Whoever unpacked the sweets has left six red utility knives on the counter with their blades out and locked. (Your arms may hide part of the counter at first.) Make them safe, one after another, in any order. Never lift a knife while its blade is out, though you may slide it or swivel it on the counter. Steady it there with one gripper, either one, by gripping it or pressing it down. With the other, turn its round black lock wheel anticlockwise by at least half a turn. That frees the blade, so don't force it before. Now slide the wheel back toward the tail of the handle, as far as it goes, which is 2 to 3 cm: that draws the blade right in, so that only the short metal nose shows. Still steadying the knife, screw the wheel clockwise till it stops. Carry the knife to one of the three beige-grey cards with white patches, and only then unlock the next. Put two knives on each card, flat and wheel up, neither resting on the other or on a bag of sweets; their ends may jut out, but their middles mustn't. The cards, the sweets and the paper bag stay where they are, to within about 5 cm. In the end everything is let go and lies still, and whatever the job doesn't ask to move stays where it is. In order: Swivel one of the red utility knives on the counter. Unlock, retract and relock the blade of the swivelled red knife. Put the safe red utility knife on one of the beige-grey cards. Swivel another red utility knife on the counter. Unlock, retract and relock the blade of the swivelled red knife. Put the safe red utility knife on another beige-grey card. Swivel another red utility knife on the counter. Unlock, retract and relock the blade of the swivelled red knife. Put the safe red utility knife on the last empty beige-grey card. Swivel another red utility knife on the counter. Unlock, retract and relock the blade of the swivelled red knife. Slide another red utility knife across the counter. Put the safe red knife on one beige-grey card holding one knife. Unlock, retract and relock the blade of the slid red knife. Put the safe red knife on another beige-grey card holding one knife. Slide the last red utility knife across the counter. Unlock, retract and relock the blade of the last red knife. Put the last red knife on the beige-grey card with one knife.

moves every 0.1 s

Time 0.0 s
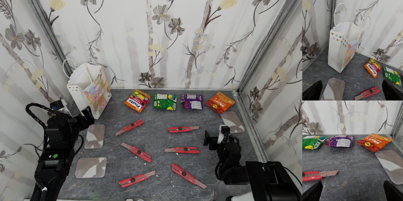C550 R581704362500525597600502500095 L421651360489531595592468521095

R496500498498498496500 L504505499497502504500
R492500496495497491500 L508510498494503509500
R482500491489491479500 L520523496485508521500
R473498487484486468500 L529534494477513532500
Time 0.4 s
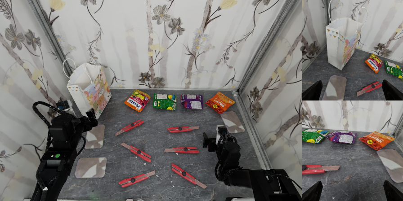C550 R577704360497531595599492506095 L426655359492537593596479517095

R465501483478478457495 L536547492469520543500
R462508479472473449495 L537550489465525550500
R462519473468467445476 L538549487464532552478
R463525467466462444478 L537549486464537552478
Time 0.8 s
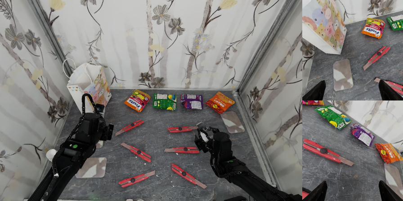C550 R562699358488553584581456539075 L443674356497564577596524484079

R465526463468456447468 L536551485465543549470
R465523461470451450478 L537552484465548546481
R466524461473448456468 L538551483465553540483
R467524462475446462479 L540550484466556535492
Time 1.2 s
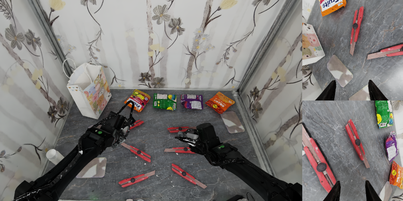C550 R548703351484579559527446580033 L457693352495586551557545431050

R474521466479453472470 L543550483466561528495
R480517471483461480480 L546551481465564522500
R489510478488474489483 L546549481466564515500
R493505484492483494493 L544546480467563510500
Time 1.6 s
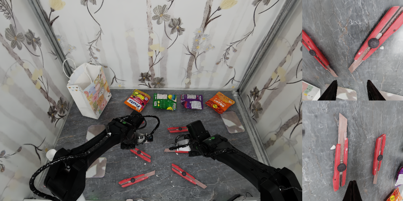C550 R542708345483590540488458590000 L471710348496597523495522403047

R496501489495490497500 L535536480473553505500
R497499493496494498500 L527526481477544502500
R497498494497496499500 L515513483484529500500
R496498495497497500500 L507504486489518500500
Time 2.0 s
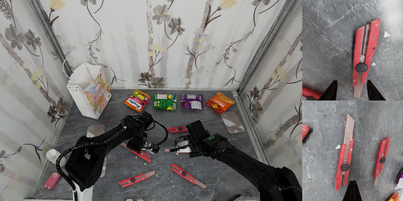C550 R542708344482591537483460590000 L479719346499600506456505410047

R497498496498498500500 L502500487492510501500
R498500497 L500499489494505501500
R500500498 L500499490494503501500
L499500490494502501500
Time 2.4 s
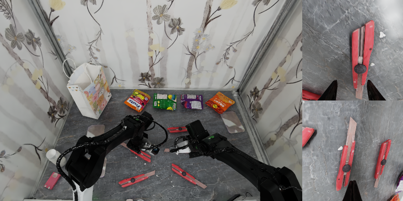C550 R541708343482592535481462591000 L480719346500600505452504413047

L499500490494502501500
L499500491495501502500
L499501493496500501500
L499501495
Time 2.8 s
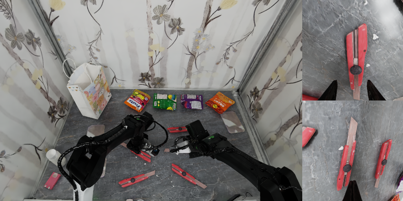C550 R541708343482592535481462591000 L480719344499600501450500413047

L499500498
hold
hold
hold
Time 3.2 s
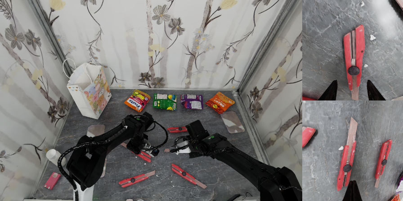C550 R541708343482592535481462591000 L480719343498600500451499413047

hold
L500501500
L501501499
L502508497501498500500
L503515495
L503523495
L501527495
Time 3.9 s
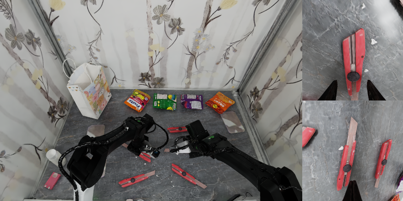C550 R541708343482592535481462591000 L480722342499600500451499413047

L500522498
L500515499
L500507500
L499505499
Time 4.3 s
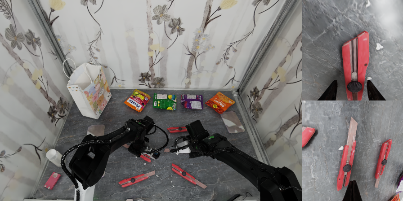C550 R541708343482592535481462591000 L481726342499600500451500413047

L498505497
L498505497
L498504497500499501487
L499502499500499501487
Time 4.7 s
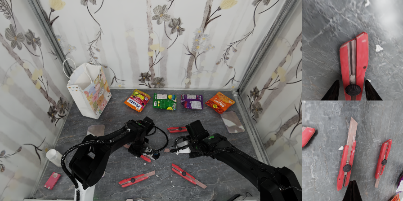C550 R541708343482592535481462591000 L481727342499600500452499412038

L500500500500491501493
L500498501500484501500
L501498508500467501500
L501498515500454501500
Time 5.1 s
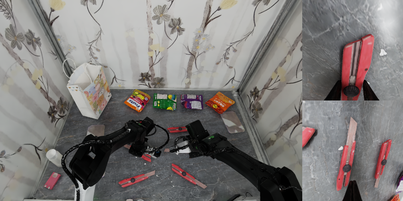C550 R541708343482592535481462591000 L481727342498600499469499405035

R492500499502500500500 L500497526501442501500
R485500498504500500500 L497497533501435501500
R465500494509502501500 L491497531500426501500
R450501491513505502500 L488497526500420501500
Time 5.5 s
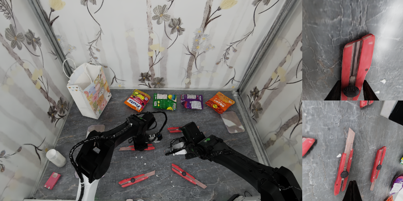C550 R533706342480589540478456587000 L482727350499600499530500405035

R433504488518507502500 L490496515500415501500
R427508489520511502500 L494496508500411501500
R426511493523514503500 L496497504500420501500
R425505499526516506500 L497497505500429500500
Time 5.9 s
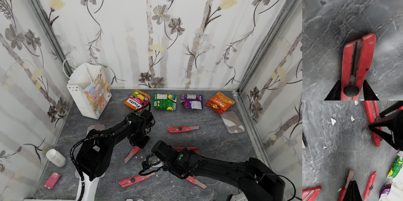C550 R507711334481582554474443578000 L481727353499600498589500455035

R438500506524516508500 L498497505500450500500
R451498508521514509500 L498497505500467500500
R474496510515512507500 L498496505500481500500
R490496511511510505500 L498496505500489500500
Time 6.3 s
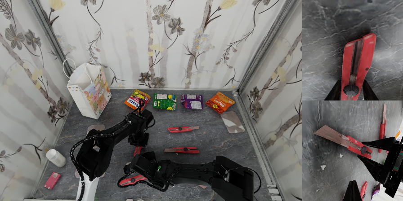C550 R490713334482571568481429568000 L481727353499600498599501486035

R499496509507508503500 L498489504500494500509
R501498507505506502500 L498482505500497500510
R501500505503505502500 L498478505501498500506
R501502504502504501500 L498476505
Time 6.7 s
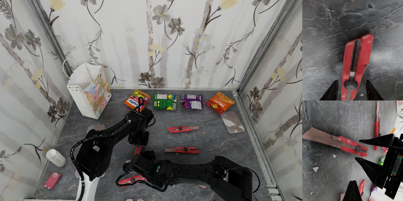C550 R490711335483568572485426566000 L482724353499600497599501489044

R501503503502504501500 L497481503501504500500
R501503502502503501500 L497483503501510500500
R501501501 L497485504501527499500
L498485504502542499500
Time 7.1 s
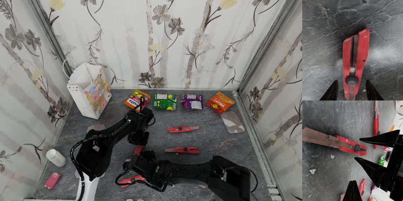C550 R490712336484566573488425565000 L481723352498600496597501477044

L499486505502558498500
R502502499 L499486505502568498500
R502502499 L498486505502575498500
R502503499 L498486505502579498500
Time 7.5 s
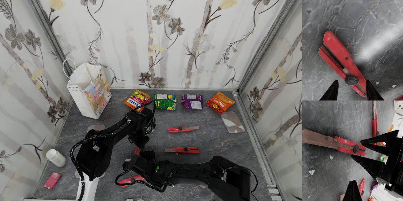C550 R490712336484566574488424565000 L481723352497600496565499424044

R502503499 L498486505502581498500
R502503499 L498486505503582498500
R502503499 L498486505503576498500
R502503499 L498486504503570498500
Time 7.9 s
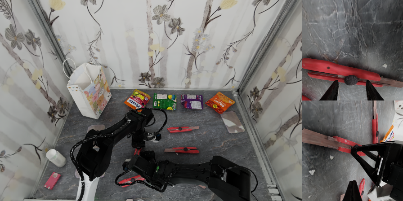C550 R490712336484566574488425565000 L480723351497600497497497400044

R502502499 L498486504503553498500
L498486504503540498500
L498486504503525499500
L498486504503515499500
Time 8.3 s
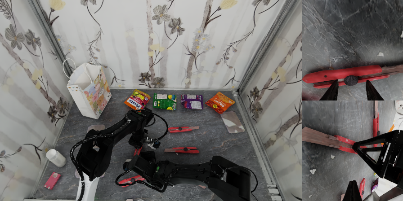C550 R490712336484566574488425565000 L480723351497600497461496408044

L498486505503508499500
L498486504503505499500
L498486505503503499500
L498486504503502499500
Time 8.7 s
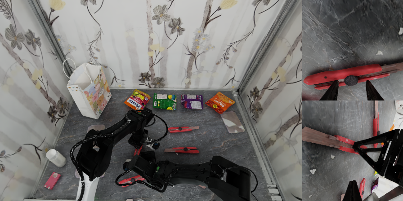C550 R490712336484566574488425565000 L480723351497600497456496410044

L498486504503501499500
L498488504503500499500
L499492504
L500497503
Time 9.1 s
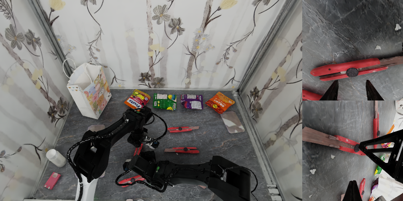C550 R490712336484566574488425565000 L479720352498600500456499410044

hold
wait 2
R495504502499501499500 L501503499
R490507503499503499500 L501505499
R477516508499507499500 L502511498500501500500
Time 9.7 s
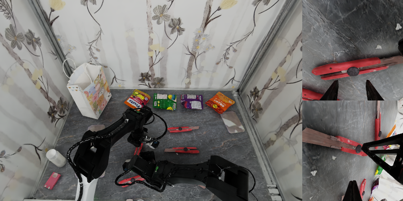C550 R489714336486567573487425565000 L479720352498600500456499410044

R466521512500511501500 L503517497
R468518512501512502500 L502519497
R479513510501511502500 L501518496
R492504507502508501500 L500514497
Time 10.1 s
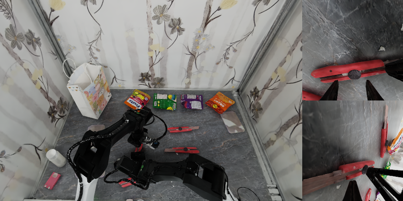C550 R479721339491567573492426567000 L480721353499600502456501410044

R498498506502506501500 L500513496
R500496505502505501500 L500512495
R500497504502504500500 L500512495
R499496504502504501500 L499512495
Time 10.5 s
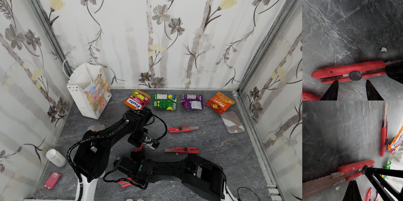C550 R479721339493567574493426567000 L480722353499600502455501410044

R498497504501503501500 L499511495
R499498503 L500508497
R500500502 L501506498
R501501501 L501505499
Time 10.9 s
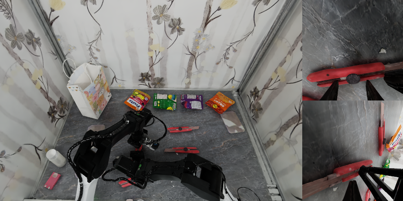C550 R479720340493566575495425566000 L479723352499600501455500411044

L501504499
L500503499
hold
hold
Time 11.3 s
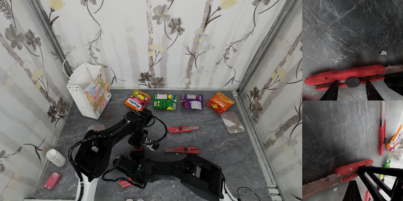C550 R479721340494566575495425566000 L480724352498600500455500411044

hold
R497499502 L500500500500500500465
R494499503 L500500500500500500465
R493500502 L500500500500500500483
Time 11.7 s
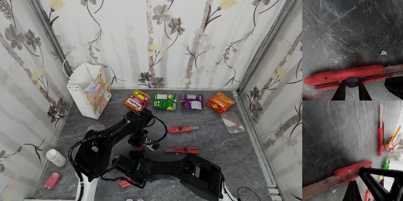C550 R477720341493566575496425566000 L480724352498600500455500411021

R495502501 L500500500500500500488
R499508500 L500501500500500500488
R501513500 L500502500500500500488
R502516498499500498500
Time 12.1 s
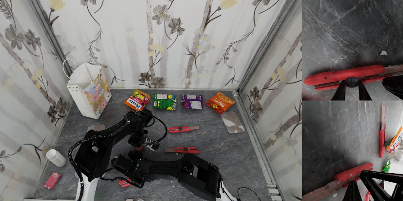C550 R477722341494566575495425566000 L480724352498600500455500411021

R503517497499499498500
R506519495497499497500
R509523493495498495500
R521542484488497488500 L500502499
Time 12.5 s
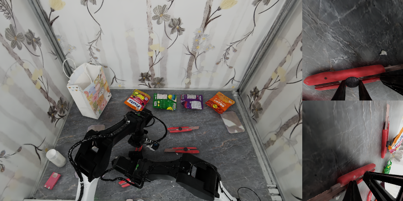C550 R477723341495566575495425566000 L480724352498600500455500411021

R533561475482496481500 L499502499499498500490
R536565472481495479500 L499502498499483500490
R540568470480495478500 L499501498499469500490
R539568470480495479500 L499502497499447500490
R539567470480495479500 L499502497499431500490
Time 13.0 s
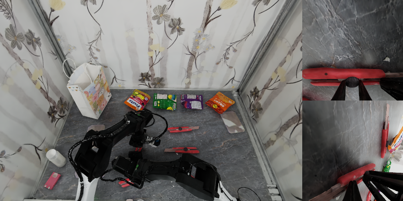C550 R477723341495566575495425566000 L480724352498600500484499401021

R539567470480495479500 L499502497499419500490
R539567471480495479500 L500502496499413500490
R539567471480495479500 L500502496500411500490
R539567471480495479500 L500502496500409500490
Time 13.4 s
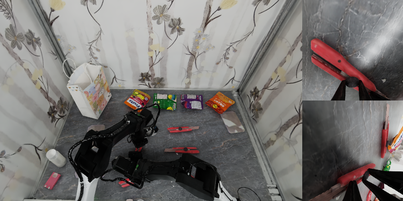C550 R477723341495566575495425566000 L481724352498600499561500421021

R539567470480495479500 L501502497500409500490
R539567470479495479500 L502502497499408500490
R539567470479495479500 L502502497499408500490
R539567470479495479500 L502501497499408500490
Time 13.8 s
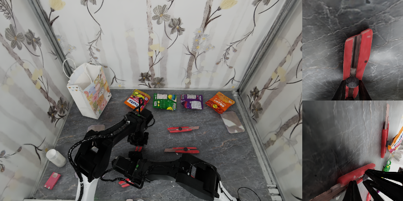C550 R477723341495566575495425566000 L481724353500600498600500496021

R538567470479495479500 L502502497499408500490
R538567470479495479500 L502502497499408500490
R538567469479495479500 L502501498499409500490
R538567469479495479500 L502501498499410500490
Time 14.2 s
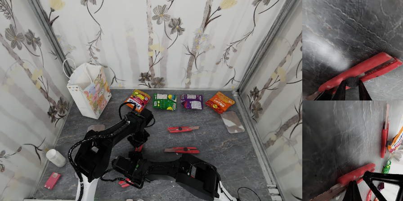C550 R477723341495566575495425565000 L481724354501600500567500574021

R538567469479495479500 L502502498499423500490
R538567470479495479500 L501502498498437500490
R538567470479495479500 L501501498498458501490
R538567470479495479500 L502502498498475501490
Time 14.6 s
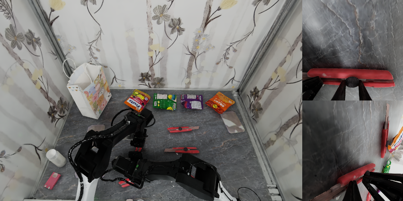C550 R477723341495566575495425565000 L481724354501600501515499599021

R538567470479495479500 L503501506498487501490
R538567470479495479500 L504501513498493501490
R538567469479495479500 L506501520498496500490
R538567469479495479500 L506501523
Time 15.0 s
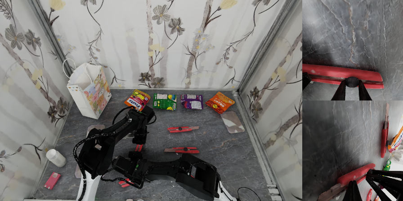C550 R477723341495566575495425565000 L482724359501600501508499600021

R538567469479494479500 L505501518499499500490
R538567470479495479500 L503501512500499499490
R538568470479494479500 L502501507
R538568469479494479500 L502501507
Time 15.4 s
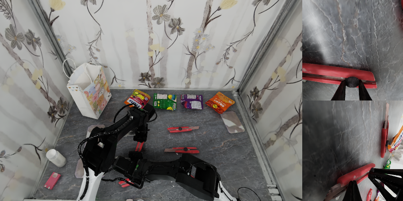C550 R477723341495566575495424565000 L483724361500600500507500600021

R538567469479494479500 L502501507
R538567469479494479500 L502501507
R538568469479494479500 L502501507
R538567469479494479500 L503501507
R538567469479494479500 L503501506
R538567470479494479500 L503501506
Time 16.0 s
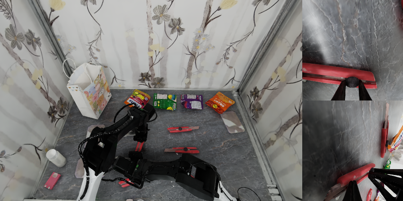C550 R477723341496565575495424565000 L483724361500600500507500600021

R538567470479494479500 L503501506
R538567469479494479500 L503501506
R538567469479494479500 L502501506501508499490
R538567469479494479500 L502501506501517499490
R538567469479494479500 L502501505501539499490
R538567469479494479500 L502501505501557500490
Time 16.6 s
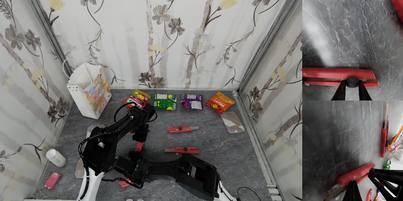C550 R477723341496565575495424565000 L483725361500600499527501596021

R538567469479494479500 L501501505501573500490
R538567469479494479500 L501501505501582500490
R538567469479494479500 L501501505501587500490
R538567470479494479500 L500501505501590500490
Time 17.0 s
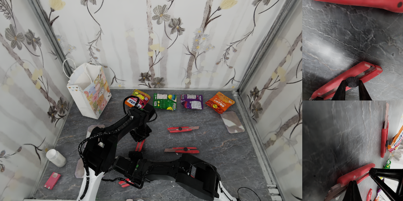C550 R477723341496565576495424565000 L484725361499600498586502551021

R538567470479494479500 L500501505501591500490
R538567469479494479500 L500501506501592500490
R538567469479494479500 L500501507501592499490
R538567469479494479500 L500501507501592499490
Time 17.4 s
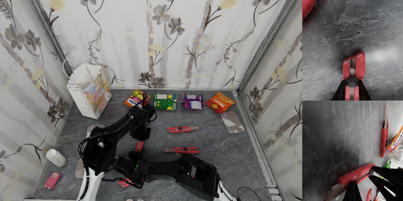C550 R477723341496565576495424565000 L483725360497600498594502467021

R538567469479494479500 L500501508502592499490
R538567469479494479500 L499501509502592499490
R538567470479494479500 L500501509502592499490
R538567470479494479500 L500501510502591499490
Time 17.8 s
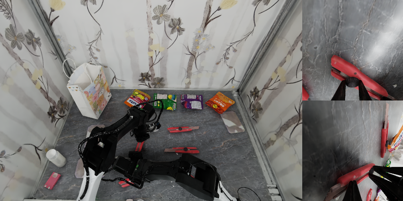C550 R477723341495565576495424565000 L483725359497600499535500406021

R538567469479494479500 L501501510501589499490
R538567469479494478500 L501501510501587499490
R538568469479494478500 L501501510501571499490
R538567469479494478500 L501501510502555498490
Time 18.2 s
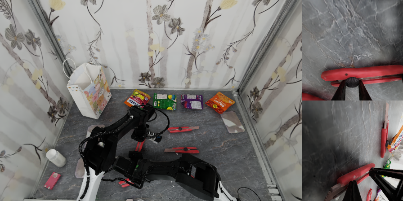C550 R477723341495565576495424565000 L482724360497600500459498409021

R539568469479494479500 L501501509502535498490
R539568470479494478500 L500501509502521498490
R540568469478494478500 L497501509502513500490
R540568469478494477500 L496501508502509501490
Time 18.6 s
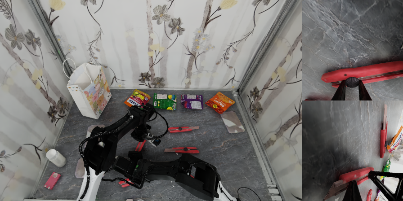C550 R477723341495565576496424565000 L484724360500600499443499418021

R540568468478494477500 L495501508502507501490
R540568468478494477500 L494501508502506502490
R540568468478494477500 L494501508503506502490
R540568468478494477500 L494501509503505502490
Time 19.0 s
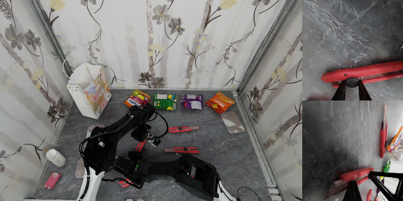C550 R477723341495565576496424565000 L484724360501600499442500418021

R540568468478494477500 L494501509503505502528
R540568468478494477500 L494500508503505502528
R528551478484495484500 L495492507502503502519
R516534486489496489500 L498484503500500500500
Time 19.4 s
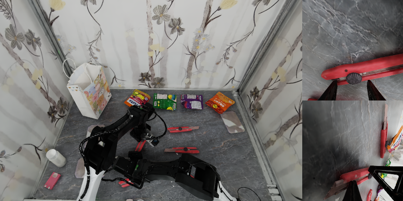C550 R477723341495565576496424565000 L482725363498600502437500422047

R506509494494497495500 L501477500
R496483502499499501500 L501471496497498499500
R496477501 L501476494498492499500
R496470501 L500482493499487498500
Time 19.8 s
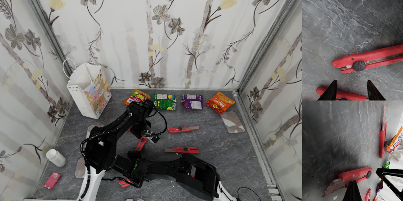C550 R476721341496566575495425566000 L482720365498600504438502422047

R507472499497498501500 L500490491501471496500
R519474496495498501500 L500490492505457494500
R543473491489498500500 L501486494509441490500
R565475486484498499500 L505476501515430486500
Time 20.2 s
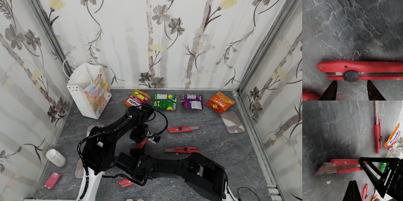C550 R483715340496569572495428569000 L480725361496600503470502405047

R584483486478498497514 L509471507518424482500
R592490487473497497507 L511472509518421478500
R588499497470496496519 L511476510517420474500
R581506503468494496514 L512477510516420472500
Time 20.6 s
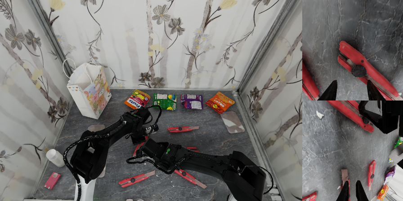C550 R512709342500583555499445583017 L479724360502599516541514410047

R567509517467492496528 L514476511515426471500
R558512525466490496519 L515474513514432470500
R543513541466489497516 L514475509512448474500
R529516555467488499507 L512476506511461478500
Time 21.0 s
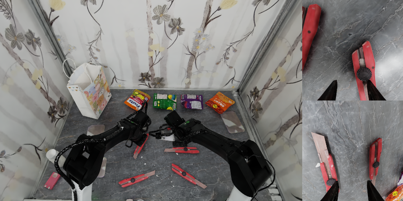C550 R533710359504595530502470595045 L480724361507596527586508450047

R519523554468487500500 L511479494509475484500
R516526546469487500500 L510482483508484488500
R509519522474488501500 L510482481507491491500
R505512503479490501500 L509483484507493493500
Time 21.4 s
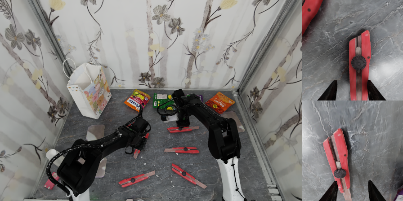C550 R540718384504599510499490599046 L481725355509595530592503462047

R501505483483491501500 L508482495507494493500
R498501478487493502500 L508481501506495494500
R498502479490494502500 L508479505506496494500
R497503482491495503500 L508479505506496494500
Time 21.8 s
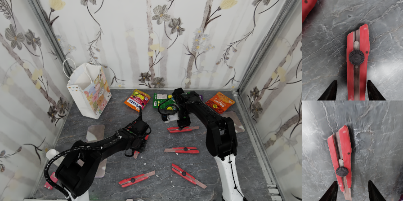C550 R541718382504600504495496600046 L481725353509595531593503463047

R497503484493496503500 L508479504506496494500
R497503485493496503500 L508479504506497494500
R497502488494497502500 L507482503505497495500
R499502490495498501500 L504489502503498497500
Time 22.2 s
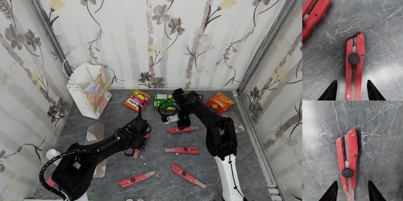C550 R540718380502600500493501600046 L483720354512593536594501466047

R500502493497499500500 L501497500
R500502497
R501502499
hold
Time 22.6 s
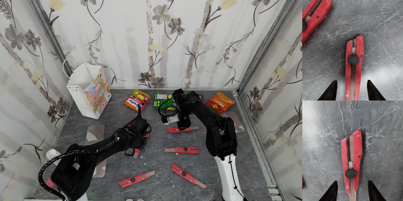C550 R540718379502600498492502600046 L483720355513592536594500467047

hold
hold
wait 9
R500503500 L500504499500502500500
R500505499 L500506499
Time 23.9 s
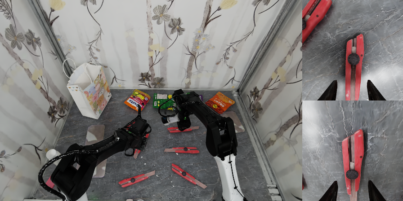C550 R540719378502600497492503600046 L482720354512593535594500466047

R499513500501499500500 L501513500500503500500
R498518501 L503516503501504499500
R497515503 L504519505501503498500
R496510506503499501500 L504521505
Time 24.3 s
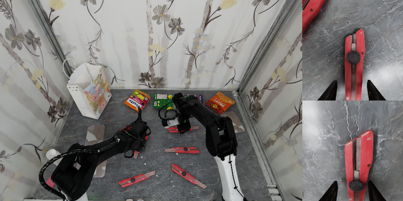C550 R540724377502600496492505600046 L482724353513593536593501464047

R497504505 L504520504
R497502505 L505518504
R498502503 L505515504
R498502502 L504514504
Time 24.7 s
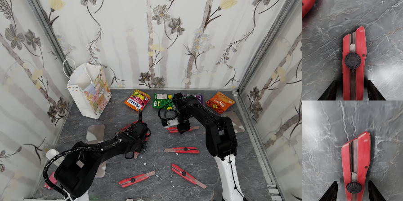C550 R540725378502600497492503600046 L482727354513592536593501463047

R498502502 L504511503
R498501502 L503510502
R498501502501502501487 L502510501499501499466
R499501502501506500487 L502510500498501499466
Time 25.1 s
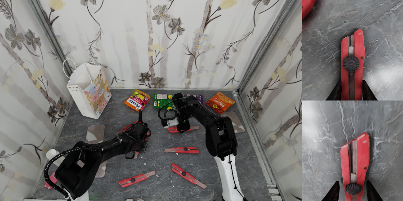C550 R540725378502600498492502600037 L483728354514592537593501463031

R499501501500521500493 L501506500498501500483
R500501500500536500500 L501503500498501500484
R501499501500554500500 L501486499498501500484
R501497502500567500500 L501470499498501500484
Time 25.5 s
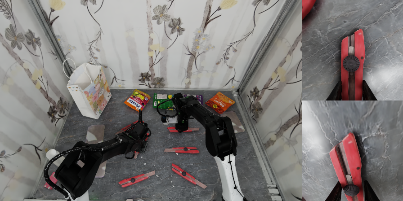C550 R540725378501600498524502597034 L483727354513592536593501463031

R507497507500577500500 L496455497498499500490
R512497512500582500500 L491441497
R523498517500584500500 L477443491501495497490
R535497520500584500500 L463453485501492497490
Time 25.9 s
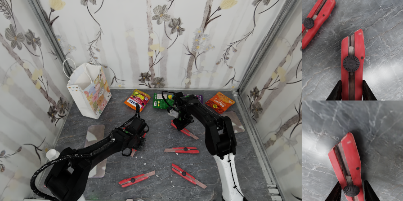C550 R542725380501600498583501556035 L478714352512592536594501465031

R542493516500583500500 L443472474499488498490
R544490511500582500500 L431488465498486499490
R533490505500570500500 L426496460497485500490
R523489501501559500500 L427495462499486499490
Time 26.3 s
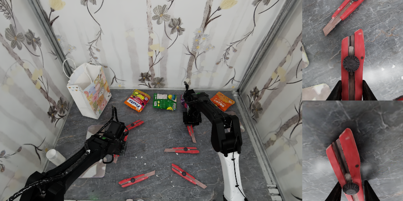C550 R555725383500600496599499486034 L455710342505593536598501482031

R512490499501539501500 L430493465501487498490
R507488499501525501500 L430494465501488498490
R503485501502514501500 L432496465501489499490
R502484501502509501500 L434497465500490499490
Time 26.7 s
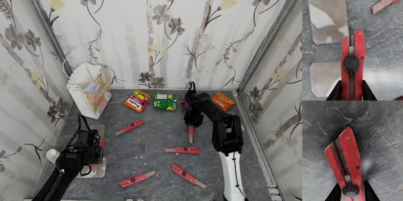C550 R556726382500600495593498464035 L428709331498592538600501503031

R502478501502507501509 L445501469500493499490
R502473501503505501509 L455505474500496498490
R501471503503505501506 L474515483
R501468506504504501500 L487522491502504498490
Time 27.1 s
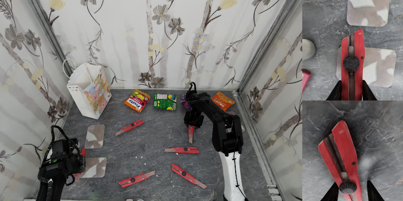C550 R556725381501600493592497461043 L411713322494594534599501515031

R500469508505512502500 L497525500504505498490
R501474506505519501500 L500524508505505499490
R501479503504537501500 L499520514506503500490
R501480504504551501500 L498518515507502500490
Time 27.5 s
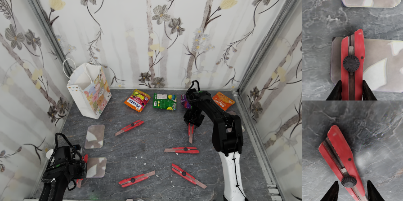C550 R556723382500600494583496444043 L411723319496595532599500511031

R501479504505565500500 L498513515507501500490
R501479504505573500500 L498508514507501500490
R501480503505572500500 L498502514507501500490
R501480503505568500500 L499500511505501499490
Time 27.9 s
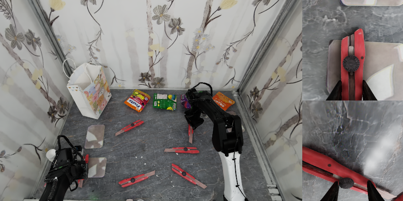C550 R556723382500600494534495406043 L411726321495593535599501511031

R501480503505553500500 L500499508504501499490
R502480504504540500500 L500499507503500499490
R502480504504525500500 L500499506503500499490
R502480504504516501500 L500498506503500499490
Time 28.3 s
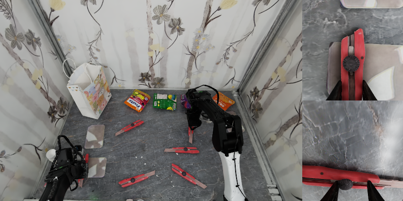C550 R555723382500600495499495400043 L411727322495593537599501510031

R502480504504509501500 L501498505502500498520
R502480504504506501500 L501498504502500499520
R502480504504505501500 L500499503501500499515
R502480504504504501500
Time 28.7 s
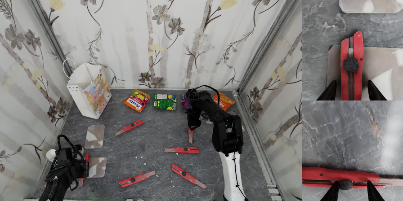C550 R555723382500600495495495400043 L411726323496592538600500510050

R502481504504503501500
R501483504504502501500
R501488503503501501500 L499492500
R501495501 L499484501
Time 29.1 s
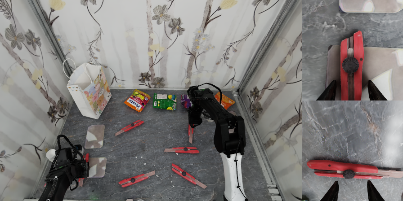C550 R556718383499600499492499400043 L411726323497593538599499510050

L499474503
R500503500 L498466504
R500503500 L500474501
R500503500 L502486497
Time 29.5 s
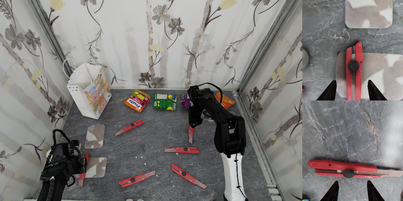C550 R556717383499600499492499400043 L410718325496591540599500510050

R500504500 L504496494497500499500
R500504500 L503498495
R500503500 L501496498
R500503500 L500496499
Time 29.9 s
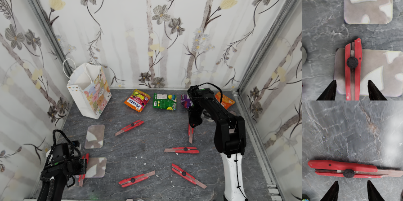C550 R556717383499600499492499400043 L410718324497592538599500510050

R500503500 L501495500
R500503500 L501495501
R500503500 L499495501
R500503500 L500498501
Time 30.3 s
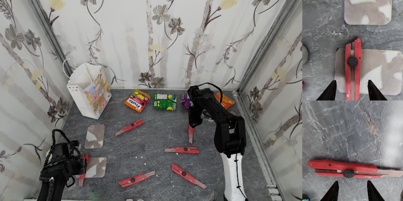C550 R556717383499600499492499400043 L410717324496592538599500510050

R500503500
R500503500
R500503500
R500503500
R500503500
R500503500
R500503500
R500503500
R500503500
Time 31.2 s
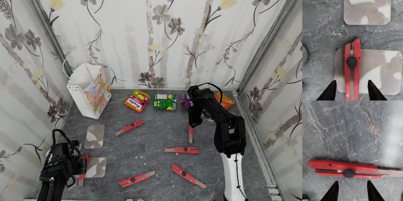C550 R556717383499600499492499400043 L411717324497592538599499510050

R500502499
hold
hold
hold
R500501501 L507497503501503500500
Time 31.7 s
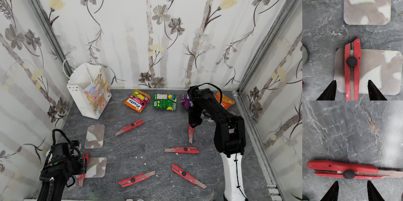C550 R556718383499600499492499400043 L411717324497592538599500510050

R499501502 L514494505501506501500
R499506504 L533488513502513503500
R498511507500501499500 L548482518503519505500
R498511507 L564484525505525507495
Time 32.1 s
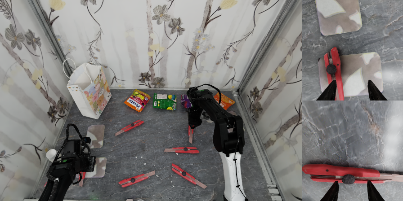C550 R556721383499600497492497400043 L424714328502591541599503490049

R498510507 L571490527506526508495
R498503506 L573497530507527510479
R499500504 L573498535509526511482
R499500502 L573495541513526511473
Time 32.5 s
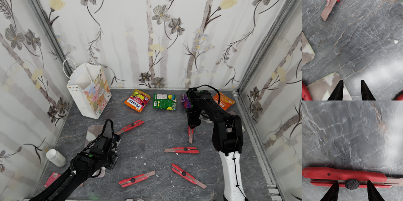C550 R556723384499600498492498400043 L452714333509591542588512454024

L575493544516526511482
L577492545517527511481
L578493545517529512490
L579492545518529513500
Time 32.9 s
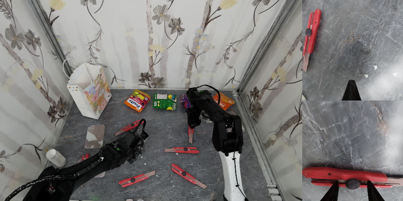C550 R556723385499600498492498400043 L479714343515586548567527431000

L580493544519530514500
L581494542519531515500
L581495541519531515500
L581496541520531516500
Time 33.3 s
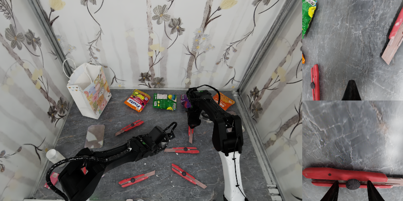C550 R556723385500600498492498400043 L507714354522580556537546419000

L580497540520530517500
L581503539521530519500
L581508537521530520500
L575517535520528520500
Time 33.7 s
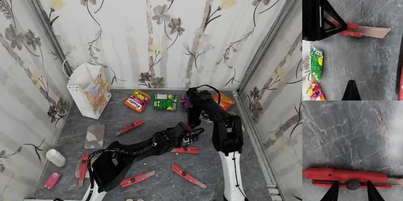C550 R556723385500600498491498400043 L536716365530572562503565424000

L570522532520526520500
L552522526516521517500
L537518519513516515500
L517511511508510511500
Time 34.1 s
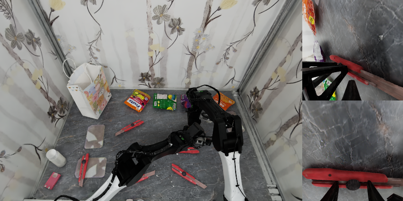C550 R556723385500600498491498400043 L555722372535566566479574436000

L506505508505505507500
L500504504503502505500
L499505504502501503500
L499506503
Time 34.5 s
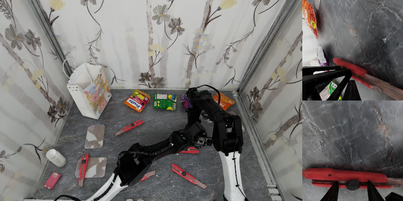C550 R556723385500600498491498400043 L556721373535566567474575440000

L499507503
L499506503
L499504502
L500500502
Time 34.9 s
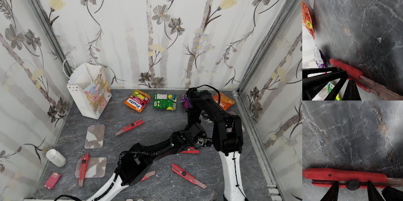C550 R556723385500600498491498400043 L555724373533566567472575440000

L500498502
L500498502
L500498502
L501498501
L501498501
hold
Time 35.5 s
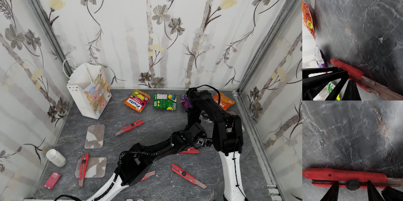C550 R556723385500600498491498400043 L555723373534566567472575440000

hold
hold
hold
R500499500501500501465 L498500499
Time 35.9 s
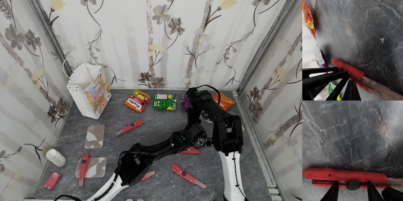C550 R556723385500600498491498400035 L556723373534566567473575440000

R500499500500500501465 L497500499
R500499500500500500482 L496503498
R499500499500500500488 L496507497
R499501499500500500488 L495512496
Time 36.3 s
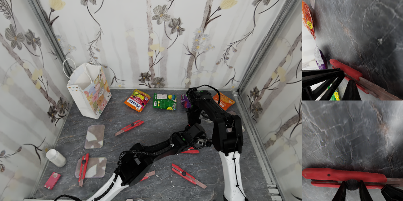C550 R556723385500600498491498400021 L555724373534565568473576441000

R500502499500500500488 L495513497499500502500
L491522493496500505500
L488530490493501507500
R501502499 L476556479487501515500
R501502499 L464582468481502522500
R500502499500491500490 L453600458476502527500
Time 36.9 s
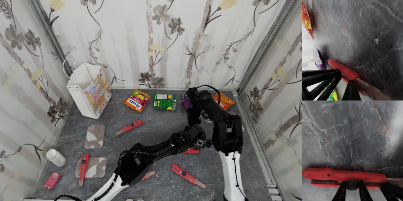C550 R556723385500600498492498400021 L555725373534565568473576440000

R500502499500481500490 L441617449471503533500
R500502499500459500490 L441616450471502533500
R500502499499441500490 L442614450471502532500
R500502500499425500490 L442614450471502532500
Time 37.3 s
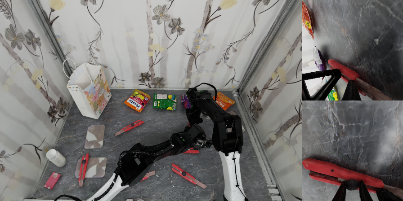C550 R556723385500600498528498404021 L555725373534565568473576441000

R500502500499417500490 L442614450471502532500
R499502500499412500490 L442614450471502532500
R498502500499409501490 L442614450471502532500
R498502500499408501490 L442614450471502532500
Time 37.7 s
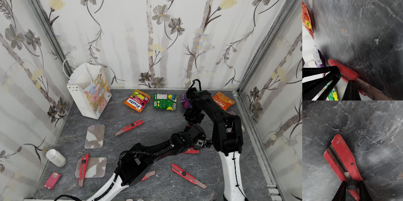C550 R556723385501600498589498455021 L555725373534565568473576441000

R497502500499407501490 L442614450471503532500
R496502500499407501490 L442614450471502532500
R497502499499407501490 L442614450471502532500
R497502498498407501490 L442614450471502532500
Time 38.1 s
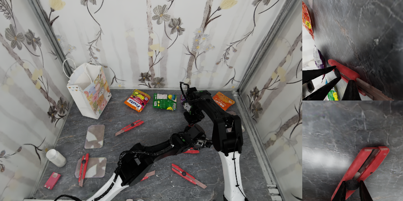C550 R557723386502600499592499539021 L555725373534565568473576441000

R497502497498407501490 L442614450471502532500
R497502495497406501490 L442614450471502532500
R497502494497406501490 L442614450471502532500
R496502492496412501490 L442614450471502532500
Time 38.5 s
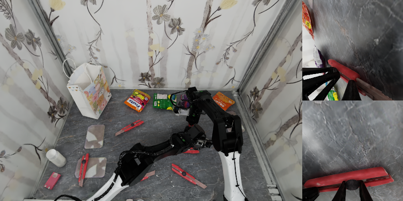C550 R557723388503600501529498596021 L555725373534565568473576441000

R496502491495418501490 L442614450471502532500
R496502490495438501490 L442614450471502532500
R497502489495456502490 L442614450471502532500
R497502491495474502490 L442614450471502532500
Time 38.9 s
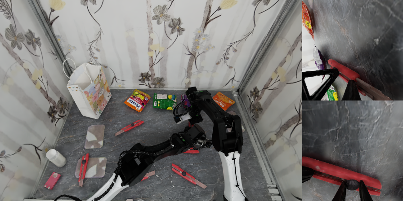C550 R557723388504600502473499596021 L555725373534565568473576441000

R497502494495485502490 L442614450471502532500
R498502503495491502490 L442614450471502532500
R499502512495494502490 L442614450471502532500
R498501514496496503490 L442614450471503532500
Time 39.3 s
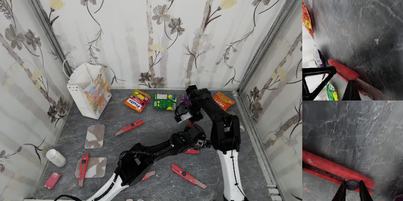C550 R558723392504600502465500594021 L555725373534565568473576441000

R498501510496497503490 L442614450471503532500
R498502505498498503490 L442614450471503532500
R496501505499498503490 L443614450471503532500
R496502505500498503490 L443614449471503532500
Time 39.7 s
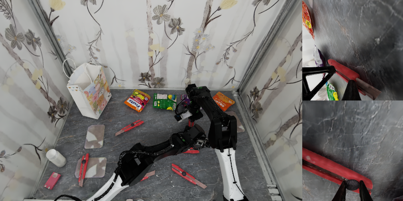C550 R558723393504600498464503593021 L555725373534565568473576441000

R497502505501498503490 L443614449471503532500
R497502505501499503490 L443614449471503532500
R497502505501499503490 L443614449471503532500
R496502505501499503490 L443614449471503532500
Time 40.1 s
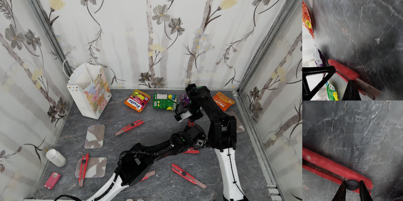C550 R558723393504600498463503593021 L555725373534565568473576441000

R497501505501499503490 L443614449471503532500
R497501505501499503490 L443614449471503532500
R497501505501500503490 L442614449471503532500
R497501505 L442614449471503532500
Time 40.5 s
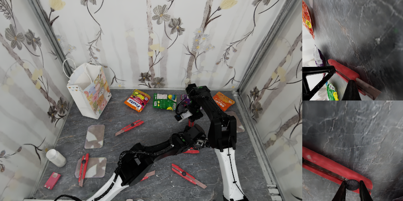C550 R558723393504600498462504593021 L555725373534565568473576441000

R497501505 L442614449471503532500
R497501504 L443614449470503532500
R497501504 L443614448470503532500
R497501504 L443614448470503533500
R498501505502508502490 L443614448470503533500
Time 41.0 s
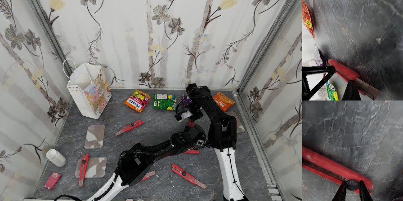C550 R558723393503600498463503593021 L555725373534564569474576441000

R500501506502517502490 L443614449470503532500
R500501506502539502490 L442614449470503532500
R500501507502558502490 L442614448470503532500
R500501507502574501490 L443614448470503532500
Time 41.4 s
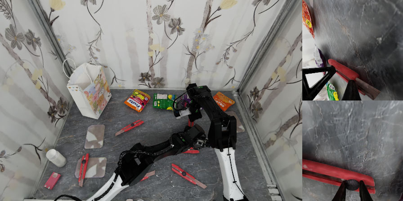C550 R558723394502600497496503600021 L555725373534564569474577441000

R501502506502584501490 L443614448470503532500
R501501506502589501490 L443614448470503532500
R502501505502592501490 L443614448470503532500
R502501506502594501490 L443614448470503532500
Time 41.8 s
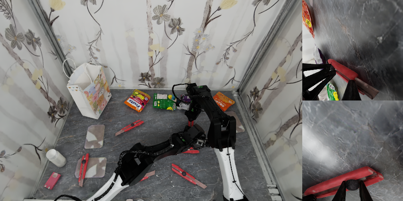C550 R558723394501600497569501572021 L555726374534564569474576441000

R503501506502594501490 L443614448470503532500
R503501506502595501490 L443614448470503532500
R504501506502595501490 L443614448470503532500
R504501506502595501490 L443614448470503532500
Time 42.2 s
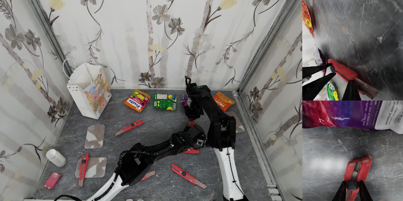C550 R557723393500600497600500493021 L555726374534564569474576441000

R504501506502595501490 L443614448470503532500
R505501506502595500490 L443614448470503532500
R505501506502596500490 L443614448470503532500
R505501506502595499490 L443614447470503532500
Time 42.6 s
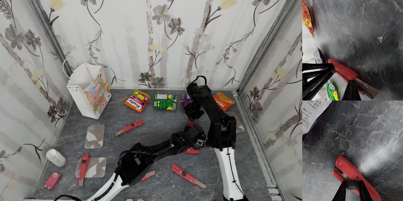C550 R557723393498600497559499419021 L555726374533564569474577441000

R505501505502594499490 L443614448470503532500
R505501505502581499490 L443614448470503532500
R505502504502567499490 L443614448470503532500
R505502504502545498490 L443614448470503532500
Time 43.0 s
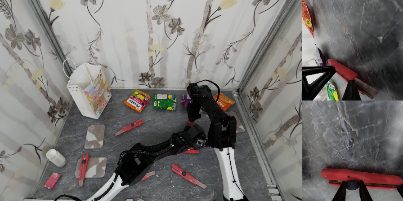C550 R557723393498600498492498400021 L555726374533564569474577441000

R505502504502529498490 L443614448470503532500
R504501504502519498490 L444614447470503532500
R502501503502514498490 L445613447470503531500
R501501503502511498490 L444613448470503531500
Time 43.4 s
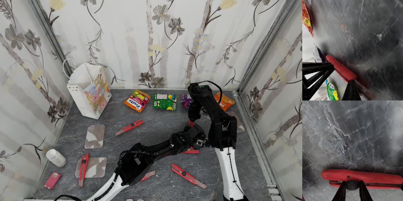C550 R558723394499600498480498402021 L554726374532565569473576441000

R500501503502510498490 L444613448470503531500
R500501503502509498490 L444613448470503531500
R500501503502509499490 L445613448470503531500
R501501503502508499490 L445613448470504531500
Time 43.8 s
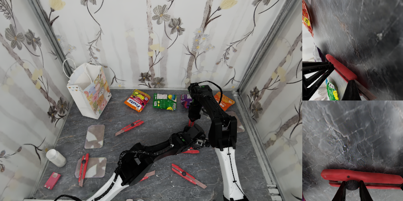C550 R558723394499600498478498402021 L554726374532565569473576441000

R501501503502508499490 L445613448470504531500
R500501503502507499528 L445613448470504531500
R500501503502507499528 L445613447470504531500
R500493501502505499519 L462584463477503522500
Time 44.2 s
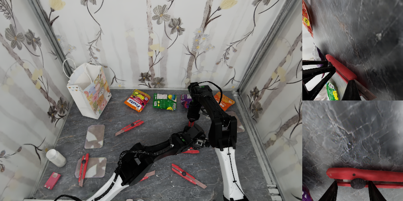C550 R558723396498600502472502404047 L554726374532565569473576441000

R502486493 L478557478485502514500
R503478493504500500500 L491518490492502506500
R503470494509499501500 L504480501499501498500
R503468494512498501500 L504474500
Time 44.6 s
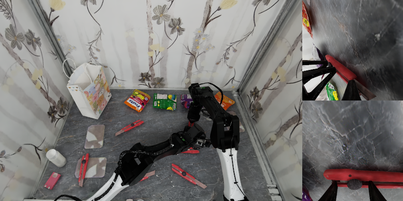C550 R558723394498600504469503405047 L555725374533565569473576441000

R501465501515497502500 L504468500
R500467505515492500500 L494474499496500499500
R499471504512486498500 L483481497492498499500
R499476500511471492500 L461479497485493497500
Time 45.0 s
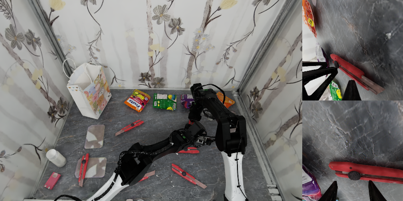C550 R558719394496599515473513405047 L554722374532567567473574438000

R500479495510457487500 L442472499480489494500
R499480490511442480500 L421471500474483492514
R499477491513431476500 L411475499471479491507
R500478493513425472500 L407486494468476493519
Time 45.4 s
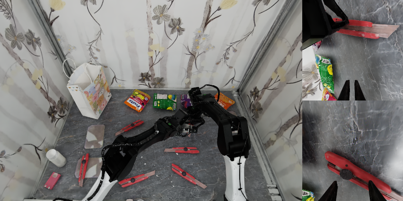C550 R557720389500598519524519405047 L530715380525578557491561421011

R501481495513422469500 L406497487465476495514
R502486498512426468500 L407502482464475497527
R502491499511431469500 L406504477463475498518
R502489503510445474500 L406503476464473500516
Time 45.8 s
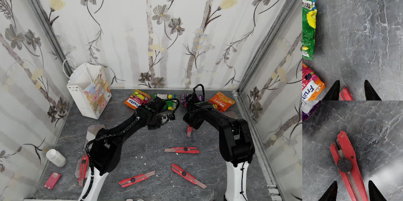C550 R556724385506596527582510443047 L499717383512592536516534408041

R503485506509457479500 L408498477466473500508
R503479509508472485500 L415500479469473501500
R503476509508482490500 L419513477469474503500
R502475506506489493500 L436524473471479505500
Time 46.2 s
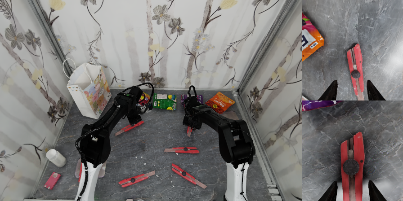C550 R556725386509594532594502466047 L471714387503598519544516412047

R502477504505492495500 L451529470472484505500
R502478502504494496500 L473519470479490503500
R502478502504495496500 L490508473485495501500
R502481502504496497500 L499501476489498500500
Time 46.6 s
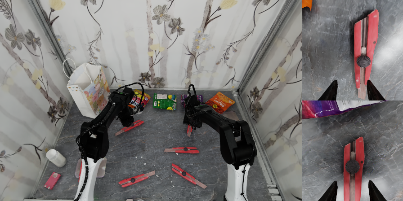C550 R557721387510593535595501470047 L461720385498600506553506415047

R501488500502497497500 L500501479490499499500
R501497498 L501500481491499499500
R501503497 L501501482492499499500
R501504497 L500501484493499500500
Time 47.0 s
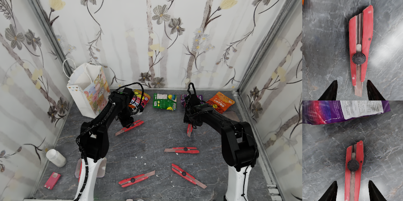C550 R557718387511592537596500473047 L461720382498600503554503416047

R501504498 L500502487494500500500
R501504498 L500501491496500500500
R501503499 L500501494
R500503499 L501501498
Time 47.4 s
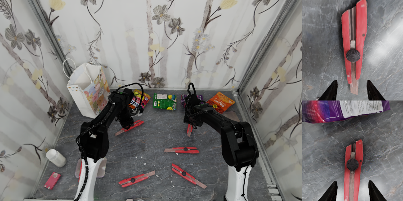C550 R557718387511592537596499473047 L461720380498600499554500416047

R500503499
R500503500
R500503500
R500502500
R500502500
R500503500
R500502500
R500502500
R500502500
R500502500
R500502500
R500502500
R500502500
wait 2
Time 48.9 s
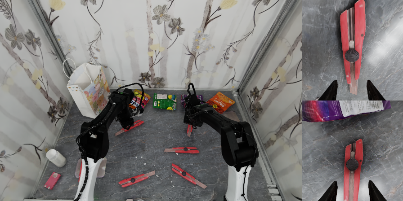C550 R557719387511593536596499473047 L461720380498600499554500416047

hold
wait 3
R499500499500502501500 L500502500
R498501497 L501503500
R497506495500504501500 L502511500500499500500
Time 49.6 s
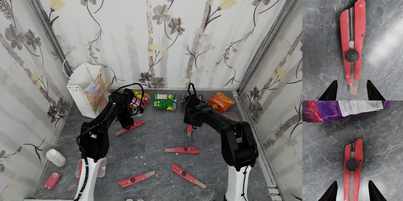C550 R557719387511593536596500471047 L461720380498600499554500416047

R496511493500505500500 L503519501
R496517494500504500500 L502521500
R498520498501503500500 L501519501
R500517501502502499500 L500511501
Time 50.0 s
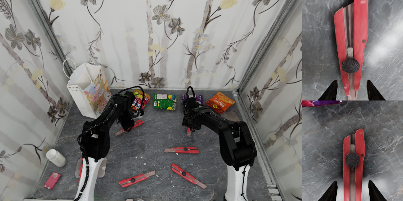C550 R556724384512594533595500468047 L462726380498600498554499416047

R501514503503501499500 L500505501
R500510505503501499500 L500502501
R500509505503501499500
R501509502
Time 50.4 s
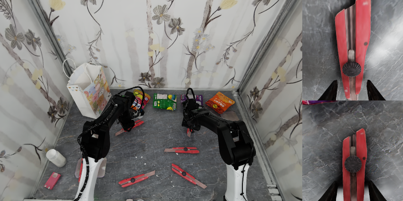C550 R556726385512593535594501467047 L462726380498600498554499416047

R501509500
R501509498 L500499498500501500486
R501509497 L501497497500504500486
R501510497499500499466 L504494490500517501492
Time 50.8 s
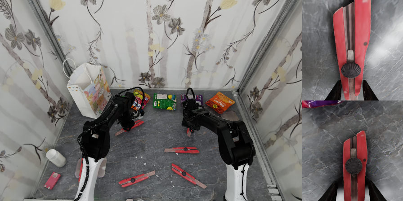C550 R556726386512592537594501467040 L462727380498600498553499415033

R501509497499500499466 L508489485500530500500
R502506496498500499482 L510487473501541500500
R502502495498500499484 L510485464501546499500
R502486495498500499484 L510486456502527499500
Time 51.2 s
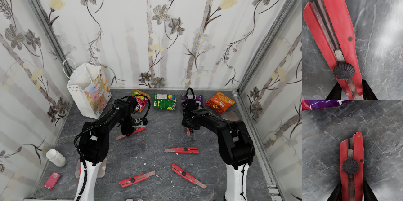C550 R555726386512592537594501467031 L463728369496600495523496403033

R502470495498500499484 L509487458503506498500
R508454497 L512487462505474498500
R513439500499502500490 L515488467506449499500
R528436510502506501490 L518487477507429499500
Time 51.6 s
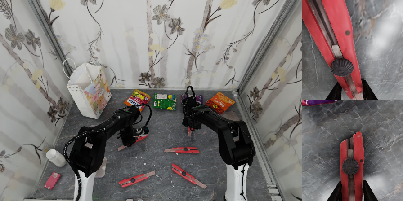C550 R557722384514594531594497466031 L466728354496600494542497409033

R544438515504510502490 L519487484506418499500
R564450519504514502490 L514487495506416499500
R576461519503516501490 L509486500505417499500
R579468521504517501490 L504486502504433499500
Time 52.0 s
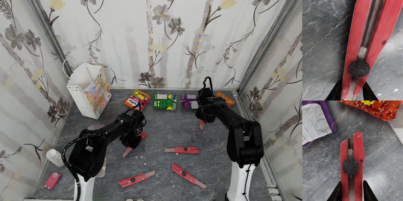C550 R578712389519594529586498449031 L471728351497600495593501464033

R578475523504516500490 L502487502504449499500
R576484523502515500490 L502487502503469499500
R576489522501515500490 L502487502503482498500
R568491520501513500490 L502484501503491498500
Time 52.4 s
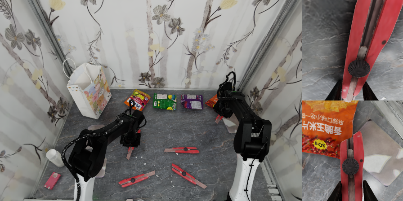C550 R605712396525593525573499432031 L471728352497600495600502495033

R560491517502512499490 L502482502503495498500
R541498512503508499490 L502476502503497498511
R527505508503505499490 L502470502503498498511
R514511506503502499490 L502468503503501498506
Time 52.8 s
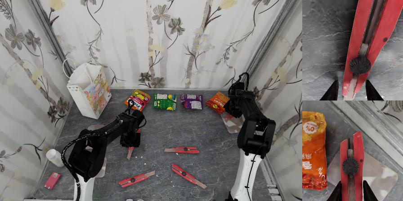C550 R619716397527594521566498425031 L471726351497600494600503498043

R506515508504500499490 L503469504504503498500
R504517507504500499490 L502474505504514498500
R503515508504499498490 L502479505503525498500
R503508510505499498490 L503481509503544498500
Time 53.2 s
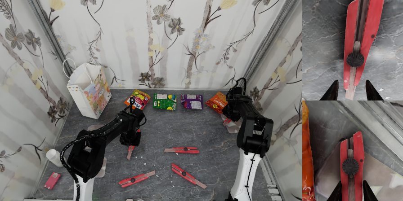C550 R619724397527594520565497424031 L471724352498600495599502486043

R503502511506499498490 L504482512503558497500
R503499509505499499490 L503484514502570498500
R502499507504499499490 L502489513501576499500
R502498505 L501493512500579499500
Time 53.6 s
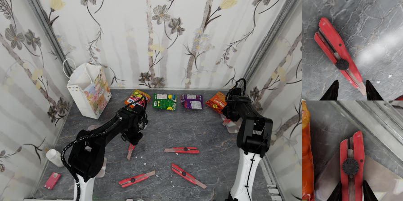C550 R619725398529593522565498424031 L473720355499600499571500430043

R501497505 L500496511499581500500
R501497505 L500496511500580500500
R501497505 L499494513500578500500
R501497505502499500520 L498494511500566500500
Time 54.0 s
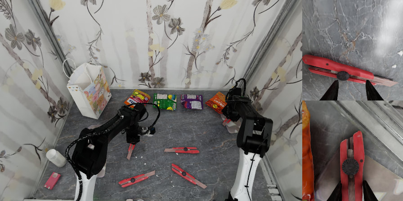C550 R620725398529593522565498424032 L473721358498600499505499400043

R501497505502499500520 L498494510500555500500
R500490506502499500515 L497495506500537500500
R500484506 L496495504500524500500
R500473506 L496495503500513500500
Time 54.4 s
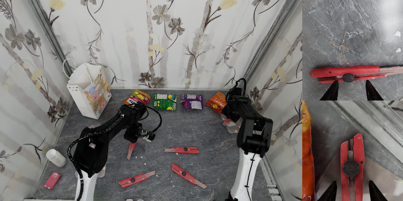C550 R620725399529593523565498424049 L473721359498600500469499405043

R500464507 L496495503500507500500
R500467505 L497495503500504500500
R500477501 L497495503
R499488496 L497496502
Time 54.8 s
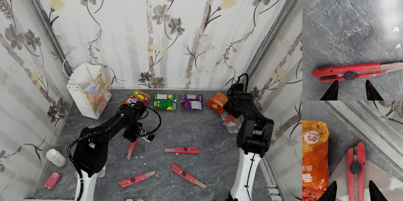C550 R620719401529592525565500424049 L473720360498600500465499406043

R499490496 L498498501
R499489499
R499488500
R499489501
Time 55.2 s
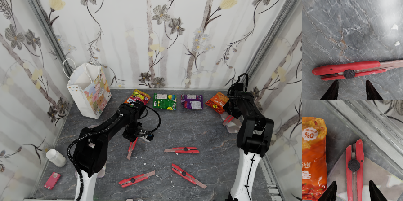C550 R620718400529593524565499424049 L472719360498600499464499407043

R500491501
R500494500
R500495500
R500495501
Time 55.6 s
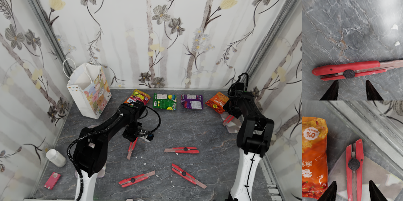C550 R620717400528593523566499425049 L472719360498600499464499407043

R500495502
R500495502
R501495502
R501496501
R500497500
R500497501
R500497500
R500497500
R500497500
R500497500
R500497500
R500498500
hold
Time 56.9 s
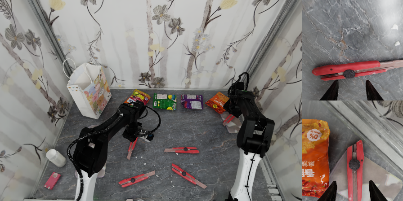C550 R620716400529593524566499425049 L472719360498600499464499407043

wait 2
R500502500
R500502500
R494500495500497500500 L500500501
R489497490499493500500 L500501502
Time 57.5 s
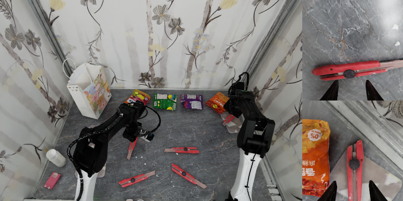C550 R619716399528593524566499425049 L472719360498600500464499407043

R473492475499484499500 L499508504
R459487468499476498500 L499514505
R442488455500466496500 L498516504
R434489453502459495500 L498515503
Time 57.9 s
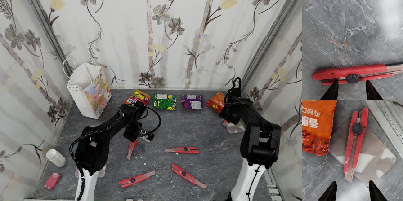C550 R606713384524594526582495443049 L473722361498600500464499407043

R434495446503456494478 L498510500
R436498445504455493478 L497508497
R436500448505455492470 L497507495
R433500451506455491481 L496507495
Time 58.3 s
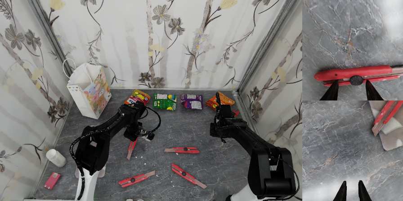C550 R583711362514592537599490486014 L473723362499600501464501407043

R430501457507456490481 L496506495
R429502459507457489491 L496506494
R429502464508459487500 L497505495
R429503468508461485500 L498503497
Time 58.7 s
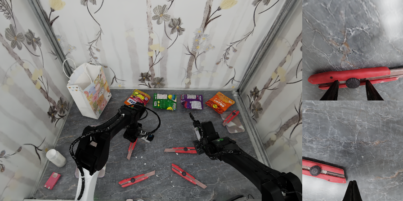C550 R558710347501588547592480534000 L472724361498600500465499407043

R428503474510463484500
R427504479511465483500
R426504486513466482500
R424506492514467480500
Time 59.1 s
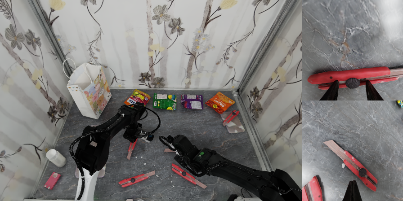C550 R532711337492584554564463568000 L472724361498600500465499406043

R417502502517468480500
R410495510519468482500
R407497513521468482500
R407503511522468480500
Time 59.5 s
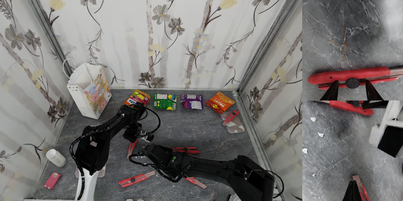C550 R503712337484578561526444578000 L472724361498600500464499407043

R411514512522470479500
R414522515521472479500
R429523525519478482500
R441522532516483486500
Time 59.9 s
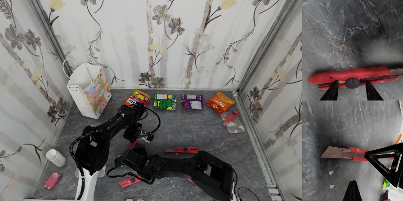C550 R476718341479571568491430571000 L472724361498600500464499407043

R464515529511490491500
R478510523508495495500
R492508517505499496500
R496508513503500498500
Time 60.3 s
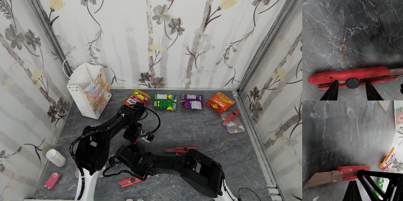C550 R469718346476567570482426565000 L472725361498600500464499407043

R497511509502501498500
R498513507
R498513507
R498513507
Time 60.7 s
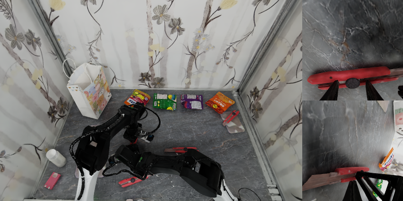C550 R469719347476567570481426564000 L472725361498600500464499407043

R499511506
R500505504
R499499503
R498497502
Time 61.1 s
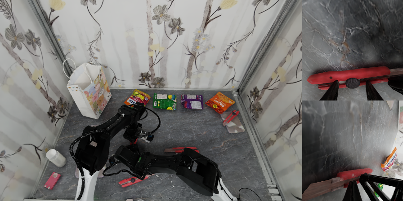C550 R469722348478567571481426564000 L472725361498600500464499407043

R499498501
hold
hold
hold
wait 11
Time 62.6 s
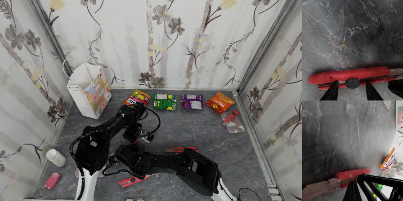C550 R469721348478566571482425564000 L472725361498600500464499407043

R501502500 L499500500500499500465
R501503502 L500500500500499500465
R500508502 L500500500500499500483
R500512502 L500500500500500500488
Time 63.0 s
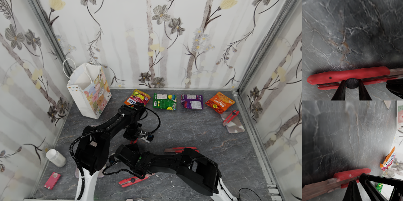C550 R469722349478566572482425564000 L472725361498600500464499407021

R502518498499499498500 L500501500500500500488
R504521495497499496500 L500502500500500500488
R509527491495498493500
R515536487493497490500
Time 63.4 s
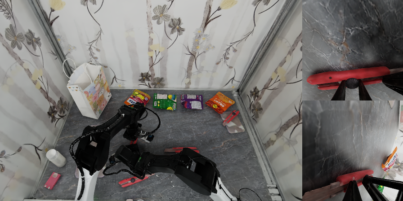C550 R469723349479566572482425564000 L472725361498600500464499407021

R531559477486496481500 L500502500500497500490
R547581467480495472500 L500502500500494500490
R550583466480495471500 L500502500500477500490
R551584465479495470500 L500502500500461500490
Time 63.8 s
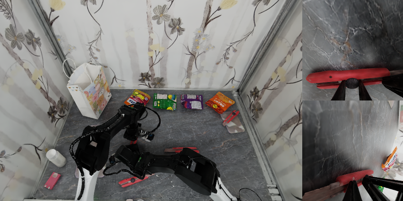C550 R469723349478566572482425564000 L472725361498600499474499403021

R551584465479495470500 L500502500500440500490
R551584465479495470500 L500502500500426500490
R551583465479495470500 L500502500500417500490
R551583465479495470500 L499502500500412500490
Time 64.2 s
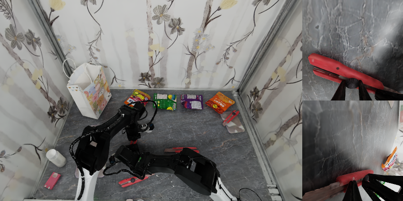C550 R469723349478566572482425564000 L473725361498600499540499408021

R551583465479495471500 L499502500500410500490
R551583465479495470500 L499502500500408500490
R551584465479495470500 L499502499500408500490
R551584465479495471500 L499502499500407500490
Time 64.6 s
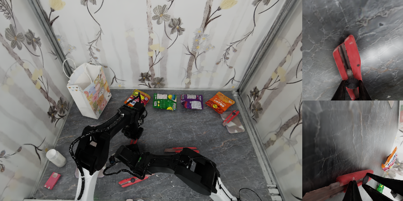C550 R469723349478566572482425564000 L473725362500600498596500471021

R551583465479495471500 L499502498500407501490
R551584465479495470500 L499502498499407501490
R551584465479495470500 L499502497499408501490
R551584465479495470500 L499502497499408501490
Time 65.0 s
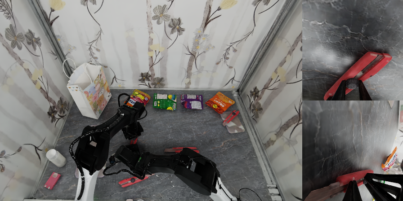C550 R469723349478566572482425564000 L473725364501600499583500555021

R551583465479495471500 L498502496499410501490
R551584465479495471500 L498502495498412501490
R551584465479495470500 L498502494498428501490
R551584465479495470500 L498502493498443501490
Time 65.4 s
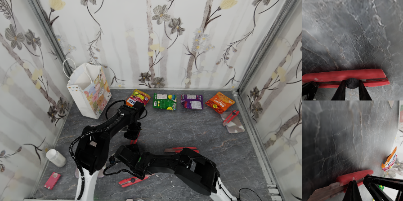C550 R469723349478566572482425564000 L473725365502600501521499598021

R551584465479495470500 L498502494497464501490
R551584465479495470500 L498502495497479501490
R551584465479495470500 L500502502497489501490
R551584465479495470500 L501502509497494501490
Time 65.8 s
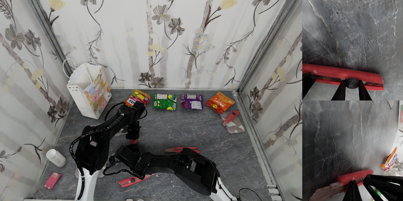C550 R469723349478566572482425564000 L473725366502600501498499600021

R551584465479495470500 L502501515498497501490
R551583465479495470500 L502501516
R551583465479495470500 L501501510499498501490
R551583464479495470500 L500501508
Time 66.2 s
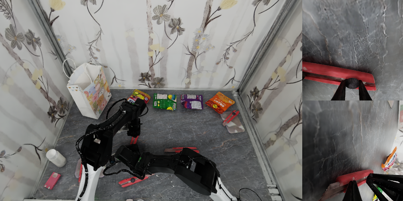C550 R469723349478566572482425564000 L473725369501600499497501600021

R551584464479495470500 L500501508
R551584465479495470500 L501501509
R551584464479495470500 L501501509
R551583464479495470500 L501501509503499499490
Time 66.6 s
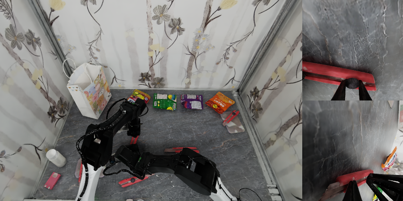C550 R469723349478566572482425564000 L473725369500600498497502600021

R551583464479495470500 L501501509503499499490
R551584464479495470500 L500501508
R551584464479495470500 L500501508
R551583464479495470500 L500501507
R551584464479495470500 L501501507
R551583464479495470500 L500501508
R551583464479495470500 L501501507502507500490
R551584464479495470500 L501501506502516500490
R551584464479495470500 L502501506502538500490
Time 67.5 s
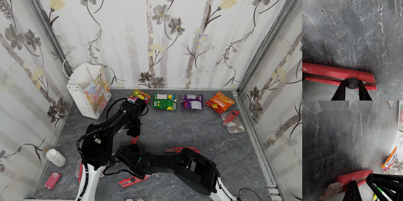C550 R469723349478566572482425563000 L473725369500600498505502600021

R551584464479495470500 L502501507502557500490
R551583464479495470500 L502501507502573500490
R551584464479495470500 L502501507502583500490
R551584464478495470500 L502501506502588500490
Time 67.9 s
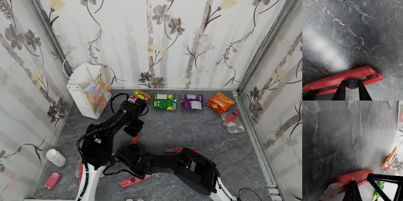C550 R469723350479566572483425563000 L474725369500600498564502577021

R551584464478494470500 L502501507502591500490
R551584464478494470500 L502501507503592500490
R551584464478495470500 L502501507503593500490
R551584464478495470500 L502501507503593500490
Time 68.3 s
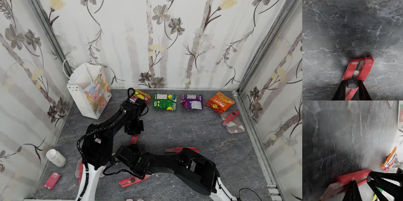C550 R469723350479566572482425563000 L475725368499600497600501501021

R551584464478494470500 L502501507503593500490
R551584464478494470500 L503501507503593500490
R551584464478495470500 L503501507503593500490
R551584464478495470500 L503501507503594500490
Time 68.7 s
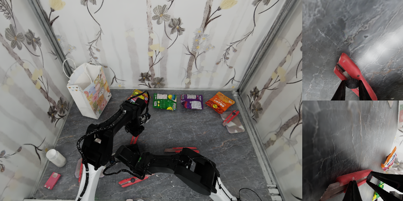C550 R469723350479566572482425563000 L474725368498600498565499424021

R551584464478495470500 L503501507503594500490
R551584464478495470500 L503501507503592500490
R551584464478495470500 L503501507503590500490
R551584463478495470500 L503501507503573500490
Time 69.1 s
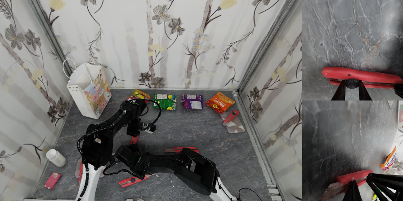C550 R469723350479566572482424563000 L474725367498600499486498401021

R551584463478495470500 L503501507503557500490
R551584463478495470500 L503501507503537499490
R551584463478495470500 L503501507503522499490
R552584463478495470500 L502501507503514499490
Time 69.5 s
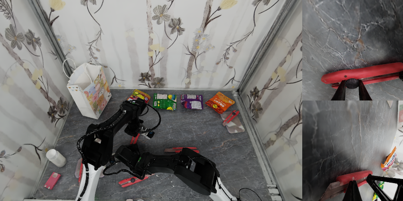C550 R469723350478565573483424563000 L474725367499600499456498410021

R552584463478495470500 L501501507503511500490
R552584463478495470500 L501501508503510500490
R552584463478495470500 L500501508503509501490
R552584463478495470500 L500501508503509501490
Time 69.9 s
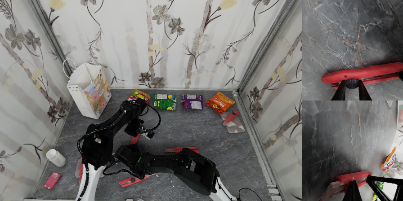C550 R469723350478565573483424563000 L474725367500600498454498411021

R552584463478495470500 L500501507503508501490
R553584463478495470500 L500501507503508501528
R553584463478495470500 L500500507503508501528
R537564473483496477500 L500492506502506501518
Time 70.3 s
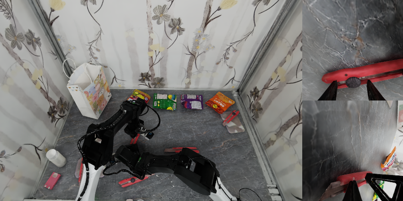C550 R469723350478565573483424563000 L473725369498600500450499414047

R521544484489497485500 L501485504501503500500
R509514493494498492500 L502478501
R496484502499499500500 L501472497
R497478501 L501476494
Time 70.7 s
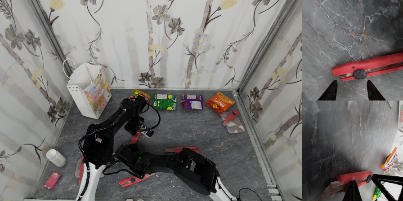C550 R469723350479566572482425564000 L474722371498600502448501415047

R497471501 L500482493
R500470498497502504500 L500487493
R504469496495506508500 L501487494
R516466491487517519500 L501487495501494498500
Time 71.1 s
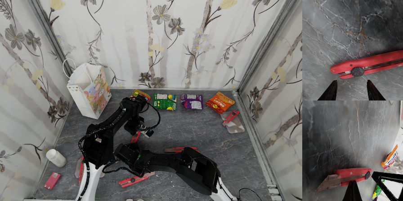C550 R470721350482569570484427567000 L474721370497600501448499415047

R526464488481526528500 L502487496502489498500
R539470482474539536514 L502488497506473496500
R549481476469547539507 L502487498509459494500
R554493472466554539519 L503484500513444491505
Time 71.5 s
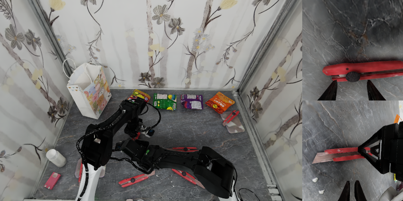C550 R481712346482576563533444576011 L472723368497600501470500405048

R556500470464558538514 L506479506517433488505
R556500474465562536527 L507478509519427484500
R555499477466565535519 L508479511520423481500
R554498481468567532516 L509481513519422478500
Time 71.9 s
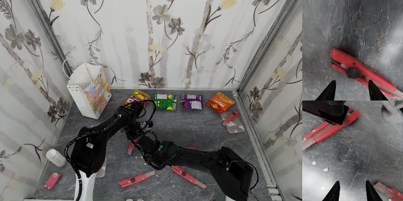C550 R498712341488587548587486548041 L472723367501599513537512408052

R555498483468568529507 L510480514519422475500
R555499487469570525500 L511480515518429474500
R555500490470571523500 L511478514517436474500
R555501494471572519500 L511479512515451478500
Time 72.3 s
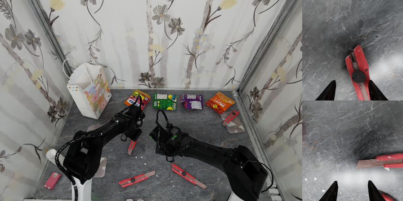C550 R515712342492594532597515479046 L472723368505597525587508452052

R555501495472571516500 L509480508513464482500
R554505498473572512500 L507484496511478487500
R550506501475572509500 L504487486509487491500
R542510502478567506500 L504486485509493494500
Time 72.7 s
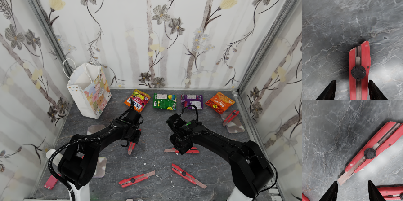C550 R533714346497599516553515417046 L472725364506595529596502473052

R537517500479561503500 L505484491509496495500
R527516493483545501500 L506483500509497496500
R517510490486532500500 L506483505508498496500
R507502489491519500500 L506483506508498497500
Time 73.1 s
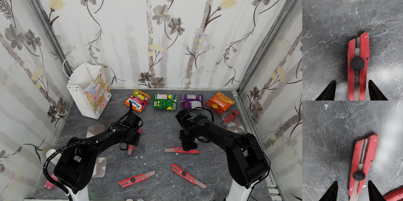C550 R542719349499600504510505401046 L472724361507595531597501475052

R502499489493510500500 L506484505507499497500
R500499489494505499500 L506484504507499497500
R500499489494502499500 L506484504506499497500
R500499489494501499500 L505486504506499497500
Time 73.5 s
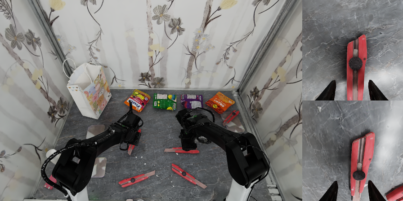C550 R542719349499600504504504400046 L472722362508593535597501476052

R501499489494501499500 L503490504504499498500
R501499490495500499500 L501497502
R501500492496500499500
R501500495
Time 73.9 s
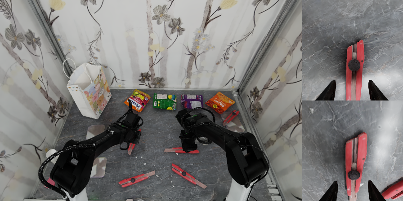C550 R542719346500600499503499400046 L473720363509592537597500477052

R500500498 L500502499
hold
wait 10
R499502501 L500501497
R499505501 L500502496499502500500
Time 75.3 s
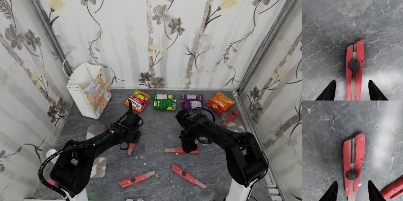C550 R542719346500600498503498400046 L473720363509592537597500476052

R498513501 L500506493
R498520501 L500510492500503500500
R499520500 L501514494501503500500
R501519498 L503515498502503499500
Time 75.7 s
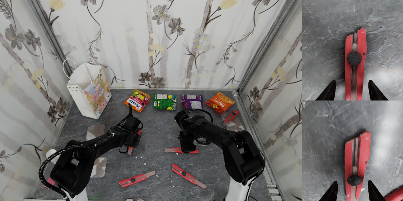C550 R541723347500600499503499400046 L472725359508593535597501475052

R501512498 L504512504503502498500
R501508498 L504511505503502499500
R502506496 L503513505
R503506495 L502515503
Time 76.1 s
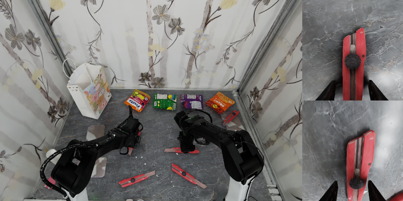C550 R541724347500600500503500400046 L473727360510592537597500475052

R503506495 L501513502
R503504496 L501510501
R501501500500500500487 L500511499
R500499503500500500487 L500511498
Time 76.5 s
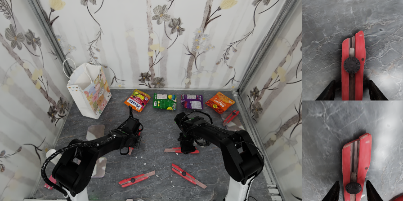C550 R542725346500600499503499400037 L473728361511592539597500475052

R500498511500501500493 L499510498498501501462
R500498520500502500500 L499511497497501501462
R498497533501495501500 L499507497497501501480
R498494543501489501500 L499503497497501500484
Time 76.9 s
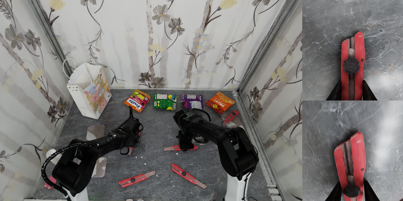C550 R540726352500600498504498400034 L473728361510591539597500474031

R496494543501468501500 L500487496497501500484
R494494538500450500500 L500471496497501500484
R495495524499431499500 L494455497496497500490
R496495515499420499500 L490441498497493499490
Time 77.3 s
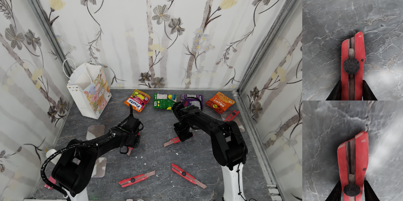C550 R538726364499600499547500412034 L472724359507594534597502475031

R500495507499413499500 L476439502497481497490
R501495504499409499500 L462447502496470496490
R502495503500418499500 L441465499493455497490
R502495503500427500500 L429477495492445498490
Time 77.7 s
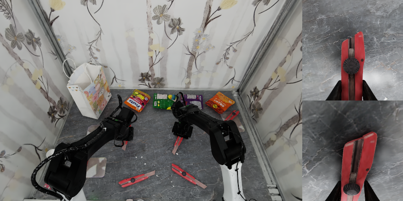C550 R538726364500600498596500472034 L461714361500596530600499504031

R502495504500448500500 L423481494495439500490
R502495504500465500500 L422482496498436502490
R501495504500480500500 L421483497501435505490
R501494504500488500500 L421485497503434507490
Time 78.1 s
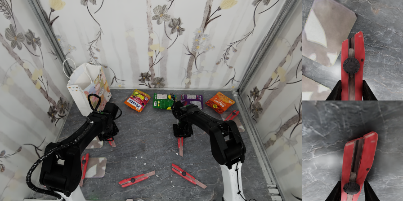C550 R539725364500600497600500505034 L437711362483596520579501561031

R501488504501493500510 L427492496505440509490
R501481505501496500510 L434496494506445510490
R501477505501497501506 L450503495506458509490
R501474506 L462509498506468508490
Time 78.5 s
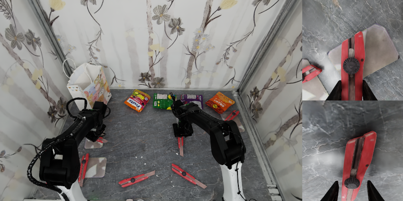C550 R539723364501600496600500508043 L418714361468594511539503592031

R501478505501503501500 L477515500505480507490
R502481504501509501500 L485521500503488505490
R502485504502525501500 L490524497501493504490
R502487504502539501500 L492522498501496504490
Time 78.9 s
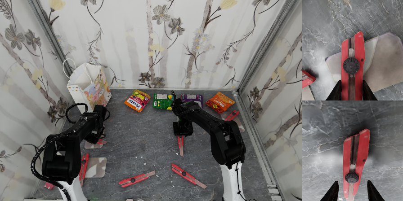C550 R538721364501600495600499497044 L415722361465593509529502596031

R501487505502556501500 L492516500502497504490
R501487505503567500500 L492511501502497503490
R501487505503575500500 L492505501501497503490
R501487506503579500500 L492501500501497503490
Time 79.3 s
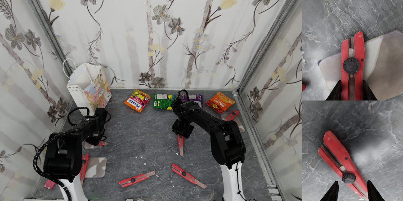C550 R538721364501600495580497440044 L415726362465593510528500596031

R501487506503575501500 L492500498500498503490
R501487506503569501500 L493499497499498503490
R501487506503554501500 L493499496499498503490
R501487506503541501500 L493499496498498503490
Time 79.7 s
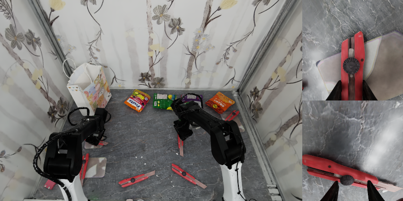C550 R538721364501600496530496405044 L415726362464593511528499596031

R501487506503525501500 L493499495498498503520
R501487506503515501500 L493499495498498502520
R501487506503508501500 L494498496499498502515
R501487506503505501500 L497499497
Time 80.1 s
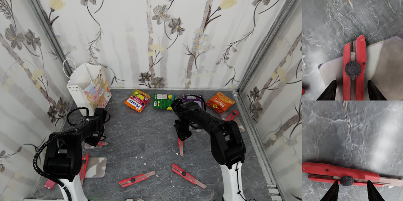C550 R538721364501600496515496401044 L413726362462592511526500596050

R501487506503503501500 L499499498
R501487506503502501500 L501499498
R501488506 L501493499
R501490504 L501485501
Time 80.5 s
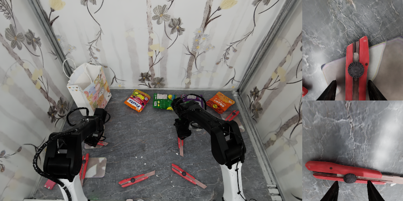C550 R538720365500600498513498401044 L413726361461592509526501597050

R502492502 L501475504
R502494500 L501465508
R501495500 L501468508
R500498500 L501475505
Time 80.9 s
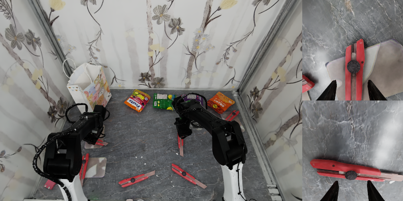C550 R538718366500600499512499401044 L413721362461592507526503597050

L501482502
L501484504503501499500
L502484506504501499500
L501484507505501499500
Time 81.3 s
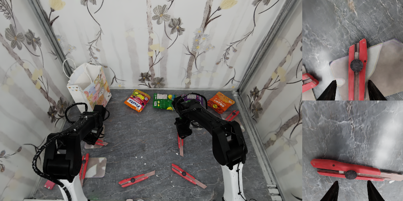C550 R538718366500600499512499401044 L413720361461592506526504597050

L502486507505501499500
L501491505503501499500
L501497503
L501501501
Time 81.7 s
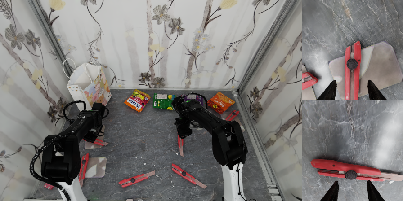C550 R538718366500600499512499401044 L413717363461592510526500597050

L501503500
L501503500
L501502500
L501502500
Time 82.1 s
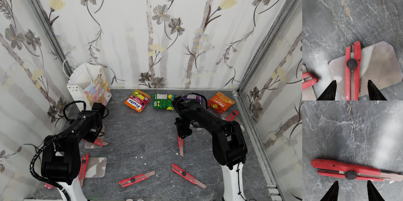C550 R538718366500600499512499401044 L413717363461592510526500596050

L501502500
L501502500
hold
L500502500
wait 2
L500502500
L500502499
L500502499
L500502499
L500502499
L500502499
L500502499
R500502500 L508499499499504500500
R499503501 L515496498498510500500
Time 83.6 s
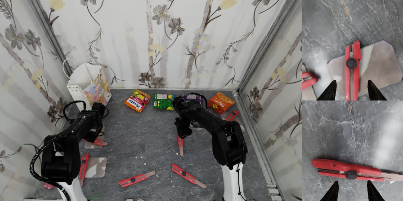C550 R538718366500600499512499401044 L413717363462592510527500596050

R497509501499499500500 L536491495497524499500
R496516502 L556486492495537499500
R497518501 L577485488496551501496
R499519500 L586485488497559502500
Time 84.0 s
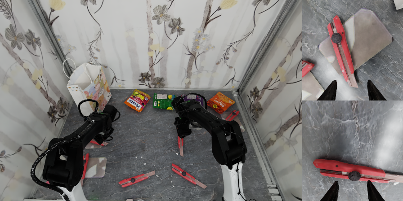C550 R538719367499600501512501401044 L432715360467593518561507579047

R500516498 L590490487498564505479
R500513497 L589493490500565508481
R500511497 L589495492502565511473
R501511496 L589493493505565513482
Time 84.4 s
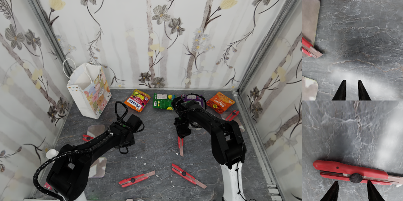C550 R537720368499600501512501401044 L463715353479592533597514522015

R501511496497499499500 L588491495508564517481
R501510496 L586492496511562520489
R500506497 L586494498513561525500
R499502498 L588494502516560526500
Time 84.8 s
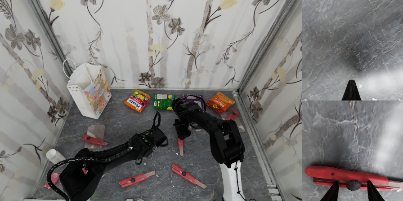C550 R538723367500600498512498401044 L491716346490587548585533458000

L592493505519558528500
L593492505522557529500
L591499511523553531500
L587504516524550531500
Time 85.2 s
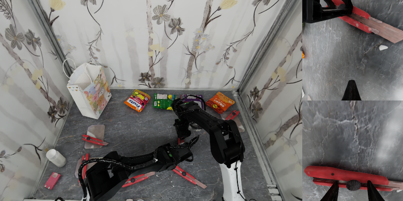C550 R538723367500600498513498401044 L520720343500578563534559427000

L570506528522539526500
L556504536519530520500
L536495535515518511500
L523487530512510504500
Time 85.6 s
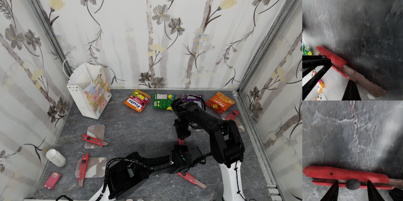C550 R538723366500600498513498401044 L535727349505571571496571429000

L513484520509504500500
L510484514508502498500
L509487510507500496500
L508489508506499496500
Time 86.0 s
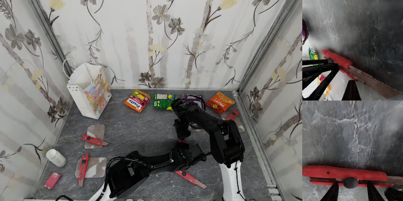C550 R538723366500600498513498401044 L536726351506569572491573432000

L507490507505499496500
L507490507505499496500
L507491506505499496500
L506493505504499496500
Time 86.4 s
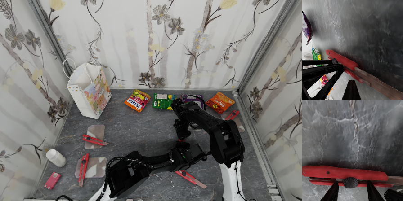C550 R537723366500600498513498401044 L537724353508566575493575434000

L504495502502499498500
L502498500
hold
L499502499
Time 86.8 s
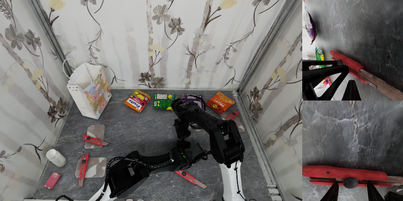C550 R537723366500600498513498401044 L538723354508565576495576436000

L498502499
L498502499
L499502498
L499502498
L499502499
L498501499
hold
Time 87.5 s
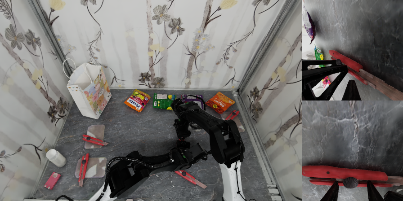C550 R537723366500600498513498401044 L538723354508565576495576435000

hold
hold
hold
R501499500500500500465 L503500501
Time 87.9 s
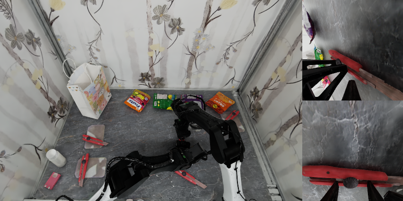C550 R537723366500600498513498401035 L538723353507565576495576435000

R501499500500500500465 L506500502
R500499501500500500482 L508500502
R501500500500500500489 L506501502
R501501500500500500489 L503505501
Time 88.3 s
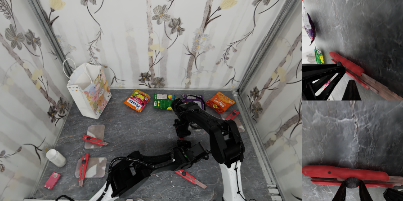C550 R537723366500600498513498401021 L539723354507565576495576435000

R501502500500500500489 L502509500
R501502500 L501513499499501500500
R500502500 L500515497498501501500
R501502500 L497520494496502502500
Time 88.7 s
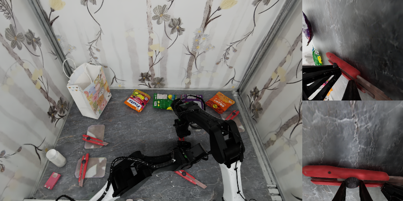C550 R537723366500600498513499401021 L539725354507566575494576435000

R501502500 L494528491494502505500
R500502500 L482551480487504512500
R501502500500498500490 L469574468479505519500
R501502499500484500490 L465579465477505521500
R501502499500471500490 L461584462476505523500
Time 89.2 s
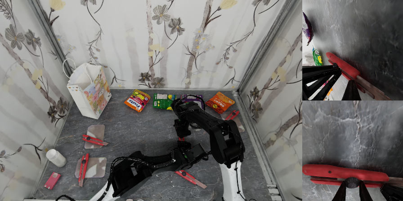C550 R538723366500600499520499402021 L539725354506565576494576435000

R501502499500449500490 L462583462476505522500
R501502499500433500490 L462583463476505522500
R501502499500421500490 L462583463475505522500
R502502498500415500490 L462583463475505522500
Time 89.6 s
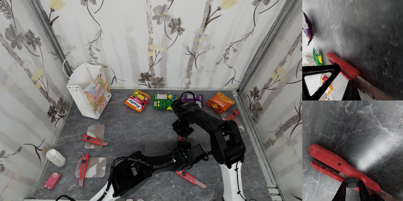C550 R538723365500600498573499432021 L539725354506565576494576435000

R502502499500411500490 L462583462475505522500
R501502499499410500490 L463583462475506521500
R501502500499409500490 L463583461475506521500
R501502501499408500490 L463583461475506521500
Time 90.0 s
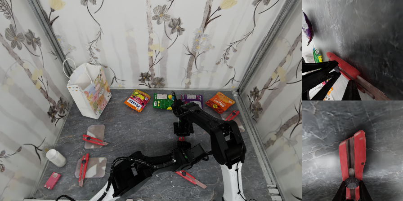C550 R540723365502600498599498511021 L539725354506565576494576436000

R500502501499408501490 L463583461475506521500
R499502500498408501490 L463583461475506521500
R498502500497408501490 L463583461475506521500
R498502499497408501490 L463583461475506521500
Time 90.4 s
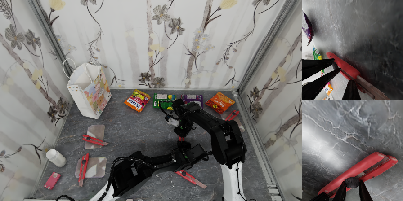C550 R541723367504600500555498584021 L539725354506565576494576436000

R496502499497408501490 L463583462475506521500
R496502498496408501490 L463583461475506521500
R495502497496416501490 L463583461475506521500
R496502496495424501490 L463583461475506521500
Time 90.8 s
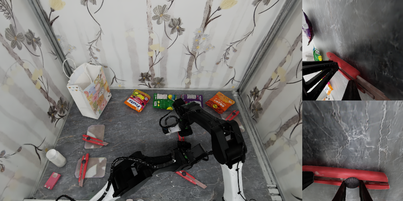C550 R541723369504600502474499597021 L539725354506565576494576436000

R496502495495445501490 L463583461475506521500
R496502494495463501490 L463583461475506521500
R496502498495479501490 L463583461475506521500
R496502501495489501490 L463583461475506521500
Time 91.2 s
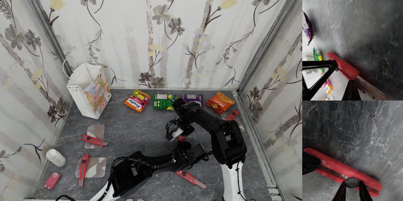C550 R540723370503600503441500580021 L539725354506564576494576436000

R495502510495494501490 L463583461475506521500
R494502517495497502490 L463583461475506521500
R493502516496498502490 L463583461475506521500
R494502511496499502490 L463583461475506521500
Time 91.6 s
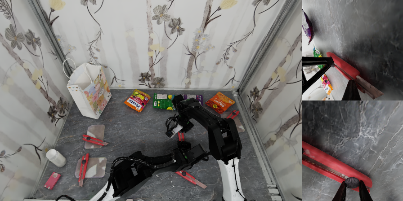C550 R540723375504600502438501578021 L539725354506564576494577436000

R494502505497499502490 L463583461474506521500
R494502506499500503490 L463583461474506521500
R494502506499500503490 L463583461474506521500
R494502506500500503490 L463583461474506521500
R494502506500500503490 L464583461474506521500
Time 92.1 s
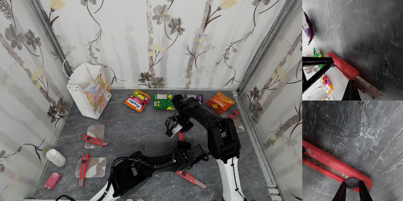C550 R540723375504600500437502578021 L539725354506564576494577436000

R494502506500500503490 L464583461474506521500
R494502506500500503490 L463583461474506521500
R495502505500500503490 L463583461474506521500
R495501505501500503490 L464583461474506521500
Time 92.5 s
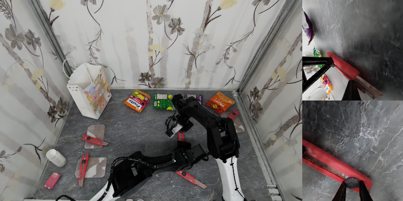C550 R540723375504600499437504578021 L539725354506564576494577436000

R495501505 L464583461474506521500
R495502504 L464583461474506521500
R495501505 L464583461474506521500
R495501505 L464583461474506521500
R497501505501509502490 L464583460474506521500
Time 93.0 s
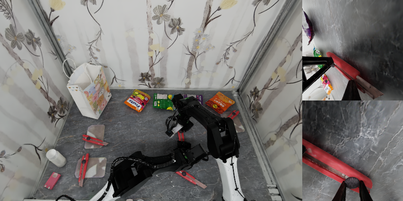C550 R540723375503600498437504578021 L539725354506564577494577436000

R499501505502517502490 L464583460474506521500
R499501505502539502490 L464583461474506521500
R500501504502558502490 L463583461474506521500
R500501504502575502490 L463583461474506521500
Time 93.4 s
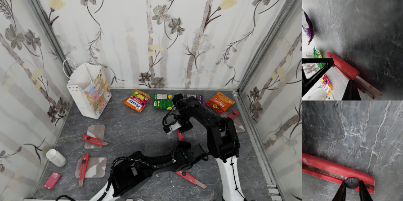C550 R540723375503600497467504594021 L539725354506564577494577436000

R500501504502584502490 L464583460474506521500
R499501503502590502490 L464583460474506521500
R499501503502593501490 L464583460474506522500
R499501503502594501490 L464583460474506522500
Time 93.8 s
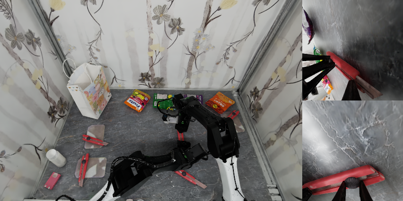C550 R540723374501600496545503589021 L538725355505564577495577436000

R499501503502595501490 L464583459474506521500
R499501503503595500490 L464583459473507521500
R499501504503596500490 L464583459473507521500
R499501505503596499490 L464583458473507521500
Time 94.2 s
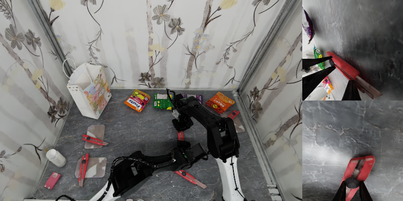C550 R539723373499600495597502523021 L538725355505564577495577437000

R499501506503596499490 L464583458473507521500
R500502507503597498490 L464583458473507521500
R501501508503597497490 L464583458473507521500
R502501509502597497490 L464583459473507521500
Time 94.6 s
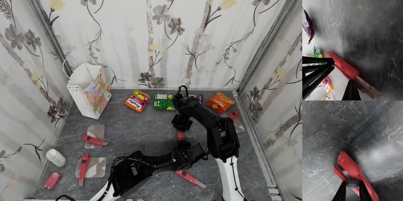C550 R537723373496600496580501440021 L538725355505564577495577437000

R503501510502598497490 L464583458473507521500
R504502509502587496490 L465583458473507521500
R504501509502577496490 L465583458473507521500
R505501508502554496490 L465583458473507521500
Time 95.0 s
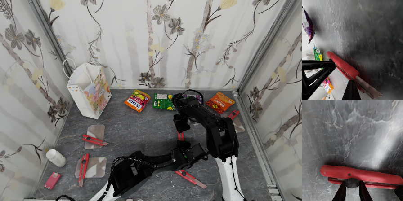C550 R537723374496600497516498401021 L538725355505563577495577437000

R506501507503535496490 L465583458473507521500
R504501505503521497490 L466583458473507521500
R502502504503515497490 L467583458473507520500
R502501504503511497490 L468583458472507519500
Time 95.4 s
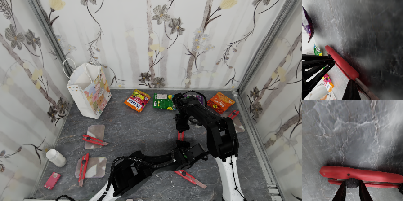C550 R538723375498600498500498400021 L537725355503563578494578437000

R501501504503510497490 L469583458472507519500
R501501504503509498490 L469583458472507519500
R501501504503508498490 L469583458472507519500
R501501504503508498490 L469583458472507519500
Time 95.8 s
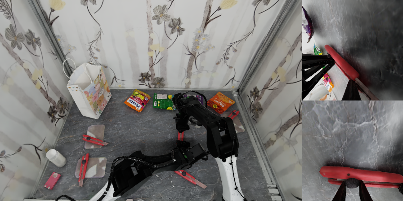C550 R538723375498600498498498400021 L537725355503563577494577437000

R501502504503508498490 L470583458472507518500
R500501504503507498528 L470583458472507518500
R500501504503507498528 L470583458473507518500
R501493502501504497518 L480562470479506512500
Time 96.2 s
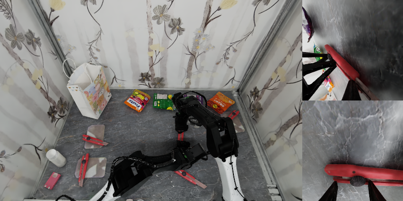C550 R537723377496600501492501400047 L537726355502563577493577437000

R505486495498501496500 L489542481486506506500
R506480495497499496500 L497512492492505500500
R508475492496498496500 L504483501498503495500
R510481488497493495500 L504476499497504495500
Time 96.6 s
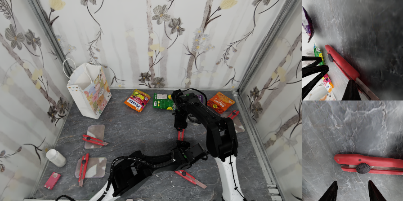C550 R535719380495600504490504401047 L537725355504564577494577437000

R511489484497487494500 L504470499497504496500
R512494481502472492500 L498468494496503496500
R512492479507457491500 L492465491495501495500
R510485482514441489505 L476464478489498493500
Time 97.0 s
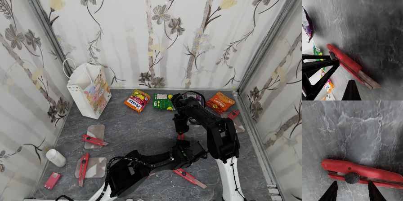C550 R537723373499600501513502401048 L536721354505567574494574433000

R506476490520431489505 L459467466482495492500
R504475496523425486500 L440478452474492492514
R505479498524423482500 L431486444470489491507
R505486500523426478500 L426495438466487492519
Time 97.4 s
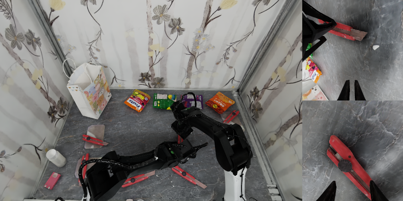C550 R537721367501598518572512432051 L518714342504581558505558419011

R506490502522431476500 L426500434465486493514
R505489506519445479500 L426506432464486495527
R504486509516458483500 L426510429463486496519
R504483511513473488500 L430516431464486497516
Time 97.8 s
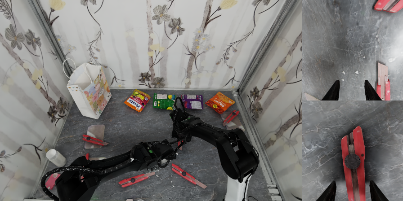C550 R538724366503595530597504477051 L493715325499596530521529407042

R505481509510483492500 L434520433466487498507
R505481506508490494500 L450518445472490498500
R505482503506493496500 L464514455478493498500
R506483502505495496500 L483506470486497498500
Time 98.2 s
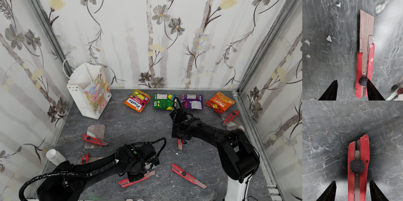C550 R537723368503594534599502486051 L477720312496600506532507406046

R506484501504496496500 L491502479491499498500
R505486501504497497500 L496499485494500498500
R504492499502498497500 L495499487495500498500
R504499498 L495499487495500499500
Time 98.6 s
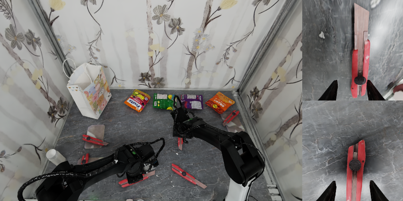C550 R538719368504592539599501489051 L477721311497600503533504406046

R502503497 L494499488496501499500
R501503497 L496499490496501499500
R501503497 L497499493
R501502498 L498500496
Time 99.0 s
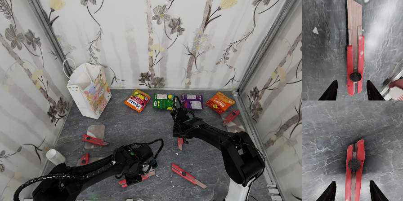C550 R539719368505592539599500489051 L476720308498600500534500406046

R501502499 L499500498
R500502499
hold
hold
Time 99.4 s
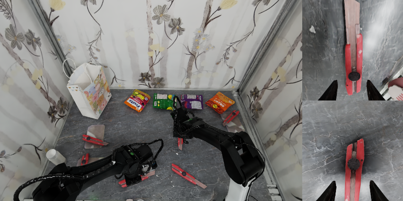C550 R539719368505592538599499489051 L475720308498600499533499406046

hold
R500502499499501501500 L500501500
R500503497499503501500 L501503499501499500500
R499508495499505501500 L501511498
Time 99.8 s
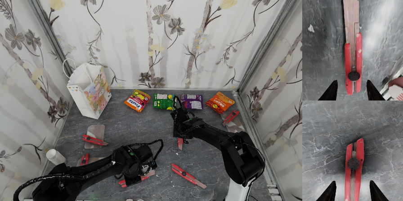C550 R539719367505592538599499489051 L475721307498600498533499406046

R499514493499506501500 L502518498501498500500
R499519495500505500500 L503518500
R499521499501504500500 L505516502
R499519504502503501500 L505512503
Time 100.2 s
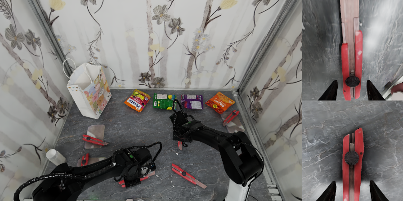C550 R539723364506593536599499485051 L474724307498600499534499406046

R499518506502503501500 L505510502
R498515506502502501500 L504507501
R498514507 L503507501
R498511506 L502507500
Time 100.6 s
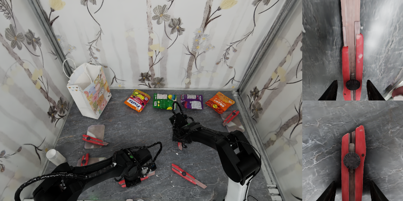C550 R539726365506593537599500485051 L475725307499600499534500406046

R499510504 L502507500
R500510502 L501505501500501502487
R501510502 L499502503500503501487
R501510501500502499462 L498499511501516500493
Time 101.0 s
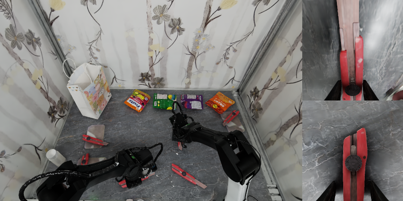C550 R538726366505592538599501484043 L475727307498600498533499405034

R501510501500502499462 L496497518501529500500
R502506499499501499480 L497497531501535500500
R503503498498501499484 L500495542501537499500
R503486498498501499484 L504494550502532499500
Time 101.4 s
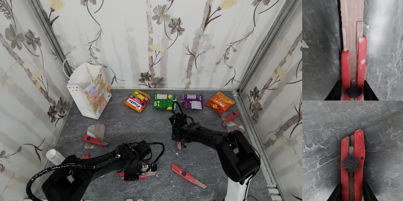C550 R538726366506592539599501484031 L474728315497600498506498400034

R503470498498501499484 L505494552502528499500
R508454500498502499490 L508494552501538499500
R512440504500503500490 L508494551501548500500
R527438511502506502490 L512494545501564500500
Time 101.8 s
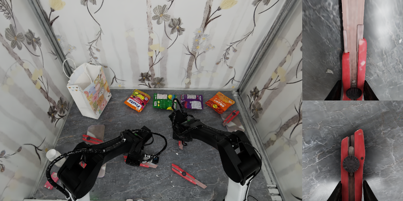C550 R540720365509594534598497482031 L478727332498600500471500404034

R543442515503510503490 L515494539500575500500
R563458516502514503490 L515494527500570501500
R573470516501515502490 L513495520499562501500
R576476518501515502490 L506495509499543501500
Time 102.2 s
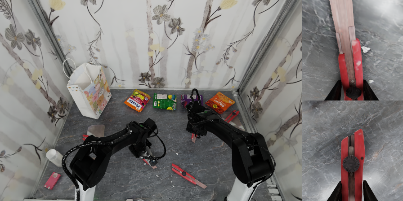C550 R562713369515594530593497463031 L483727341499600502421500439034

R575477519502514502490 L502496505499527501500
R574476521504514502490 L499495501499515501500
R573476525505513502490 L499493501499509501500
R573479527505513502490 L499486501499505501510
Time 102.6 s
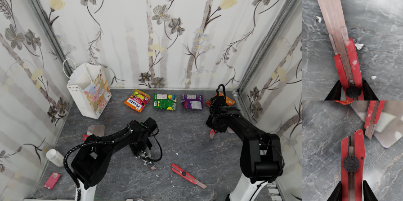C550 R589711373522594527583497444031 L483727342499600501412500452036

R574485527504513501490 L499479501499504500510
R572488524504513501490 L499476501499503500506
R571488523504513500490 L499476500
R558491521504510500490 L498480500500494500500
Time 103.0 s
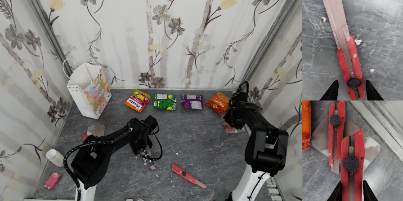C550 R615712378527594523570497428031 L483723342498600500412499453044

R548494520504507500490 L498483500500487500500
R528504514504503500490 L498485501500470499500
R516511512504500500490 L498485503501455499500
R506513511505498499490 L499486505502440499500
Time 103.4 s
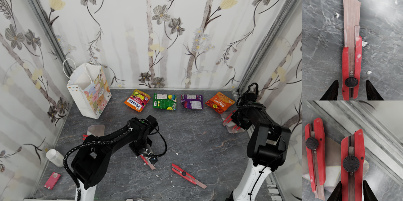C550 R625717380528594520564497423031 L483723341497600499428497430044

R503516511505498499490 L499486505502431499500
R501516510505498500490 L499486506502433499500
R502512511505498500490 L499487506502438499500
R502505512506498499490 L498487506502454499500
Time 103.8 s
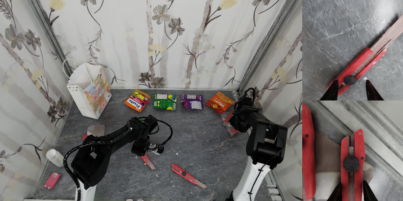C550 R625725380528594520564497423031 L483723341497600499480498402044

R502500512506498499490 L498488505502467499500
R501500510504498500490 L499488505502481499500
R500499508503498500490 L499488505502489498500
R500499507503498501490 L499488505502494498500
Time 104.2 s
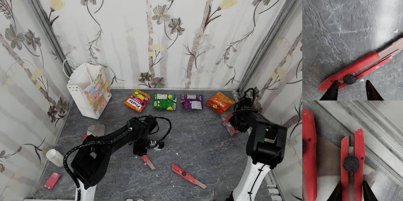C550 R625725381529593522564498423031 L483723341496600498500498400044

R500498506503498501490 L499488505502496498500
R500498506503498501520 L499488505502498498500
R499499506502498501520 L499488505
R499499506502497501516 L500488505
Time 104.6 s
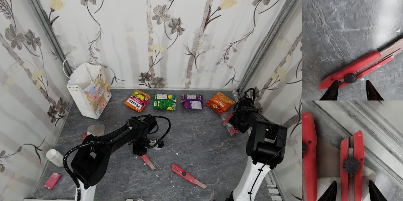C550 R626725381530593523564498423049 L482722342496600498503498400044

R498499505502497501500 L502489504
R498499504 L502491502
R499499502 L501495500
R500491501
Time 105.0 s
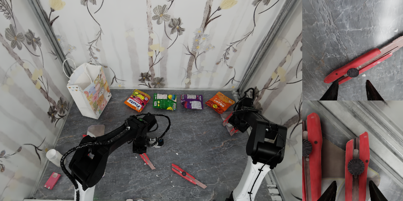C550 R625725382528593525566500425050 L483719343498600500503500400044

R501484501
R502474502
R502464503
R502465504
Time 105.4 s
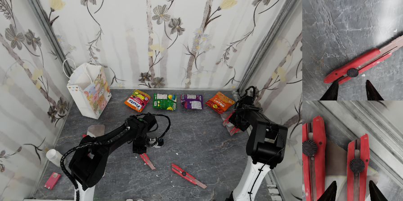C550 R625722383528593525566500425050 L483719343498600500503500400044

R502472501
R501480498
R501481498
R502480500
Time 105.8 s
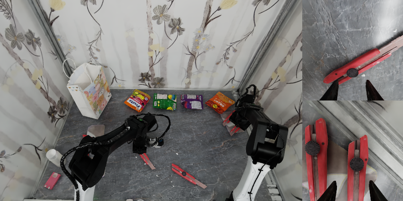C550 R625721383527594523566499425050 L483719343498600500503500400044

R502480501
R503480502
R503482502503501499500
R503486502
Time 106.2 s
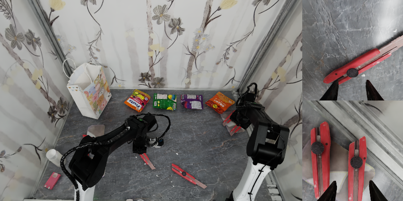C550 R625717383527593524566500425050 L483719343498600500503500400044

R502493501
R502500499
R501503499
R502503499
R501503499
R501503500
R500503500
R500503500
R500503500
R500502500
R500502500
R500502500
R500502500
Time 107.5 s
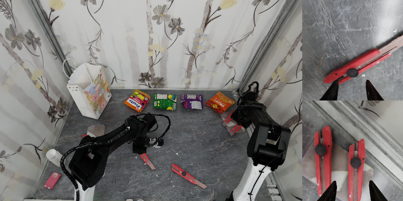C550 R625716383528593525566500425050 L483719343498600500503500400044

R500502500
R500502500
R500502500
R500502500
R500502500
R493499496498495499500 L500502500499498501500
R486496493497490499500 L500503500499495501500
R467490483493475498500 L500510500500493501500
R449484472491461497500 L500516500500491500500
R428479463490445496496 L499518499499492501500
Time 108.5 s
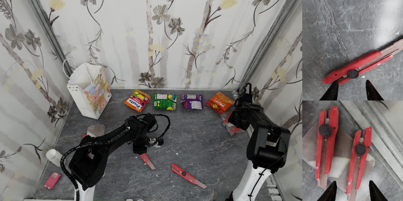C550 R617715378525594524580494441049 L483720343498600500507500400044

R417478460491435496500 L499518499499494501500
R413484457492429495479 L500514500499496501500
R412491455492426494481 L499511499499497501500
R413496453495425493472 L499509499
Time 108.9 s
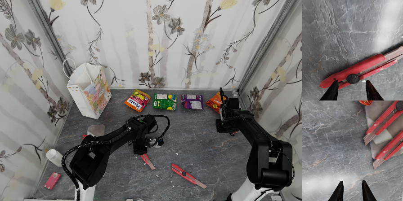C550 R591709367512595529599486504023 L483722343499600500510501401044

R413498453497425493481 L498509498
R414499453501425492482 L498509498
R415498456505426492491 L498509498
R418499458508428492500 L498507498
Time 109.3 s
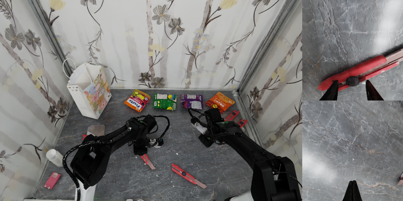C550 R564708353498595531568479570000 L483724343498600499511500401044

R421499460510431493500 L498504498
R436499469510444495500
R450499475509455496500
R470500486507471498500
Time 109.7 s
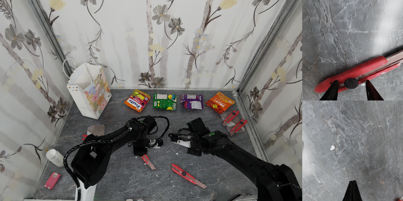C550 R544708345486593534520469593000 L483725342498600499512499401044

R484500492505482500500
R493500495502490501500
R495500495501493501500
R496500494501495502500
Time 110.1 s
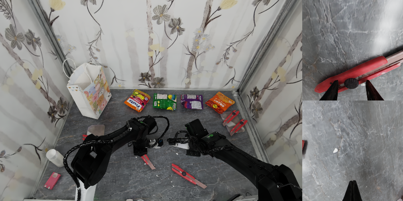C550 R542708344484592535511467594000 L483725342498600499512499401044

R495500494500495502500
R497500495500496502500
R497500497
R498501498
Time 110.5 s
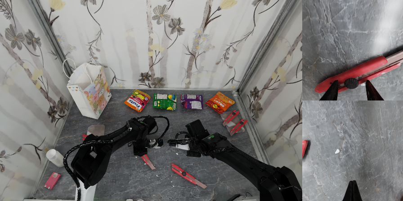C550 R541708344482592535508466594000 L483725342498600499512499401044

R499501498
hold
hold
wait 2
R494500497502501499500 L500499501
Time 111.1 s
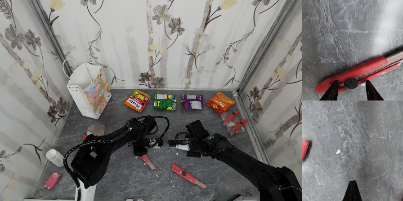C550 R541708343481592534508466594000 L483725342498600499512499401044

R487500494503501499500 L501498501
R469500486508503497500 L501498501500500500465
R457499481512506496500 L501498501500500500465
R442499475517508494500 L501498501501500499482
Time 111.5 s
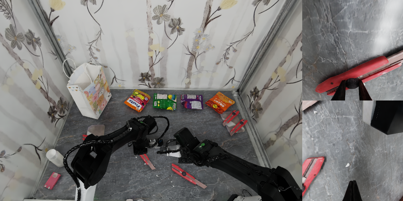C550 R527708335481590539500460592000 L483725342497600499512499401021

R436500476520512494500 L501498501501500499488
R433506479523516493500 L501500501501505500488
R429505484526518495500 L501501501500510500488
R430508493528518498500 L500501500500525500490
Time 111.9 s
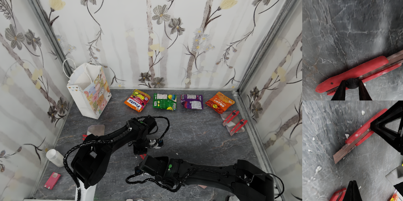C550 R502714322490584554495445584000 L483725343498600499507499400021

R434513498528517498500 L500501500500537500490
R450516513525516498500 L500501500500545500490
R463515525522513498500 L500501500500549500490
R484507531516511498500 L500501500500541500490
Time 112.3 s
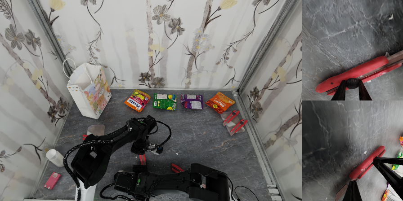C550 R483722322497573569498431573000 L482725343498600500469499405021

R494500530512508499500 L500501500500532500490
R499495523509506500500 L501501500500520500490
R500495517508505500500 L501501500500512500490
R499497511507503499500 L501501499500506500490
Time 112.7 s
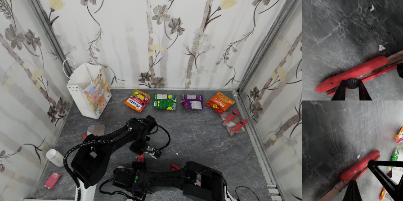C550 R482722326500569572502428569000 L482725343498600501451499413021

R499497509506503499500 L501501499500504500490
R499498509505503499500
R500498508505503498500
R500499507504503498500
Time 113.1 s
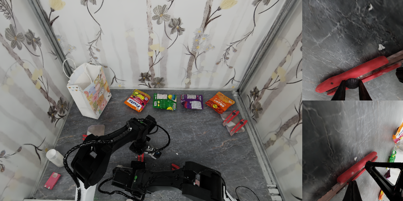C550 R481721328500567574502426567000 L482725343498600501449500414021

R503500505503502498500
R504501503
R504501502
R504501500
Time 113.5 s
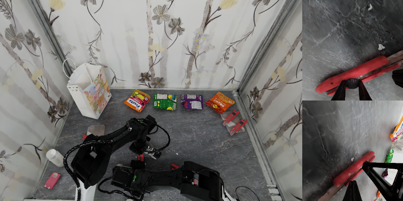C550 R482721329502565576502424565000 L482725343498600501449500414021

R502502499
R501502499
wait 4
R500501501
R500501503
R500505503
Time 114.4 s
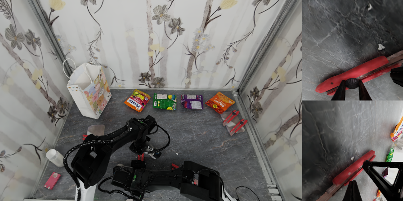C550 R482721329503566576502424565000 L482725343498600501448500414021

R499509503
R499512501
R499514499499499500500
R502515497497498499500
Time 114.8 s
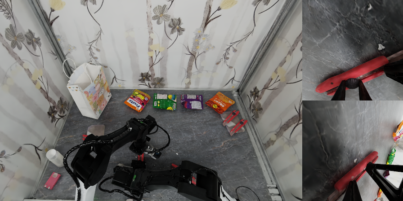C550 R482723330503565576502424565000 L482725343498600501448500414021

R504518494495498497500
R514533487489497492500
R523548480484496487500 L499501499499499500490
R527554477481496485500 L499501500499487500490
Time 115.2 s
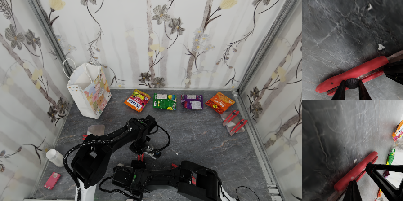C550 R482723330503565576503424565000 L482725343498600501449500414021

R532559474479496482500 L500501500499475500490
R532559474479496482500 L501501500499453499490
R531558475480496483500 L501501500500434499490
R531558475480496483500 L501501500500420499490
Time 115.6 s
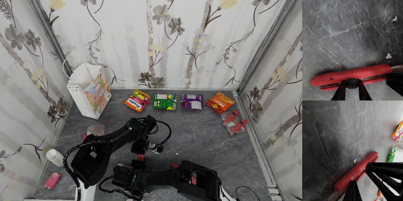C550 R482723330503565576503424565000 L483725343498600500487500401021

R531558475480496483500 L500501500499413500490
R531558475480496483500 L499501500499409500490
R531558475480496483500 L499501500499407500490
R531558475480496483500 L500501500500406500490
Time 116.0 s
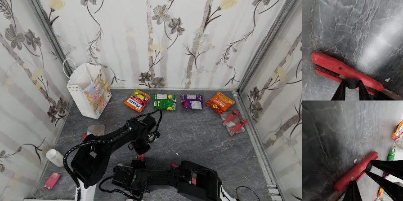C550 R482723330503565576503424565000 L483725343499600499564500423021

R531558475480496483500 L499501500500405500490
R531558475480496483500 L499501500499405501490
R531558475480496483500 L498501501499404501490
R531558475480496483500 L498501501500403501490
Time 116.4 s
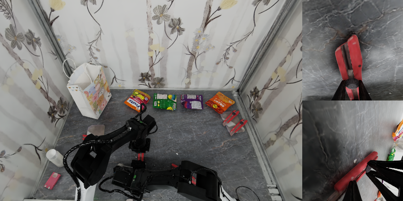C550 R482723330503565576503424565000 L484725344500600498600500498021

R531558475480496483500 L498501501500403501490
R531558475480496483500 L498501501500402501490
R531558475479496483500 L497501500500402501490
R531558475480496483500 L498501500500412501490
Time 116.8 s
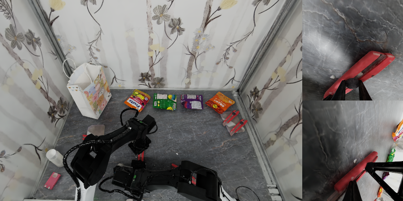C550 R482723330503565576503424565000 L483725345501600498567501574021

R531558474479496483500 L498501499500422501490
R531558475479496483500 L498501500500444501490
R531558475479496483500 L497501500499464501490
R531558475479496483500 L497501504499479501490
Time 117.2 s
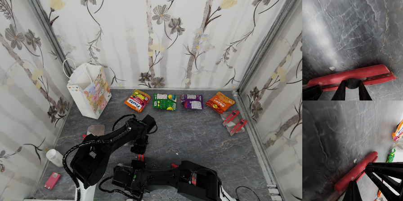C550 R482723330503565576503424565000 L483725345502600499523500597021

R530558475479496483500 L498501508499488501490
R531558475479496483500 L498500515500492501490
R531558474480496483500 L498500522500494501490
R531558475479496483500 L498500521500495501490
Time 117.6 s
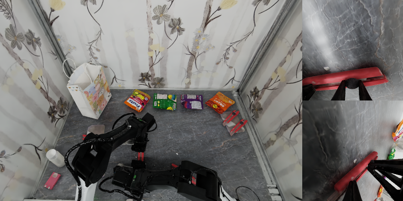C550 R482723330503565576503424565000 L483725349502600500517500599021

R531558475479496483500 L498500518501496501490
R531558475479496483500 L498500511501497502490
R531558475479496483500 L499500509501498502490
R531558474479496483500 L499500508
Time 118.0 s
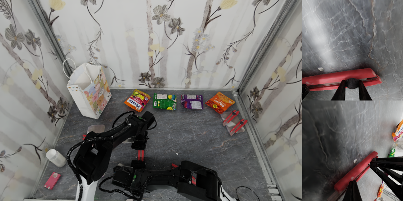C550 R482723330503565576503424565000 L483725350502600500516500599021

R531558474479496483500 L498500508
R531558475479496483500 L498500508501498502490
R531558475479496483500 L499500508501498502490
R531558475479496483500 L499500507
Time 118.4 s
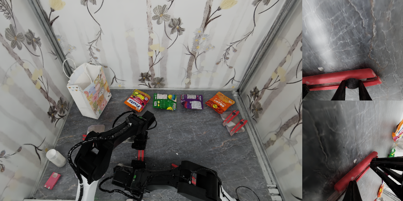C550 R482723330503565576503424565000 L483725350502600499516501599021

R531558474479496483500 L498500507
R531558474479496483500 L499500507502498501490
R531558474479496483500 L499500507502498501490
R531558474479496483500 L498500507502498501490
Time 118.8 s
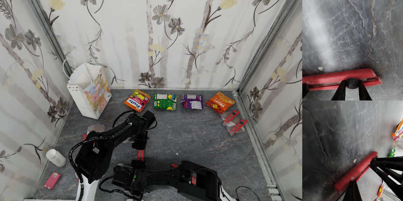C550 R482723330503565576503424565000 L483725350501600498516502599021

R531558474479496483500 L498500506
R531558474479496483500 L498500506
R531558474479496483500 L499500506502507501490
R531558474479496483500 L500500506502515501490
R531558474479496483500 L500500506503537501490
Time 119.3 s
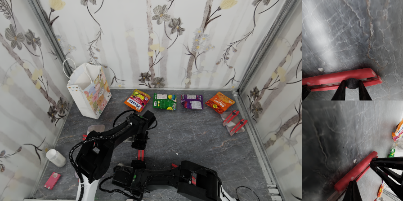C550 R482723330503565576503424565000 L483725351501600498524502597021

R531558474479496483500 L500500506503556501490
R531559474479496483500 L501500507503572501490
R531558474479496483500 L501500507503582501490
R531558474479496483500 L501500507503587500490
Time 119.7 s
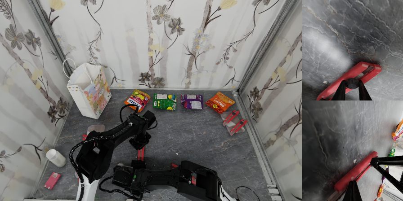C550 R482723330503565576503424565000 L483725350500600497578502563021

R531558474479496483500 L501500507502590500490
R531558474479496483500 L501500507502591500490
R531558474479496483500 L501500508502592500490
R531558474479496483500 L501500508503592500490
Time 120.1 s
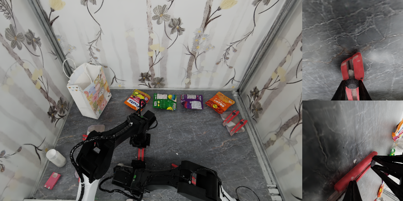C550 R482723330503565576503424565000 L484725350498600497598501482021

R531558474479496483500 L501500508503592500490
R531558474479496483500 L502500508503592499490
R531558474479496483500 L502500508503592499490
R531558474479496483500 L502500508503593499490
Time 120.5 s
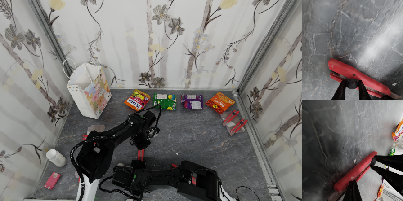C550 R482723330503565576503424565000 L483725349497600497549499413021

R531558474479496483500 L502500508503593499490
R531558474479496483500 L502500508503590499490
R531558474479496483500 L502500508502587499490
R531558474479496483500 L502500508502569499490
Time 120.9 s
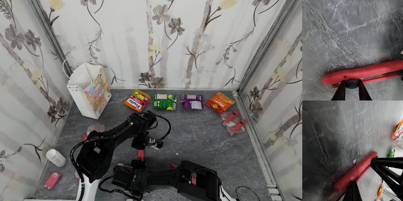C550 R482723330503565576503424565000 L482725349497600499468498405021

R531558474479496483500 L502500508502553498490
R531558474479496483500 L502500508503533498490
R531558474479496483500 L502500508503519498490
R531558474479496483500 L501500507503512499490
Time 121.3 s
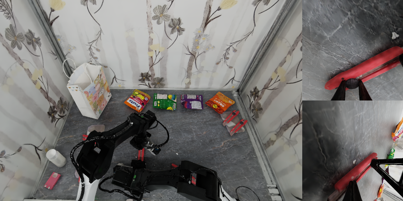C550 R482723330503565576503424565000 L483725349498600499441498419021

R532558473479496482500 L499500507503509499490
R532559473479496482500 L499500506502508500490
R532558473479496482500 L499500506503507500490
R532558473479496482500 L498500506503506500490
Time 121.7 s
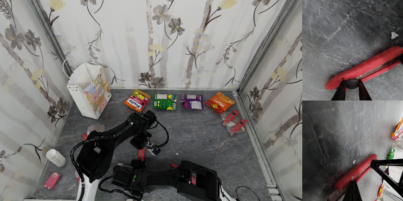C550 R482723330503564576504424564000 L483725349499600499438499421021

R532558473479496482500 L497500506502504501490
R532558473479496482500 L497500506502504501490
R533559473479496482500 L497500506503503501528
R533558473479496482500 L497500506502503501528
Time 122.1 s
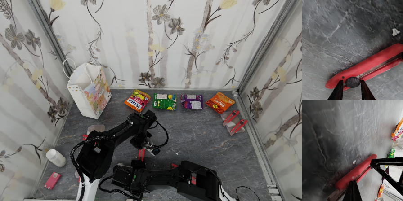C550 R482723330503564576504424564000 L483725351498600502436500423038

R522544481484496487500 L497492504501501500519
R513530488489497491500 L502485495
R504507495494498496500 L505478492496499499500
R496484502499499500500 L505474490495498499500
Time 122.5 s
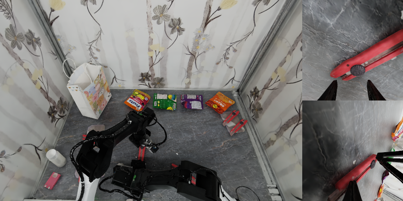C550 R482723330503565576503424565000 L481722355497600505434502425047

R496477501 L505479487496492498500
R495471501 L504487484496487498500
R503471498 L503492480499471497500
R513473496 L504492479503457496500
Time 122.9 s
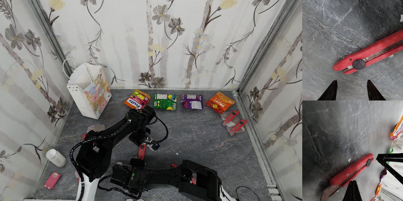C550 R482720330505565576502424565000 L481721354496600504444501417047

R534470492499498503500 L504491479507441493505
R553471488499498502500 L509486482512431490505
R570476484499498502514 L511484486515424486500
R574481483500498504507 L512485488517420483500
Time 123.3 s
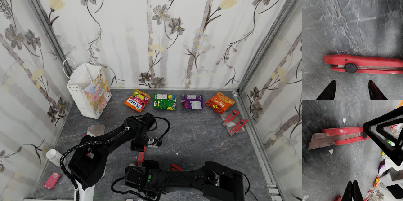C550 R502713326506565575500424566006 L480721348494599512500512401052

R577488482497499506519 L511487489517418480500
R577492482494500507514 L511488490517418477500
R567496483483506512528 L511489492517418474500
R559501483472511516519 L511490492517419471500
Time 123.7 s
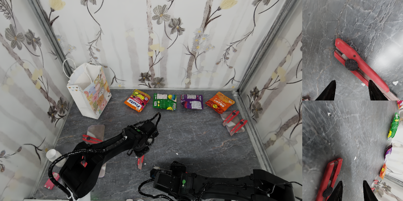C550 R528710321505571570509429570035 L481721345495597524568521430052

R541511483457520517516 L510493494517426471500
R529522479445525516507 L510496495516433471500
R512529476442525513500 L510495498513450476500
R498527474445523513500 L510492499510463480500
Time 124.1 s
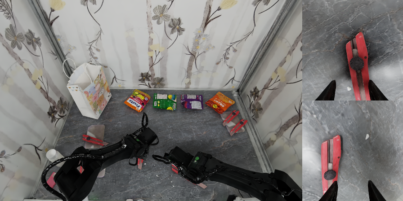C550 R540715321509595531544468584046 L482723344496594534597511480052

R491519473458516511500 L509489501507477485500
R490512474469510509500 L508488499505485489500
R490503478481504507500 L507489497504491492500
R491498484488501506500 L506490495503494494500
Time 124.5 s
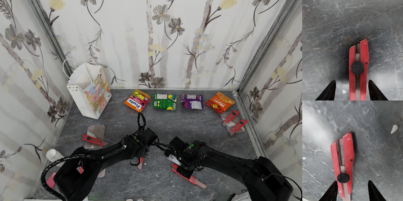C550 R539720317506600504555494583046 L483723345497593537600505493052

R493496488492500505500 L505490494502496494500
R495496491494500504500 L505490494502497495500
R495497493495500504500 L505492495502497495500
R495497494496500504500 L504496497501498497500
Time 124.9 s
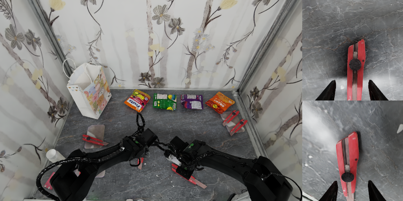C550 R538719316504600500556498583046 L484720344500592539600502496052

R495497495497500503500 L502500498
R497498496
R498498498
hold
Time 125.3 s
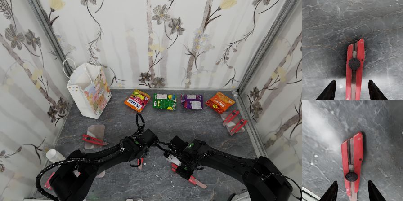C550 R537719315502600497556501583046 L484720344500592539600501497052

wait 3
R500501500 L500502498499502500500
R500503500 L501502496
R501511499 L502509494499504500500
R502519498 L503514493499505500500
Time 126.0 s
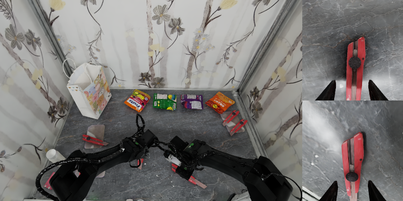C550 R537720315501600497556501583046 L484721343500592539600501497052

R503521497 L503518495500505499500
R503521497 L504519498500504499500
R502516499 L505518501500503499500
R502513499 L505517502
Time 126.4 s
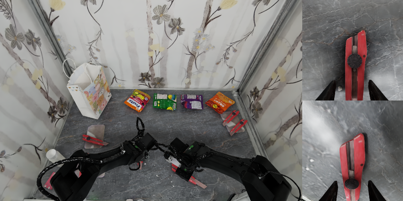C550 R537723315500600498557501582046 L484725342502592539600501494052

R503511497 L504518501
R504510497 L502518500
R504510496 L502514500
R504508497 L502511499
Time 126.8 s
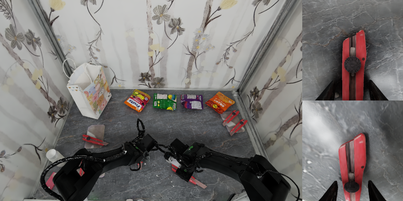C550 R538724315501600498557501582046 L484728342503592540600500494052

R503505500500496499487 L501510498
R502501502500494500487 L500510498
R504499510501480500493 L500510497498501501462
R507498516500466500500 L500510497498501501462
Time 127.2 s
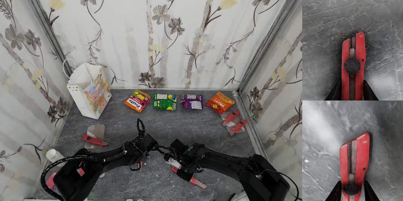C550 R539725315501600497549502587034 L485728343503591540600500494033

R507498529500451500500 L500507497498501501481
R503496541501440500500 L499503497498501501484
R496494549502445501500 L499487497498501501484
R492493551502454501500 L499470497498501501484
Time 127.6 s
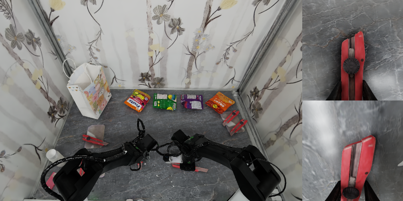C550 R540726327502600497506503600034 L484727342502592539600500493031

R492494551502483500500 L493455495
R494494550501507500500 L489440495499500500490
R502494548500536499500 L474443493501498499490
R508494547499556499500 L459453489501496499490
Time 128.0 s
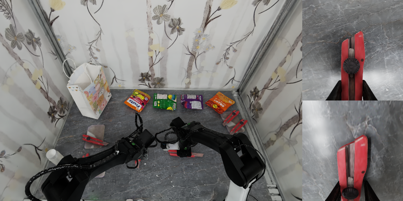C550 R538726344500600499515501599034 L481714340503592539600500493031

R515494540499571499500 L436472481500494500490
R519495533498578499500 L423486473499493502490
R518495520498582499500 L418494469498494502490
R515495513498584499500 L421493472500495501490
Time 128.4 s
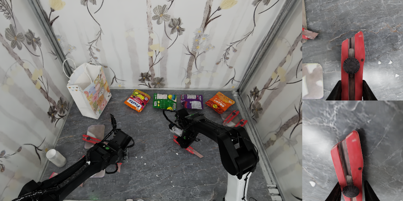C550 R543726354500600498578501562034 L455710333498593538600500504031

R509495506498582499500 L426494475501496500490
R505495504499580499500 L431495476501498500490
R503496503499567499500 L447503480500501500490
R502496503499554499500 L460509484500503500490
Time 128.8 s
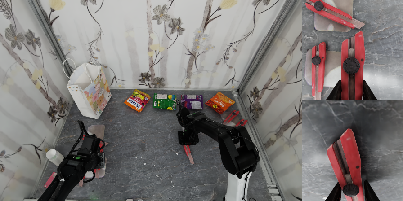C550 R544726354499600498600501496034 L431711326494593537599500515031

R502496503500535499500 L480519490500505500490
R502496503500521499500 L492523498502506500490
R502494503500512499500 L500523506504505500490
R502492503500507499500 L501520511506503499490
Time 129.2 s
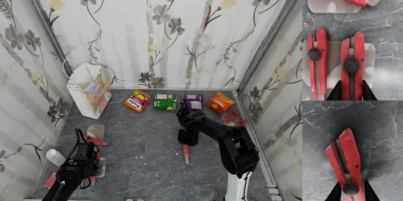C550 R544726354499600498597500474034 L428721321495594532599501511031

R502484503500504500509 L500516514507502499490
R501476503500502500509 L500513514507501499490
R501475504500502500506 L500506515507500500490
R502476503 L500502514507500500490
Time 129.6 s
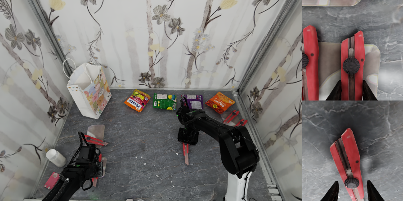C550 R544723354500600497596499472043 L428726322496594534600500510031

R503481502501512500500 L499500510505500500490
R503484501501521500500 L499499508504500500490
R502485503502539500500 L499498506503500500490
R502485503503553500500 L499498505
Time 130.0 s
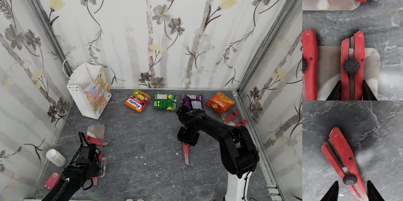C550 R544722353500600495587498451043 L428727324496593536600500510031

R502485503503565500500 L499498505502500500520
R502485503503572500500 L499498505502500500520
R501485503503566500500 L499491505502500500515
R502485503503559500500 L499483504
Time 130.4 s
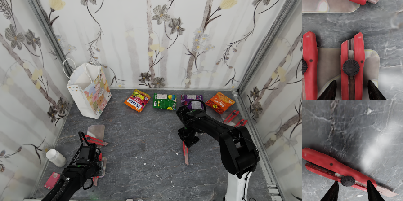C550 R544722353500600496542496409043 L428727324496593537600500509050

R502485503503543500500 L499473505
R502485503503529500500 L499464507
R502485503503517500500 L500470506
R502485503503509500500 L500482500
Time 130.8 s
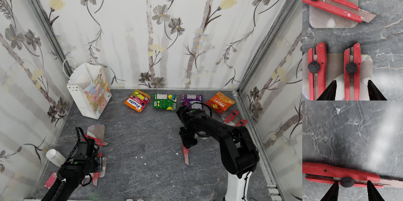C550 R543722353500600496515496401043 L428719327496592539600500509050

R502485503503505500500 L500493496
R502485503503503500500 L500494497
R502485503503502501500 L500492500
R502486503 L500492501
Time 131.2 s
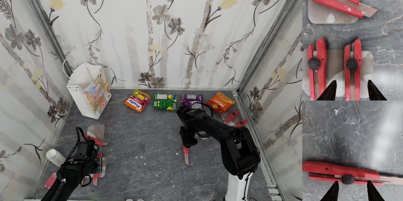C550 R543720353499600498511498401043 L428719325496593537600500509050

R502490502 L500492502
R502495502 L500494502
L500497501
hold
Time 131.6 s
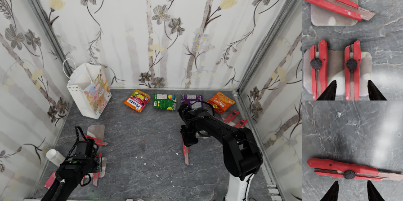C550 R544718354499600499511499401043 L428718326496593538600500509050

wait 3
R499502502 L507496502501503501500
R498503503 L515493502502506502500
R498509504500499499500 L536488504504515505500
R497516504 L552484505505521509500
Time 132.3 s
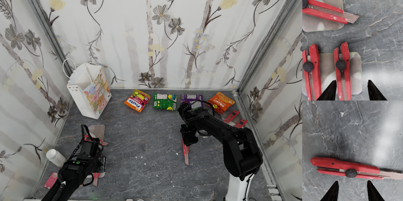C550 R544717355498600500511500401043 L436715326500591540600502496050

R498519503 L568488506507527513496
R498521503 L573493508509529516500
R499519501 L575500509511530518479
R499516500 L576499514515529519481
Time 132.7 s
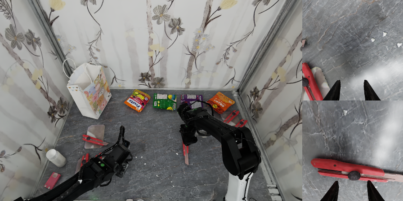C550 R543719356498600501511501401043 L463714324505590544589516457033

R500515498498498498500 L580496519518530519473
R500515497498498498500 L583494521520531519482
R500515497498498498500 L584494522520531520481
R500515497498499498500 L584495520521532522489
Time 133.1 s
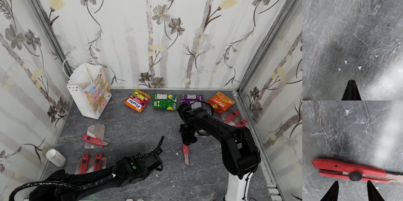C550 R543720356498600501511501401043 L492714327508583554563538432000

R501513497498499498500 L585497519521533524500
R502509496 L584499516521533525500
R501504498 L583506518521532527500
L583513521522531528500
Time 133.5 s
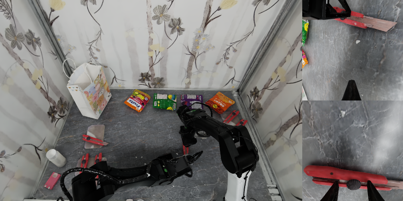C550 R544723356500600499511499401043 L522715330513575565526560425000

L572520529520527526500
L561523536518523524500
L539518535514516518500
L524511532511510512500
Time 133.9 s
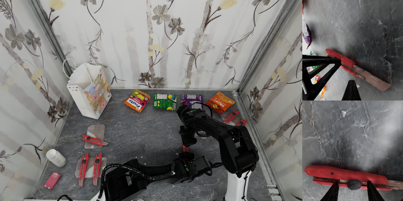C550 R544723356500600499511499401043 L543722338516569571495572431000

L508505522507504507500
L503503514506501504500
L501504507504500503500
L500506503504500502500
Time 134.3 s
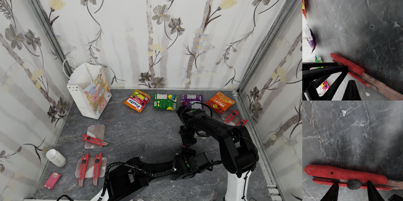C550 R543723356500600499511499401043 L544721342516567572490574434000

L500507502503499502500
L499507502503499502500
L499507502503498501500
L499506502502498501500
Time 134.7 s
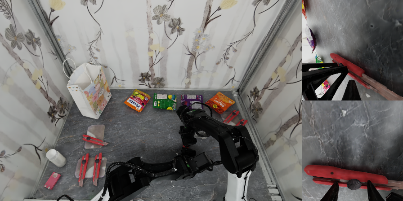C550 R543723356500600499511499401043 L544722343515566573489575435000

L499504501
hold
hold
hold
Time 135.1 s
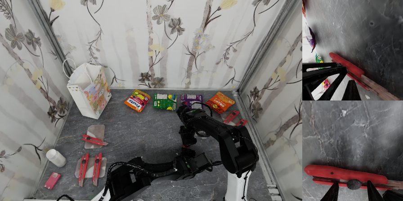C550 R543723356500600499511499401043 L544723343514565574489576436000

hold
hold
R500501499 L500500501
L500499503
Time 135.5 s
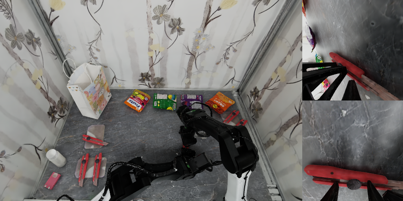C550 R543723356500600499511499401043 L544723343514565574489576435000

R500501499499500500465 L500503503
R500501499499500500465 L500506502
R500501499499500500482 L499510501
R500501500500500501489 L498514500
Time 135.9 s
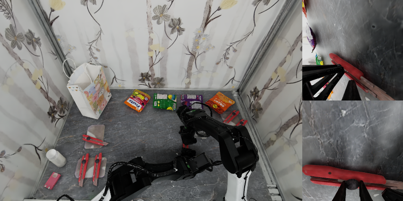C550 R543723356500600499511499401021 L544724343515565575491576436000

R500502500500500500489 L494521497497502504500
R500503500500500500489 L490528493495502507500
R500503500 L479543486490503513500
R500503500 L471556479485504518500
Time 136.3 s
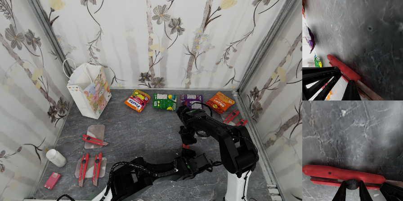C550 R543723356500600499511499401021 L545725343515565575490576436000

R500503500500492500490 L461569471481505522500
R500503500500483500490 L452583464476506527500
R500503500500462500490 L451582465477506527500
R500503501500443500490 L452581465477506527500
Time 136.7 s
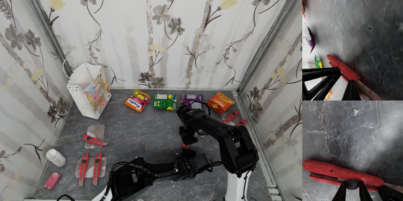C550 R544723356500600499532499405021 L545725343515564575491576436000

R500503501499427500490 L452581465477506527500
R499503501499418500490 L452581465477506527500
R499503501499414500490 L452581465477506527500
R499503501499411501490 L452581465477506527500
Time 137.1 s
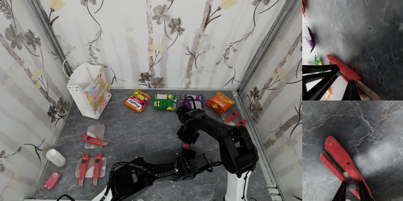C550 R544723355500600498588499453021 L545726343515564575491576436000

R498503501499410501490 L452581465477506527500
R498503501499409501490 L452581465477506527500
R498503501499409501490 L452581465477506527500
R498503500499408501490 L452581465477506527500
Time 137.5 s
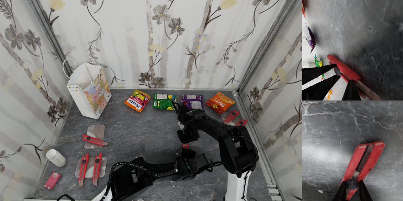C550 R544723356501600499593499537021 L545726344515564575491576436000

R498503499499408500490 L452581465477506527500
R498503498498408500490 L452581465477506527500
R498503497498408500490 L452581465477506527500
R498503495497408500490 L452581465477506527500
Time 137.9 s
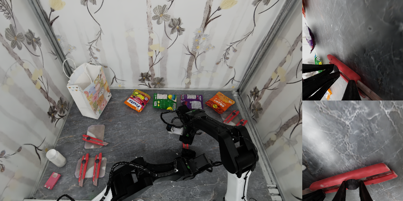C550 R544723358503600501531499595021 L545726344515564575491577436000

R498503494497413500490 L452581465477506527500
R498503493496419500490 L452581465477506527500
R498503492496438500490 L452581465477506527500
R498503492496456501490 L452581465477506527500
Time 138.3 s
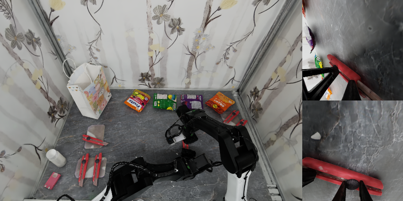C550 R544723358503600502460499592021 L545725344515564575491577436000

R498503494496474501490 L452581465477506527500
R498503497496485501490 L452581465477506527500
R498503506496492501490 L452581465477506527500
R498503515496496501490 L452581465477506527500
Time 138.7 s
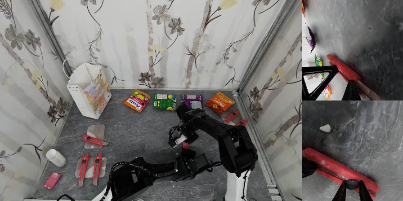C550 R544723360504600502446500584021 L545725344515564575491577436000

R497503518497498502490 L452581465477506527500
R496502515497499503490 L452581465477506527500
R497503507497499503490 L453581465477506527500
R496502506499499503490 L453581465476506527500
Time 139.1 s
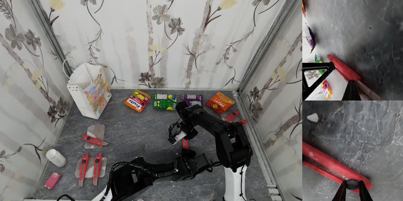C550 R544723364505600500444503583021 L545725344514564575491577437000

R496503505500500503490 L453581465476506527500
R496503506500500504490 L453581465476506527500
R496502506500501504490 L453581465476506527500
R496503505500501504490 L453581465476506527500
R496503505500501504490 L453581465476506527500
R496503505500501503490 L453581465476506527500
R496502505500501503490 L453581465476506527500
R496503505500501504490 L453581465476506527500
R496502505500501503490 L453581465476506527500
R496502505500501503490 L453581465476506527500
R497502506500509503490 L453581465476506527500
R498502506500517504490 L453581465476506527500
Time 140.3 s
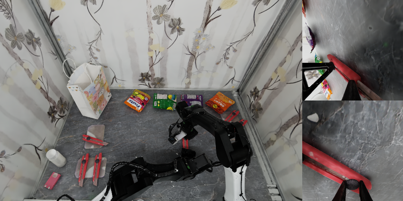C550 R544723364505600500446503584021 L545725344514564575491577437000

R498502506501540504490 L453581465476506527500
R499502507501559504490 L453581465476506527500
R499502507501575504490 L453581465476506527500
R499502508501584504490 L453581465476506527500
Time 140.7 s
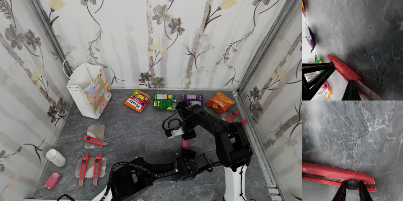C550 R545723363504600499493502600021 L545725344514564575491577437000

R499502508501590504490 L453581465476506527500
R499502508501593504490 L453581465476506527500
R499502509502594504490 L453581465476506527500
R500502509502595504490 L453581465476506527500
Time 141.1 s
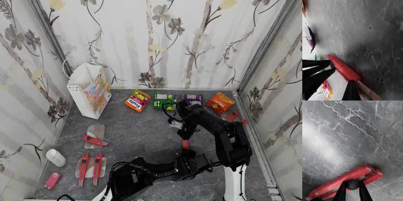C550 R545723363503600497570500571021 L545725344514564575491577437000

R500502509502595504490 L453581465476506527500
R500502509502595503490 L453581465476506527500
R500502509502595503490 L453581465476506527500
R501502509502595502490 L453581465476506527500
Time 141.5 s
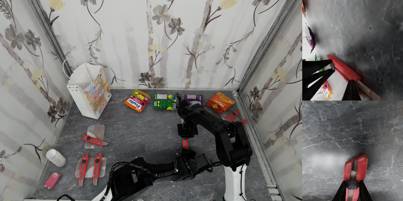C550 R544723363501600497600499492021 L545725344514564575491577437000

R501502509502595502490 L453581465476506527500
R501502509502595502490 L453581465476506527500
R501502509502594502490 L453581465476506527500
R501502509502593501490 L453581465476506527500
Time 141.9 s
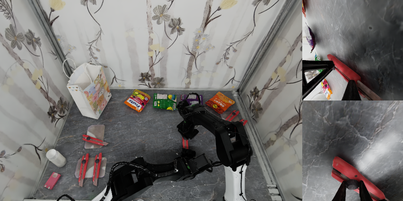C550 R544723363500600497558498418021 L545725344514564576491577437000

R501502509502580501490 L453581465476506526500
R501502509502566501490 L453581465476506527500
R501502509502545500490 L453581465476506526500
R501502509502528500490 L453581465476506526500
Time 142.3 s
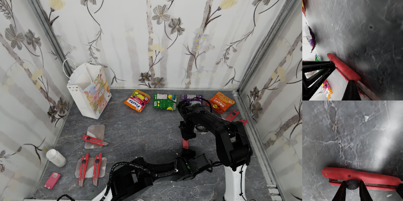C550 R544723363501600498507498400021 L544725344514564576491577437000

R500502508503518501490 L453581465476506526500
R498502508503514502490 L454582465476506526500
R497502508503512502490 L454581465476506526500
R497502508503512502490 L454581465476506526500
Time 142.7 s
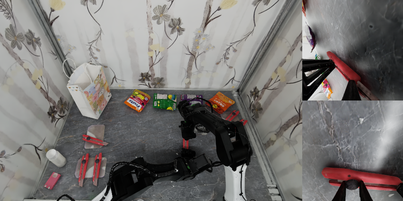C550 R545723363501600498502498400021 L544725344514564576490577437000

R497502508503511502490 L454581465476506526500
R497502508503511502490 L454581464476506526500
R497502508503511502490 L454582464476506526500
R497502508503511502490 L454581465476506526500
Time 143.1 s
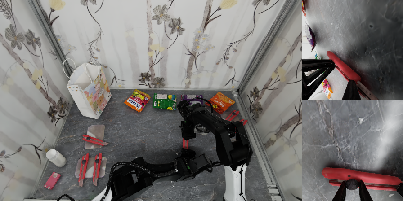C550 R545723363501600498502498400021 L544725344514564576490577437000

R497502508503511502528 L454581465476506526500
R496502508503510502528 L455581464475506526500
R497494507502508502518 L468561475482505519500
R499487506502504501500 L481541485488504512500
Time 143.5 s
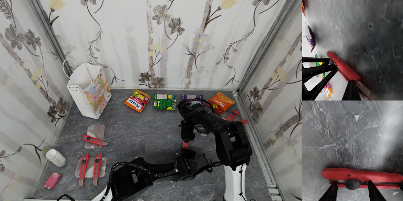C550 R544723363500600498494498400047 L544725344514564576490577437000

R499480506 L493512493493503506500
R500473505501501500500 L503483502499501500500
R508468503 L503476501
R517467501 L503471501
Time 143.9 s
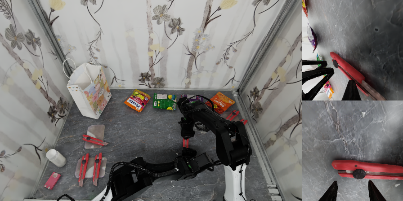C550 R544719366499600500493500400047 L546723344514564576491577437000

R539458500501501500500 L499478501497498496500
R555446502504500500500 L496483501495494493500
R572442505508498501505 L496485506492484481500
R581444506510496501505 L498485510490474471500
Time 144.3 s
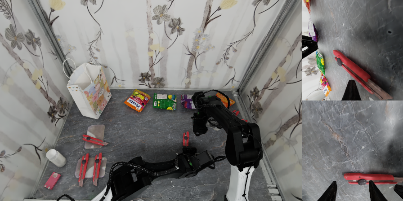C550 R562710368499600502486501401050 L546720346513565575503575434000

R581459505510494500511 L499488514487463460514
R579476502508493499509 L498495515485456454507
R561486500506492499500 L496507514483451452519
R546487501507491500500 L493516512481449452514
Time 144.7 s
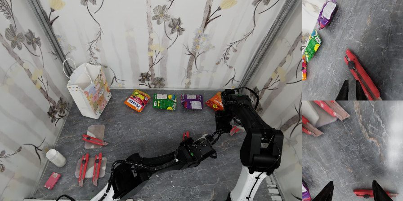C550 R589706368499600506484505401060 L548714353512567574562552442017

R524484504508491500500 L492521510481450454528
R510483503507492500500 L492520508482451456519
R501483502506493499500 L493518505485460465520
R499483501505495499500 L494516502488469474512
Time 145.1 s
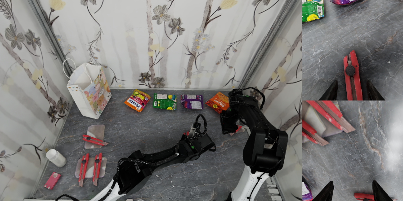C550 R593706369498600508488507401060 L548717358509571569596511475048

R499483501505496499500 L494514497490481485506
R499483501505496499500 L495512494492490493500
R499483501505497499500 L495509494494496498500
R499484501505497499500 L495508495495499500500
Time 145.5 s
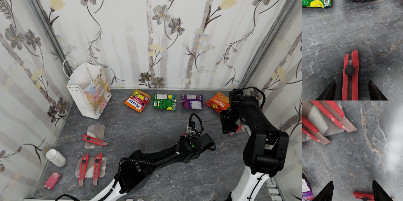C550 R593704369498600510490509401060 L547718359509573568599499488051

R500487501504498499500 L495508495495500502500
R500494500 L495508495495501502500
L496507496496501503500
R500503500 L497505498498501502500
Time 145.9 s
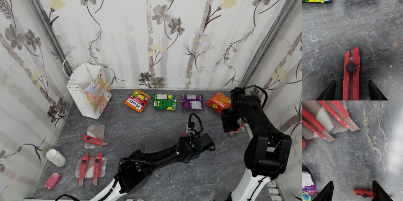C550 R593701369498599513492513401060 L547719358508575565599500488051

R500502500 L498503499
R500502500
R500502500
R500502500
R500502500
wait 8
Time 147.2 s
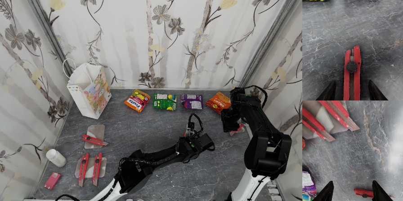C550 R593701369498599513492513401060 L546720357508576565599500488051

hold
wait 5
L500500499
L499501498
L499506497500501500500
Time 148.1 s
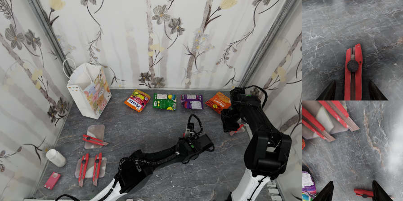C550 R593701369498599513492513401060 L546722357507576564599502488051

L500509496
L502510497
L505509499501501497500
L506506500502501497500
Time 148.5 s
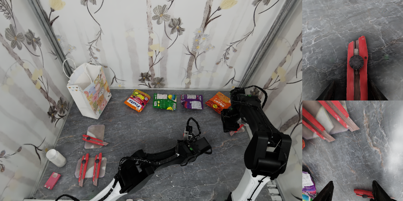C550 R593701369498599513492512401060 L544727356506577564599502487051

L506505500502501497500
L505507499
L502510498
L500510497
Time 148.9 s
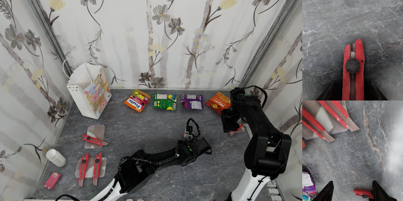C550 R593702369498599512492512401060 L546727357509575566599499487051

L500510496
L499510495
L499510495497500501500
L499510495497500501462
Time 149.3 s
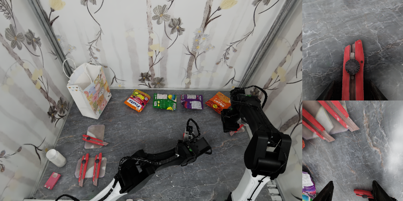C550 R593702369498599512492512401060 L546727357509574567599499487042

L499510495497501502462
L499510495497501502481
L499509495497501501483
L499510495497501501483
L499510495497501502483
L499506495497501502490
L499503495497501502490
L499486496497500501490
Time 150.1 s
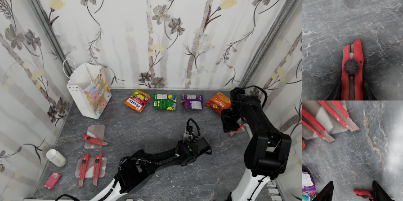C550 R593702369498599512492512401060 L546727357509574566599500487032

L499470496497500501490
L493454497497499501490
L489440500497496498490
L474438504497491495490
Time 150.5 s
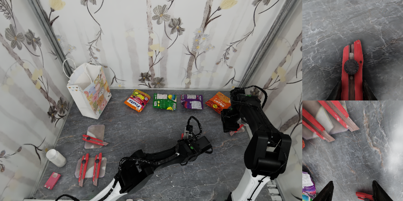C550 R593702369498599512492512401060 L543724355503579562599506488032

L459436508497486493490
L438441513496479491490
L424454514495474492490
L416468512494471493490
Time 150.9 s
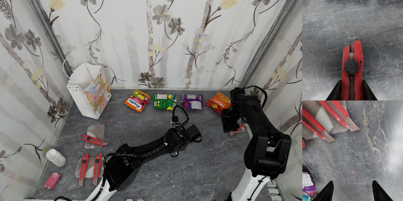C550 R593702369498599512492512401060 L523714361493582556600503508032

L416477510495470494490
L417478508496469494490
L419476508498469495490
L419474509500469495490
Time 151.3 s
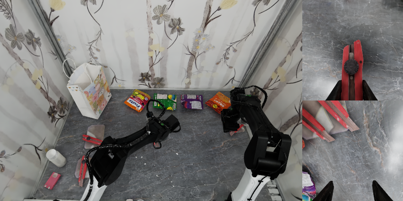C550 R593702369498599512492512401060 L495714366477586545592505539032

L418475508501470497490
L417477507503470499490
L417478507504470500490
L416478507505470503490
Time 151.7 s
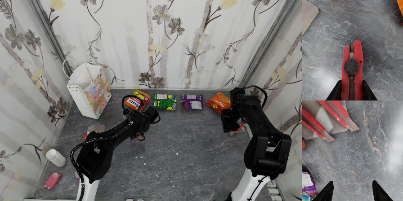C550 R593702369498599512492512401060 L467714370464587534575505566032

L415477509506470505490
L413475509508471507490
L412476508509471509490
L415478507510473511490
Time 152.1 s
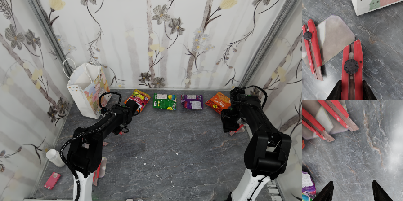C550 R593702369498599512492512401060 L440713376452584524550505586032

L418479507510474512490
L434488505508479512490
L447496506507484511490
L468509506506490509490
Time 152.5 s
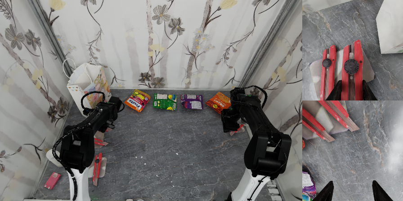C550 R593702369498599512492512401060 L419713377441579516529503596032

L483516505505495507490
L492520503504497505490
L494521502503498505490
L495517503503498505490
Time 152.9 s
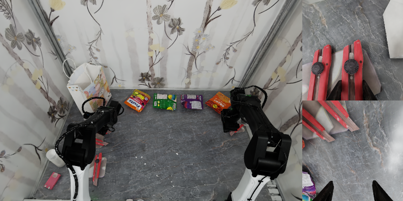C550 R593702369498599512492512401060 L417723378440578515527502596032

L495513503503499505490
L495505503503499505490
L495501502503499504490
L496501501502499503490
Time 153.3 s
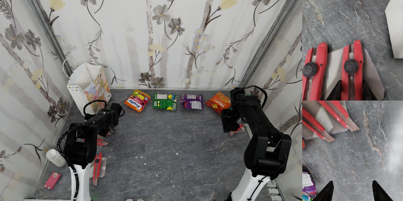C550 R593702369498599512492512401060 L417726378438577517527501596032

L496500501501499503490
L497500500
L497499499
L497499499500499502519
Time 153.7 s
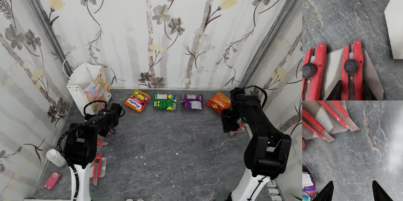C550 R593702369498599512492512401060 L417726379438576517527500596033

L497499499499499502519
L497499499499499502515
L498497499
L498497499
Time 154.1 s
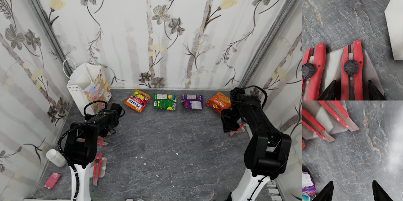C550 R593702369498599512492512401060 L416726379437576517526500596049

L498497499
L499490500
L499483502
L499474504
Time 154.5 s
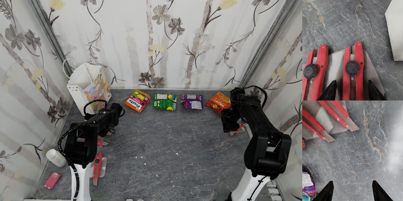C550 R593702369498599512492512401060 L416725379436576516526501597049

L499467505
L499472502
L499478501
L499483500
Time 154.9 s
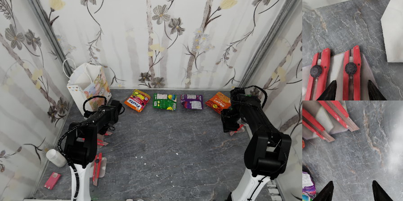C550 R593702369498599512492512401060 L416721379436575514526504597049

L500484501503501499500
L500484503504501499500
L500484504504501499500
L500485504504500499500
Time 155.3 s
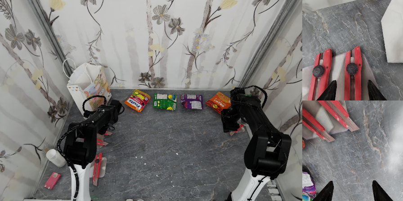C550 R593702369498599512492512401060 L416719379436575515526503597049

L500488503503500499500
L501493502
L501497501
hold
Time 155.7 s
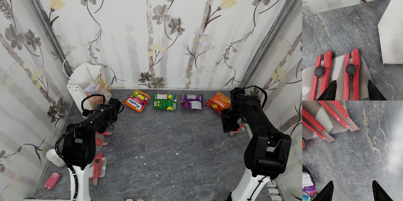C550 R593702369498599512492512401060 L416717379436575517526501597049

hold
hold
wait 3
L506492495500501498500
L510482491500501497500
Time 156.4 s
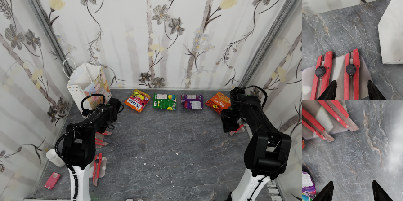C550 R593702369498599512492512401060 L416715379436575517526500597049

L525462477500501493500
L537448464500501488500
L553454450500502484505
L560467440498501481505
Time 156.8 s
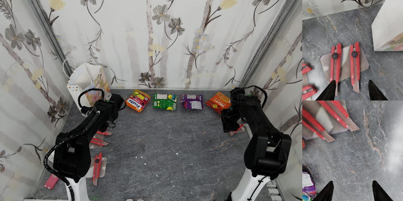C550 R593702369498599512492512401060 L427697370445580523529492595053

L558492436495500481508
L554512437492499482506
L540520450492498486500
L530519463494497488500
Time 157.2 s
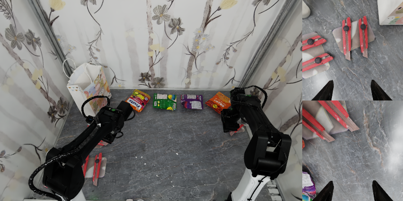C550 R593702369498599512492512401060 L442694354459588523532490594059

L517515478495496492500
L509513486496497495500
L505512491496497497500
L503512492496498498500
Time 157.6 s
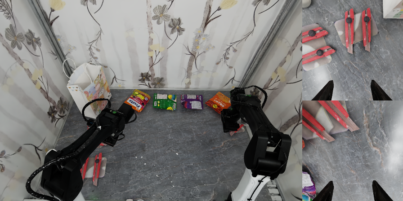C550 R593702369498599512492512401060 L445694351463590522529489595059

L502512492496498499500
L502512492496499499500
L502510493497499499500
L502507496
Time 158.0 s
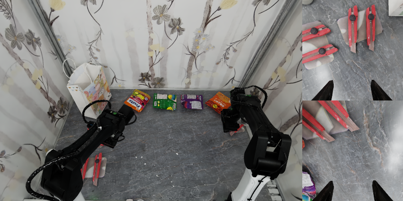C550 R593702369498599512492512401060 L444697349463591519528491596059

L502503499
L502502500
hold
hold
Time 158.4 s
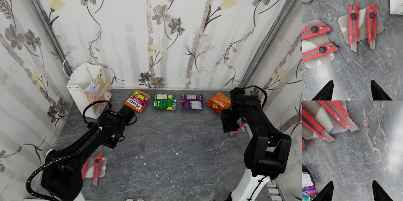C550 R593702369498599512492512401060 L445697349464591519528491596059

hold
hold
hold
hold
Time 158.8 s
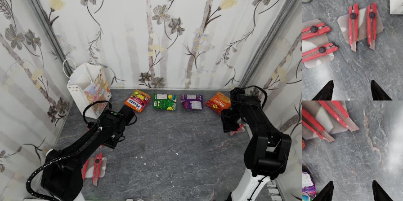C550 R593702369498599512492512401060 L445697349464591519528491596059

hold
hold
hold
hold
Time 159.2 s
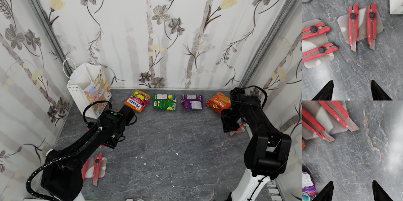C550 R593702369498599512492512401060 L445697349464591519528491596059

hold
hold
hold
hold
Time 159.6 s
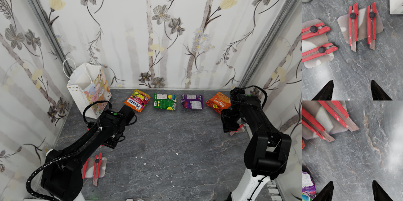C550 R593702369498599512492512401060 L445697349464591519528491596059

done
